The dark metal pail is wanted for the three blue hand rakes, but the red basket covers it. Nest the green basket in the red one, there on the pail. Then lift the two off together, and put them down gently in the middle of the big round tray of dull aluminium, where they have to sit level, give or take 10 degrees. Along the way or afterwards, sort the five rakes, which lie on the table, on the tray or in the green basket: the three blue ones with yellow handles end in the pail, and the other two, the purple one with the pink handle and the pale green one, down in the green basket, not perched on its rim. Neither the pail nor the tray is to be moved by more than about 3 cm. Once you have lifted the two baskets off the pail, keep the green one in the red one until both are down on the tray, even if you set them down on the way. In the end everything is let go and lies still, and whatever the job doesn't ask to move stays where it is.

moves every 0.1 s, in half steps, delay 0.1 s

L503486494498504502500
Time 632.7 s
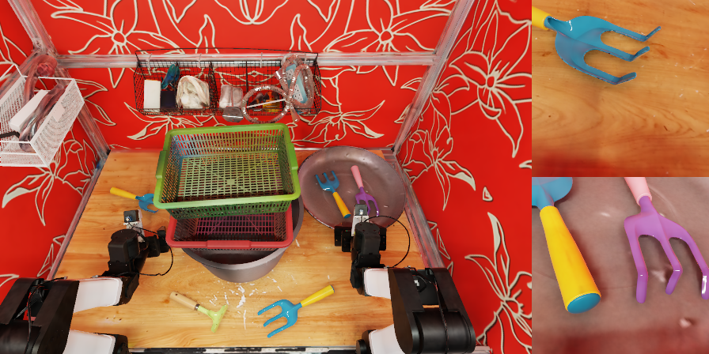C550 R570699374519545587598483487092 L410700371489546588599499513093

L507472487498508504500
L512438475497516510500
L519412468497522514500
L526390458494530519500
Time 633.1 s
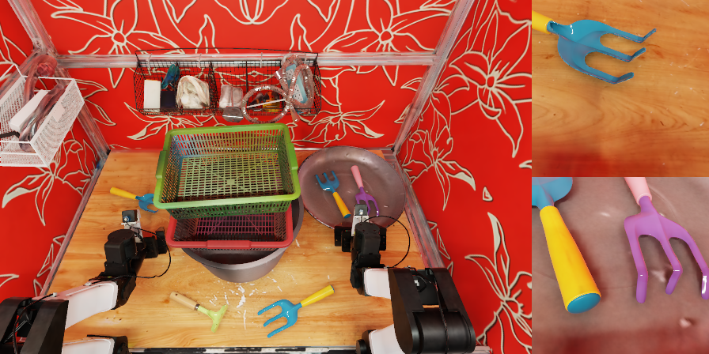C550 R570699374519545587598483487092 L411692367491544589600502509093

L532384449488536523500
L536386433480542528500
L541388422475546532500
L547388414475552534487
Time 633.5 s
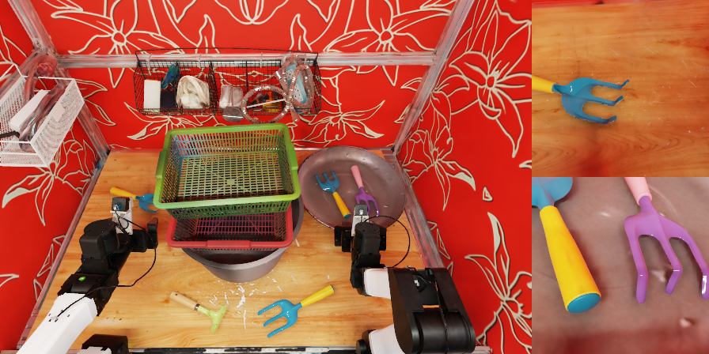C550 R570699374519545587598483487092 L415666361500541591599513494093

L550388409475556536487
L558388407479562540482
L564386406482566542489
L574384409488576543484
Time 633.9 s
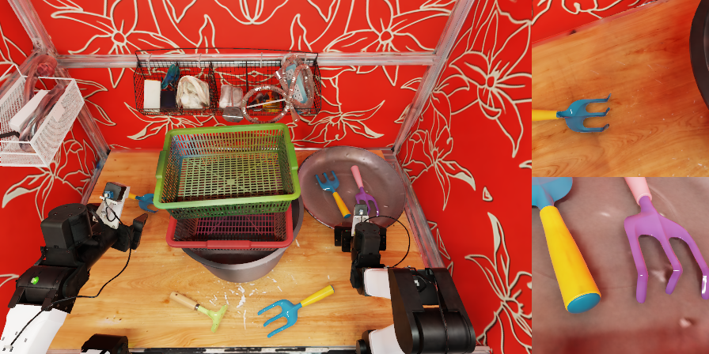C550 R570699374519545587598483487092 L422641350516545588590530469071

L583388413490582545489
L602402423492592545490
L616410428492598543495
L627434441491598535500
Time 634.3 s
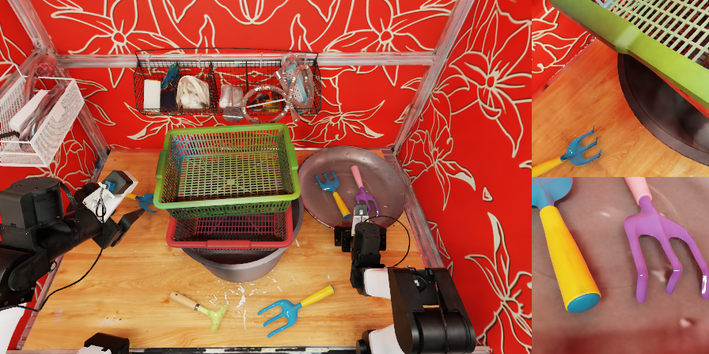C550 R570699374519545587598483487092 L436618342541551576561546436057

L632456450490594527500
L619488460486580519500
L605500465485566513500
L578506471487548507500
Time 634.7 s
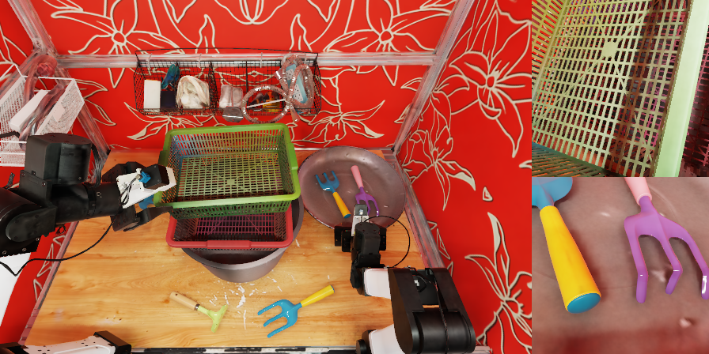C550 R570699374519545587598483487092 L457614340560562550523546414057

L558496469492538501500
L530490473496524496500
L516488479500516496500
L508490481500510496500
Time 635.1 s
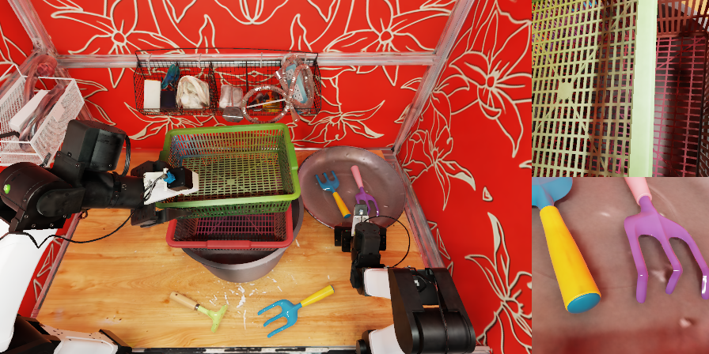C550 R570699374519545587598483487092 L464615339565565539511543410057

L507488483502508496500
L507488483502508496500
L507488485502508496500
L505488488502506496500
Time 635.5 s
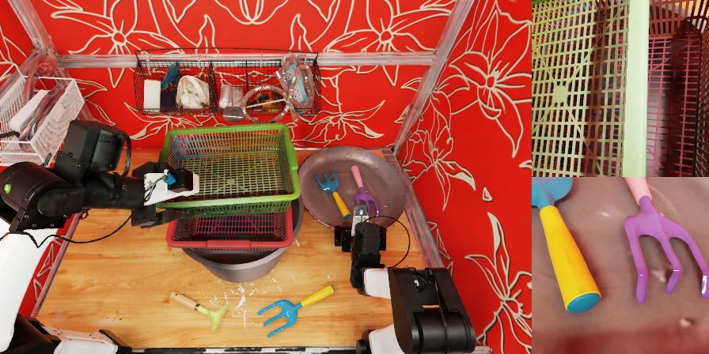C550 R570699374519545587598483487092 L464615338566565538510543410057

L501490490
L501494494
L500496496
L498496498
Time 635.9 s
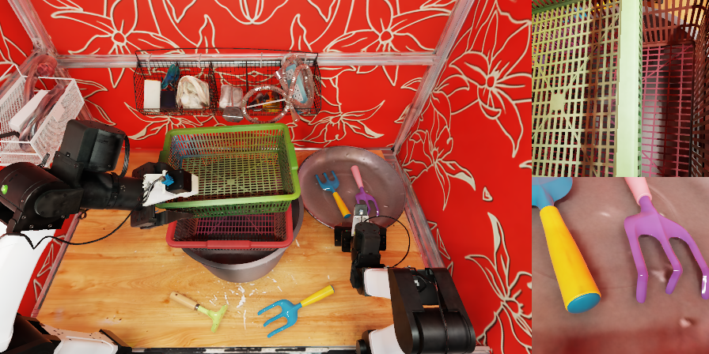C550 R570699374519545587598483487092 L465614337567564537508543410057

hold
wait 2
L513516507
L525534512500500500500
L540548521
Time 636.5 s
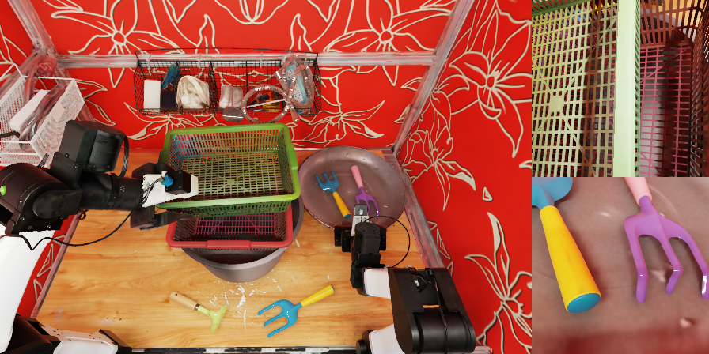C550 R570699374519545587598483487092 L466615335568564535506542410057

L545548536
L544536544502494498500
L538526543504492498500
L525514538504492498479
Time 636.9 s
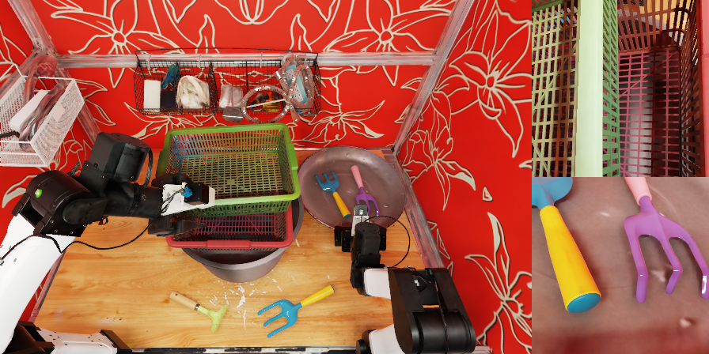C550 R570699374519545587598483487092 L471621337569565532504541409057

L517514531502492500479
L510514527500490500488
L506514524500492500500
L506516522498492502500
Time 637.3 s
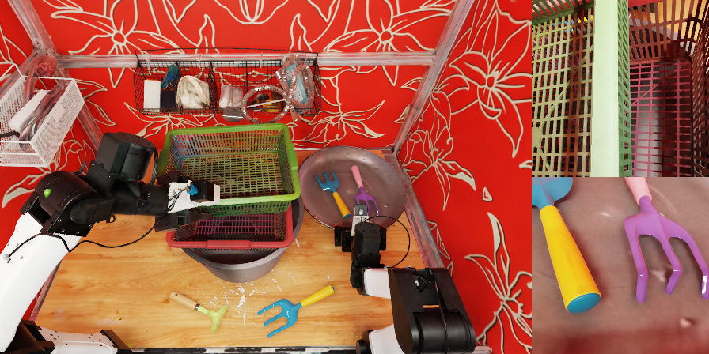C550 R570699374519545587598483487092 L473622339569564534505543410036

L504514520500492502500
L504510518500494502464
L503510512498496502464
L503506508498498500485
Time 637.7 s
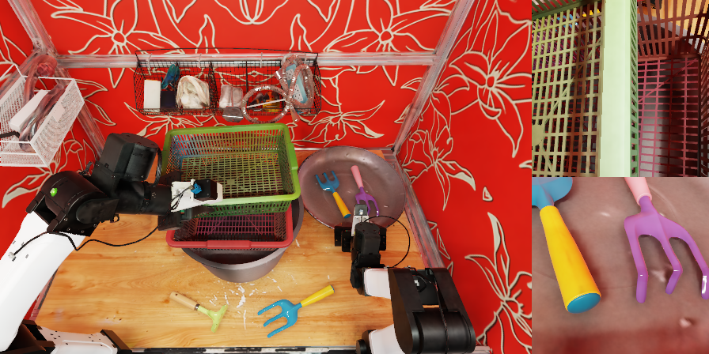C550 R570699374519545587598483487092 L474623341568564536507543410010

L500506502498500500491
L500506502498500500491
L500506500498500500491
L502506500
L502506500
L500506500
L500506500
L500504500
L500504500
L500506500
L502506500
L502490498502500502491
L502476496
L503466494506494503491
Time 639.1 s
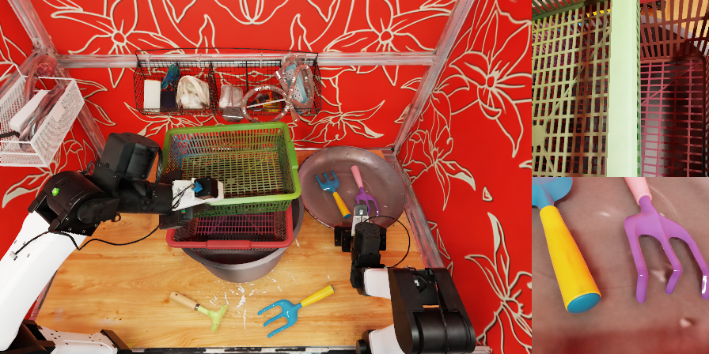C550 R570699374519545587598483487092 L474623341568564536508543410010

L503456490510490503491
L508454481512480501491
L512456481514472499491
L519458488514462497491
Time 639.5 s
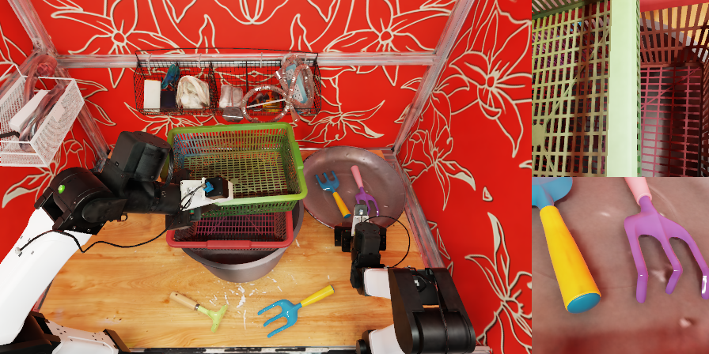C550 R570699374519545587598483487092 L479621338564566539509544411010

L520460498514454495491
L523462508511448493491
L523462514511444493491
L524464520511438491491
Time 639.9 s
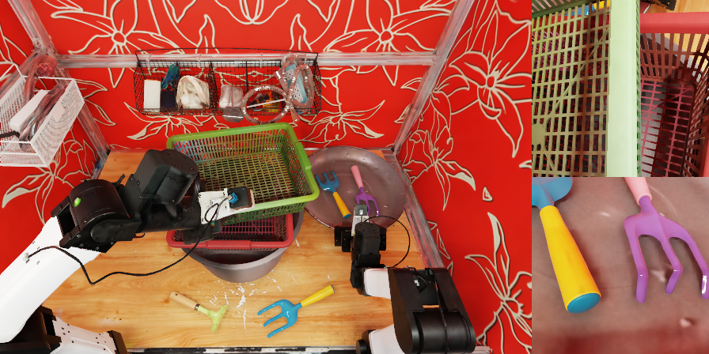C550 R570699374519545587598483487092 L486621335555567550522546414010

L520464522509432491491
L512466525509432491491
L506468528509434491491
L494472527509442491491
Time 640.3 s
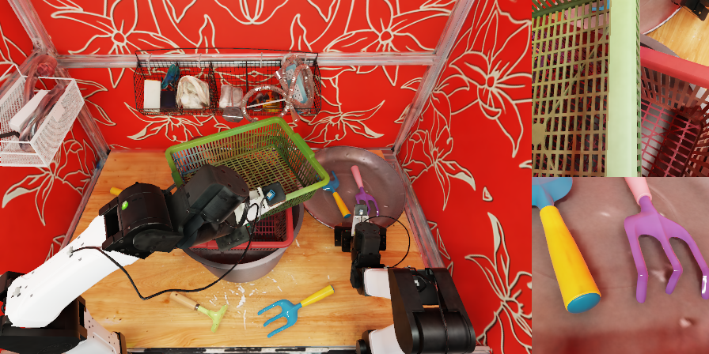C550 R570699374519545587598483487092 L496621336541566562543546423010

L484474525509450493491
L474478522507458493491
L470482521508466495491
L467480515508476497491
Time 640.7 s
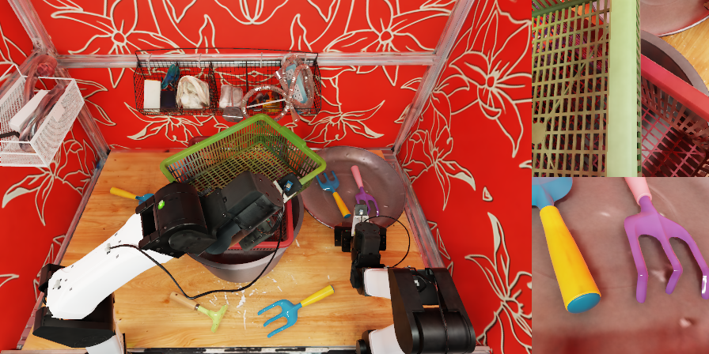C550 R570699374519545587598483487092 L499622338531566569558544432010

L469480513510484499491
L471478511510488501491
L473478510510490501491
L473478508510492503491
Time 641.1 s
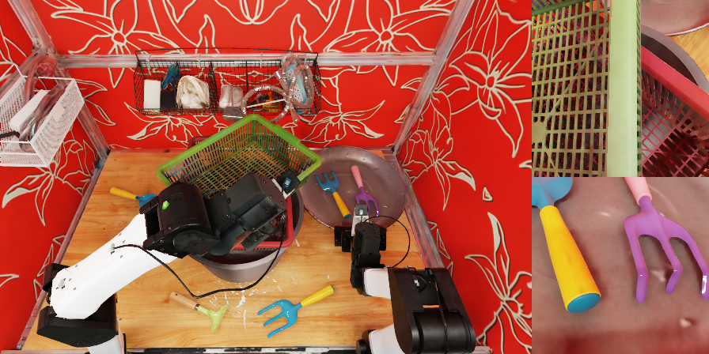C550 R570699374519545587598483487092 L498622338529565570561543434010

L475478508508492503491
L478478506508494501491
L484478505506496499491
L492486503
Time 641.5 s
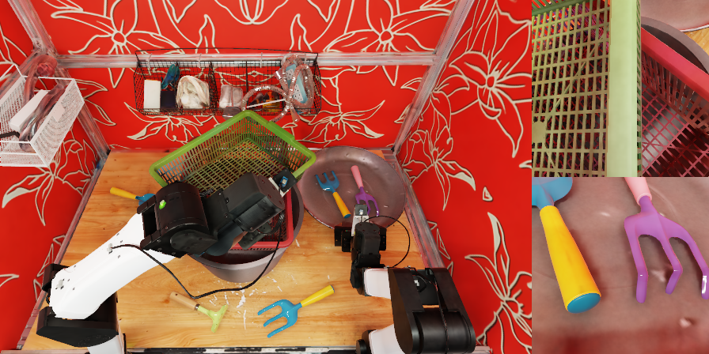C550 R570699374519545587598483487092 L495621339525564573562547437010

L496488500
L500494500
hold
hold
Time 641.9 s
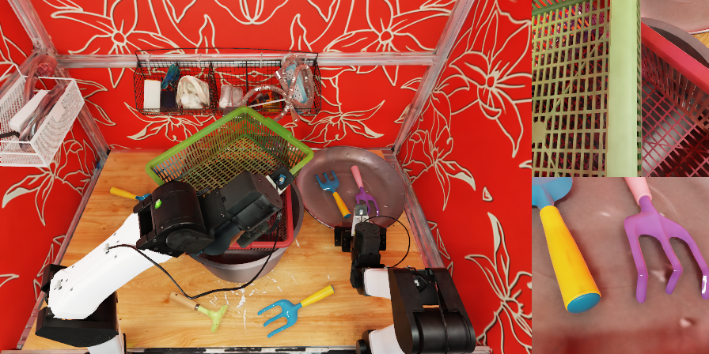C550 R570699374519545587598483487092 L495620340525563574563547438010

hold
L500508496496500496491
L499516492491500493491
L499516492491500493514
L501506492493500491507
L503494494495500488505
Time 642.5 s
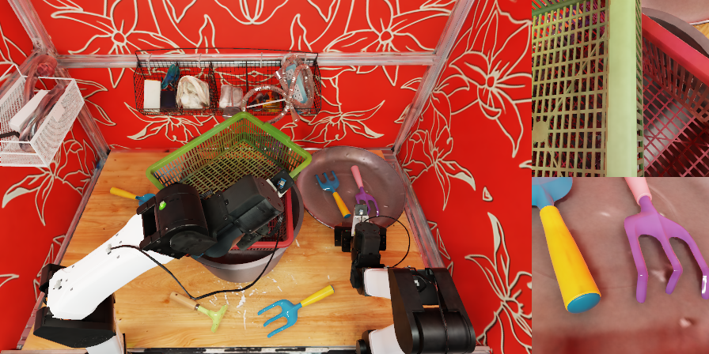C550 R570699374519545587598483487092 L494622339524564573563547438020

L503498494495500490500
L503500494495502492500
L503500494495502492500
L501502494494502495500
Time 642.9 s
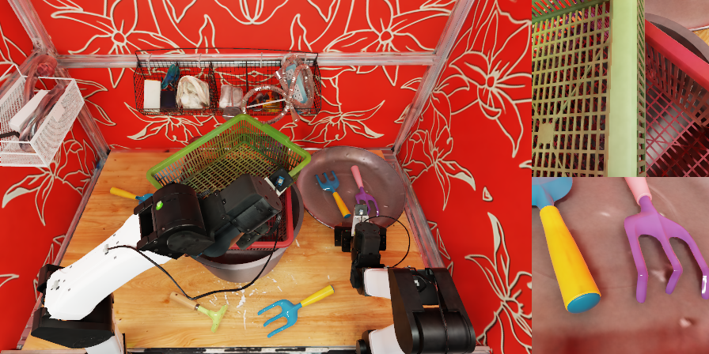C550 R570699374519545587598483487092 L494621339525564573564545438017

L502504496496502496519
L502506498496502498519
L502506500498500500511
L500502500
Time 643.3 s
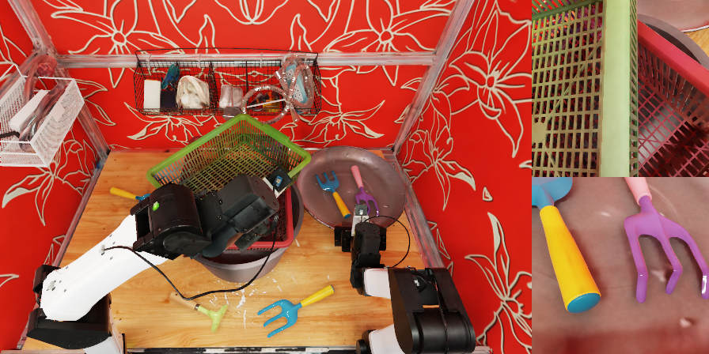C550 R570699374519545587598483487092 L495621338527565571564543437035

hold
hold
L495488488500500498505
L490478475501500494505
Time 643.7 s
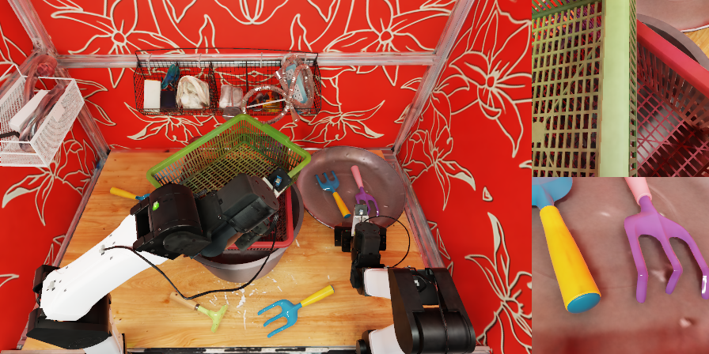C550 R570699374519545587598483487092 L495621338527565571565542437037

L485464461503500492500
L478456452503500490500
L474456456505498492500
L469464469505496494500
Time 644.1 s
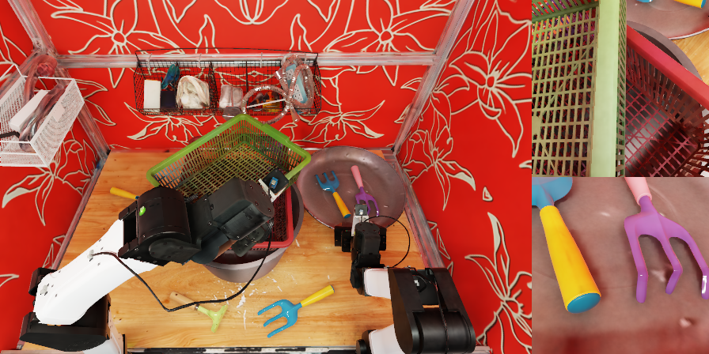C550 R570699374519545587598483487092 L494616332533562571567537436039

L472480482504494500500
L481490494504496504500
L486494497504496504500
L492502499505498506500
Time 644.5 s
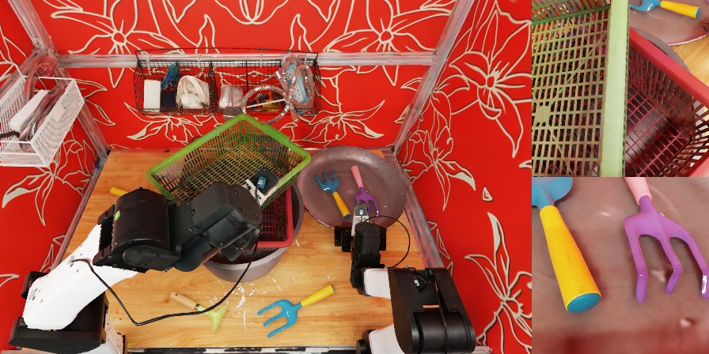C550 R570699374519545587598483487092 L492613330534561571569536437039

L492502499503498506500
L492502499503498506500
L494500499503498506500
hold
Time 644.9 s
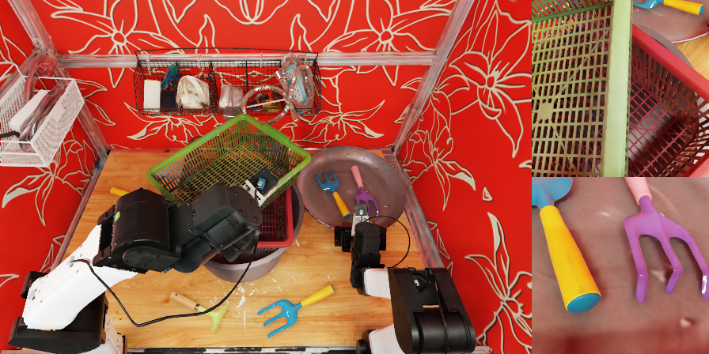C550 R570699374519545587598483487092 L491613330532561572568537437039

hold
L504508504
L506510503
L506508501
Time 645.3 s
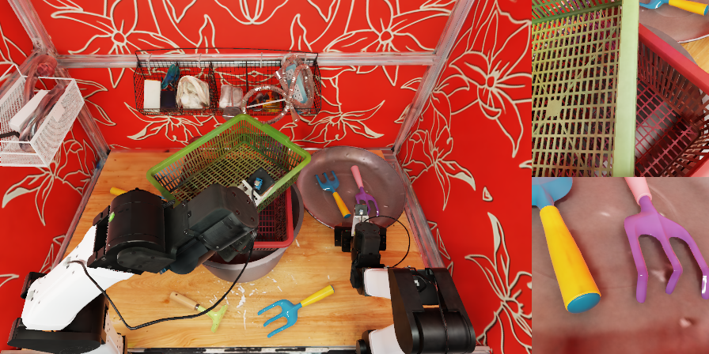C550 R570699374519545587598483487092 L490613330532561573569538438039

L504506502
hold
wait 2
R500488500 L490494479500506496500
R500474500 L476486460499510492500
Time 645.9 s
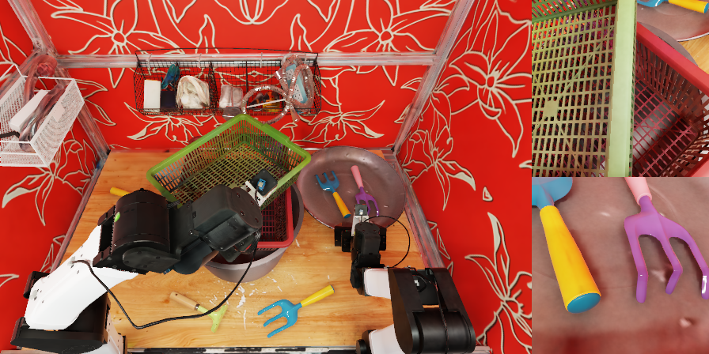C550 R570699374519545587598483487092 L491614330531561573568539438039

R500458500500500502500 L445468426494520482500
R498444502502502504500 L415444405493526470500
R483420493503504516500 L390452415489526469500
R470406481502508528500 L380474434488524473500
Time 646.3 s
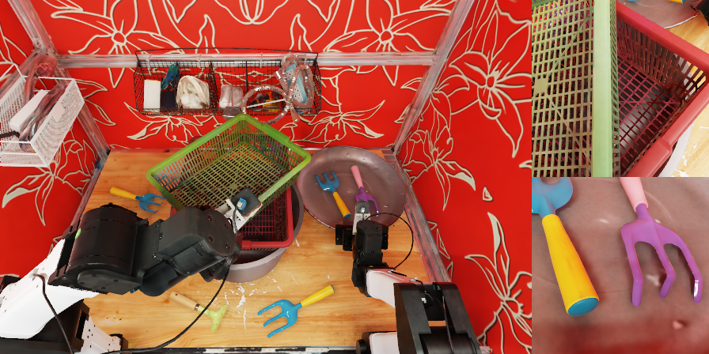C550 R570692373519545587598484486092 L481610317544560567562534429039

R450388458502514544500 L378512464485512485505
R437382441499518556500 L386532482483504491505
R433388425492522567491 L383554516478484498508
R434394415486526573491 L375568541474466502506
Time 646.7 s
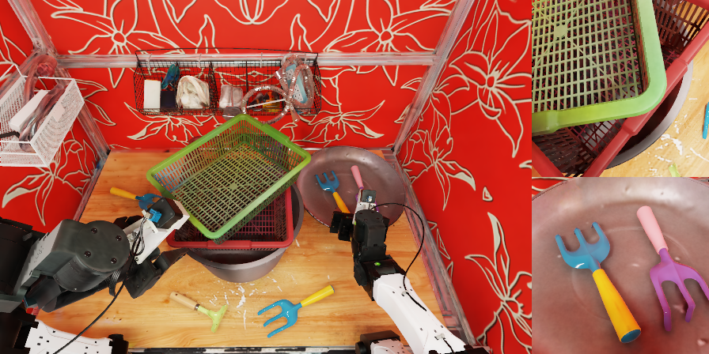C550 R559669368510541591598510485089 L458613315546562564565526428046

R438398411480526574485 L374574553470450503508
R440400409478526574490 L386572548466446499506
R442398409476526572485 L405566540465450493500
R444394409476526570490 L425566539467456489500
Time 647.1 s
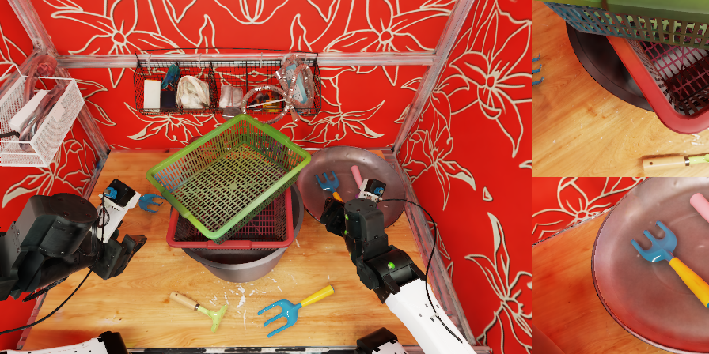C550 R546649358499545589589541481072 L435623325521571568587518454054

R442394415474524567486 L450558528472468482500
R441396421471524563491 L464546527480476478500
R430406434469524555495 L484528521490488477500
R419414447468524547500 L494518521496494480500
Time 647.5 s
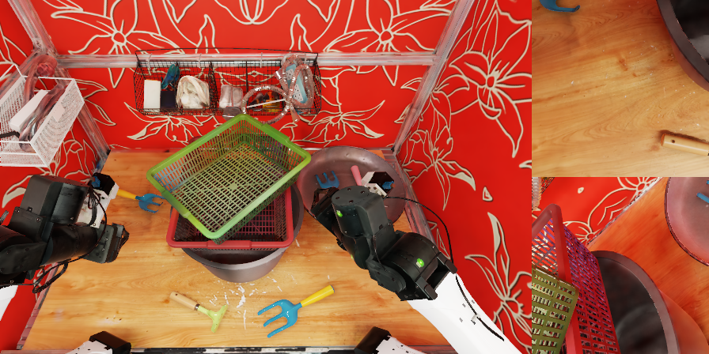C550 R529623345480550584565571473056 L420635331504582557598508482054

R423436465471528535500 L509506513501504484500
R432452480474530524500 L515496509503508490500
R453476490479528512500 L517492507505510492500
R473478492485526507500 L515492507505508494500
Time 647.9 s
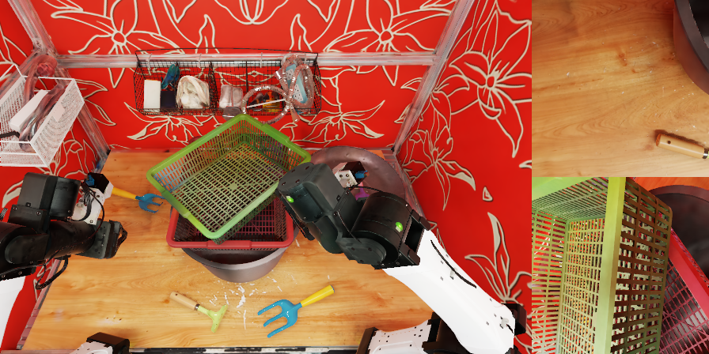C550 R510612342476558578550576459056 L420637331507583555599503483054

R494486495490522503500 L514492505505508494500
R502492496494518499500 L512492505506508495500
R514500495498512496500 L508492503506506495500
R516502495499508494500 L506494503504504498500
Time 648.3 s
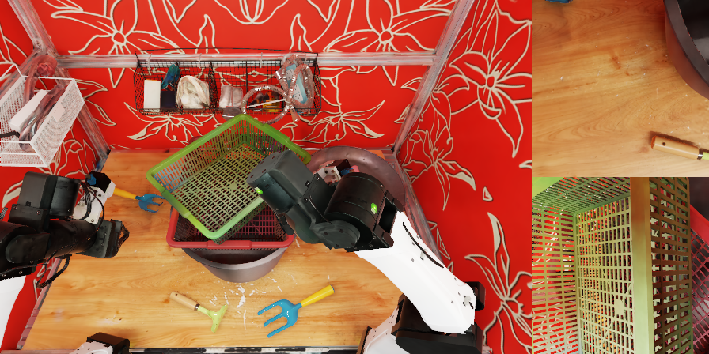C550 R507610342479560577544576452056 L421636332510582556598502481054

R518500496501506494500 L502498502
R516498499501506494500
R514498499502504496500
R512496499504504496500
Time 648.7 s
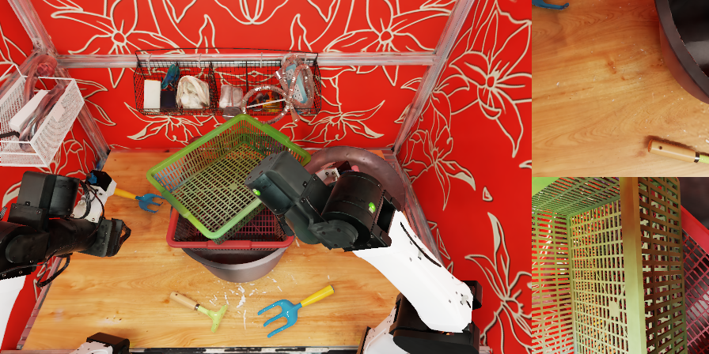C550 R508611341480561577544575451056 L422636333511582557598501480054

R510498499504504496500
R508498499
R506498499
hold
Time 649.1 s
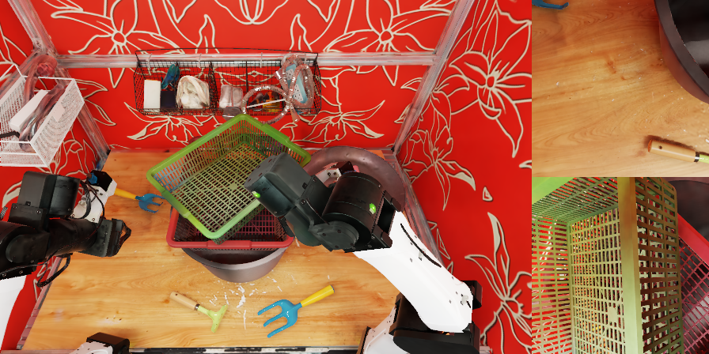C550 R509610341483561578545575451056 L422636333511582556598501480054

hold
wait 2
R492518519495500492500
R487538539490500483500
R485556556484498473500
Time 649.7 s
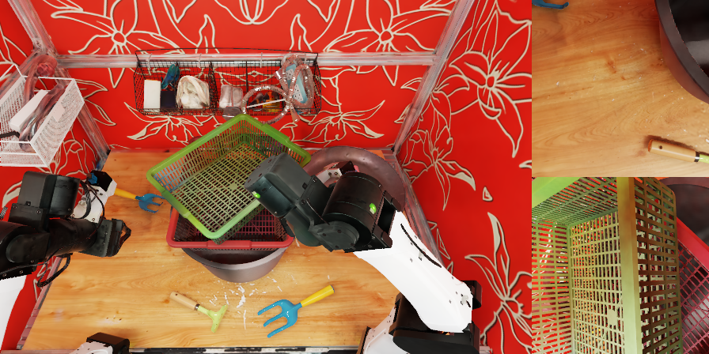C550 R509611343485561578546574451056 L422636333511582556598501480054

R485566560479496470500
R486560547482492473500
R491550535484490479500
R496530518489490487473
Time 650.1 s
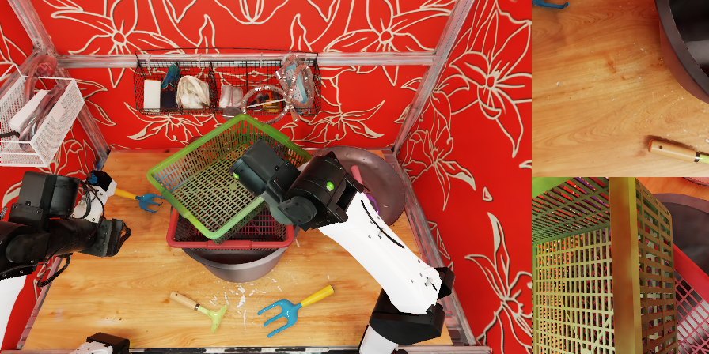C550 R507620352495568573555563445056 L422636333511582556598501480054

R495522510491492493473
R493518507492494495486
R492516505494496497500
R494516505494496497500
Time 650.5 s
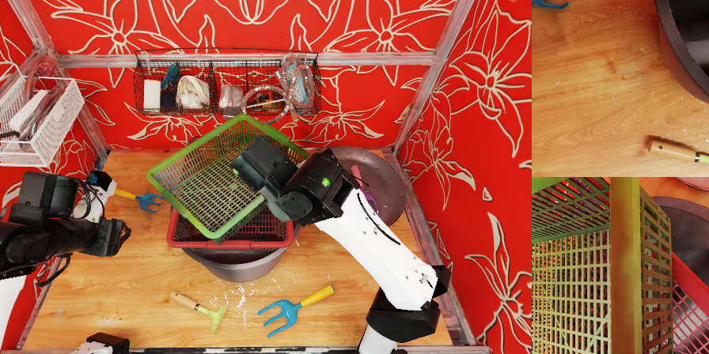C550 R507621353496569572557561445030 L422636333511582556598501480054

R496514504494496499500
R496512504494496499470
R496510502496498498470
R494508501498498498488
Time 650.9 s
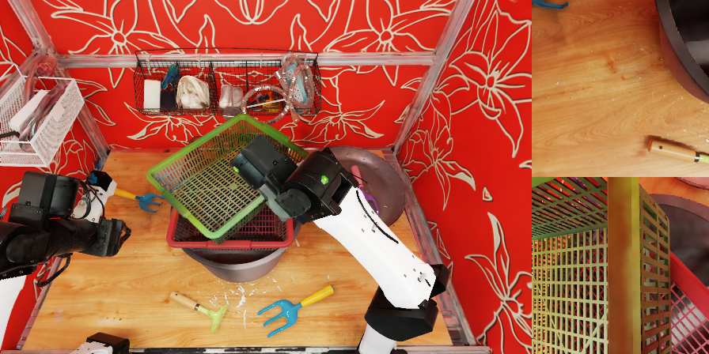C550 R507622353495571570559559445010 L422636333511582556598501480054

R494506503498500500490
R494506503498500500490
R494506501498500500490
R494506503
R494504501
R494504501
R496504500
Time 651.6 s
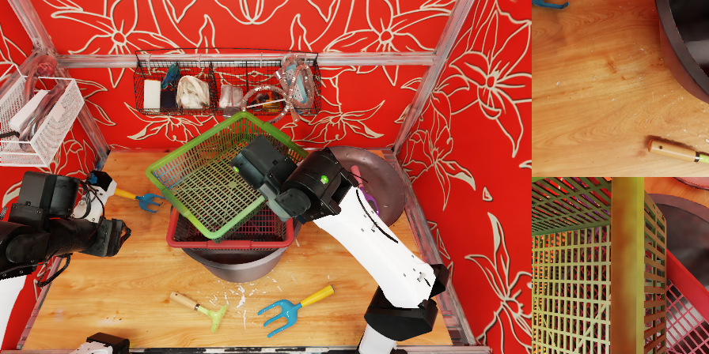C550 R507622353495571570559559445010 L422636333511582556598501480054

R496504500
R496506500
R496506500
R496504500
R496504500
R500496496505500506490
R503486492509498509490
R510480495509494511490
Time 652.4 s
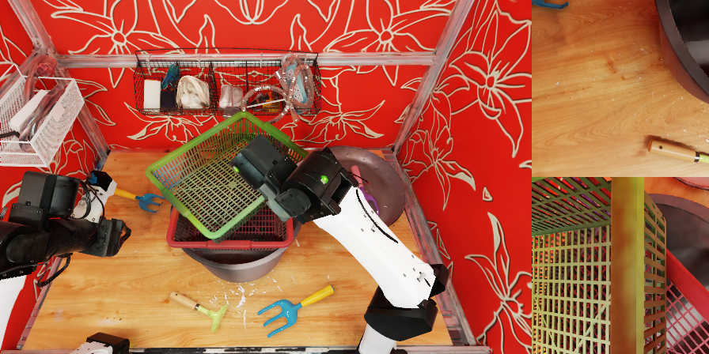C550 R507622353495570571558560445010 L422636333511582556598501480054

R516472501509490509490
R519470510507478507490
R522466520506470505490
R521466530505462506490
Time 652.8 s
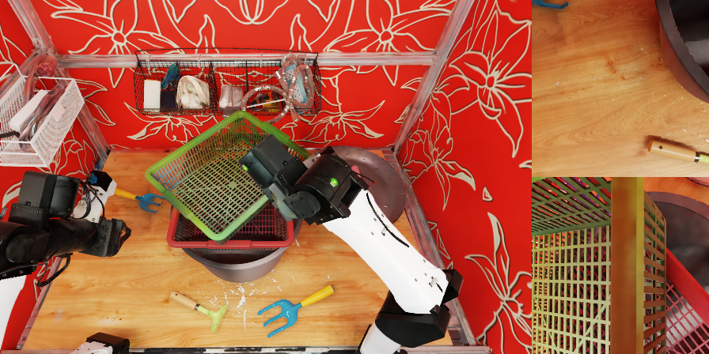C550 R509622354489571570561560449010 L422636333511582556598501480054

R515466535506456503490
R507466536508448503490
R501466534510444503490
R493468535510438503490
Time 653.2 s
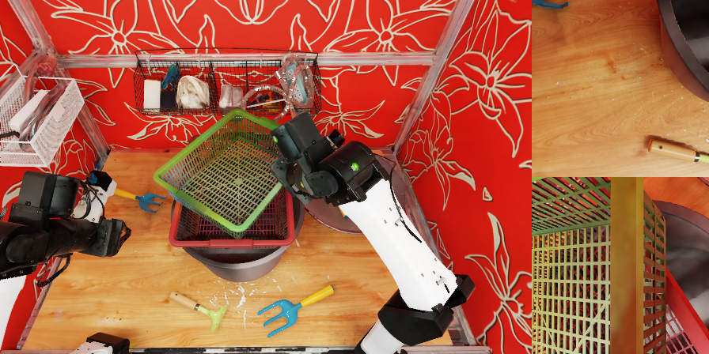C550 R513622362477573564570559458010 L422636333511582556598501480054

R487468537512436505490
R480468542513436507490
R473470538513436509490
R470472529513442509490
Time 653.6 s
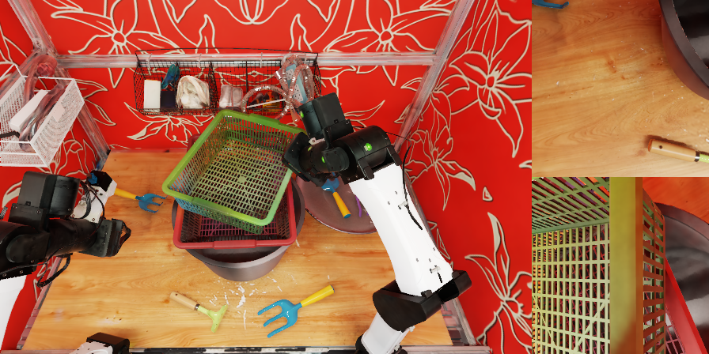C550 R514622371462573557577559476010 L422636333511582556598501480054

R471474517513446507490
R474478502510456505490
R476484496508462505490
R483482487506474505490
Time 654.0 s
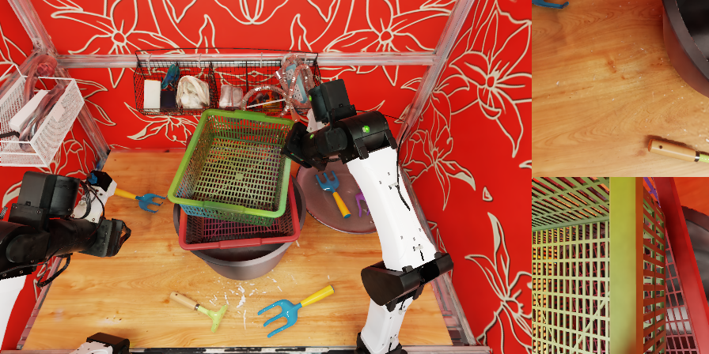C550 R511623377451572549580560493010 L422636333511582556598501480054

R488478483506482505490
R497464484510490505490
R501454486515494507490
R501454488515496507490
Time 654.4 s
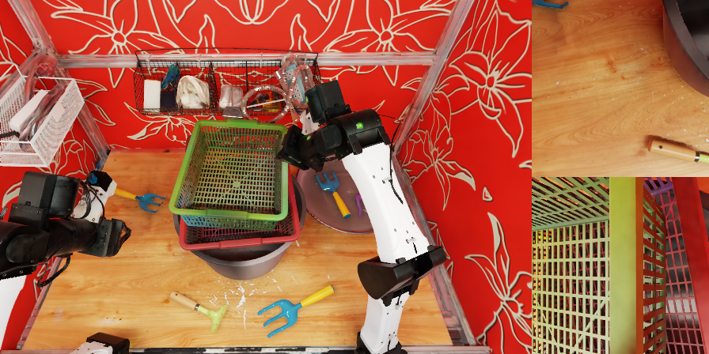C550 R510626376448574543580559495010 L422636333511582556598501480054

R501456490515496507490
R503456490515498507490
R503462490512498505490
R503468492510500505490
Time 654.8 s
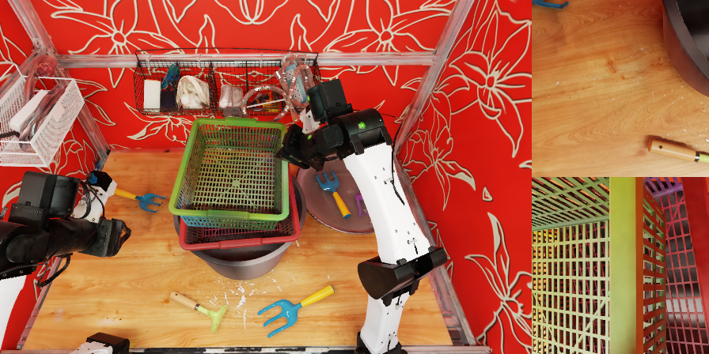C550 R510624375447572544580560498010 L422636333511582556598501480054

R501474494508500503490
R500484498
R500496502
R498504502
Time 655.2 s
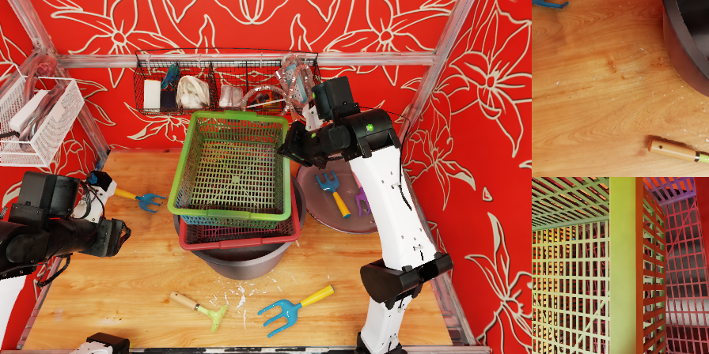C550 R510619374445569547579562501010 L422636333511582556598501480054

R498508502
R500508502
R500508502
R500508502
R500508502
R500508502
R500508502
R500506502
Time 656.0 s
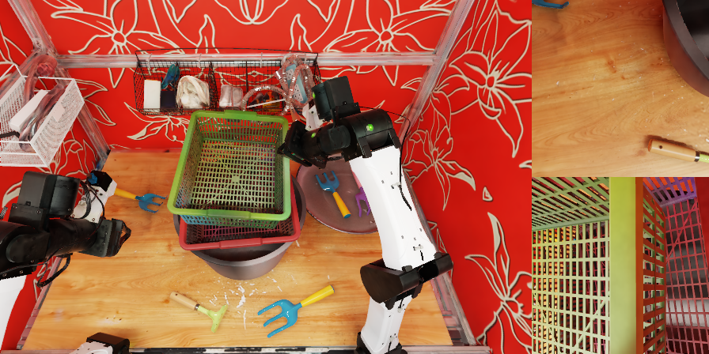C550 R510620374445569547579562501010 L422636333511582556598501480054

hold
hold
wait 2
R495506512506494497490
R490510525509486493490
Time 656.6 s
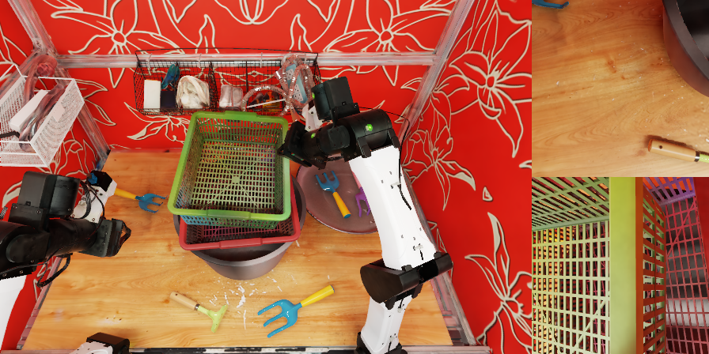C550 R510620375445569547579562501010 L422636333511582556598501480054

R487520533513482491490
R483528540515478489490
R485542533509482491490
R488552527505486494490
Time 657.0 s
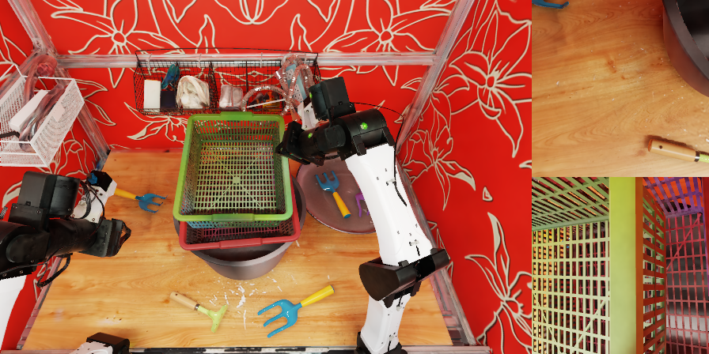C550 R509622378445569547581558509010 L422636333511582556598501480054

R492558519502490496490
R495542510506492499490
R496514502512494505490
R498500500515496507490
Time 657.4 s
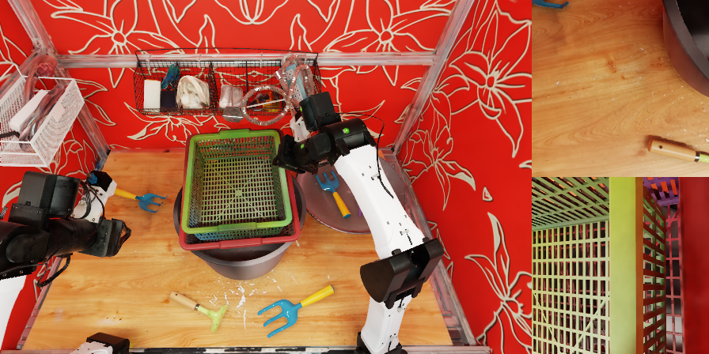C550 R508637381447574541584554509010 L422636333511582556598501480054

R496496502515496507490
R496498504511496507490
R496502504508496505490
R496504502506496503490
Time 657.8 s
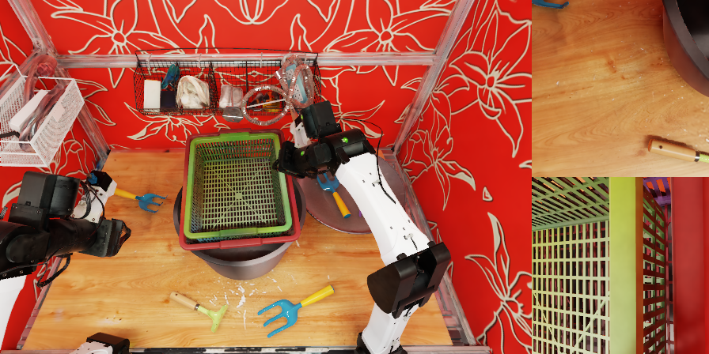C550 R508641382446572544583555512010 L422636333511582556598501480054

R498494500506496503490
R500490498506498503490
R500490496504498502514
R501490494502498502508
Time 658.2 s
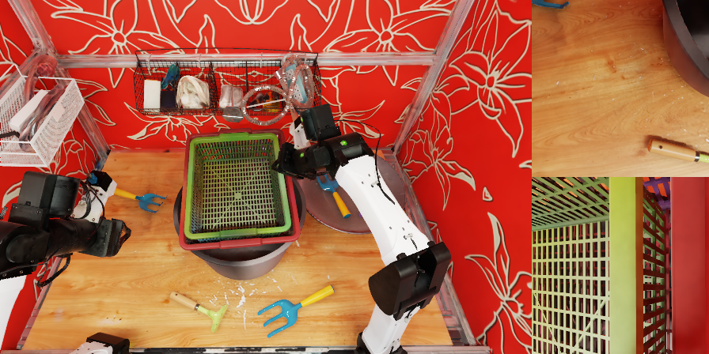C550 R507641382445570545582556513011 L422636333511582556598501480054

R501492494502498502506
R508500495
R505500494
R503500494
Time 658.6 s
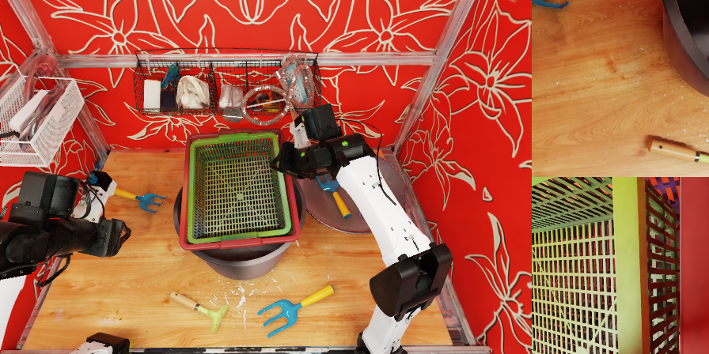C550 R507640382443569545581557514018 L422636333511582556598501480054

R501500494
R515486485
R528470475
R533460469
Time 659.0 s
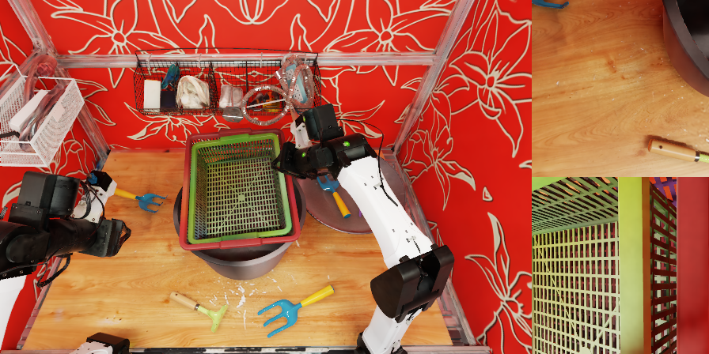C550 R508639381444569545581556514018 L422636333511582556598501480054

R535452467
R520462474
R507480483
R499496492
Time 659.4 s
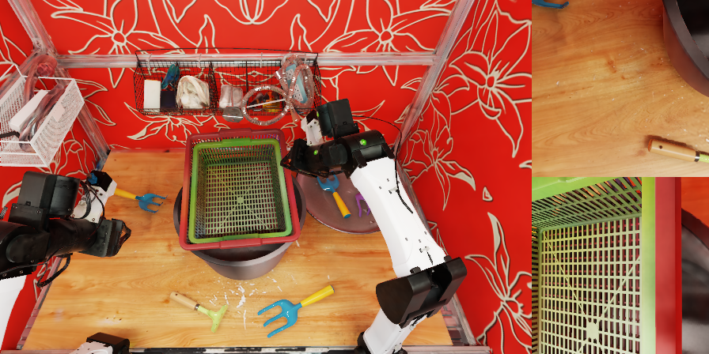C550 R513633377445569547582556515018 L422636333511582556598501480054

R498500496
hold
R496498500
R496498502
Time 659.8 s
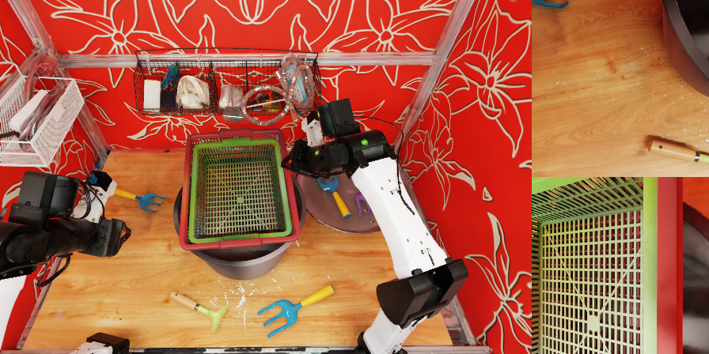C550 R513633376444569546581556515018 L422636333511582556598501480054

R496502504
R498506504
R499510506
R499512506
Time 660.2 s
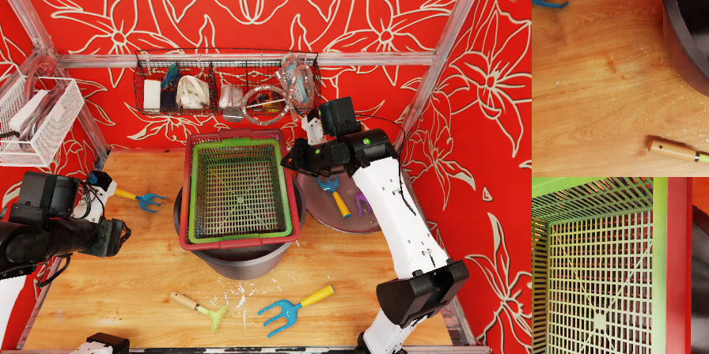C550 R513632376443569546581557515018 L422636333511582556598501480054

R498510504
R500504502
hold
hold
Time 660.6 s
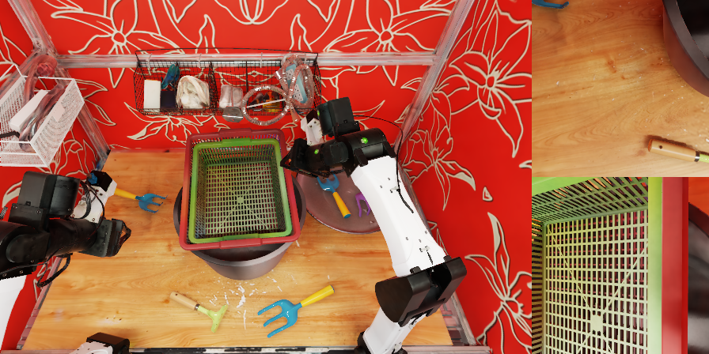C550 R513633377444569545581557515018 L422636333511582556598501480054

R526502504501504492500 L505510494501512506500
R551506510501506486500 L511520487499526512500
R590530518502508474500 L522540474500552524500
R617554526503510462500 L529548465503574532500
R623600531500506452500 L537558459505594538500
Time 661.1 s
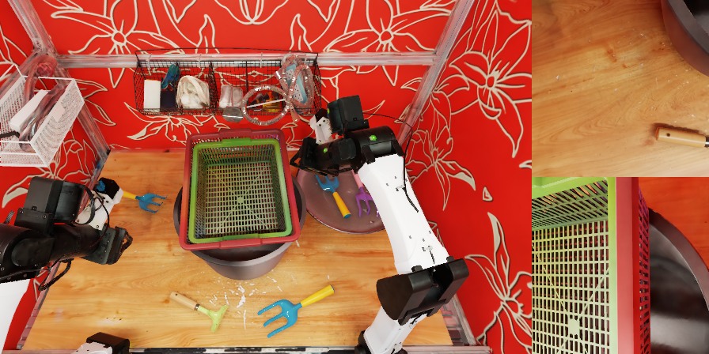C550 R524635380451572549586550512018 L423642329512585551593509463054

R617636532497500444500 L541558458507606538500
R607654533495492442500 L545562460509612537500
R602646541499486444500 L547562462511616535500
R597640552497482446513 L549572466511618533500
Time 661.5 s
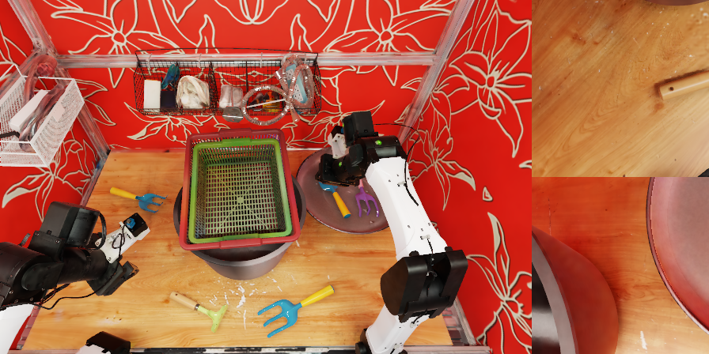C550 R541658383471586543596527510018 L428654321520588542560523423054

R595642554491480447513 L548580470509618529500
R585626553486478453517 L545600482504612524500
R576612548480478458510 L541612492498606518500
R564582547473480466515 L541626505493596511500
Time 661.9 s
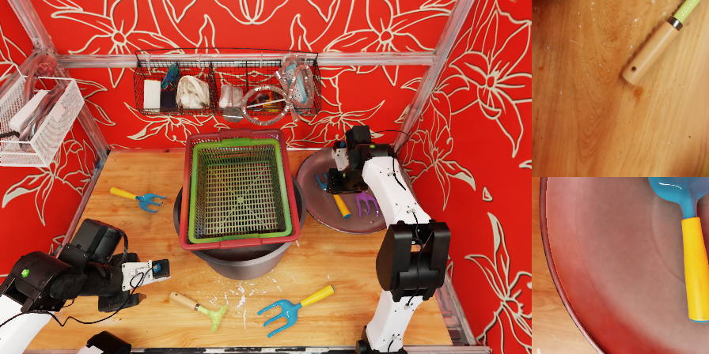C550 R554680391487594532598508518039 L432671316524594526508525403054

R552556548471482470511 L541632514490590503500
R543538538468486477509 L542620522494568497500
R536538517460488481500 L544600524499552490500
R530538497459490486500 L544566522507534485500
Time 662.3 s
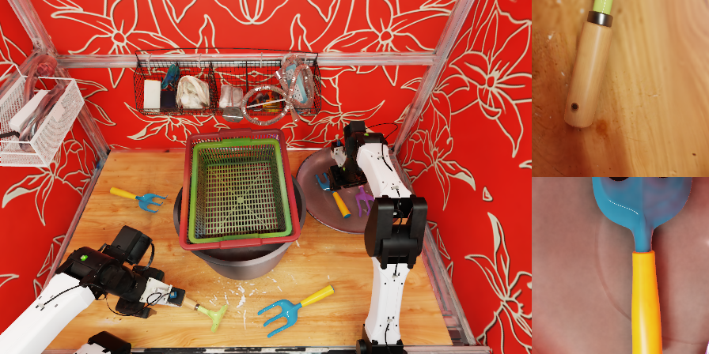C550 R559687403494597523597500525052 L435692316523597507477512404054

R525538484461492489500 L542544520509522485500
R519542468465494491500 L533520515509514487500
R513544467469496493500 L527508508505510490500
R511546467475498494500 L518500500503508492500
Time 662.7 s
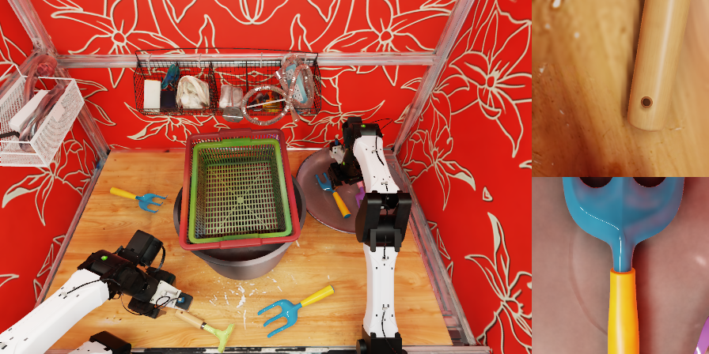C550 R562693406497600509596500529052 L439699319527596508468516407054

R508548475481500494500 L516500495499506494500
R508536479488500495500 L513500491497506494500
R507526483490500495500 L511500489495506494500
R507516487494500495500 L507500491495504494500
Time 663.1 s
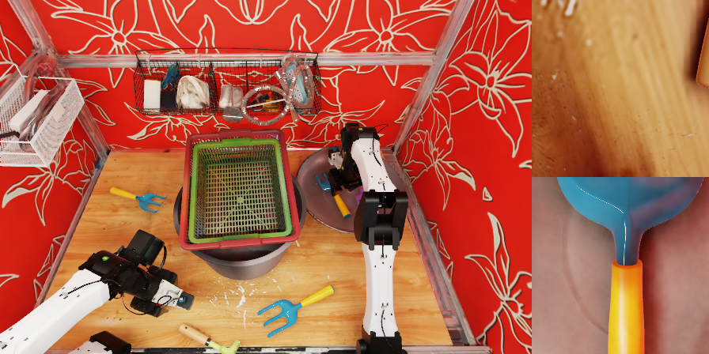C550 R562698404498600504596501529052 L440699320529595508467518407054

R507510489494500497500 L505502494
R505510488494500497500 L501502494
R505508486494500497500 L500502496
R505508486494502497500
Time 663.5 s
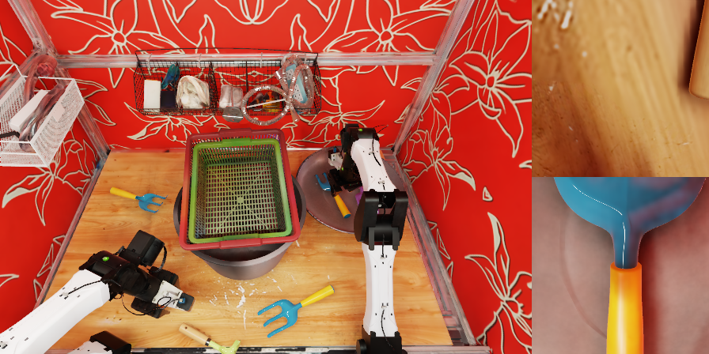C550 R562699404498600504596501530052 L441699319531595507466517408054

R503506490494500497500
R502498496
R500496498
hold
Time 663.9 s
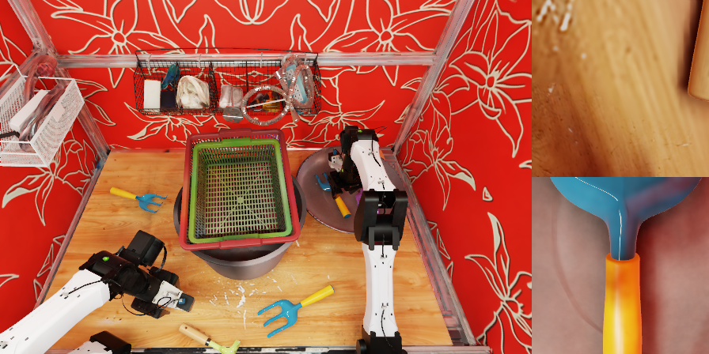C550 R563699403500600502596500530052 L441699319531595506466517408054

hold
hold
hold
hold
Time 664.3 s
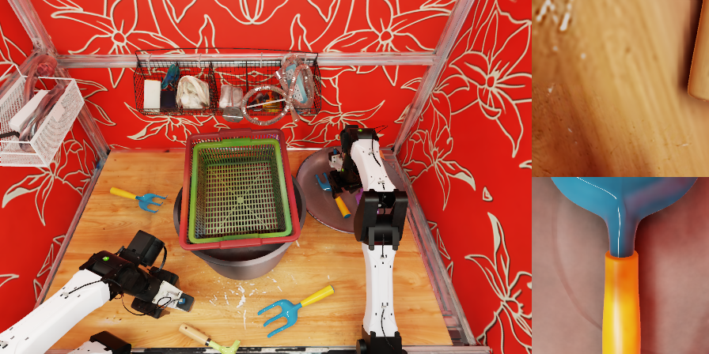C550 R563699403500600502596500530052 L441699319531595506466517408054

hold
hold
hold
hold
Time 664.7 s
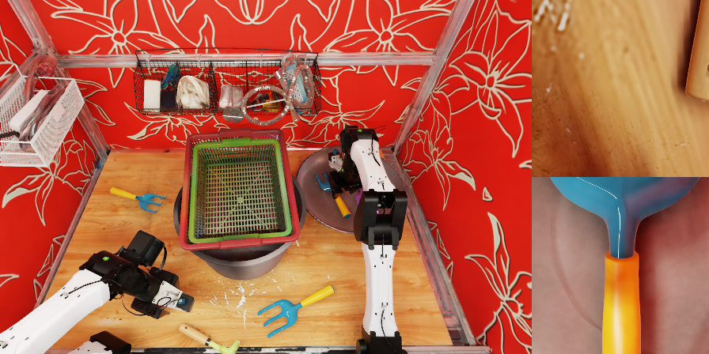C550 R563699403500600501596500530052 L441700318531595506466517408054

L508506481502502500500
L519512462
L536516435500508498500
L548514424500508498500
L558504433496506500500
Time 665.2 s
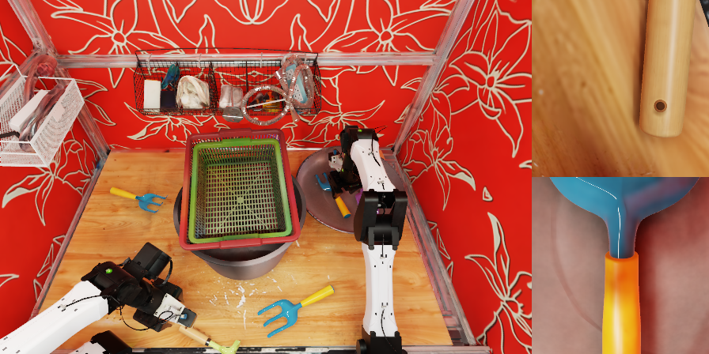C550 R563699403500600501596500530052 L446702307531595501456515412054

L566494448494500505500
L562504479496490504500
L562516501500486504500
L552524518506482497500
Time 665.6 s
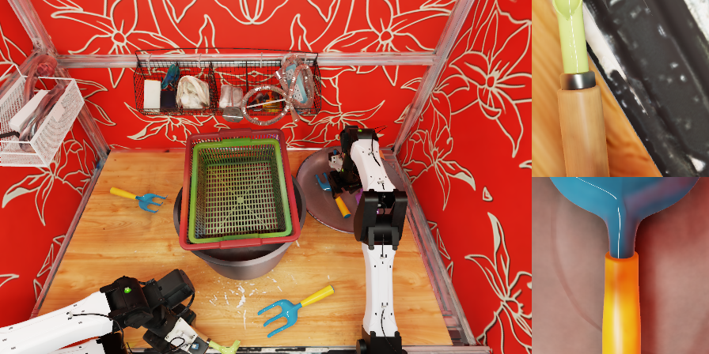C550 R563699403500600501596500530052 L453705297524597491448505415054

L544530524509484493500
L536530523511488491500
L528532520509490493500
L524518520509492493493
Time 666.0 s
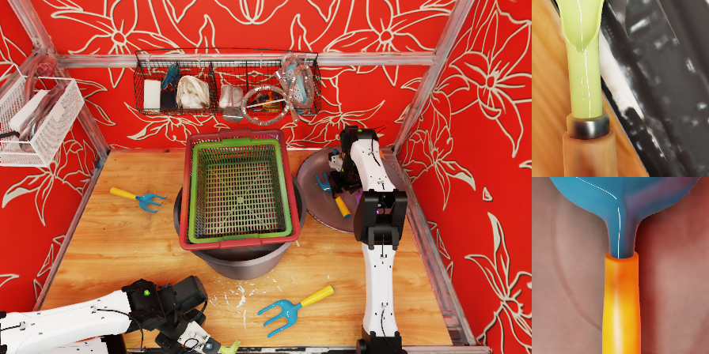C550 R563699403500600501596500530052 L456710297524597493451506413054

L522508520509494491493
L518500519507494493488
L513500515508494495491
L511500513506496495495
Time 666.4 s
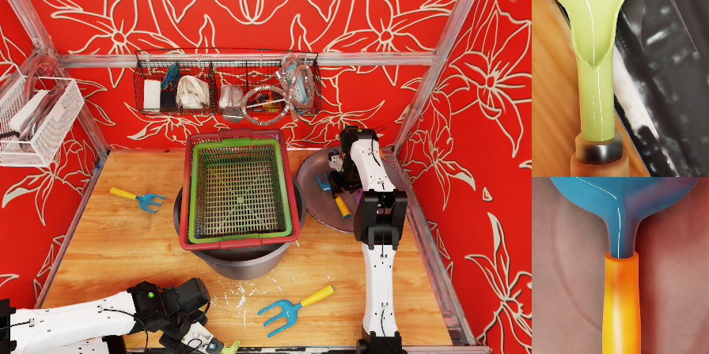C550 R563699403500600501596500530052 L458712298526596494452507412040

L509498513506496495500
L509498513506496497500
L507498509506496497500
L505500508504496500460
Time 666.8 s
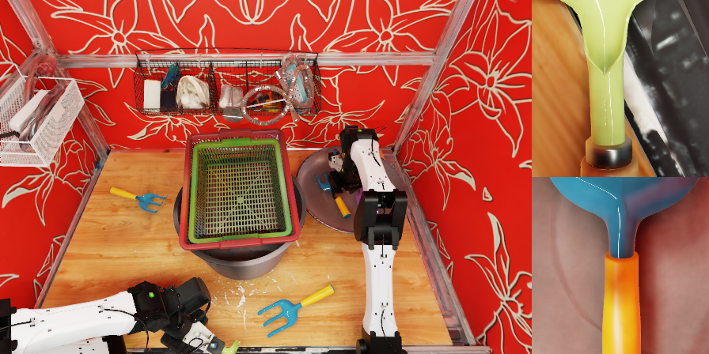C550 R563699403500600501596500530052 L459712299527596496453509412040

L503500506502498500460
L500500502502500500478
L500500500500500500478
L500500500500500500478
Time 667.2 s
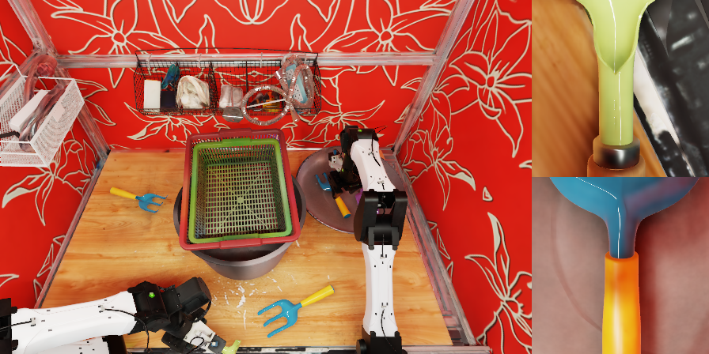C550 R563699403500600501596500530052 L459712300527596497454510412023

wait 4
L500474500
L500450498
L506398503506494497490
L517356509512488495490
L521328512515480493490
L513324513514472495490
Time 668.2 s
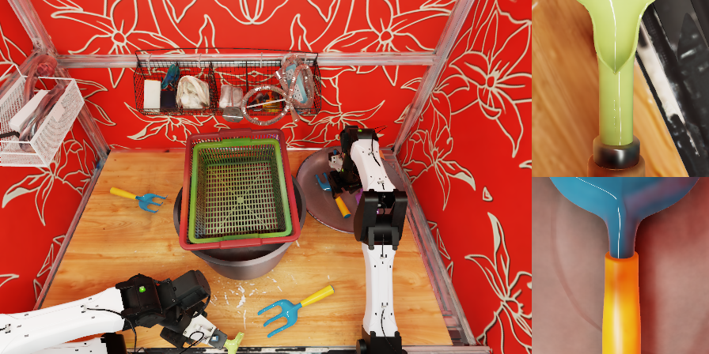C550 R563699403500600501596500530052 L464693302533594504458519411023

L503328514512464497490
L500330518512458495490
L500334526509448493490
L501336536509442491490
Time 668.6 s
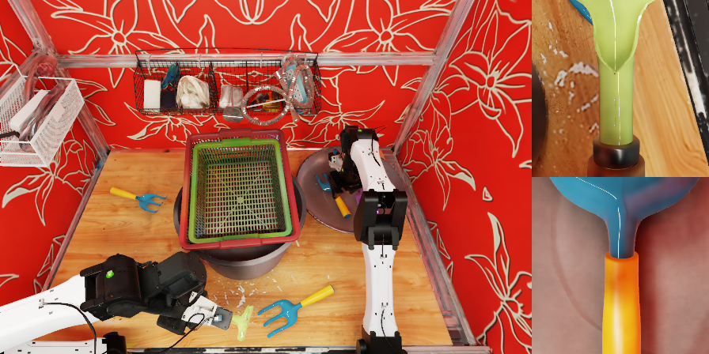C550 R563699403500600501596500530053 L469663305539590518475529408023

L501346554507430487490
L498358568505422486490
L494386593501410484490
L492408611499402484490
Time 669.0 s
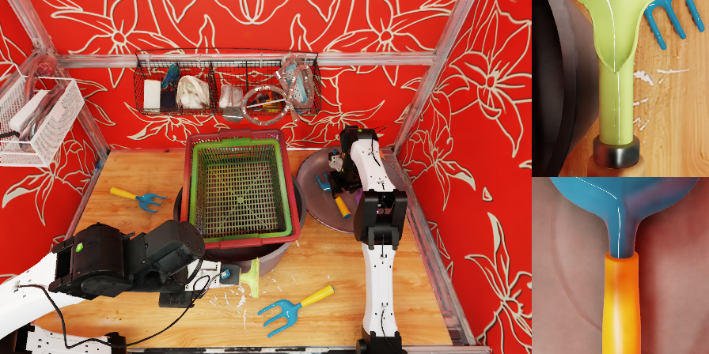C550 R563699403500600501596500530053 L474639313540586533509533406023

L487440632496394482490
L488458638494390480490
L488488638492388477490
L492504635492388475490
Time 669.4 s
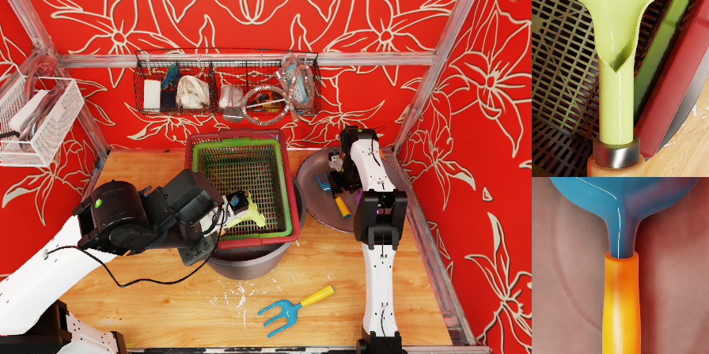C550 R563699403500600501596500530053 L475632332527584547553528420023

L492536619490388475490
L495554609490388475490
L497568587490394477490
L501568576494400478490
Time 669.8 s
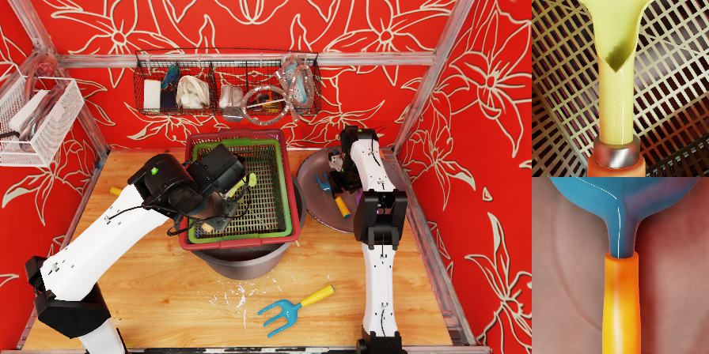C550 R563699403500600501596500530053 L475643351504588547592516463023

L501558560498416482490
L500552550501428484490
L497538538505446488490
L495532531507462491490
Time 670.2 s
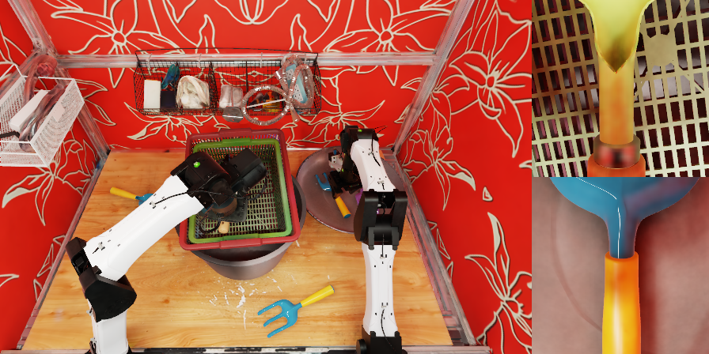C550 R563699403500600501596500530053 L477654357493591542600509497023

L492530523508476497490
L492528519508484499490
L490510519508490499520
L489492517510492499520
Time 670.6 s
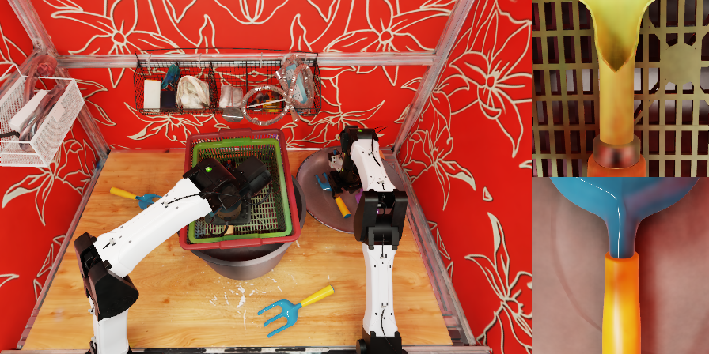C550 R563699403500600501596500530053 L477662358490591540599509505024

L489480517512494499518
L485480513510494499500
L485482511508496501500
L483482510508496501500
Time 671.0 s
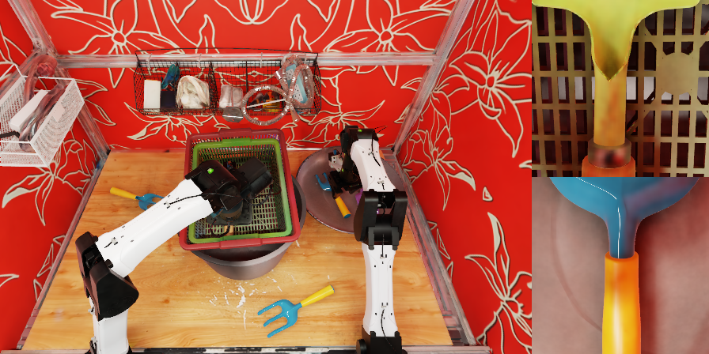C550 R563699403500600501596500530053 L478662359491591541600507506041

L485482507506496501500
L488484505
L492490501
L496494498
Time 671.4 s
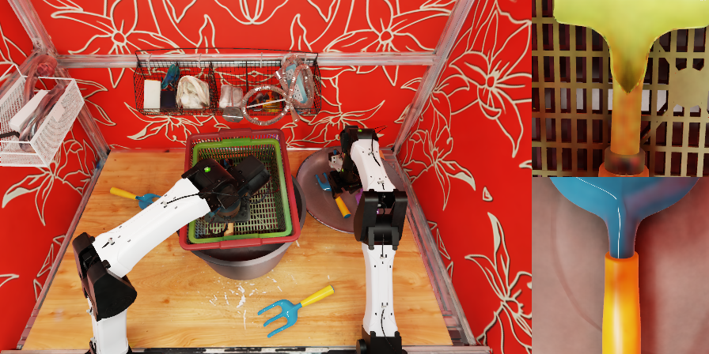C550 R563699403500600501596500530053 L476660360489589544599508508041

L498496498
hold
hold
hold
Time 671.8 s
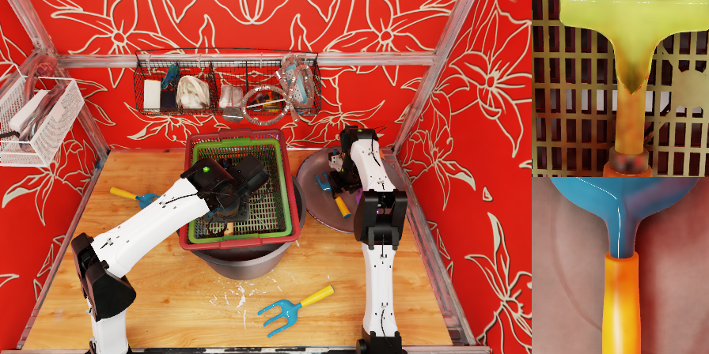C550 R563699403500600501596500530053 L476660360489589544599508508041

hold
hold
hold
hold
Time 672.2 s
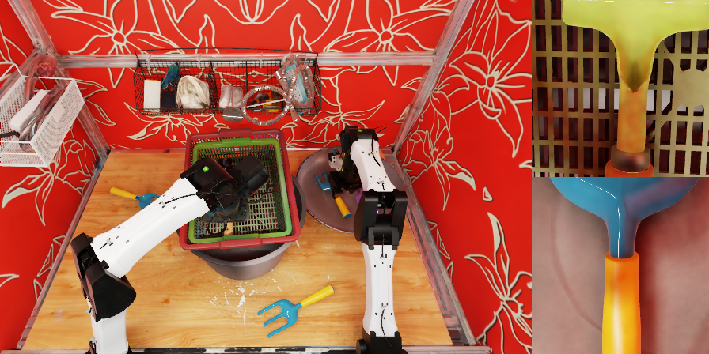C550 R563699403500600501596500530053 L476660360489589544599508508041

hold
R500508500502500500500 L503478490502500498500
R500516500504500500500 L504454480
R501534510500500500500 L488410481515496491500
R500534522500498500500 L469386487527490486500
R500530528 L438386499531480485500
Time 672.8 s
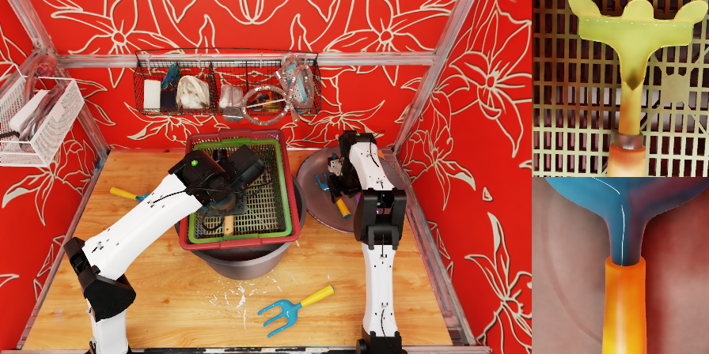C550 R563703404500600501596500530053 L474647359494586550599500511041

R499548514 L413378514537472483500
R500552498494500501500 L392402529531462485500
R500550496 L377432543521454490500
R500538498496500500494 L366482554509446493500
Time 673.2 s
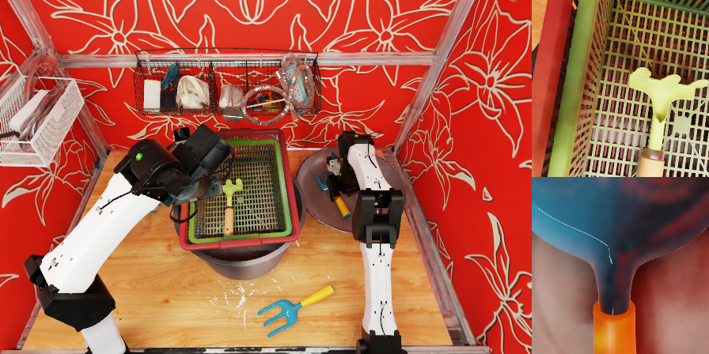C550 R563708406500600501596500530053 L458629362493577564595486528041

R500530498496500500494 L363518560503442494500
R500522496496500500488 L361558566497438492506
R499520494496500500491 L370578576497438490506
R499518494496498500460 L391600584495444490506
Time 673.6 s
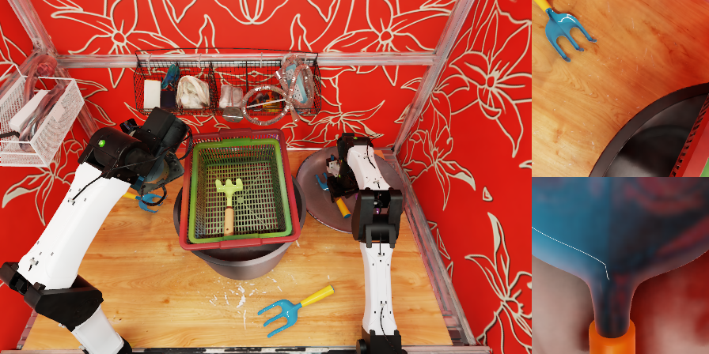C550 R563710406500600501596500530039 L432634370473578556579486559046

R499518494496500500460 L407614590495450492500
R499516494496500500480 L424630595491458493505
R501514494496500500480 L431648602490464495500
R501514494496500500480 L435658602488468495500
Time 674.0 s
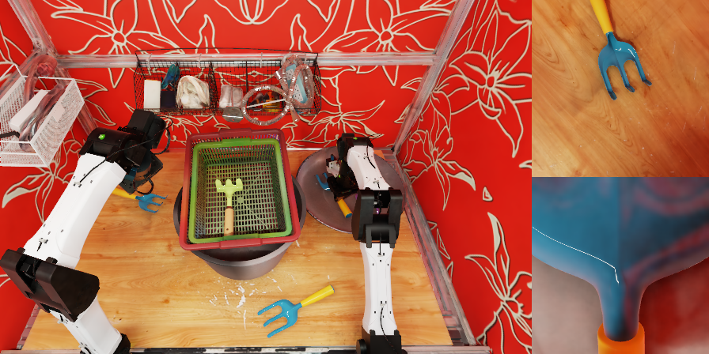C550 R563710406500600502596500530020 L414650381459581542559488580052

R499514494 L436660600486470495500
R499514494 L438658598488474495500
R499514494 L436660596486476495500
R499514494 L442646589490480495500
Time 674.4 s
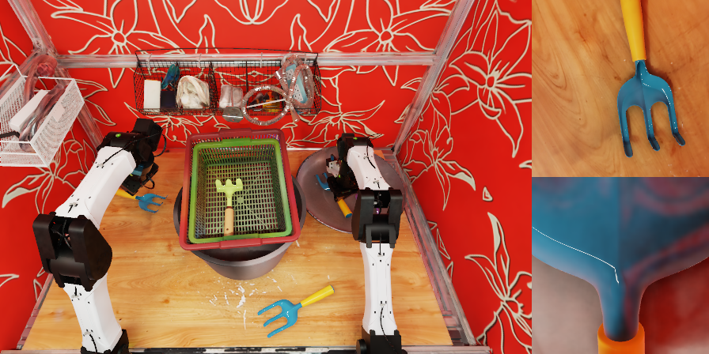C550 R563710406500600502596500530020 L401675394453584525544498590052

R499514494 L443634585492482497500
R499514494 L456618566496488496500
R501514494 L462606551496492496500
R499514494 L475588532
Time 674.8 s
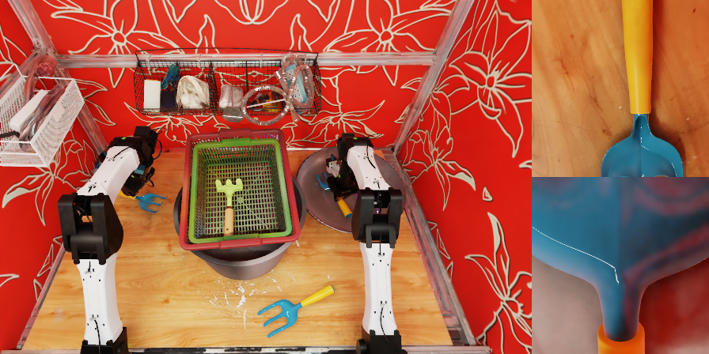C550 R563710406500600502596500530020 L391692404451585517535502594052

R499514494 L482572528
R499514494 L496552520
R501514494 L503544514498504496500
R499514494 L508544505494506497500
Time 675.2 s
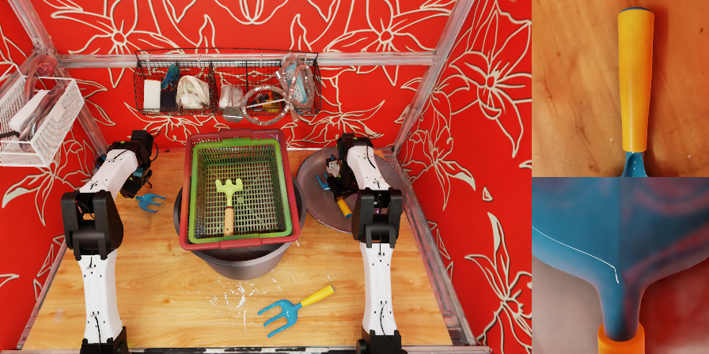C550 R563710406500600502596500530020 L388696407450585518533499594052

R499514494 L508544501492506497500
R499514494 L508546501492506497500
R501514494 L508546499492506497500
R499514494 L508542497492504497500
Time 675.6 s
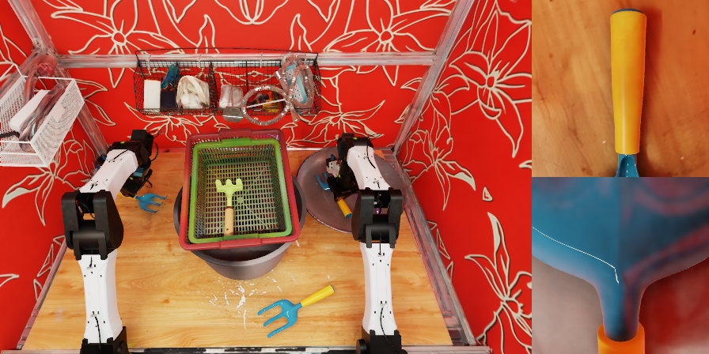C550 R563710406500600502596500530020 L388697408451585519534499594052

R499514494 L506532495492504499500
R499514494 L504512500
R499514494
R501514494 L502496500
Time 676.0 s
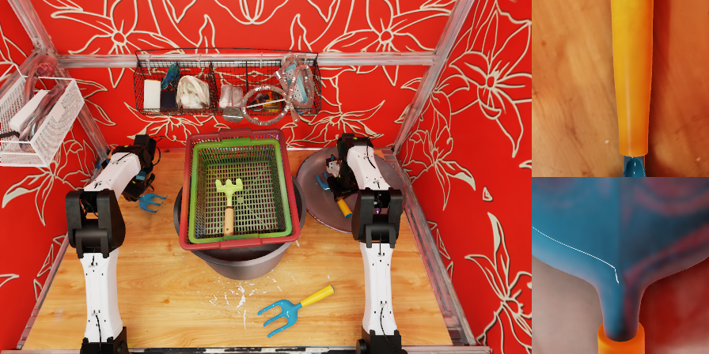C550 R563710406500600502596500530020 L389702407452586516535502594052

R501514494 L502496500
R499514494
R499514494
R499514494
R499514494
R499514494
R499514494
R499514494
R501514494
R501514494 L500496500
R499514494
R499514494
R499514494 L498496500
R501514494 L498496500
R503496488 L498496500
R507478483
R509454461496492498490
R511430439498486498490
R509408397502472496490
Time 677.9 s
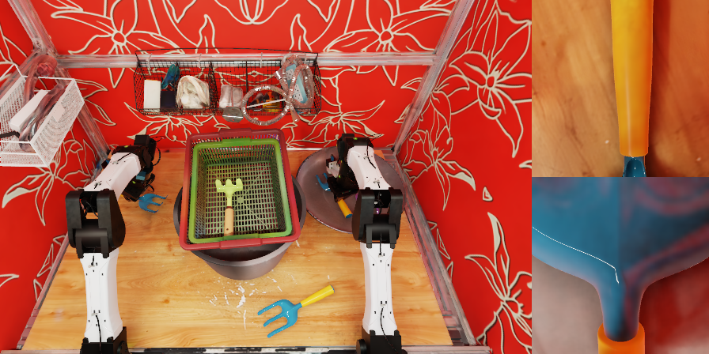C550 R563710402500600499595501532020 L389702407452586516535502594052

R505386377510462495490
R502380381520456496490
R499386396528454496490
R496412382528450496490
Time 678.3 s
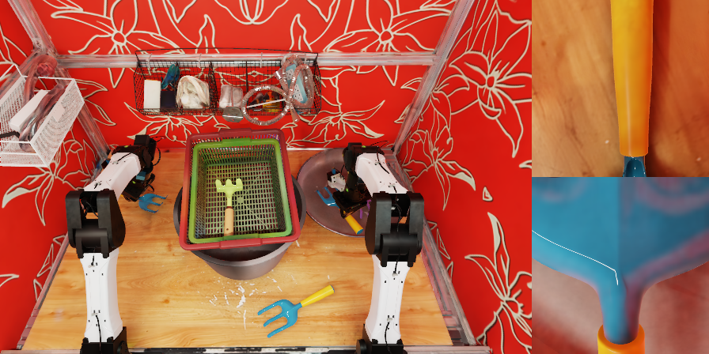C550 R564697380501600499588500548020 L389702407452586516535502594052

R496432364526446496490
R496446360526444496490
R495452368528442496490
R488486391519444492490
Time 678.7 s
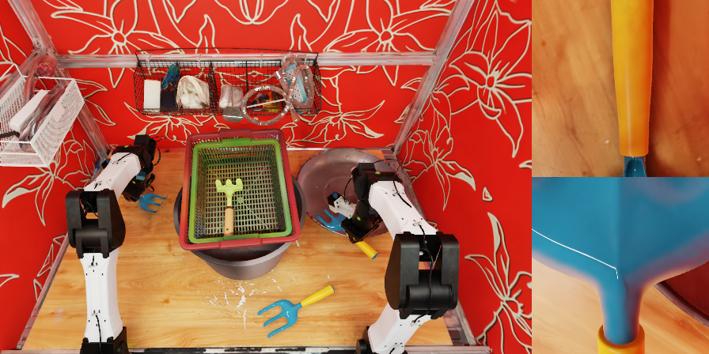C550 R564692352502600505574495567020 L389702407452586516535502594052

R482516405507444489490
R472544436495452488490
R468556459489460487490
R473544488494484495490
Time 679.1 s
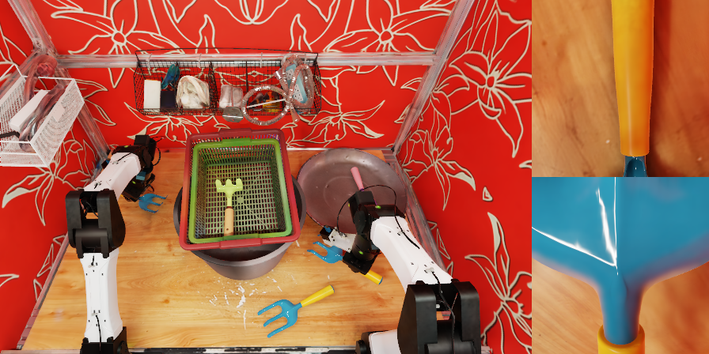C550 R561699337506600501554496584020 L389702407452586516535502594052

R480536504498506500490
R492520521505530508490
R495510531507544511490
R497510530507544513490
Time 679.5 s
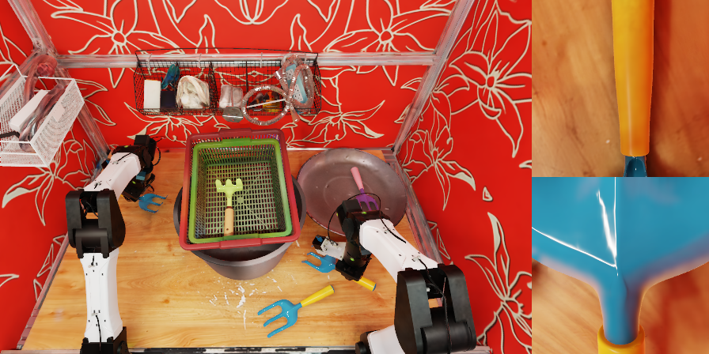C550 R559705337507600497559498581020 L389702407452586516535502594052

R499512530507540513490
R499514530509528511490
R496518526509518509490
R496512518507510507522
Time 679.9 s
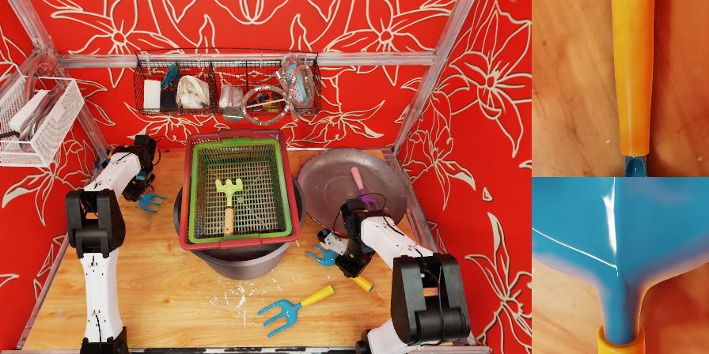C550 R560709341503600498570499571020 L389702407452586516535502594052

R493504513507506507522
R495494510506504505519
R495492506505504506500
R494490505505504506500
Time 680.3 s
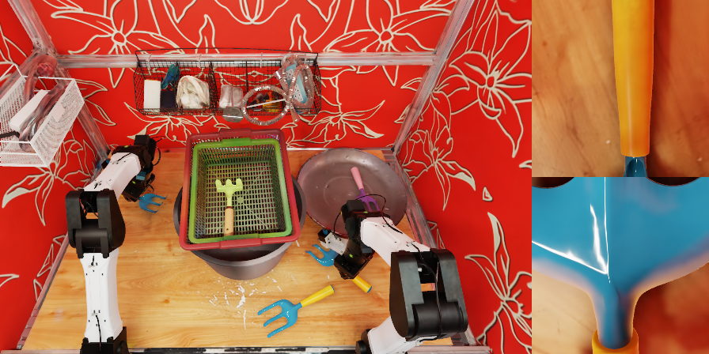C550 R560711342502600499571499570041 L389702407452586516535502594052

R494490503503504506500
R496490502502504504500
R496492502
R498492504
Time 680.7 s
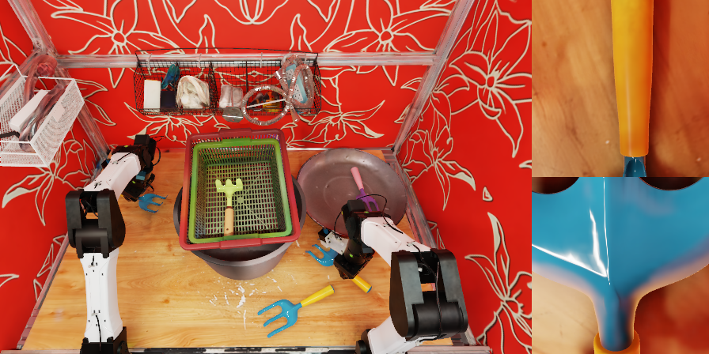C550 R559711342501600499572500569041 L389702407452586516535502594052

R498492504
R500492504
R500492502
R500494502
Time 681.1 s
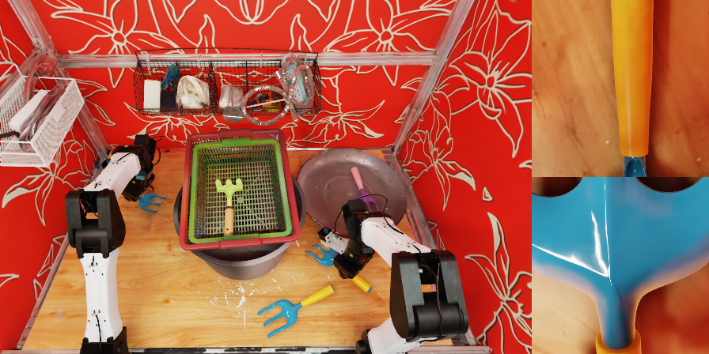C550 R559710342500600499573500569041 L389702407452586516535502594052

R500496504
R500498504
R500498504
hold
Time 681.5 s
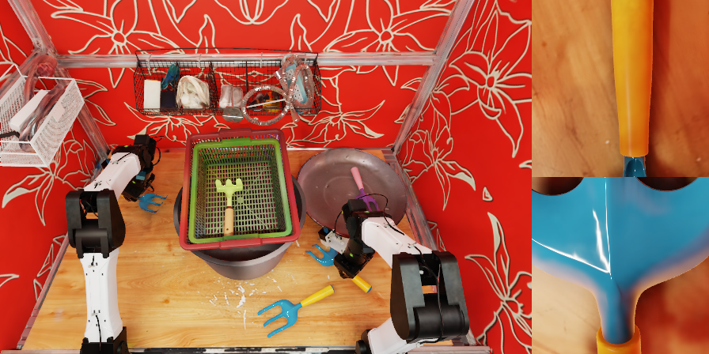C550 R559710342500600500573500569041 L389702407452586516535502594052

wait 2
R500474500
R498448498502502500500
R510418519508512501500
R523404534512524503500
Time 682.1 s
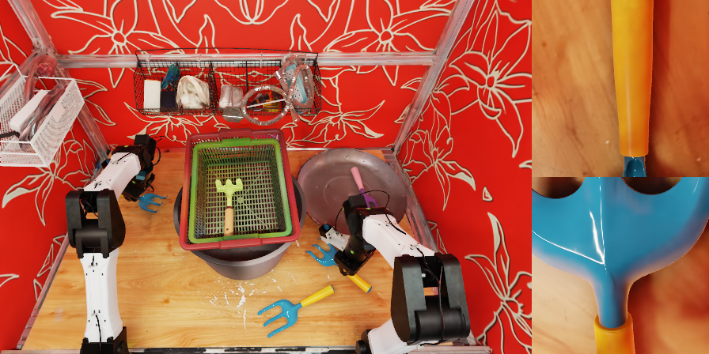C550 R559703344500600503573498568041 L389702407452586516535502594052

R540410567518538504500
R550424590521548508500
R555456622523552512505
R557488646523552514505
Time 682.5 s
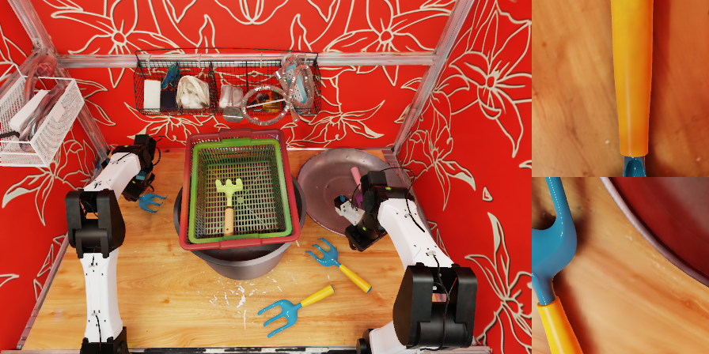C550 R567687359500598518587492549043 L389701407452586516535502594052

R556516664525548516506
R554522678532544517500
R554518688538540517507
R555514692542538516505
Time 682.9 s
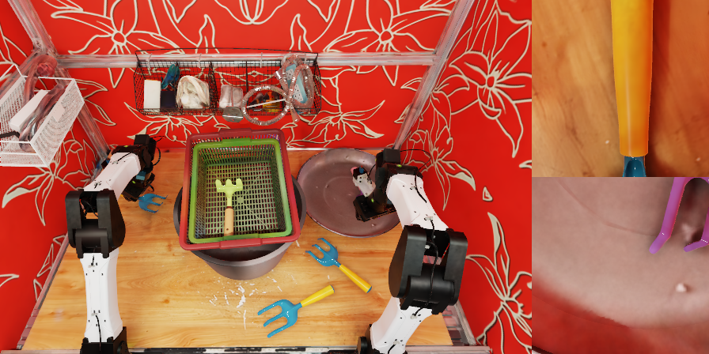C550 R577689383498596529596494526051 L389701407452586516535502594052

R552514680539532515500
R549516666535528515500
R534532638527520512500
R522548615521516508500
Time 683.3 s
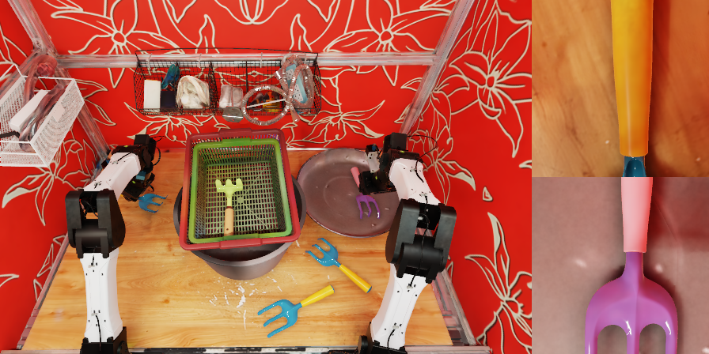C550 R585691408498590544599497510053 L389701407452586516535502594052

R509556578514510505500
R501556558510506503500
R499538540508502501500
R501524532508500501500
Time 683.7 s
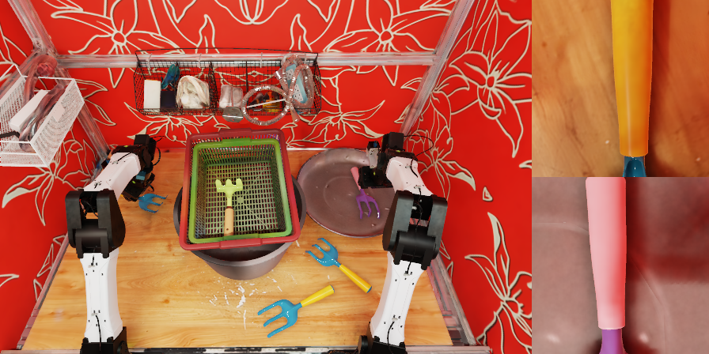C550 R587697415498589546600499505053 L389701407452586516535502594052

R500514526508500501500
R500510524508500499500
R498512522506500499500
R500512520506500499500
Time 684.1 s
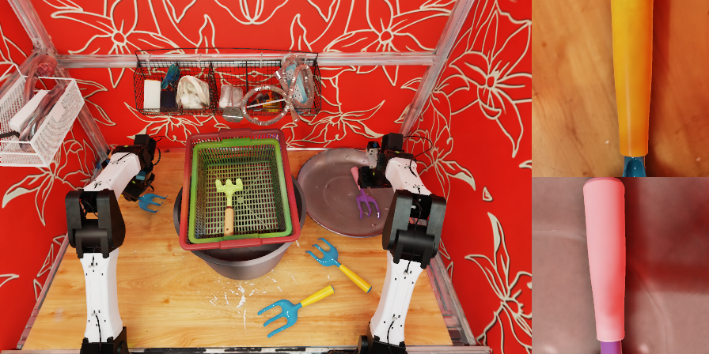C550 R587698416498588548600500505053 L389701407452586516535502594052

R499512516
R499510510
R499506506
R498504502
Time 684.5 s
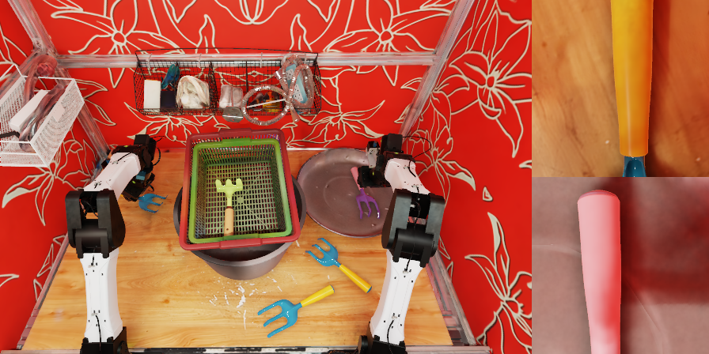C550 R587699419498587550600499505053 L389701407452586516535502594052

R496504500
R496502498
R498502498
R498502498
R496502498
R498502496
R498502498
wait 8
R490518501499494492500
R482536502501490484500
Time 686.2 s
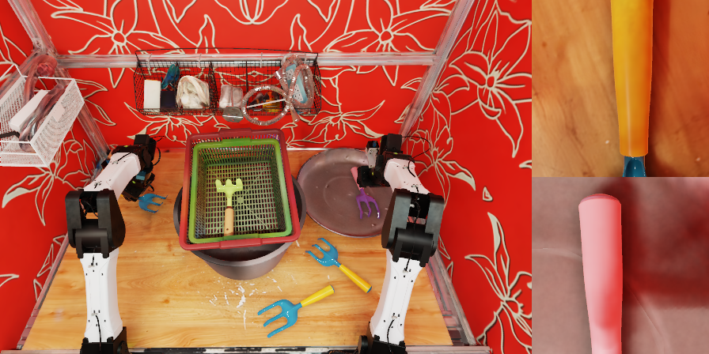C550 R587700419498587550600499505053 L389701407452586516535502594052

R485548509500490482500
R495554516501492484500
R512542525503498488500
R520534524505500490500
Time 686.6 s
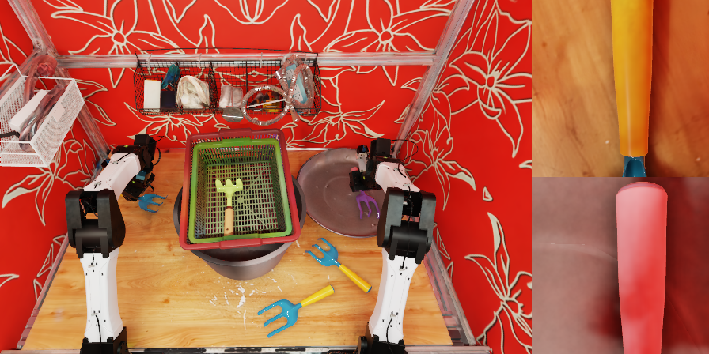C550 R582708420499588548599496510053 L389701407452586516535502594052

R520514522505502492493
R518498521507500491493
R516488519507500491488
R515490513507500491492
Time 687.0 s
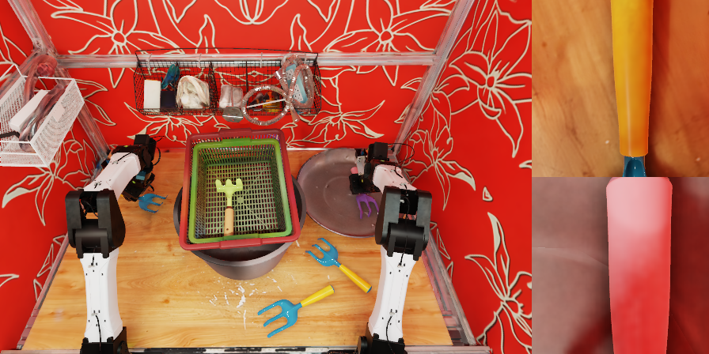C550 R583712421500588548599494510045 L389701407452586516535502594052

R515490513505500494495
R513490511505500494500
R513490509505500494500
R513492509505500494500
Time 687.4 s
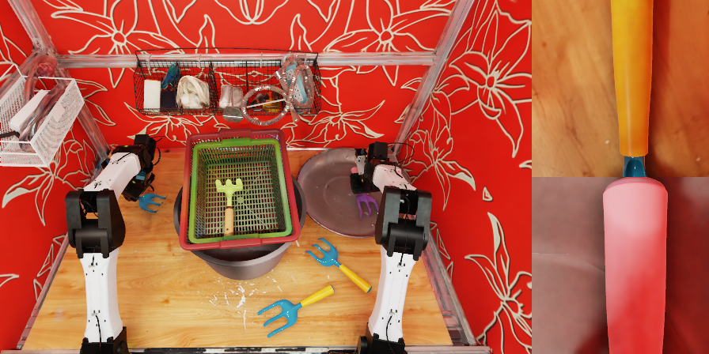C550 R583711422501587549599493510039 L389701407452586516535502594052

R511492507504500496461
R508494503502502498461
R504496500500502500482
R502498500500502500481
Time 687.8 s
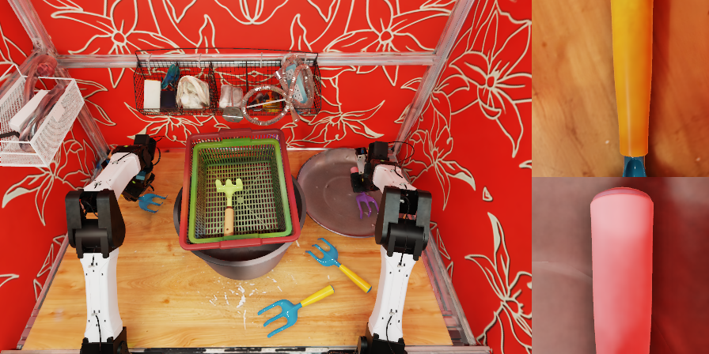C550 R584711423503587550599491510019 L389701407452586516535502594052

R500496500500500500481
R500496500
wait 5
R497480492
R493458485
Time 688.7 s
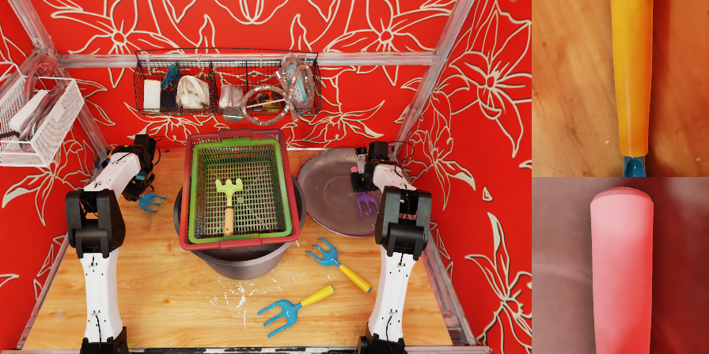C550 R584711423503587550599491510019 L389701407452586516535502594052

R471416466502504504490
R453374450505506506490
R426336430505508512490
R407322422507508513490
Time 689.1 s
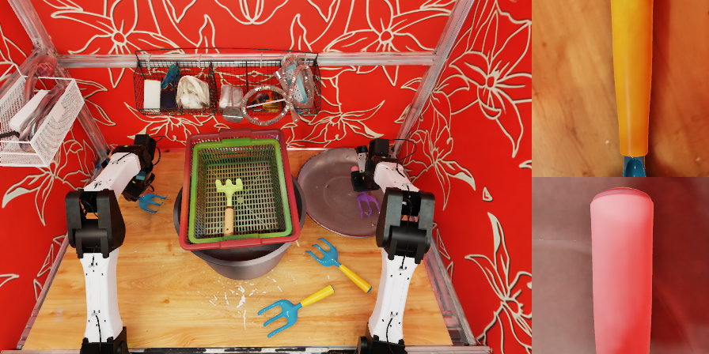C550 R582702418503587549599492509019 L389701407452586516535502594052

R398334410502510518490
R401358400496512520490
R405372396490514521490
R407368398492514521490
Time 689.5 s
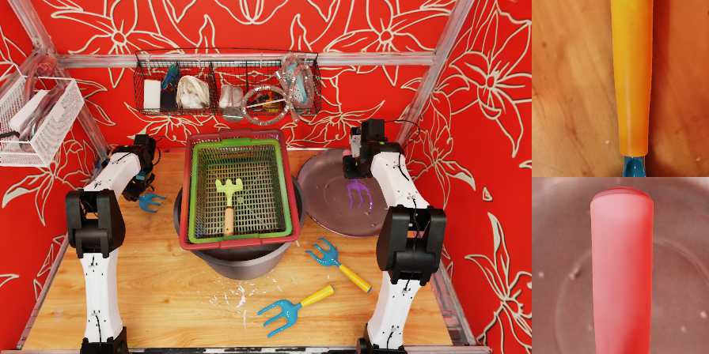C550 R564673406497585552600500507019 L389701407452586516535502594052

R405354400496514522490
R405348398498514522490
R402352394498514522490
R398362392496514522490
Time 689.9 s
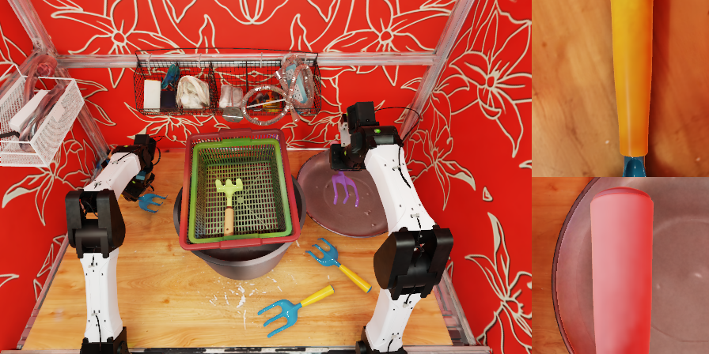C550 R548649396490583554599510504019 L389701407452586516535502594052

R390380391498514524490
R386390391498516526490
R377414402502518526490
R372428417506518526490
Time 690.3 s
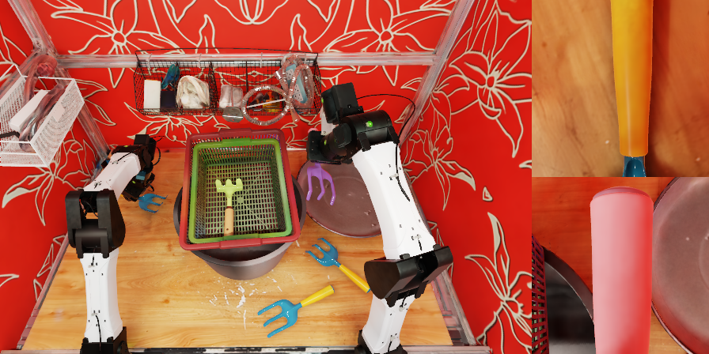C550 R526628381480579558597522504019 L389701407452586516535502594052

R375476451505518516490
R384510480507520509490
R397548513507518493490
R403570535510516481490
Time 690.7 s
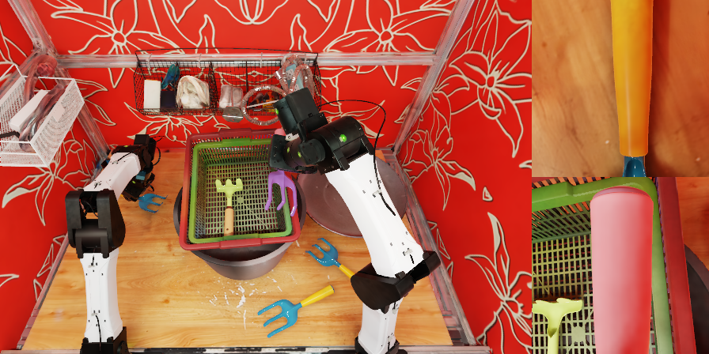C550 R505625372476576561596527504019 L389701407452586516535502594052

R419590543509510465490
R438604544508506453490
R471606533506502449490
R496602522506500449490
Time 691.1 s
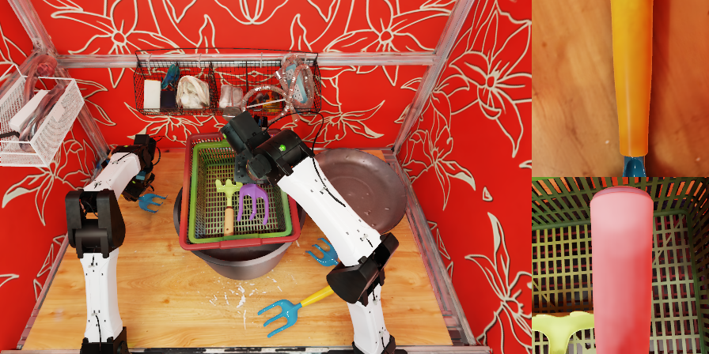C550 R491642377492579560600507504019 L389701407452586516535502594052

R507578511505498459490
R503558510508498471490
R493538507509498483490
R488536503507500489490
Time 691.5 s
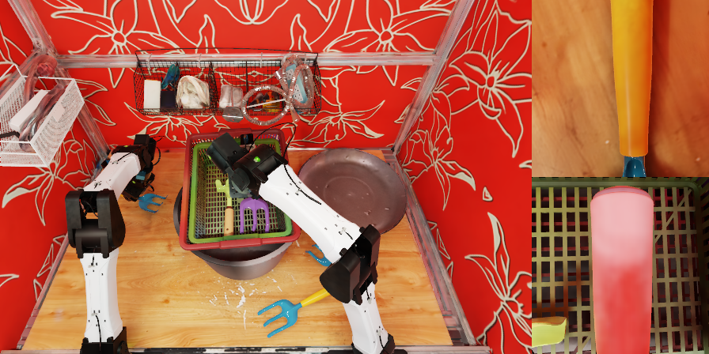C550 R492654377504581559599491506019 L389701407452586516535502594052

R492520501508500495523
R496510502508500497523
R500502502506502497520
R504494502506502497500
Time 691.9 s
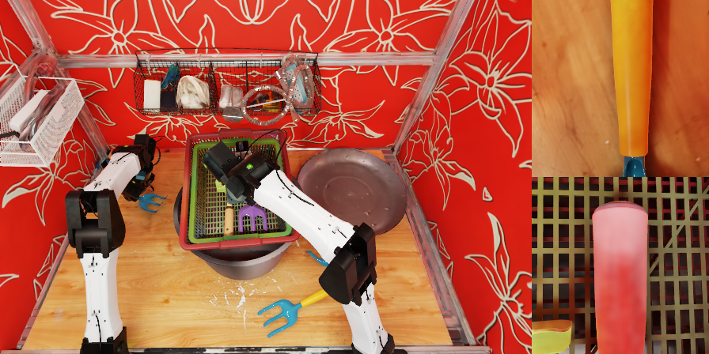C550 R490658377505580560599488507040 L389701407452586516535502594052

R504492500506502497500
R504492500506502497500
R502494498
R502496496
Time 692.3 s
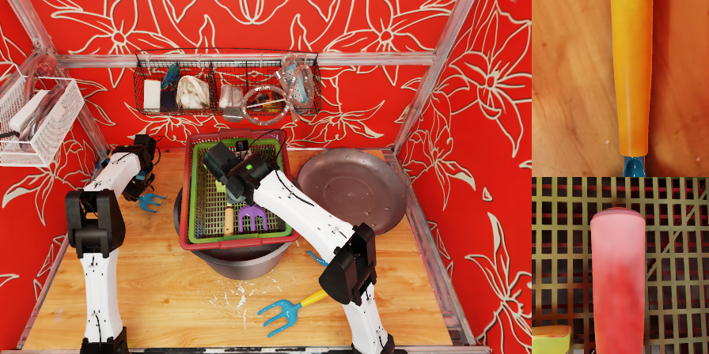C550 R490658378506579561599487506041 L389701407452586516535502594052

R504498496
R506496497
R504494498
R502490498
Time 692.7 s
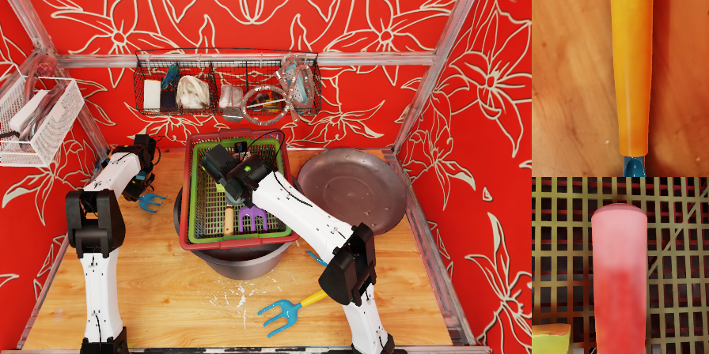C550 R490658378507579561599486506041 L389701407452586516535502594052

R502492500
hold
hold
hold
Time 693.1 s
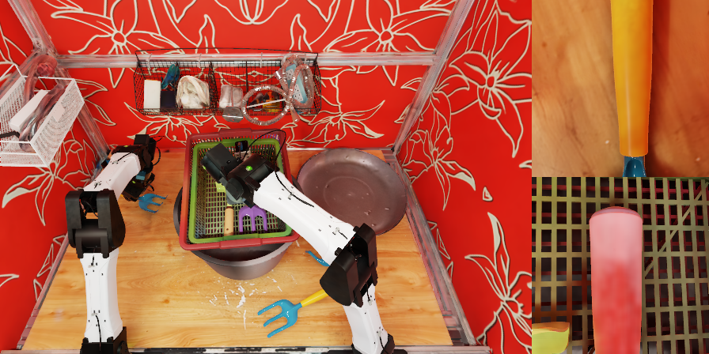C550 R491657377507578562599486506041 L389701407452586516535502594052

R495482494
R491464489
R492444477495496506500
R495448466489490507500
R521458444469478515507
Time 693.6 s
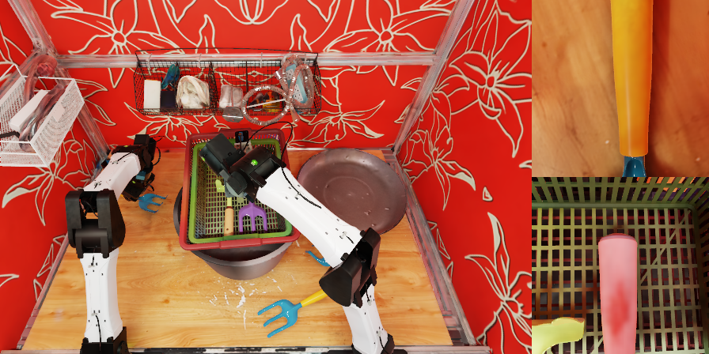C550 R490644375501575566600494507041 L389701407452586516535502594052

R542456426456464528507
R568442428455462538514
R591416438462466549511
R589432458468474551513
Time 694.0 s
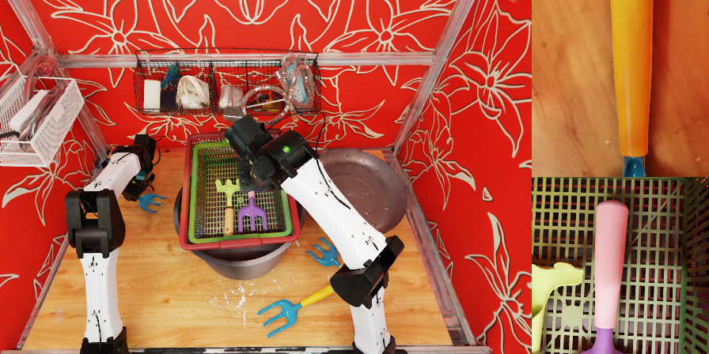C550 R501634368481583552598512516058 L389701407452586516535502594052

R574462474468478547508
R554514493464482543500
R537550507460486544500
R513558507465486539500
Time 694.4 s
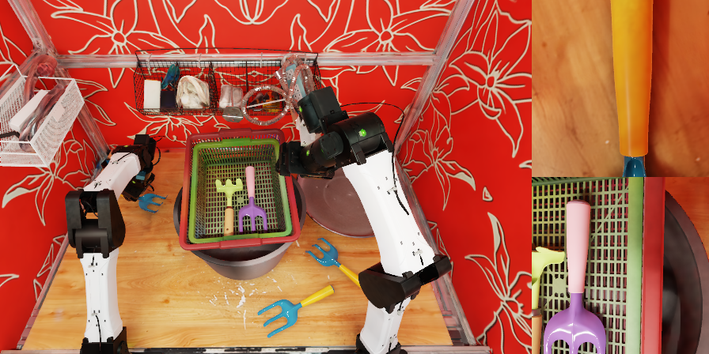C550 R519630368465584540593534512065 L389701407452586516535502594052

R493540509477486538500
R476510506493486531500
R474494502500486522500
R478486500503488516500
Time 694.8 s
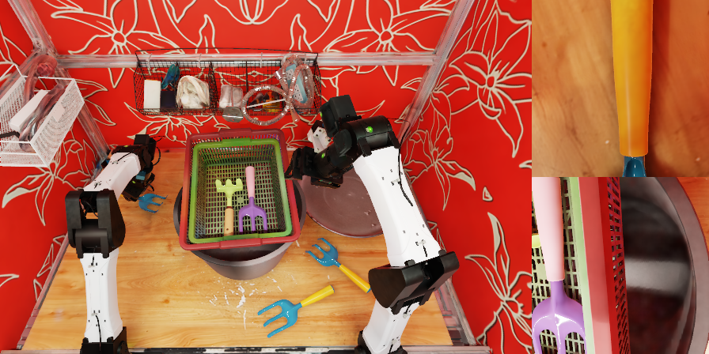C550 R520637369454584531589545508065 L389701407452586516535502594052

R484490501503490512500
R486492501503492510500
R488494501503494508500
R492498501501494506500
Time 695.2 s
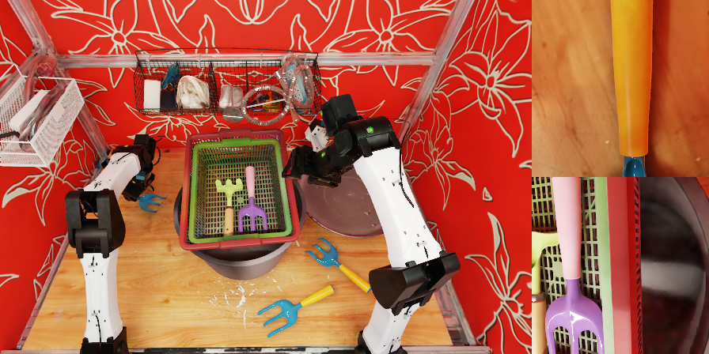C550 R518635369451581531587548511065 L389701407452586516535502594052

R496500500
hold
hold
R500504502
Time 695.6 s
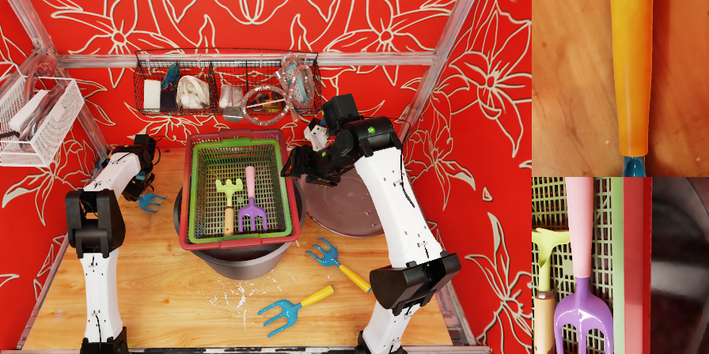C550 R518635368449580530586550513065 L389701407452586516535502594052

R500504502
R500504502
R500504502
R500504502
R500504502
R500504502
R500504502
R500504502
R500504502
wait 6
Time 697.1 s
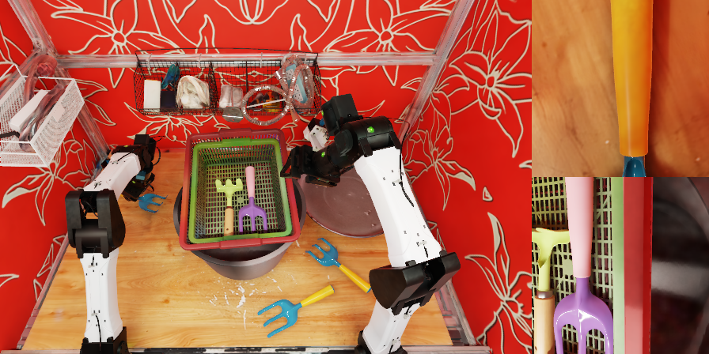C550 R518635369449581530586550513065 L389701407452586516535502594052

hold
R491514507
R481528512
R470548521
R460556524
R460544524506500503500
R464530525508502503500
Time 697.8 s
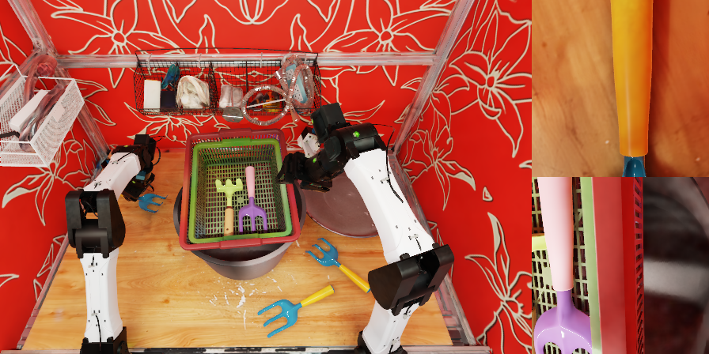C550 R514646371450583526587549511065 L389701407452586516535502594052

R472516523510502505500
R474510520510502505500
R481506512508502503469
R487498507506502503469
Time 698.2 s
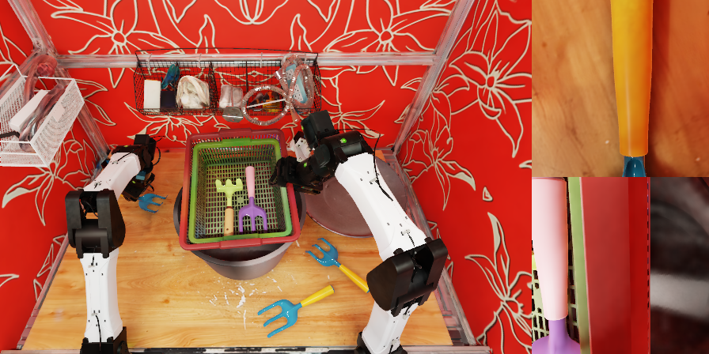C550 R510650374450582528586549511051 L389701407452586516535502594052

R490492503506500503483
R494492501
R494494497
R494494497
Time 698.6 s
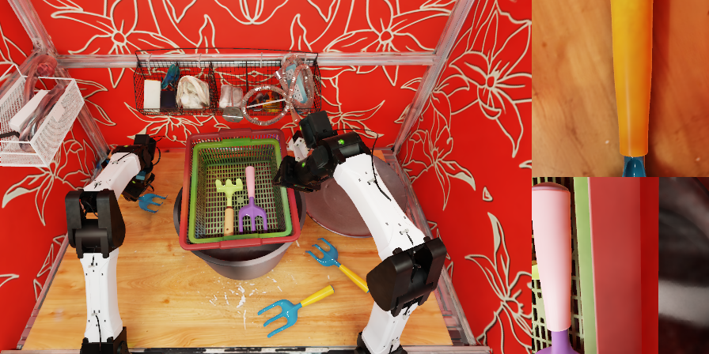C550 R510650375449581530586550511035 L389701407452586516535502594052

R495494494502500502465
R498490496502500502465
R500492496502500500482
R497490492500500502483
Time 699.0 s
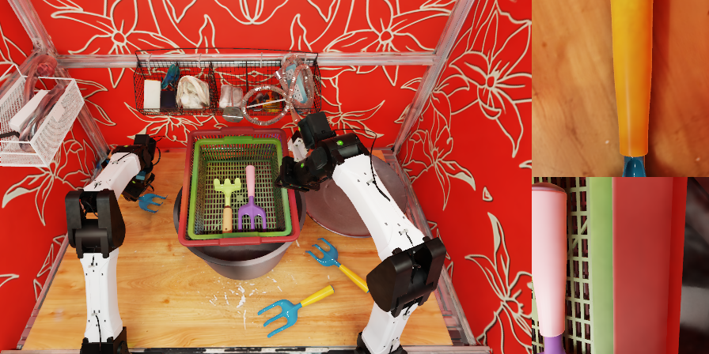C550 R510651375450581531587548512017 L389701407452586516535502594052

R497490494500500504483
R497492494500500504483
R497492494
R497492494
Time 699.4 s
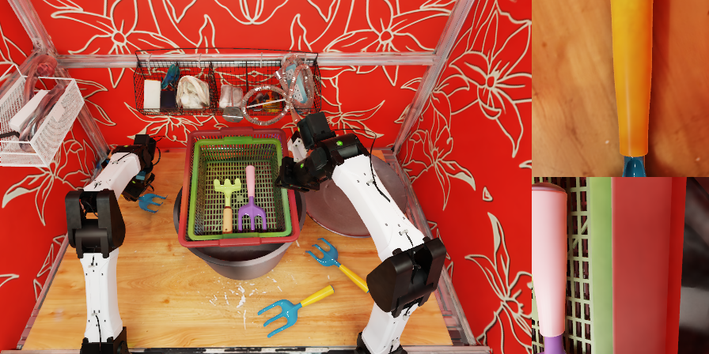C550 R510651375451581531587548512017 L389701407452586516535502594052

R497492494
R498492496
R498492496
R496492498
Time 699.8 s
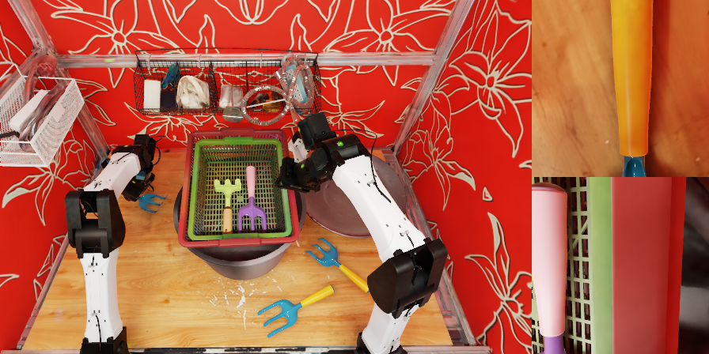C550 R510650375451581531587548512017 L389701407452586516535502594052

R496492500
R496494500
R496494500
R496494500
R496494502
R496494502
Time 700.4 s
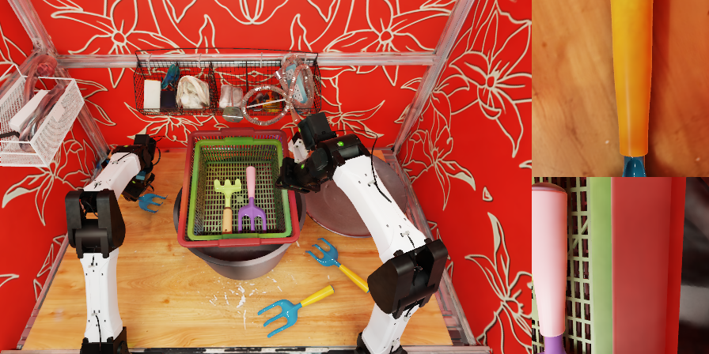C550 R510650374450581530587549511017 L389701407452586516535502594052

R496494504
R498494504
R499494506
R499494506
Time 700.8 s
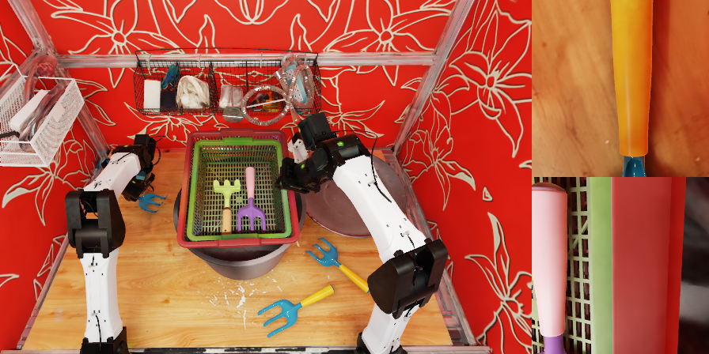C550 R509650374450581530586549511017 L389701407452586516535502594052

R499496506
R501496506
R499496506
R499496506
R501496506
R500496504
R500496504
R500496504
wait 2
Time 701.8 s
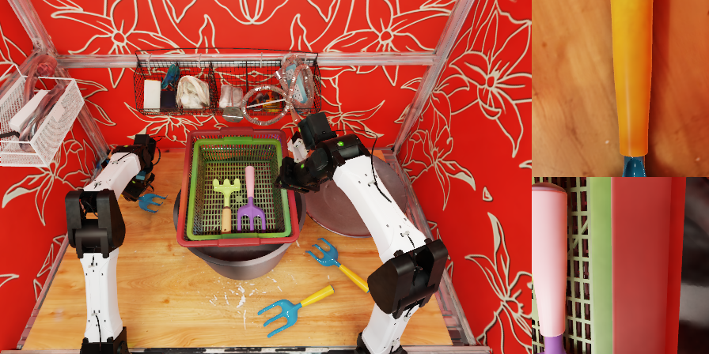C550 R509650374449581530586549512017 L389701407452586516535502594052

hold
R500480502500500502490
R500460500498500504490
R500434496493500513490
R501430490482500520490
R517452484472506521490
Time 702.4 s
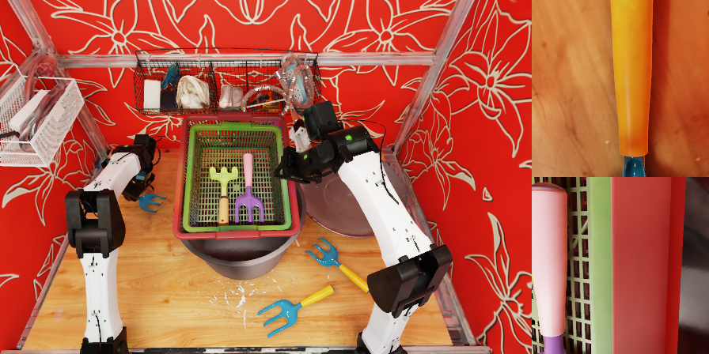C550 R509635375444574536582554517017 L389701407452586516535502594052

R532474477463512517490
R565504464462522507490
R587518460464530501490
R616530454468542497490
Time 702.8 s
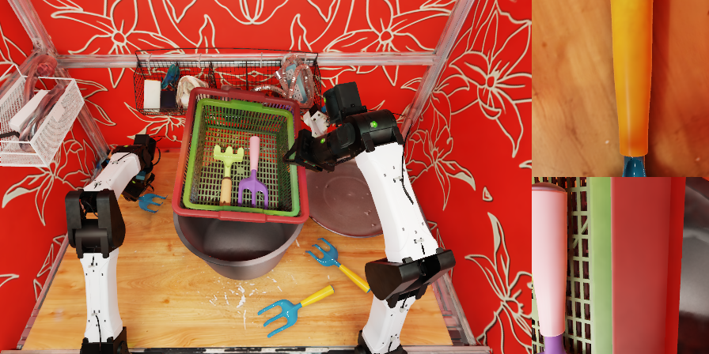C550 R517627373441573536579561506017 L389701407452586516535502594052

R636524444473550492490
R645518441481554492490
R646518447485556489490
R647528457483558491490
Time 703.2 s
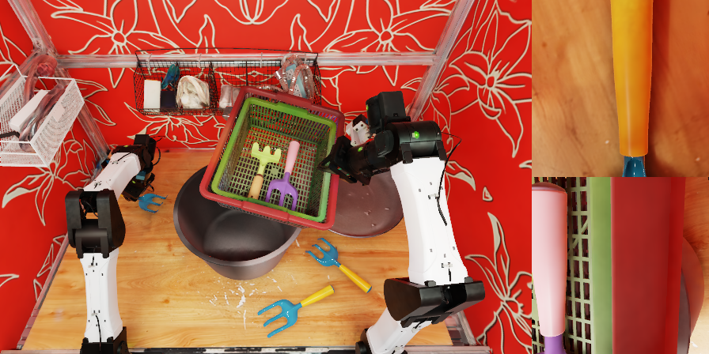C550 R540625365453575547578560483017 L389701407452586516535502594052

R650536465479558492490
R650544471478562496490
R652546473478564498490
R643552482480564500490
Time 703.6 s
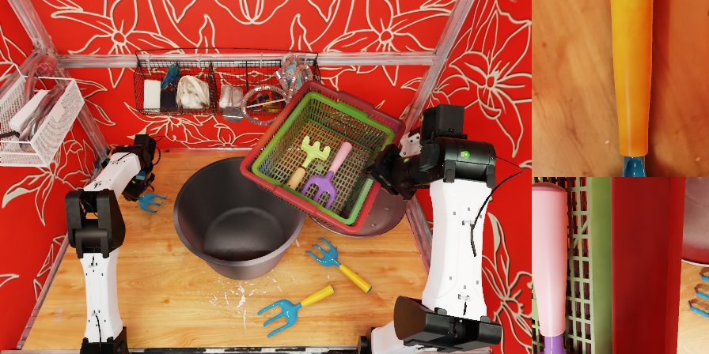C550 R561626361470577557571558460017 L389701407452586516535502594052

R636552490482564500490
R613566510484556499490
R601574525488552499490
R576596546490544499490
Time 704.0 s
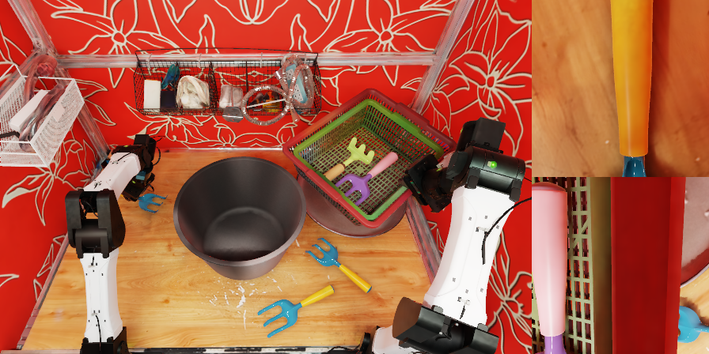C550 R582633360489580558554554435017 L389701407452586516535502594052

R557608557492538499490
R536620573496532496490
R522624586497526494490
R508614596501518492490
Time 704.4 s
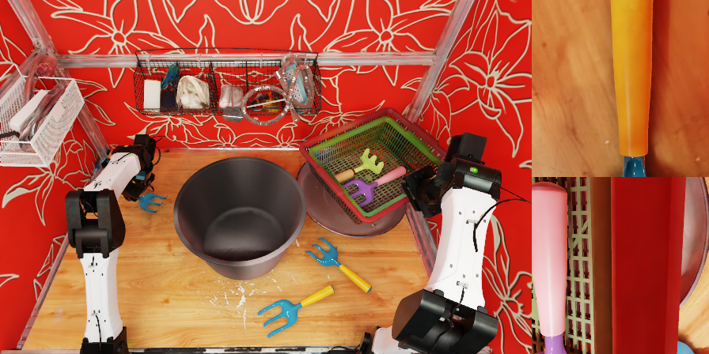C550 R587652367496584554543550425017 L389701407452586516535502594052

R507606602503514492490
R510598595501512492490
R509592584501510492490
R507576562499508492490
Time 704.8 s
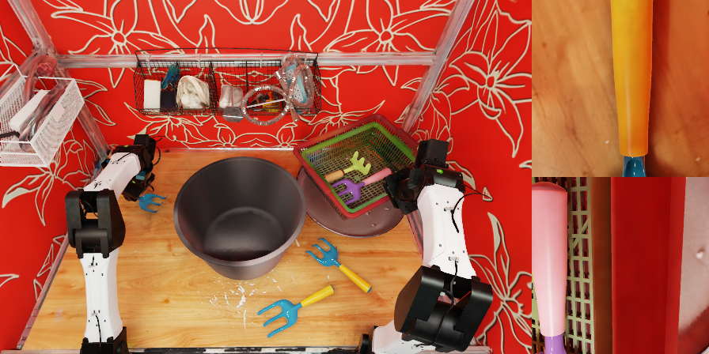C550 R585665380497583555543551425017 L389701407452586516535502594052

R508564545499508492490
R511546529499508494490
R514538519497508494490
R513534511495508494490
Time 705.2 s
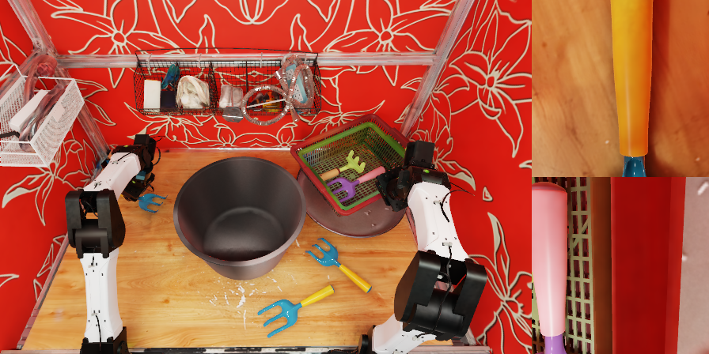C550 R584669385498582557543552426017 L389701407452586516535502594052

R513536507494506495490
R512536505492506495490
R512538503492506495490
R510534501492506497490
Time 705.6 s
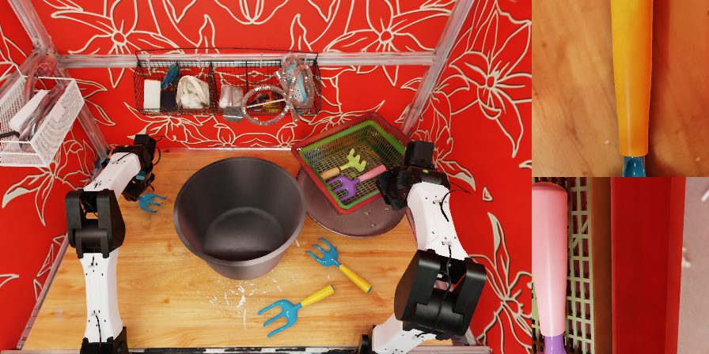C550 R585670386500582557543551426017 L389701407452586516535502594052

R506524499494504499490
R502508500
hold
R500496500
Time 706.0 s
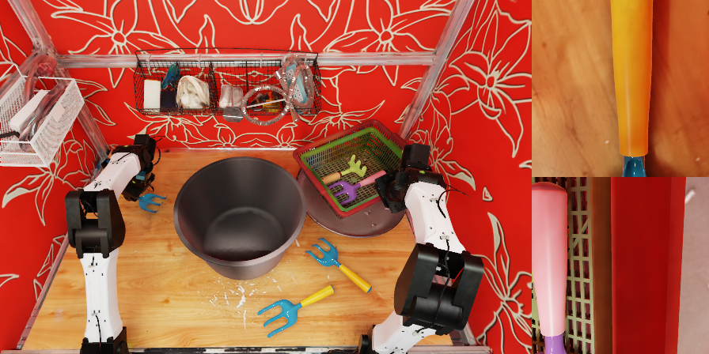C550 R586674386502584554542549424017 L389701407452586516535502594052

R500496500
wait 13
R496516502498500500490
R497534508496500498490
R499558510
R499580512492500499490
R499586508492500499490
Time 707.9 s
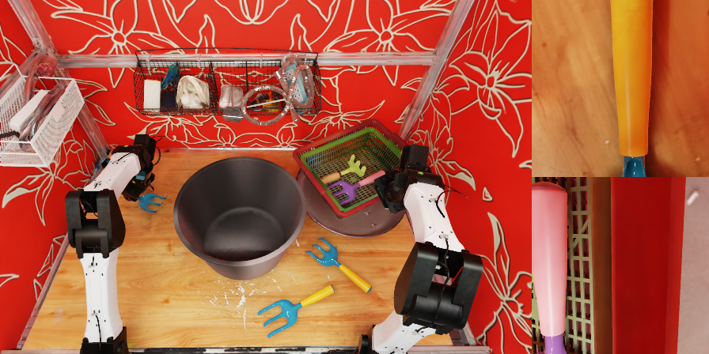C550 R585678386501584554542548423017 L389701407452586516535502594052

R499578508
R501558508
R501544512
R501538512
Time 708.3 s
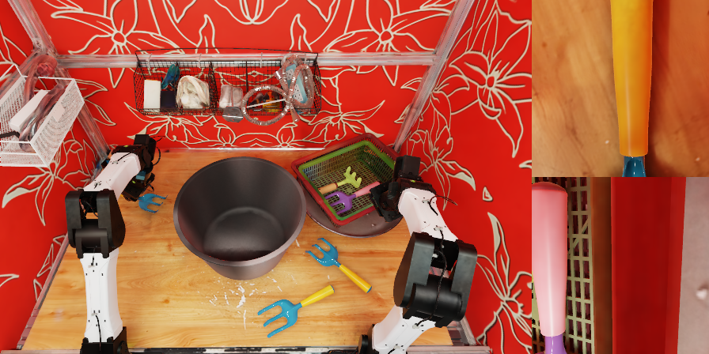C550 R585687386500586551542546422017 L389701407452586516535502594052

R501538510
R501534506
R500528504
R500522504498502498533
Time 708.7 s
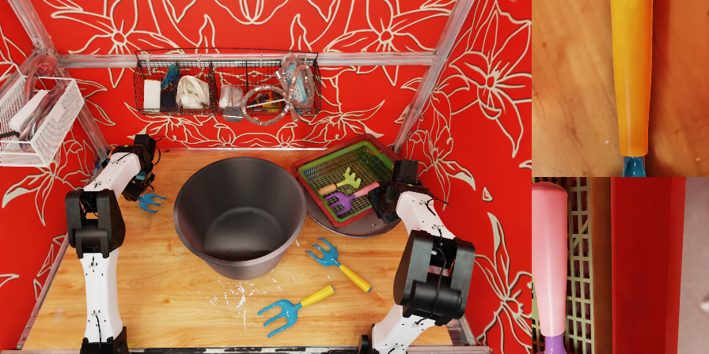C550 R585690387501585552542547423017 L389701407452586516535502594052

R500518502498502498533
R500522500496502498526
R499532484488502499500
R498536476484502499500
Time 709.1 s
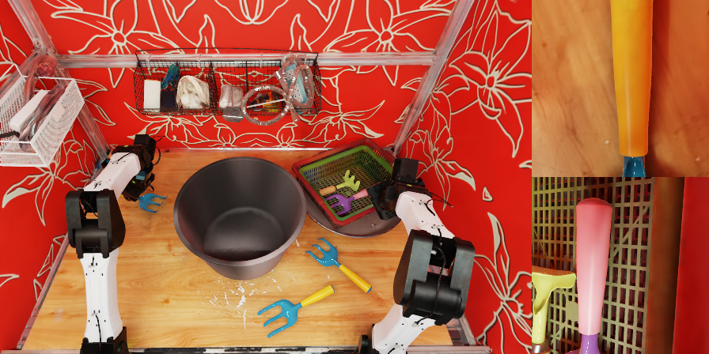C550 R585687391501582558542552426048 L389701407452586516535502594052

R498536476484502499500
R499512464486502499500
R502482454488502499500
R501448446492502499500
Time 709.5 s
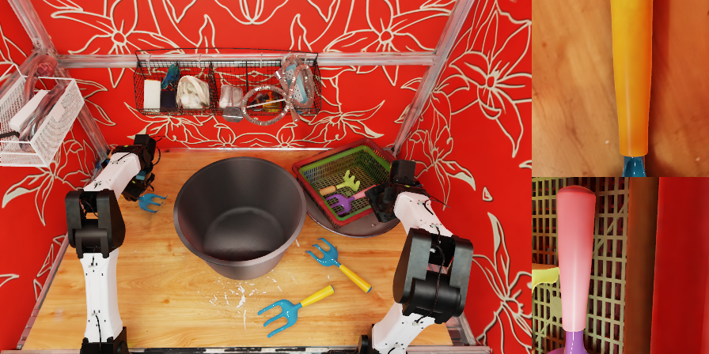C550 R584691388500585553542548423048 L389701407452586516535502594052

R503416440
R505408447504500498505
R506416457504500498505
R510442473
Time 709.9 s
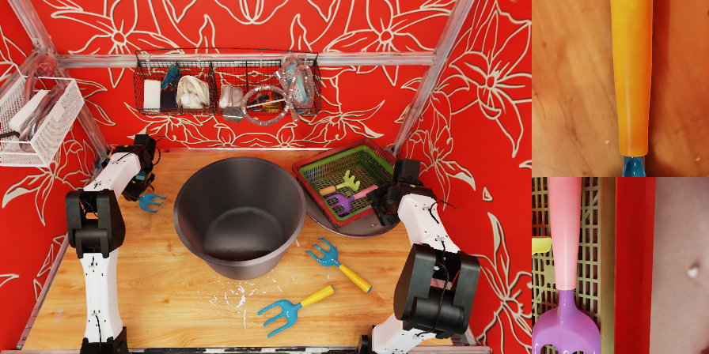C550 R583682381500585552542547422053 L389701407452586516535502594052

R507464483
R507472489
R507472493
R508470497506498497500
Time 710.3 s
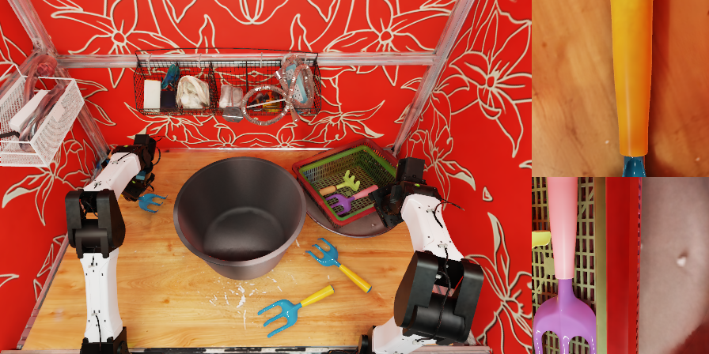C550 R583681379500587550541545421053 L389701407452586516535502594052

R508468499506498495500
R506470499508498497500
R504476502506498497500
R502488500
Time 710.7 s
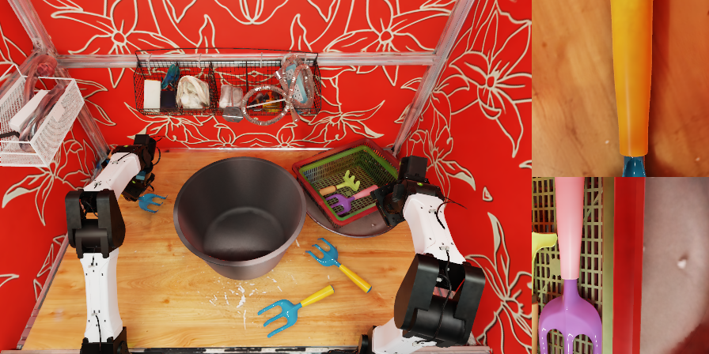C550 R584678378501586552542546422053 L389701407452586516535502594052

hold
R500504500
R500504500
R500504500
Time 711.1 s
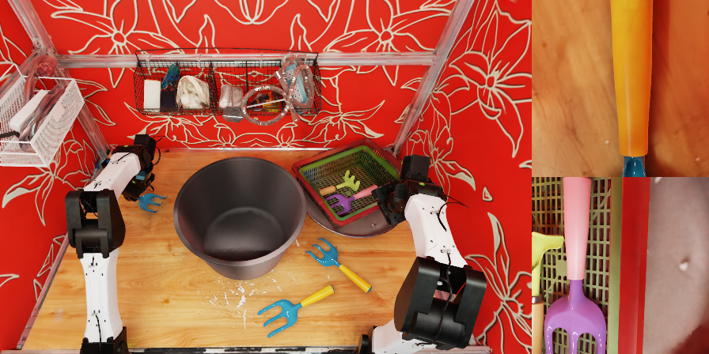C550 R584677378501585552543547423053 L389701407452586516535502594052

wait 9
L487516509500498500500
L474532520
L468546525500496500500
L460564526
L465570517
L473566514
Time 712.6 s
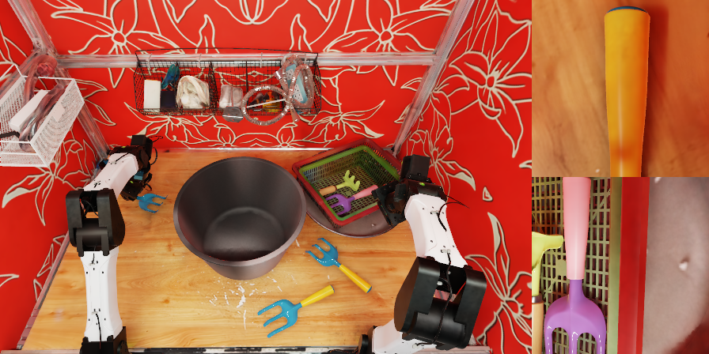C550 R584677378501585552543547423053 L384706410451586516533501595052

L485546513498502498495
L493536509498502498495
L496534504
L496532504
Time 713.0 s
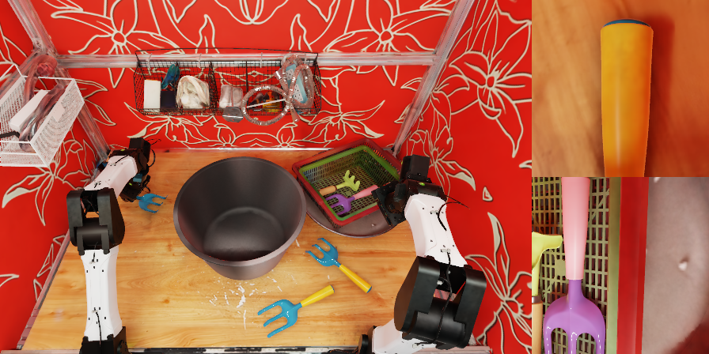C550 R584677378501585552543547423053 L382708411451586517533500595048

L496532502
L498532502
L498528500496502498491
L498514502498502498491
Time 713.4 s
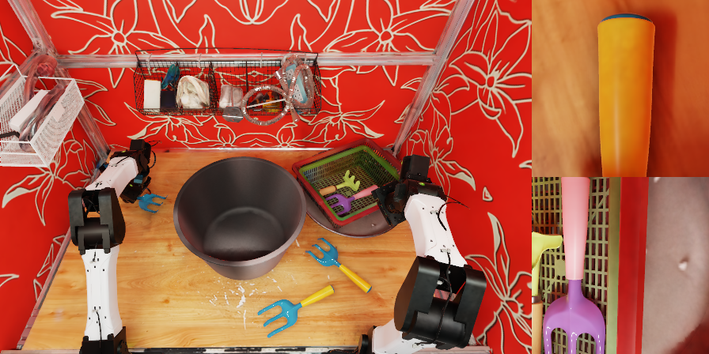C550 R584677378501585552543547423053 L382712411451586515533502594044

L498500504502502500495
hold
hold
hold
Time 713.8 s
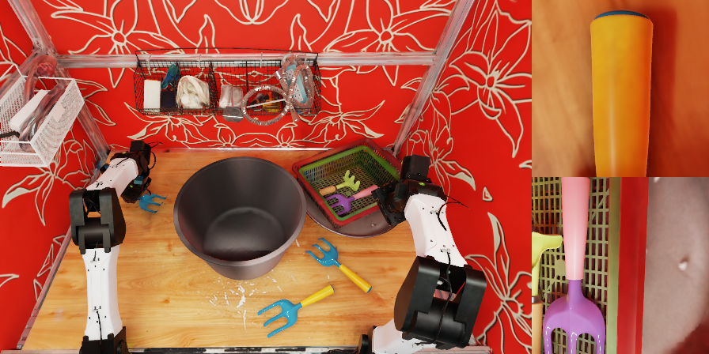C550 R584677378501585552543547423053 L382712412452586516534501594040

L502498496500500500461
L502500496498500500461
L501500494498500500482
L502498496498500500482
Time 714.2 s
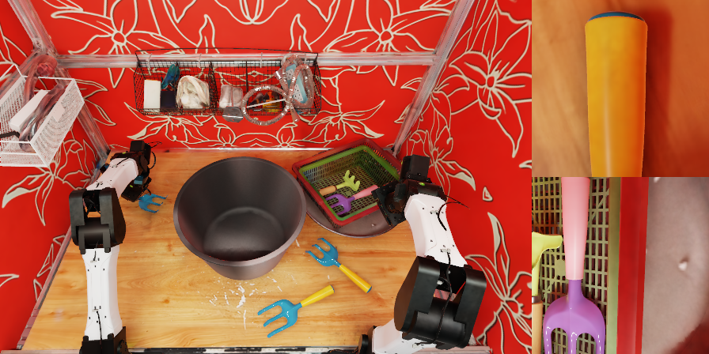C550 R584677378501585552543547423053 L382712412452586516534501594020

L502500496498500500482
L502500496
L502500496
L502500496
L502500496
L502500496
L500500496
hold
L500472498
L500444498498502500490
L520402474490520503490
L539366459488536503490
L558336433482554506490
L577320419479568508490
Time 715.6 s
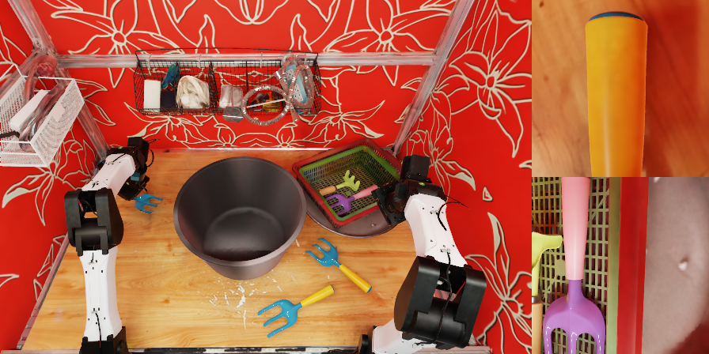C550 R584677378501585552543547423053 L385699404453587513544511589019

L589326412475578508490
L590344406471582511490
L592364402469580511490
L596372401471578513490
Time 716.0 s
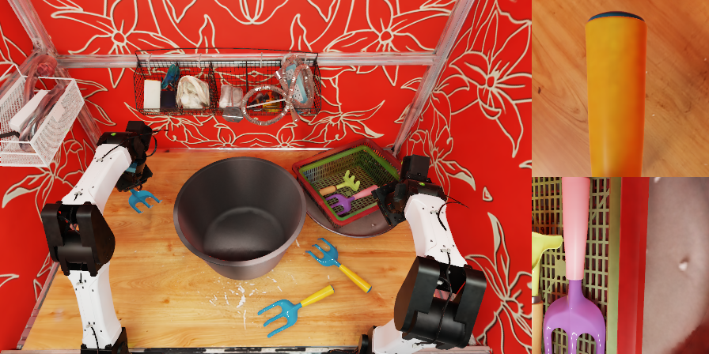C550 R584677378501585552543547423053 L399672391456587522574522564019

L614380408481572512490
L631382416493566511490
L651398431506554505490
L660416442518542502490
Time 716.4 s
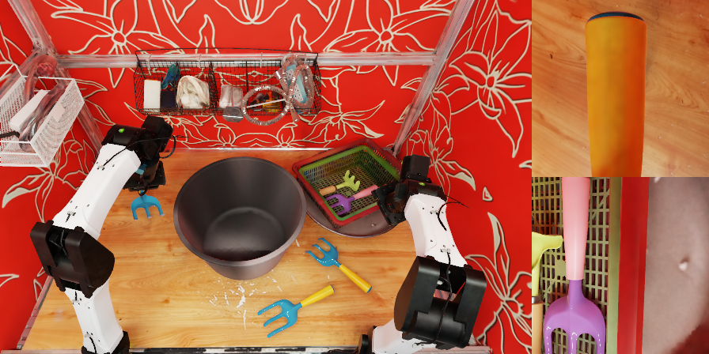C550 R584677378501585552543547423053 L422657378462587530591530530019

L663446460524524496490
L667466476529510489490
L660492496531492483490
L655524511526482480490
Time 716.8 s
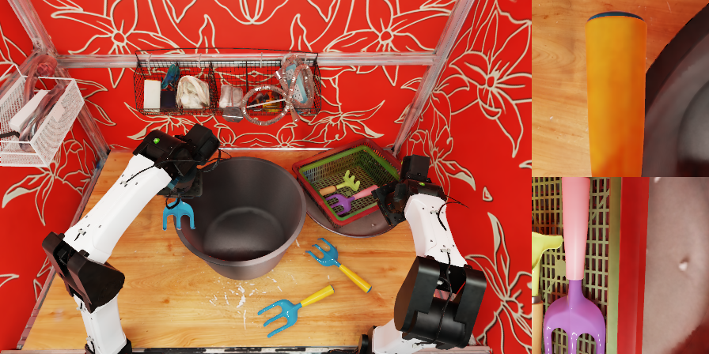C550 R584677378501585552543547423053 L451651370472585544596524516019

L630572519518472480490
L610600523516466477490
L585628527518462474490
L573650530519462470490
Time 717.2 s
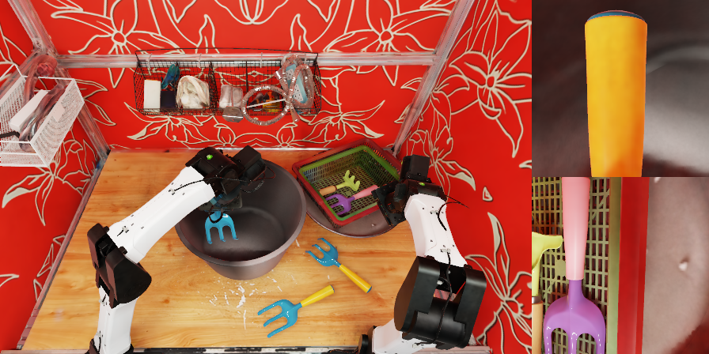C550 R584677378501585552543547423053 L468664369472586544595519523019

L561660533519464470490
L560654539519468470490
L558630539519474470490
L553610536518480472490
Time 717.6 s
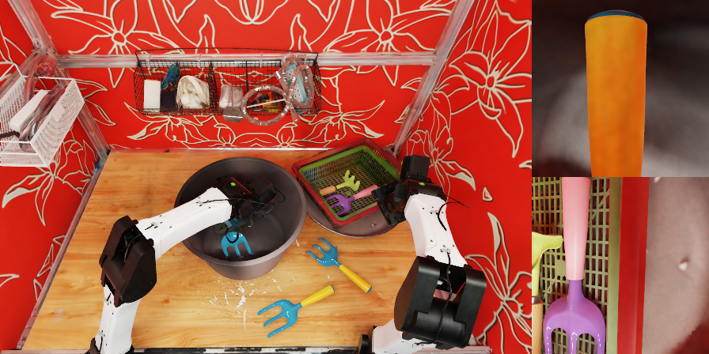C550 R584677378501585552543547423053 L472693370470586541591513540019

L545582530516484477490
L540562527514488479490
L534550521513492483490
L527546516509496487490
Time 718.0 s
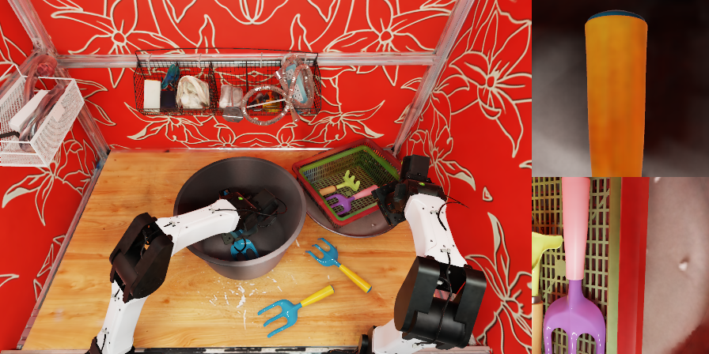C550 R584677378501585552543547423053 L475704372473586543589505545019

L523532512507498491524
L521520512505498492524
L519512510505498494520
L517510509503498494500
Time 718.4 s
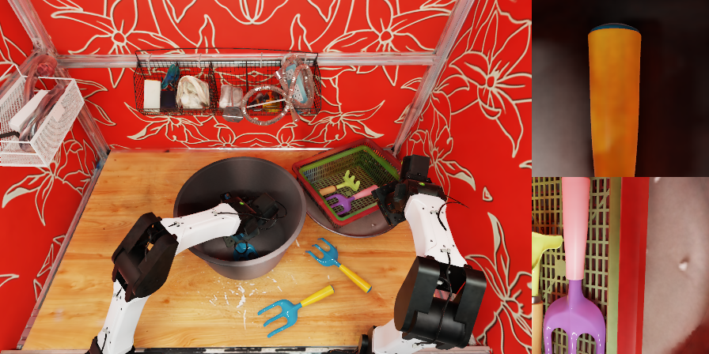C550 R584677378501585552543547423053 L476707373474586544589503546042

L515510507504498496500
L512510505
L512510505
L508506503
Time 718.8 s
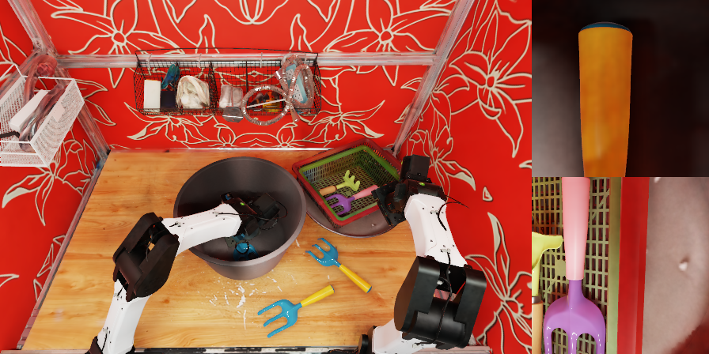C550 R584677378501585552543547423053 L477708373475586545589501546042

L504502504
L502496504
L502496502
hold
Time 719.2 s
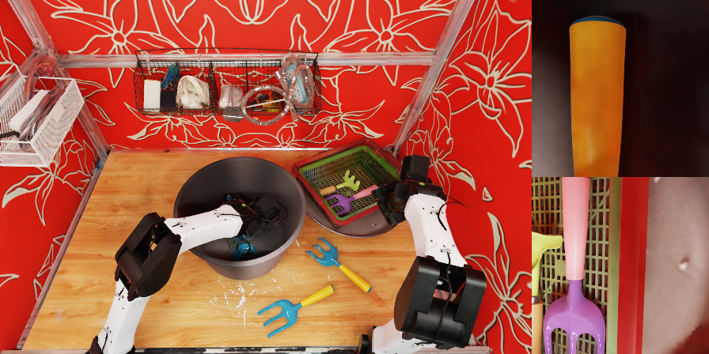C550 R584677378501585552543547423053 L478709374476586545588500547042

hold
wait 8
R494490482499490492500 L490478495
R489482467497478484500 L483456489
R476472434493454470500 L466408483498502496500
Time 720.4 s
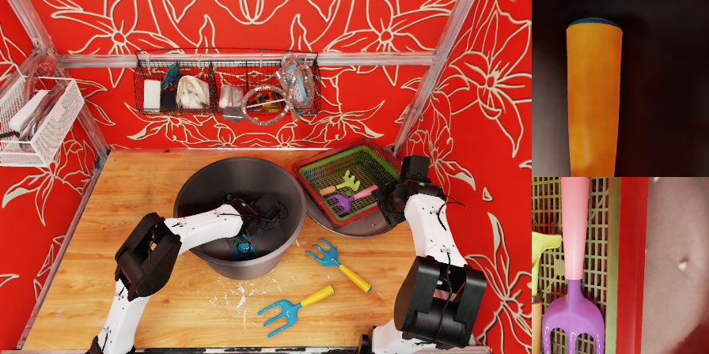C550 R584678377501586551545545423053 L478708373475586545588501547042

R464458407492434457500 L454360478497504490500
R454470392487418447500 L444318475497508484500
R446490388483408441500 L435304473494510482500
R445522396479400440500 L425314470491512485505
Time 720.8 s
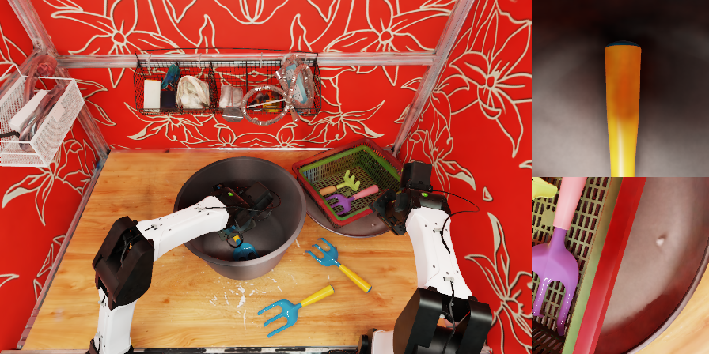C550 R578672365502586551575532443053 L472685371482587546589494545042

R449540402477398438500 L420332459487516489505
R454542412479398440500 L409354450487516489511
R455538420481396439500 L401366442487514487508
R457534425483396443500 L382398438491508485512
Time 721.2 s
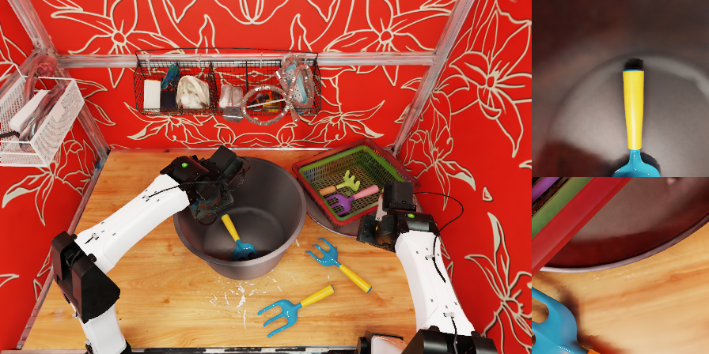C550 R568680351502591542599504485053 L460660368491589545589487543053

R460534427485394443500 L372422437496504482508
R466534433488400449500 L354464432502494480510
R471532438488406451500 L345494431506488477506
R478530450490418459500 L354512442514482477500
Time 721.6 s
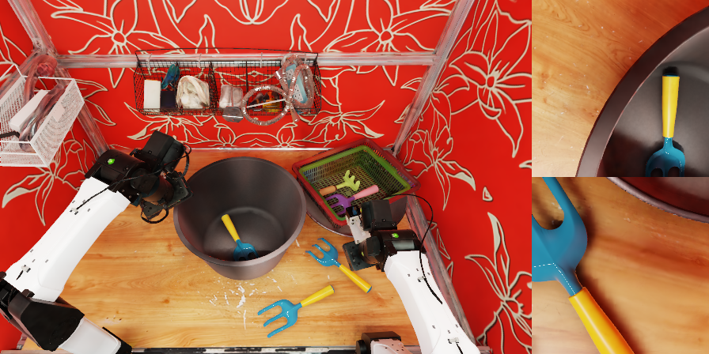C550 R561686342503592538594484530053 L439650360496590544585480548064

R480528458491428465500 L372512461522478478500
R490536473494444472500 L402508476525482482500
R495542488496456476500 L421506489525484486500
R500542504501470484500 L446502499523490490500
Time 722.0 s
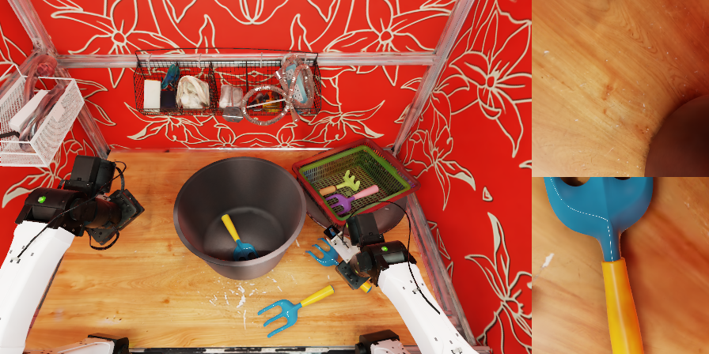C550 R558694335505594534574474562053 L413654349495587549571469563066

R501536516503480490500 L460500501521494492500
R502520518505488494500 L483494508518500494500
R501506516506492495500 L495492510514504497500
R499496510506494497500 L505492512512508499500
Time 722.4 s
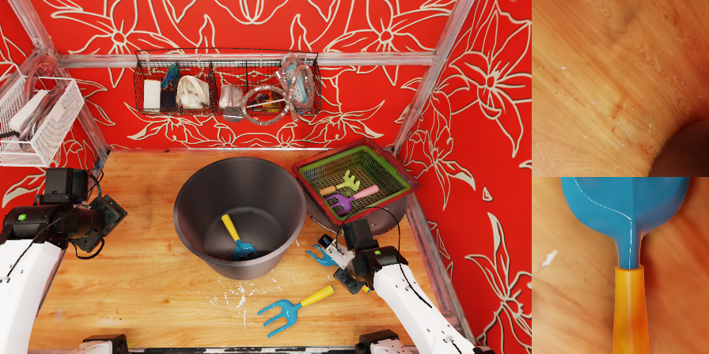C550 R558699336506594534569472567053 L408655348494585552566464566066

R500494504504496498500 L503494510510506499500
L503496508510506499500
L503496508510504499500
L501496506508504499500
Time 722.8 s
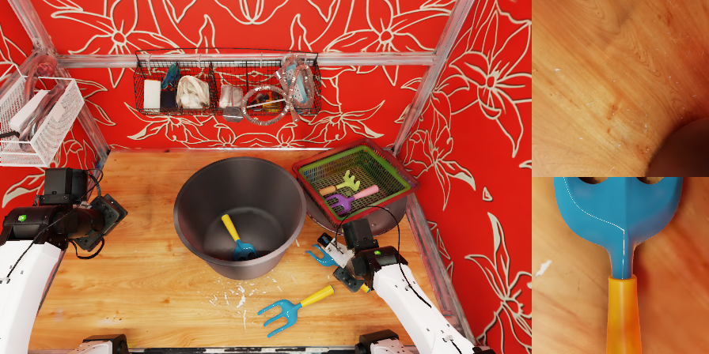C550 R558699337506593536568470567053 L408655349496584554567462564066

L501492506506502499500
L498496504
hold
hold
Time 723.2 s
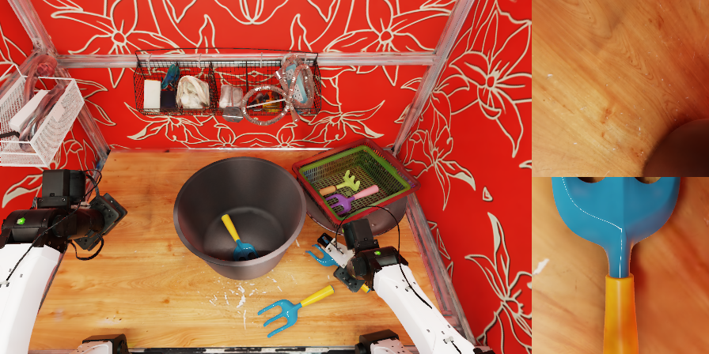C550 R558698337506593537567469567053 L408654350496582557568461562066

hold
hold
hold
hold
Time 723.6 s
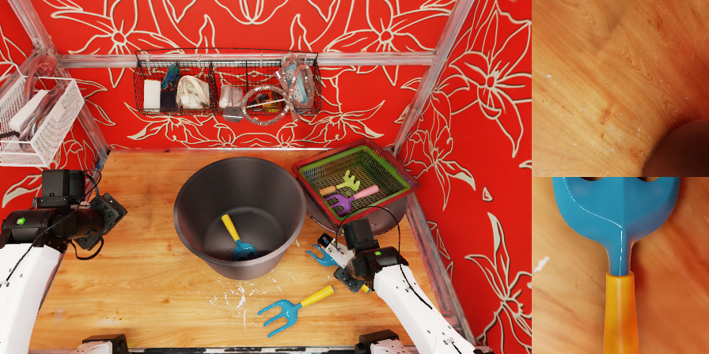C550 R558698337506593536567469568053 L408654350496582557568461562066

hold
hold
R502520504
R505540510
R505554516
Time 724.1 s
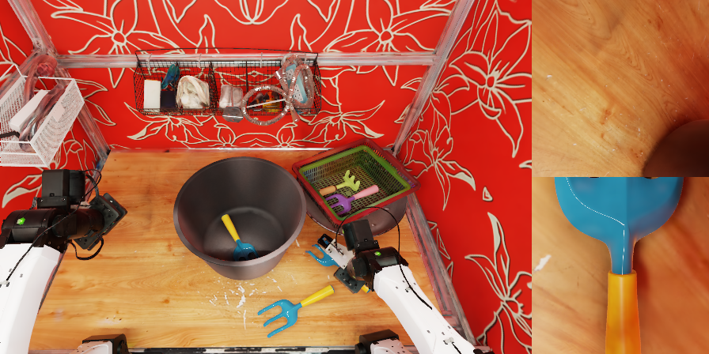C550 R558701336507593535567470568053 L408654350496582557568461562066

R504552526
R501540532
R497532536508498501500
R497524532508498501493
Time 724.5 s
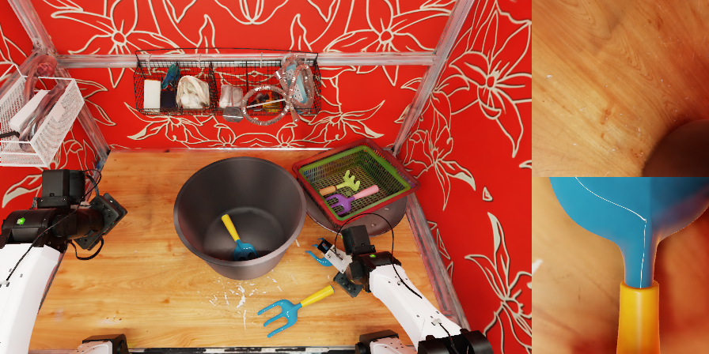C550 R560708337508594533567471568053 L408654350496582557568461562066

R498520526506500501493
R498510520506500501488
R499506516504500502492
R499504510502500502495
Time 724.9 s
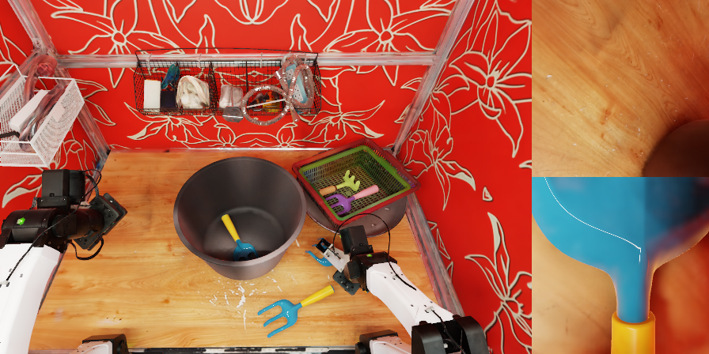C550 R559711340508593535566469568039 L408654350496582557568461562066

R501504508
R499504506
R499504506
R498504504502500502461
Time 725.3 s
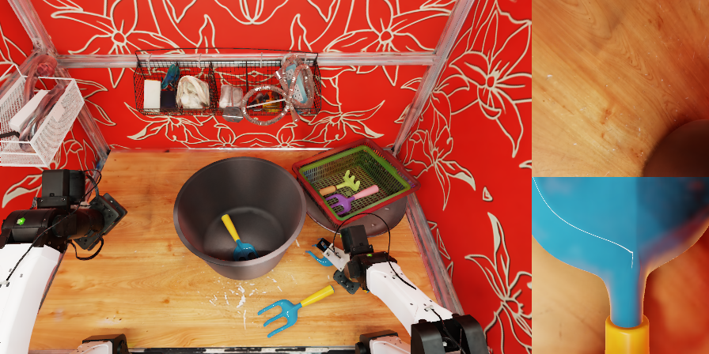C550 R560711340508593535567469568039 L408654350496582557568461562066

R498500504502500502461
R498500502500500502481
R498500500500500502480
R498500500500500502480
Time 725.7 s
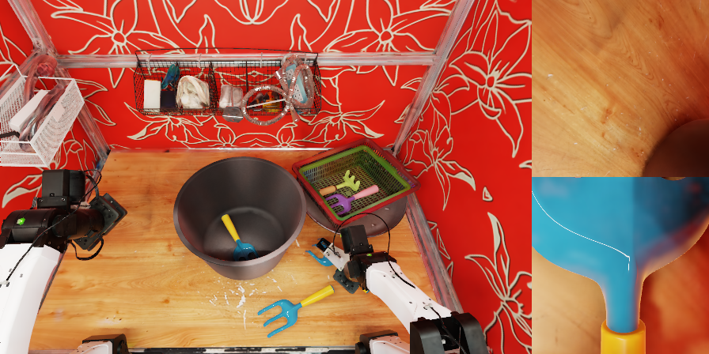C550 R560711341507593535567469568020 L408654350496582557568461562066

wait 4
R491476493500496500490
R486454483500494500490
R475430448497468494490
R463410419495446490490
R469398396495442492490
R484396383492448495490
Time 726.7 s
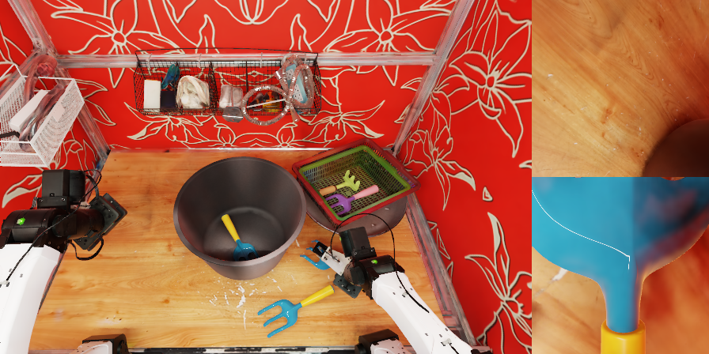C550 R554699333500592540552466578020 L408654350496582557568461562066

R513378396497482508490
R530362411500508520490
R523356442502518526490
R503362462502514526490
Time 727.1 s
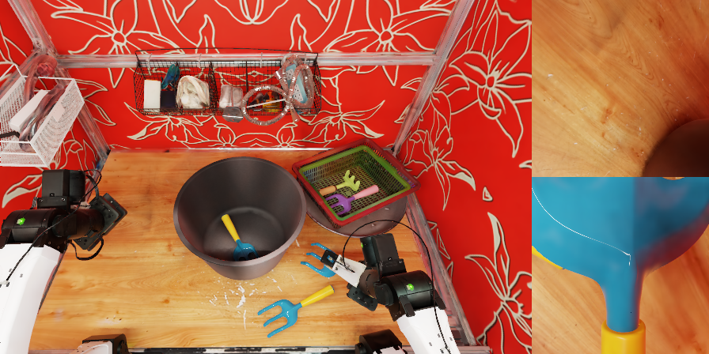C550 R558675323493588548556464574020 L408654350496582557568461562066

R461386489498486518490
R437402512495468510490
R403422543494442497490
R379434563495428484490
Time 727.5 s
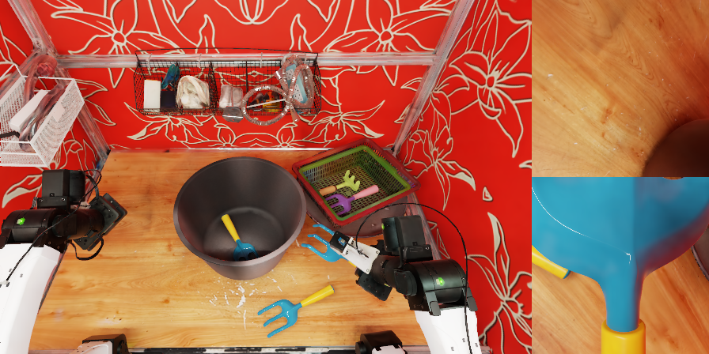C550 R550658325480587545546467582020 L408654350496582557568461562066

R364448578500422474490
R365454588507424465490
R367464592515430461490
R368468596519434460490
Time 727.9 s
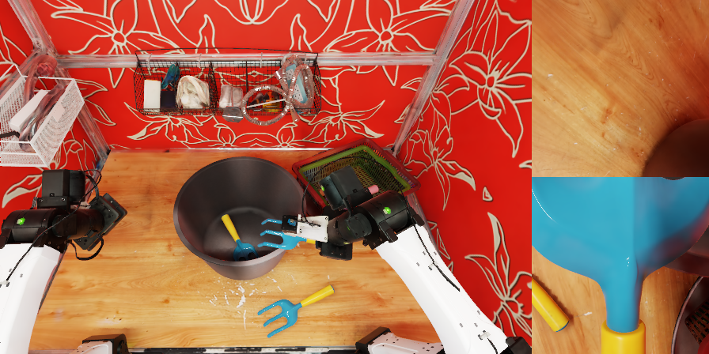C550 R525653339476592530503469595020 L408654350496582557568461562066

R372490593519442462490
R379512591515450463490
R403550581510466471490
R418572573506478479490
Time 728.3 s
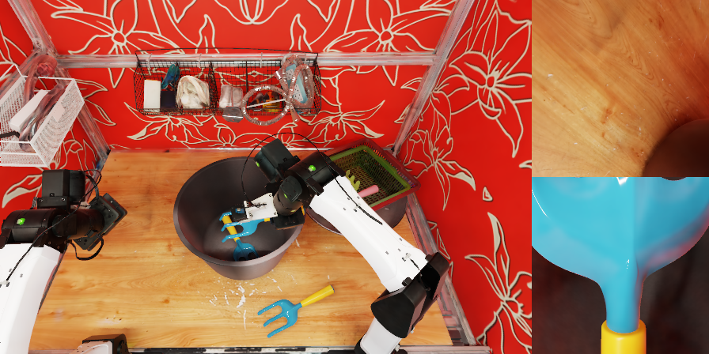C550 R502656355481594529471467590020 L408654350496582557568461562066

R444606567501496492490
R452624568500506504490
R465638563499516512490
R471640561498522520490
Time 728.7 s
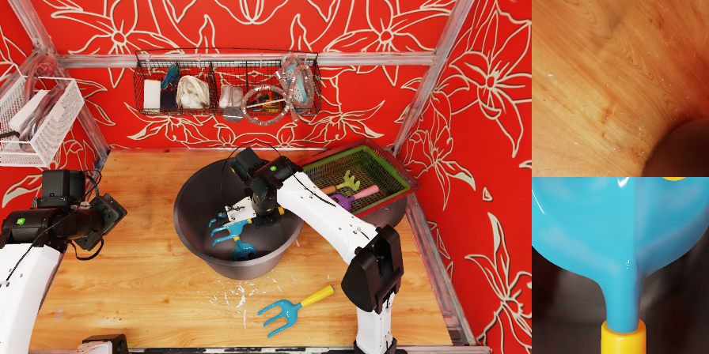C550 R495677362485596524468472591020 L408654350496582557568461562066

R477616558500524522490
R477592554502522524490
R476564542504516522490
R479550530504512518490
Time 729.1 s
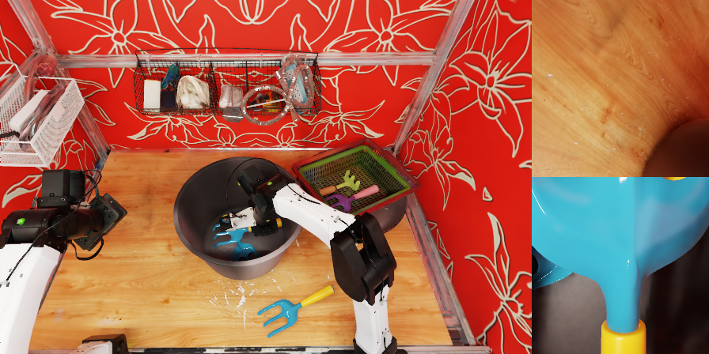C550 R494695369480595523480473594020 L408654350496582557568461562066

R484540519503508512490
R487538511503506506490
R491526507502504504522
R494516505500504502522
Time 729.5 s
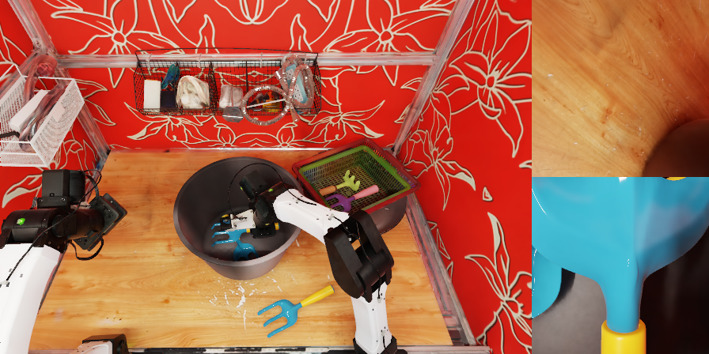C550 R493701371476594525483471594022 L408654350496582557568461562066

R496508504500504500519
R498508502
R500508500
R502508498
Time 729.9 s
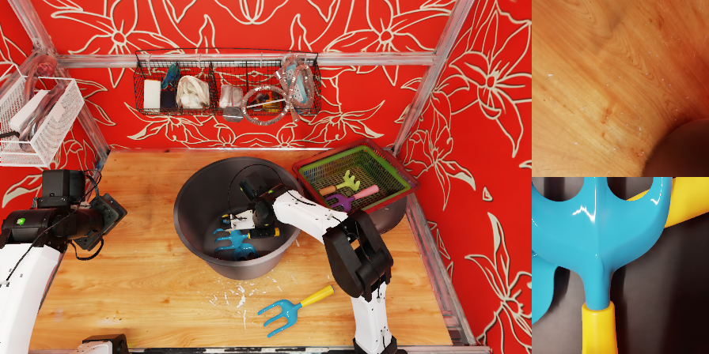C550 R492701371475593526484470594040 L408654350496582557568461562066

R502506498
R500504500
hold
hold
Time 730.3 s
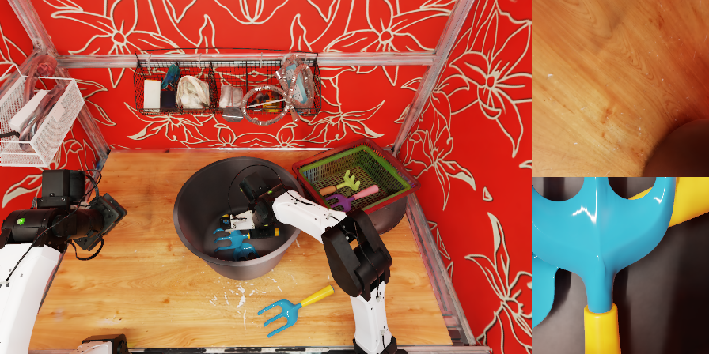C550 R492702371476594525485471595040 L408654350496582557568461562066

R502496502
R502494502
R502494502
R500494502
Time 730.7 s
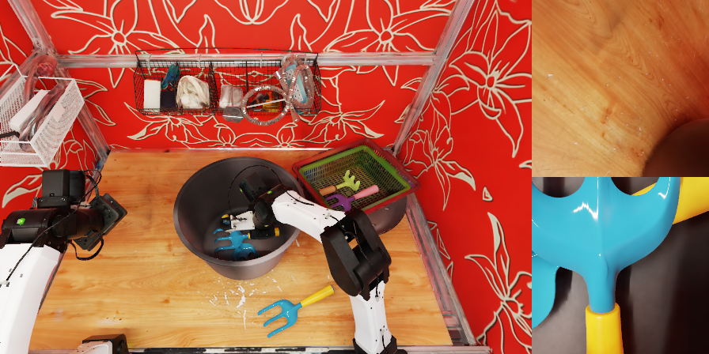C550 R492703371477594525486472595040 L408654350496582557568461562066

R500496502
R500496500
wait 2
R503476492
R509454483
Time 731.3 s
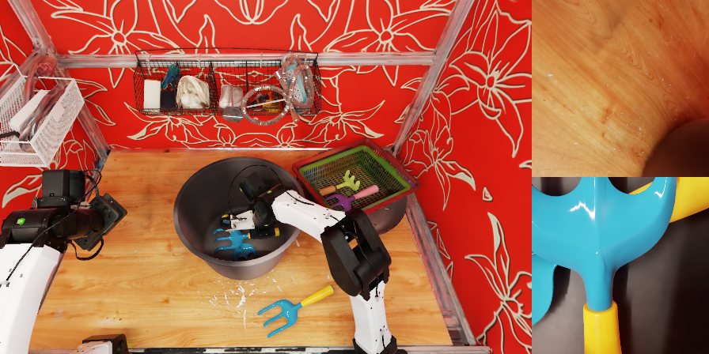C550 R493702371477594525486472595040 L408654350496582557568461562066

R514406475496498498500
R515360469496496498500
R520322458494494499500
R533316439488492497500
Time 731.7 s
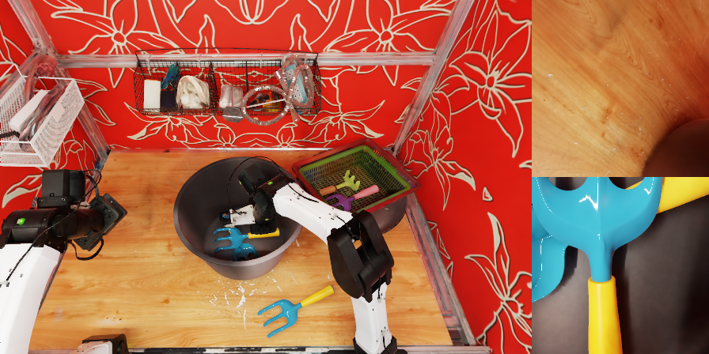C550 R493686370477594524485472595040 L408654350496582556568461562066

R557334413481488494500
R573352395477486492500
R592380378477484494500
R601396373482484496500
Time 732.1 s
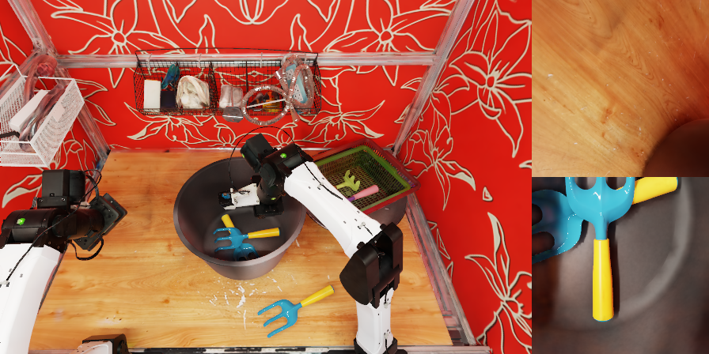C550 R499660361477595520481475595040 L408654350496582556568461562066

R611430370486484499507
R607456370490482501507
R603502373492482503507
R596532381494480503500
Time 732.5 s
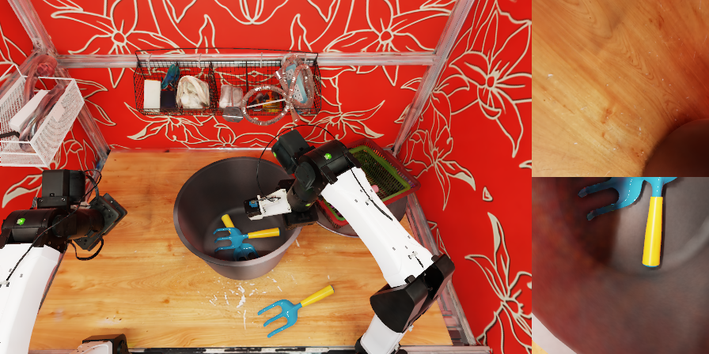C550 R517650343477596516477478595048 L408654350496582556568461562066

R581574393496478504505
R566598408503476506500
R544626424505472508500
R529638439507470509500
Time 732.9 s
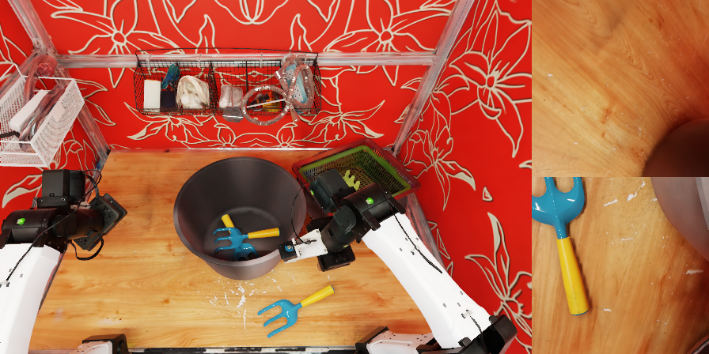C550 R531663326478597511471482594053 L408654350496582556568461562066

R512636457509470509500
R503630470509472509500
R489610487511478511500
R480596500509482511500
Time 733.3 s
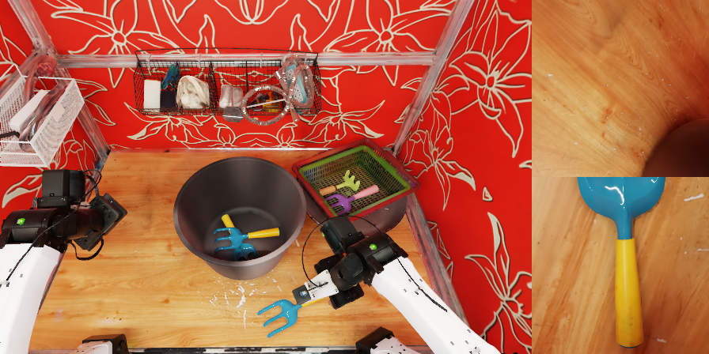C550 R537688316477597507459484590053 L408654350496582556568461562066

R473570510509488511500
R471552515509490509500
R475532510507492509500
R480520504503494508500
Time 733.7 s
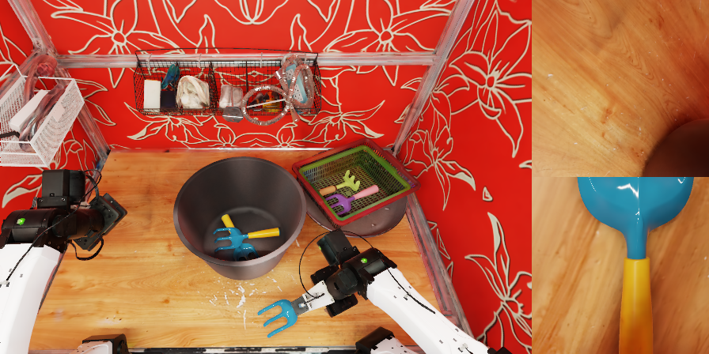C550 R535697318475596510456479588053 L408654350496582556568461562066

R488512499501496506500
R491510493498496504500
R493510491496496504500
R495510488496496504500
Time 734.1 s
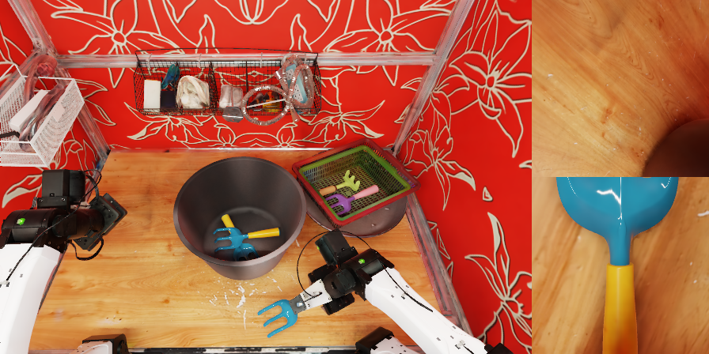C550 R534697319474596512457477587053 L408654350496582556568461562066

R495510488
R497506490
R498500496
hold
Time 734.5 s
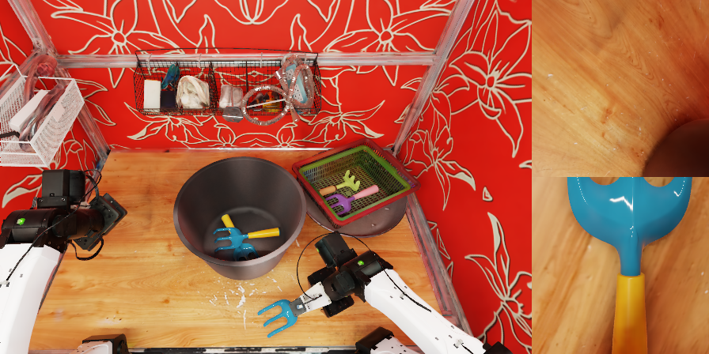C550 R534699317472596510456478587053 L408654350496582556568461562066

hold
hold
hold
hold
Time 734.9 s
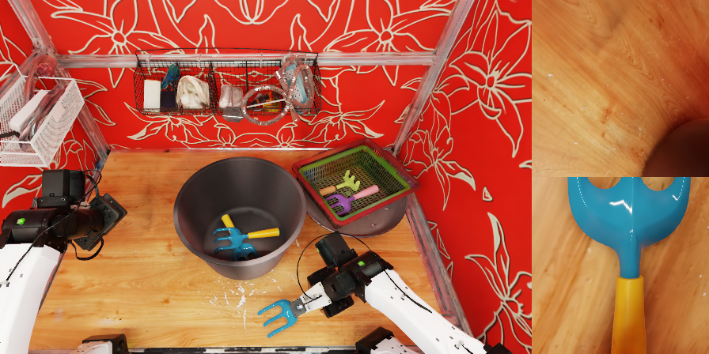C550 R534699317471595510456478587053 L408654350496582556568461562066

hold
R497520506500504498500
R495540510500508498500
R491556513500508498500
R489558515500508498500
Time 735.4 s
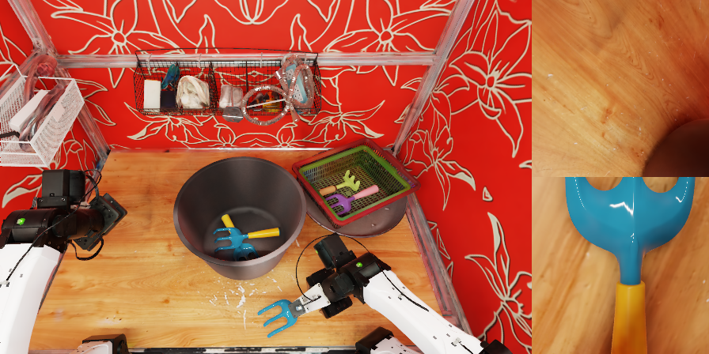C550 R533703317472596509456479587053 L408654350496582556568461562066

R486546519504508500500
R486538521506508499500
R490526519506508499493
R493520517504506500493
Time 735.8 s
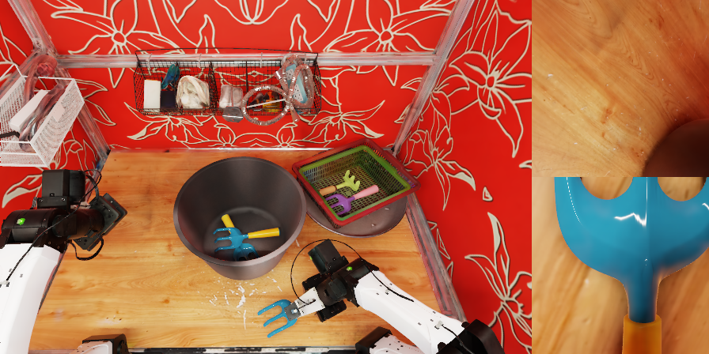C550 R531710318471595509457479588051 L408654350496582556568461562066

R499512514504506498488
R501508510502506498492
R505508506502506496495
R504508504500506496500
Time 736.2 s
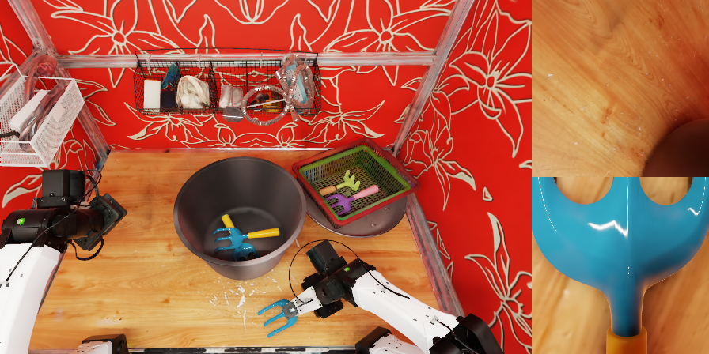C550 R530710319470595511457477587039 L408654350496582556568461562066

R506508501500506496500
R506508501499504494500
R506506501500504496461
R504504502500502496461
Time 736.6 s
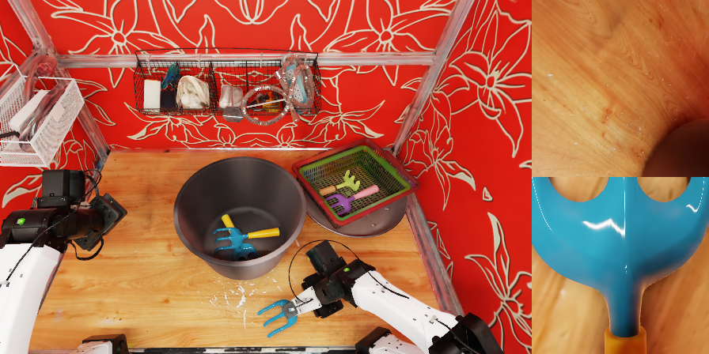C550 R530711320471595511458477588029 L408654350496582556568461562066

R504502500500502498481
R504502500500502498481
R504502500500500498481
hold
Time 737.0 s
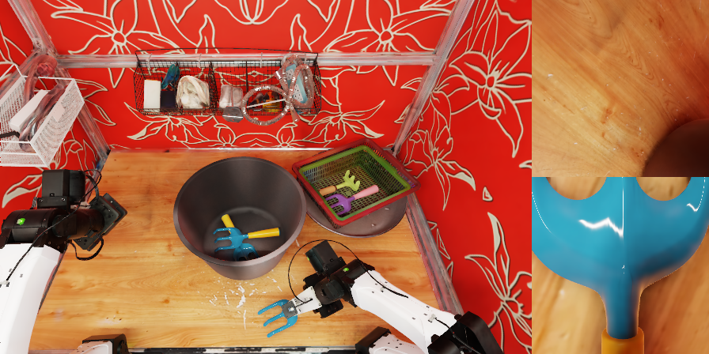C550 R530711320472595511459477588019 L408654350496582556568461562066

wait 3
R502478500
R502454500
R492404499502490502490
R480362498505480506490
R466328497507470509490
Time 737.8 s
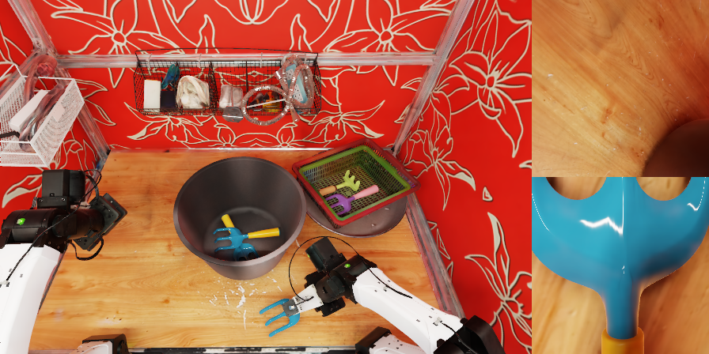C550 R530702321473596512457477587019 L408654350496582556568461562066

R462322483505462508490
R462326475501460506490
R462332473496460504490
R459348488492468505490
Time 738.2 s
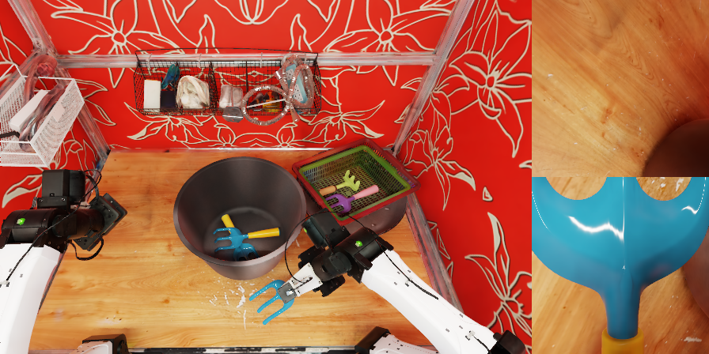C550 R523673323468593515444469577019 L408654350496582556568461562066

R454360500490474505490
R448390525489486507490
R440410543487494507490
R432444570485506509490
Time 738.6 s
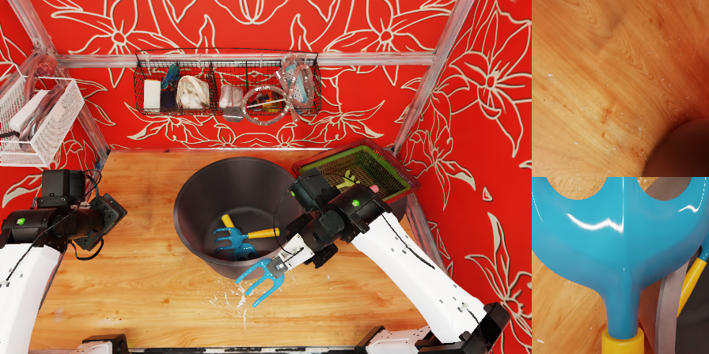C550 R515653331466593511439469573019 L408654350496582556568461562066

R426464593483516510490
R425496605481524512490
R427516613479532514490
R439550604479536516490
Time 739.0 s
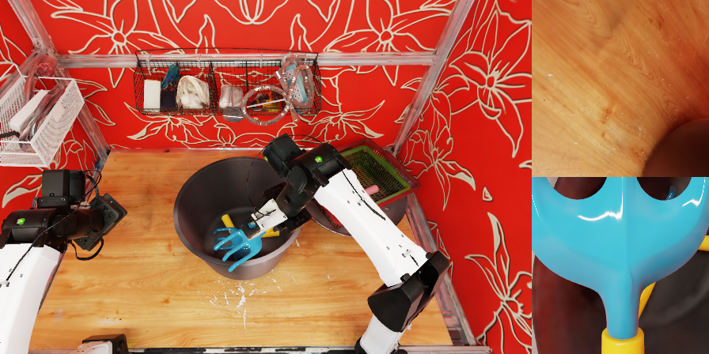C550 R503654348467594507446475580019 L408654350496582556568461562066

R442570599483536517490
R447598583489532515490
R448622575495526512490
R455632556501516510490
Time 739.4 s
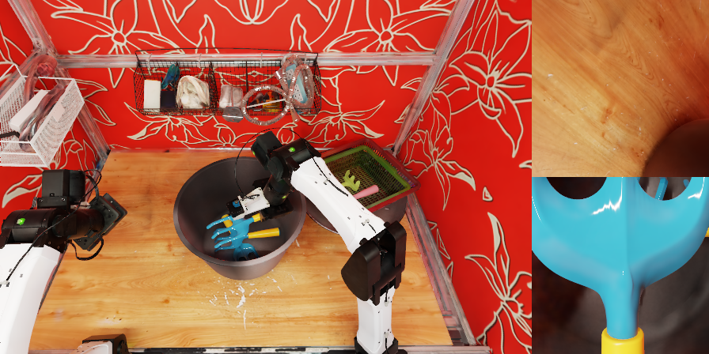C550 R498668360469595504458482589019 L408654350496582556568461562066

R458626548509510507490
R463600541515504509490
R465580539519502508490
R467556531517500509490
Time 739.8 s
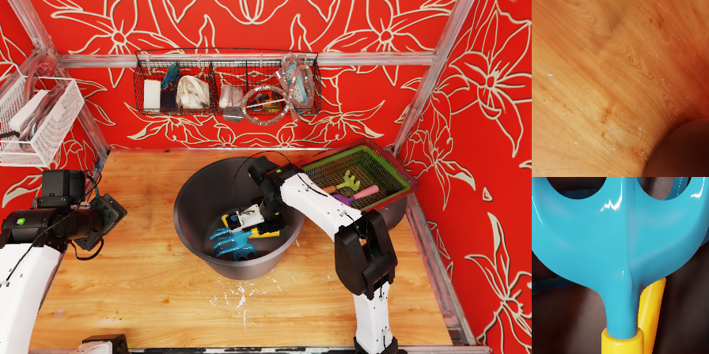C550 R496693364472596505463484592019 L408654350496582556568461562066

R470544525513498509490
R474532522511498509490
R479528518507500509490
R481516514505500508523
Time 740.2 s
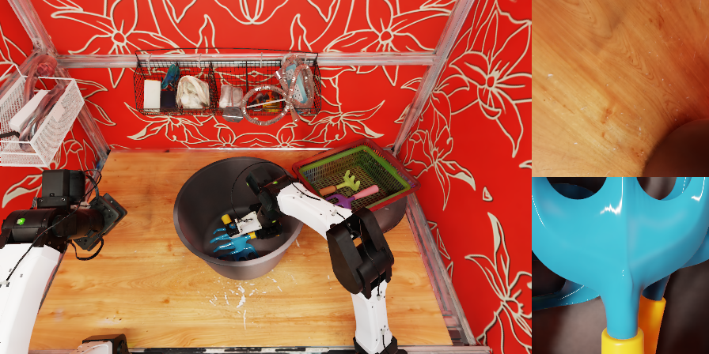C550 R494700366471595509463480591019 L408654350496582556568461562066

R483506510505498508523
R483498508503498508520
R486498503503498506500
R488498501
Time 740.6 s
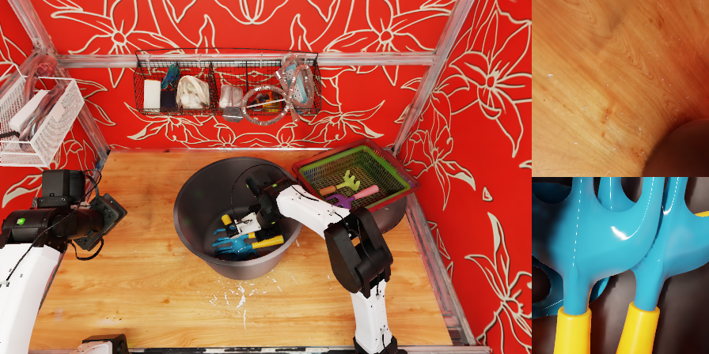C550 R493701367470595510463478590041 L408654350496582556568461562066

R488498501
R490498501
R492500499
R492500499
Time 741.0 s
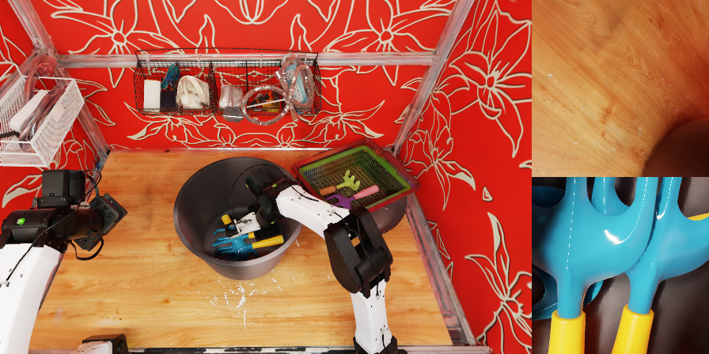C550 R493701367469595511463477590041 L408654350496582556568461562066

R494500497
R496500496
hold
hold
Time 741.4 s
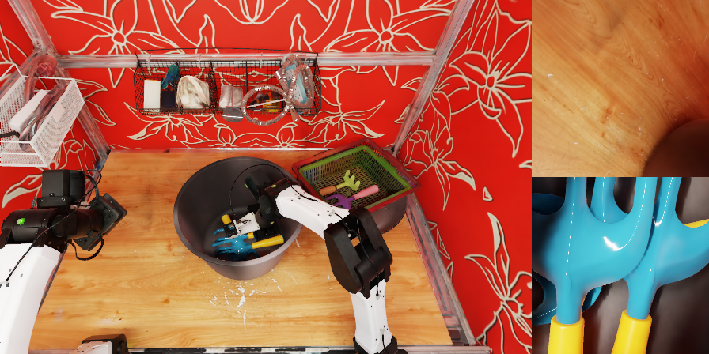C550 R492701367468594511462477590041 L408654350496582556568461562066

hold
hold
R500478504498502500500
R501452506
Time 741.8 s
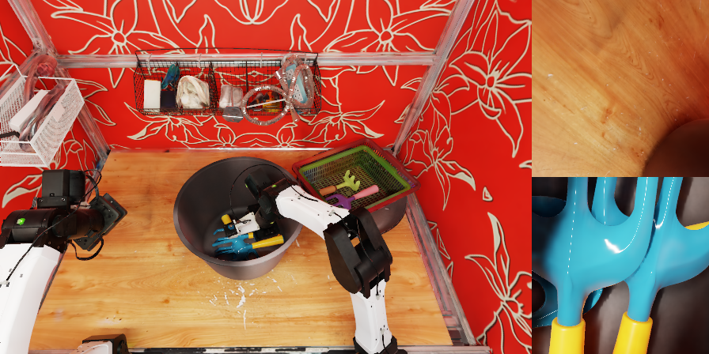C550 R492701367468594510462477590041 L408654350496582556568461562066

R511404507496514498500
R521362508496526496500
R550338500492540497500
R577330487490552495500
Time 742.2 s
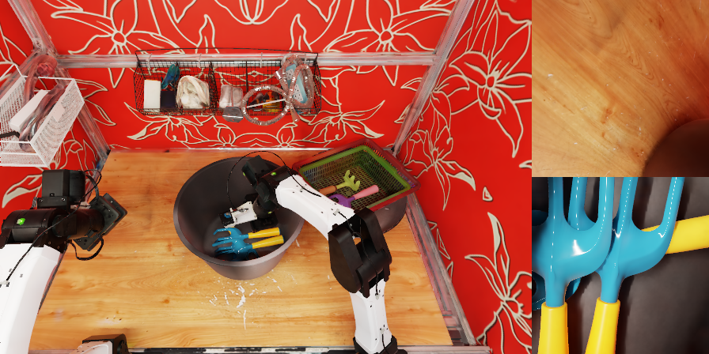C550 R490684370467593512469477592041 L408654350496582556568461562066

R614336472490560495510
R637334464494566497510
R657348454500568500521
R666362451506570501516
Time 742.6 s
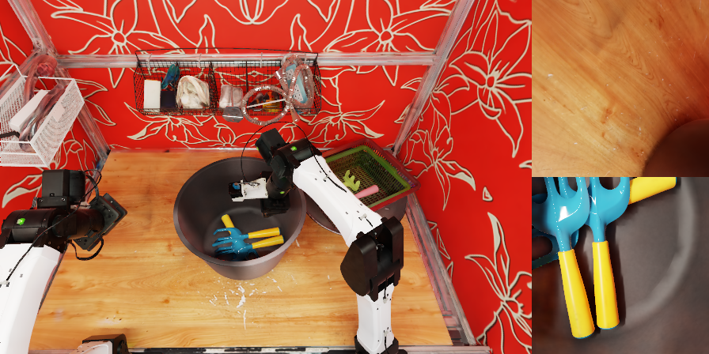C550 R505662368470594518497480598058 L408654350496582556568461562066

R678404446512572503524
R686442446514574503516
R688480448518574500519
R682490464528576500511
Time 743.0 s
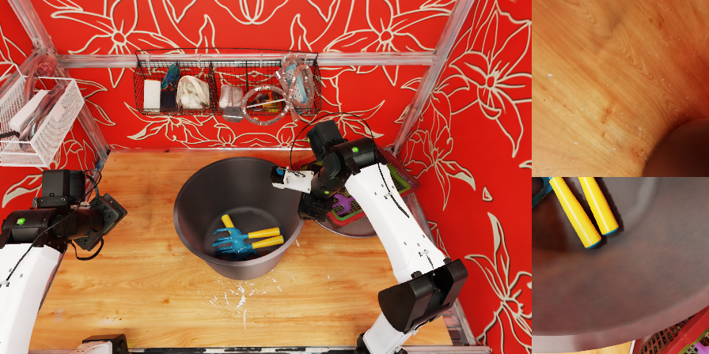C550 R533651358477592531533477592086 L408654350496582556568461562066

R666494474532574497506
R655494481534570497500
R634488490534562495500
R618490494530556493500
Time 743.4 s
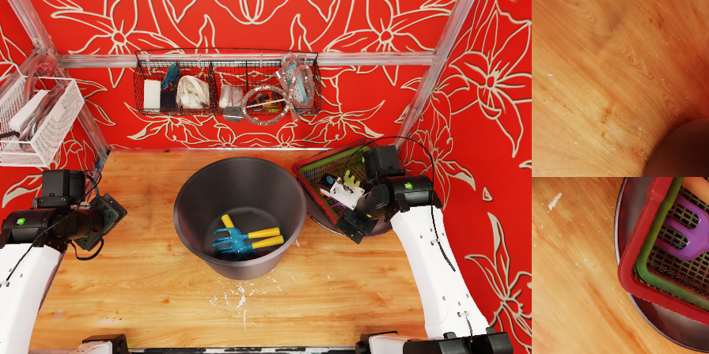C550 R557655352491588546563469571091 L408654350496582556568461562066

R588486498526542494500
R570484500523534492500
R546482502519522492500
R530480503515514493500
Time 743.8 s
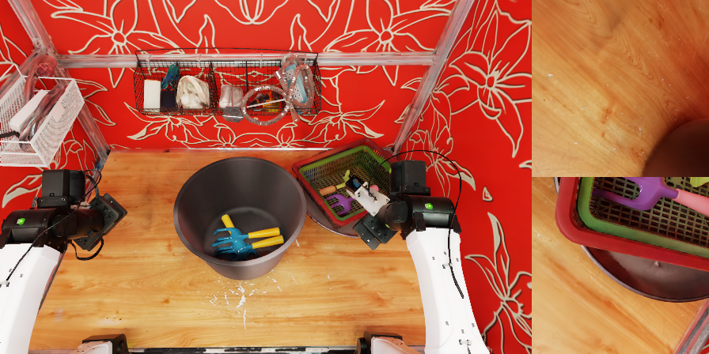C550 R567656351501585552573464558091 L408654350496582556568461562066

R520478504514510495500
R518480504512510495500
R518480502510510495500
R518482502510508495500
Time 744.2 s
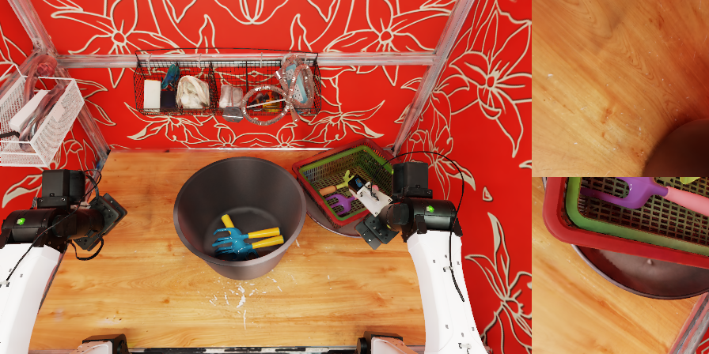C550 R568655352502585553574463556091 L408654350496582556568461562066

R516482501510506495500
R510486501508504495500
R504492500
hold
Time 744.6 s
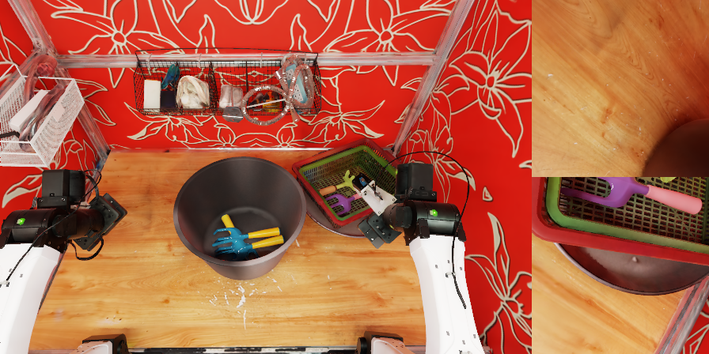C550 R570653352505582557575459552091 L408654350496582556568461562066

hold
hold
hold
hold
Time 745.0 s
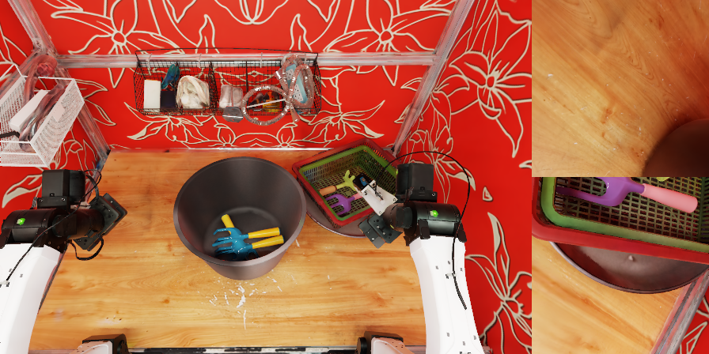C550 R570653352506582557575459552091 L408654350496582556568461562066

hold
hold
hold
hold
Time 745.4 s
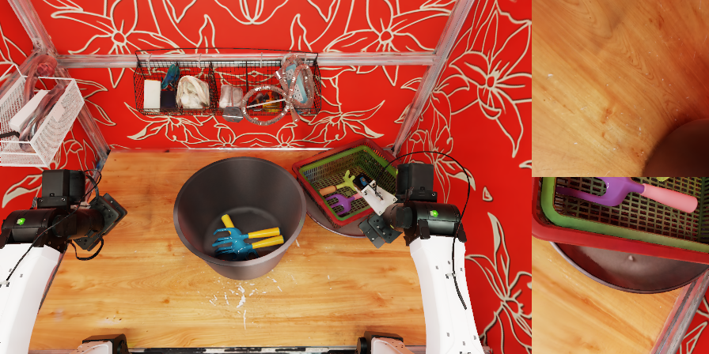C550 R570653352506582557575459552091 L408654350496582556568461562066

hold
hold
hold
hold
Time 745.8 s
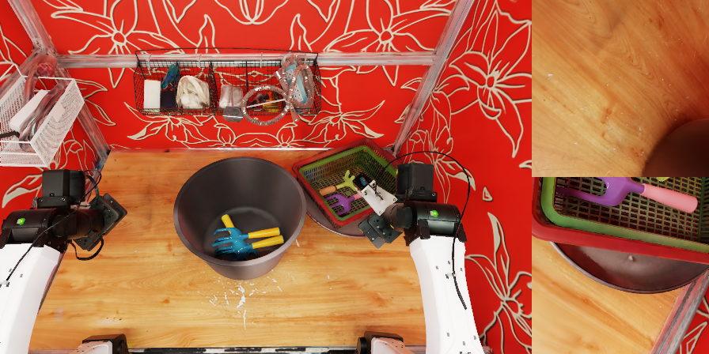C550 R570653352506582557575459552091 L408654350496582556568461562066

hold
hold
hold
hold
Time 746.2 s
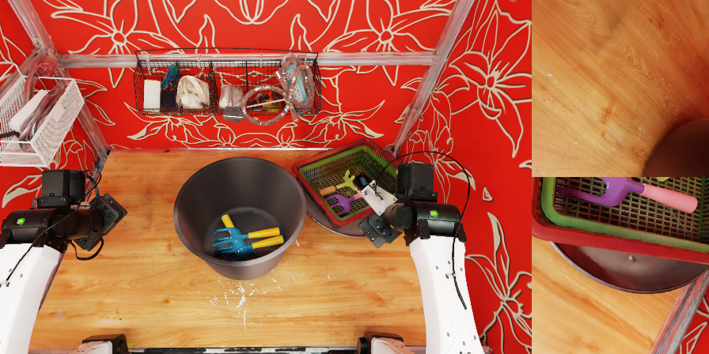C550 R570653352506582557575459552091 L408654350496582556568461562066

done
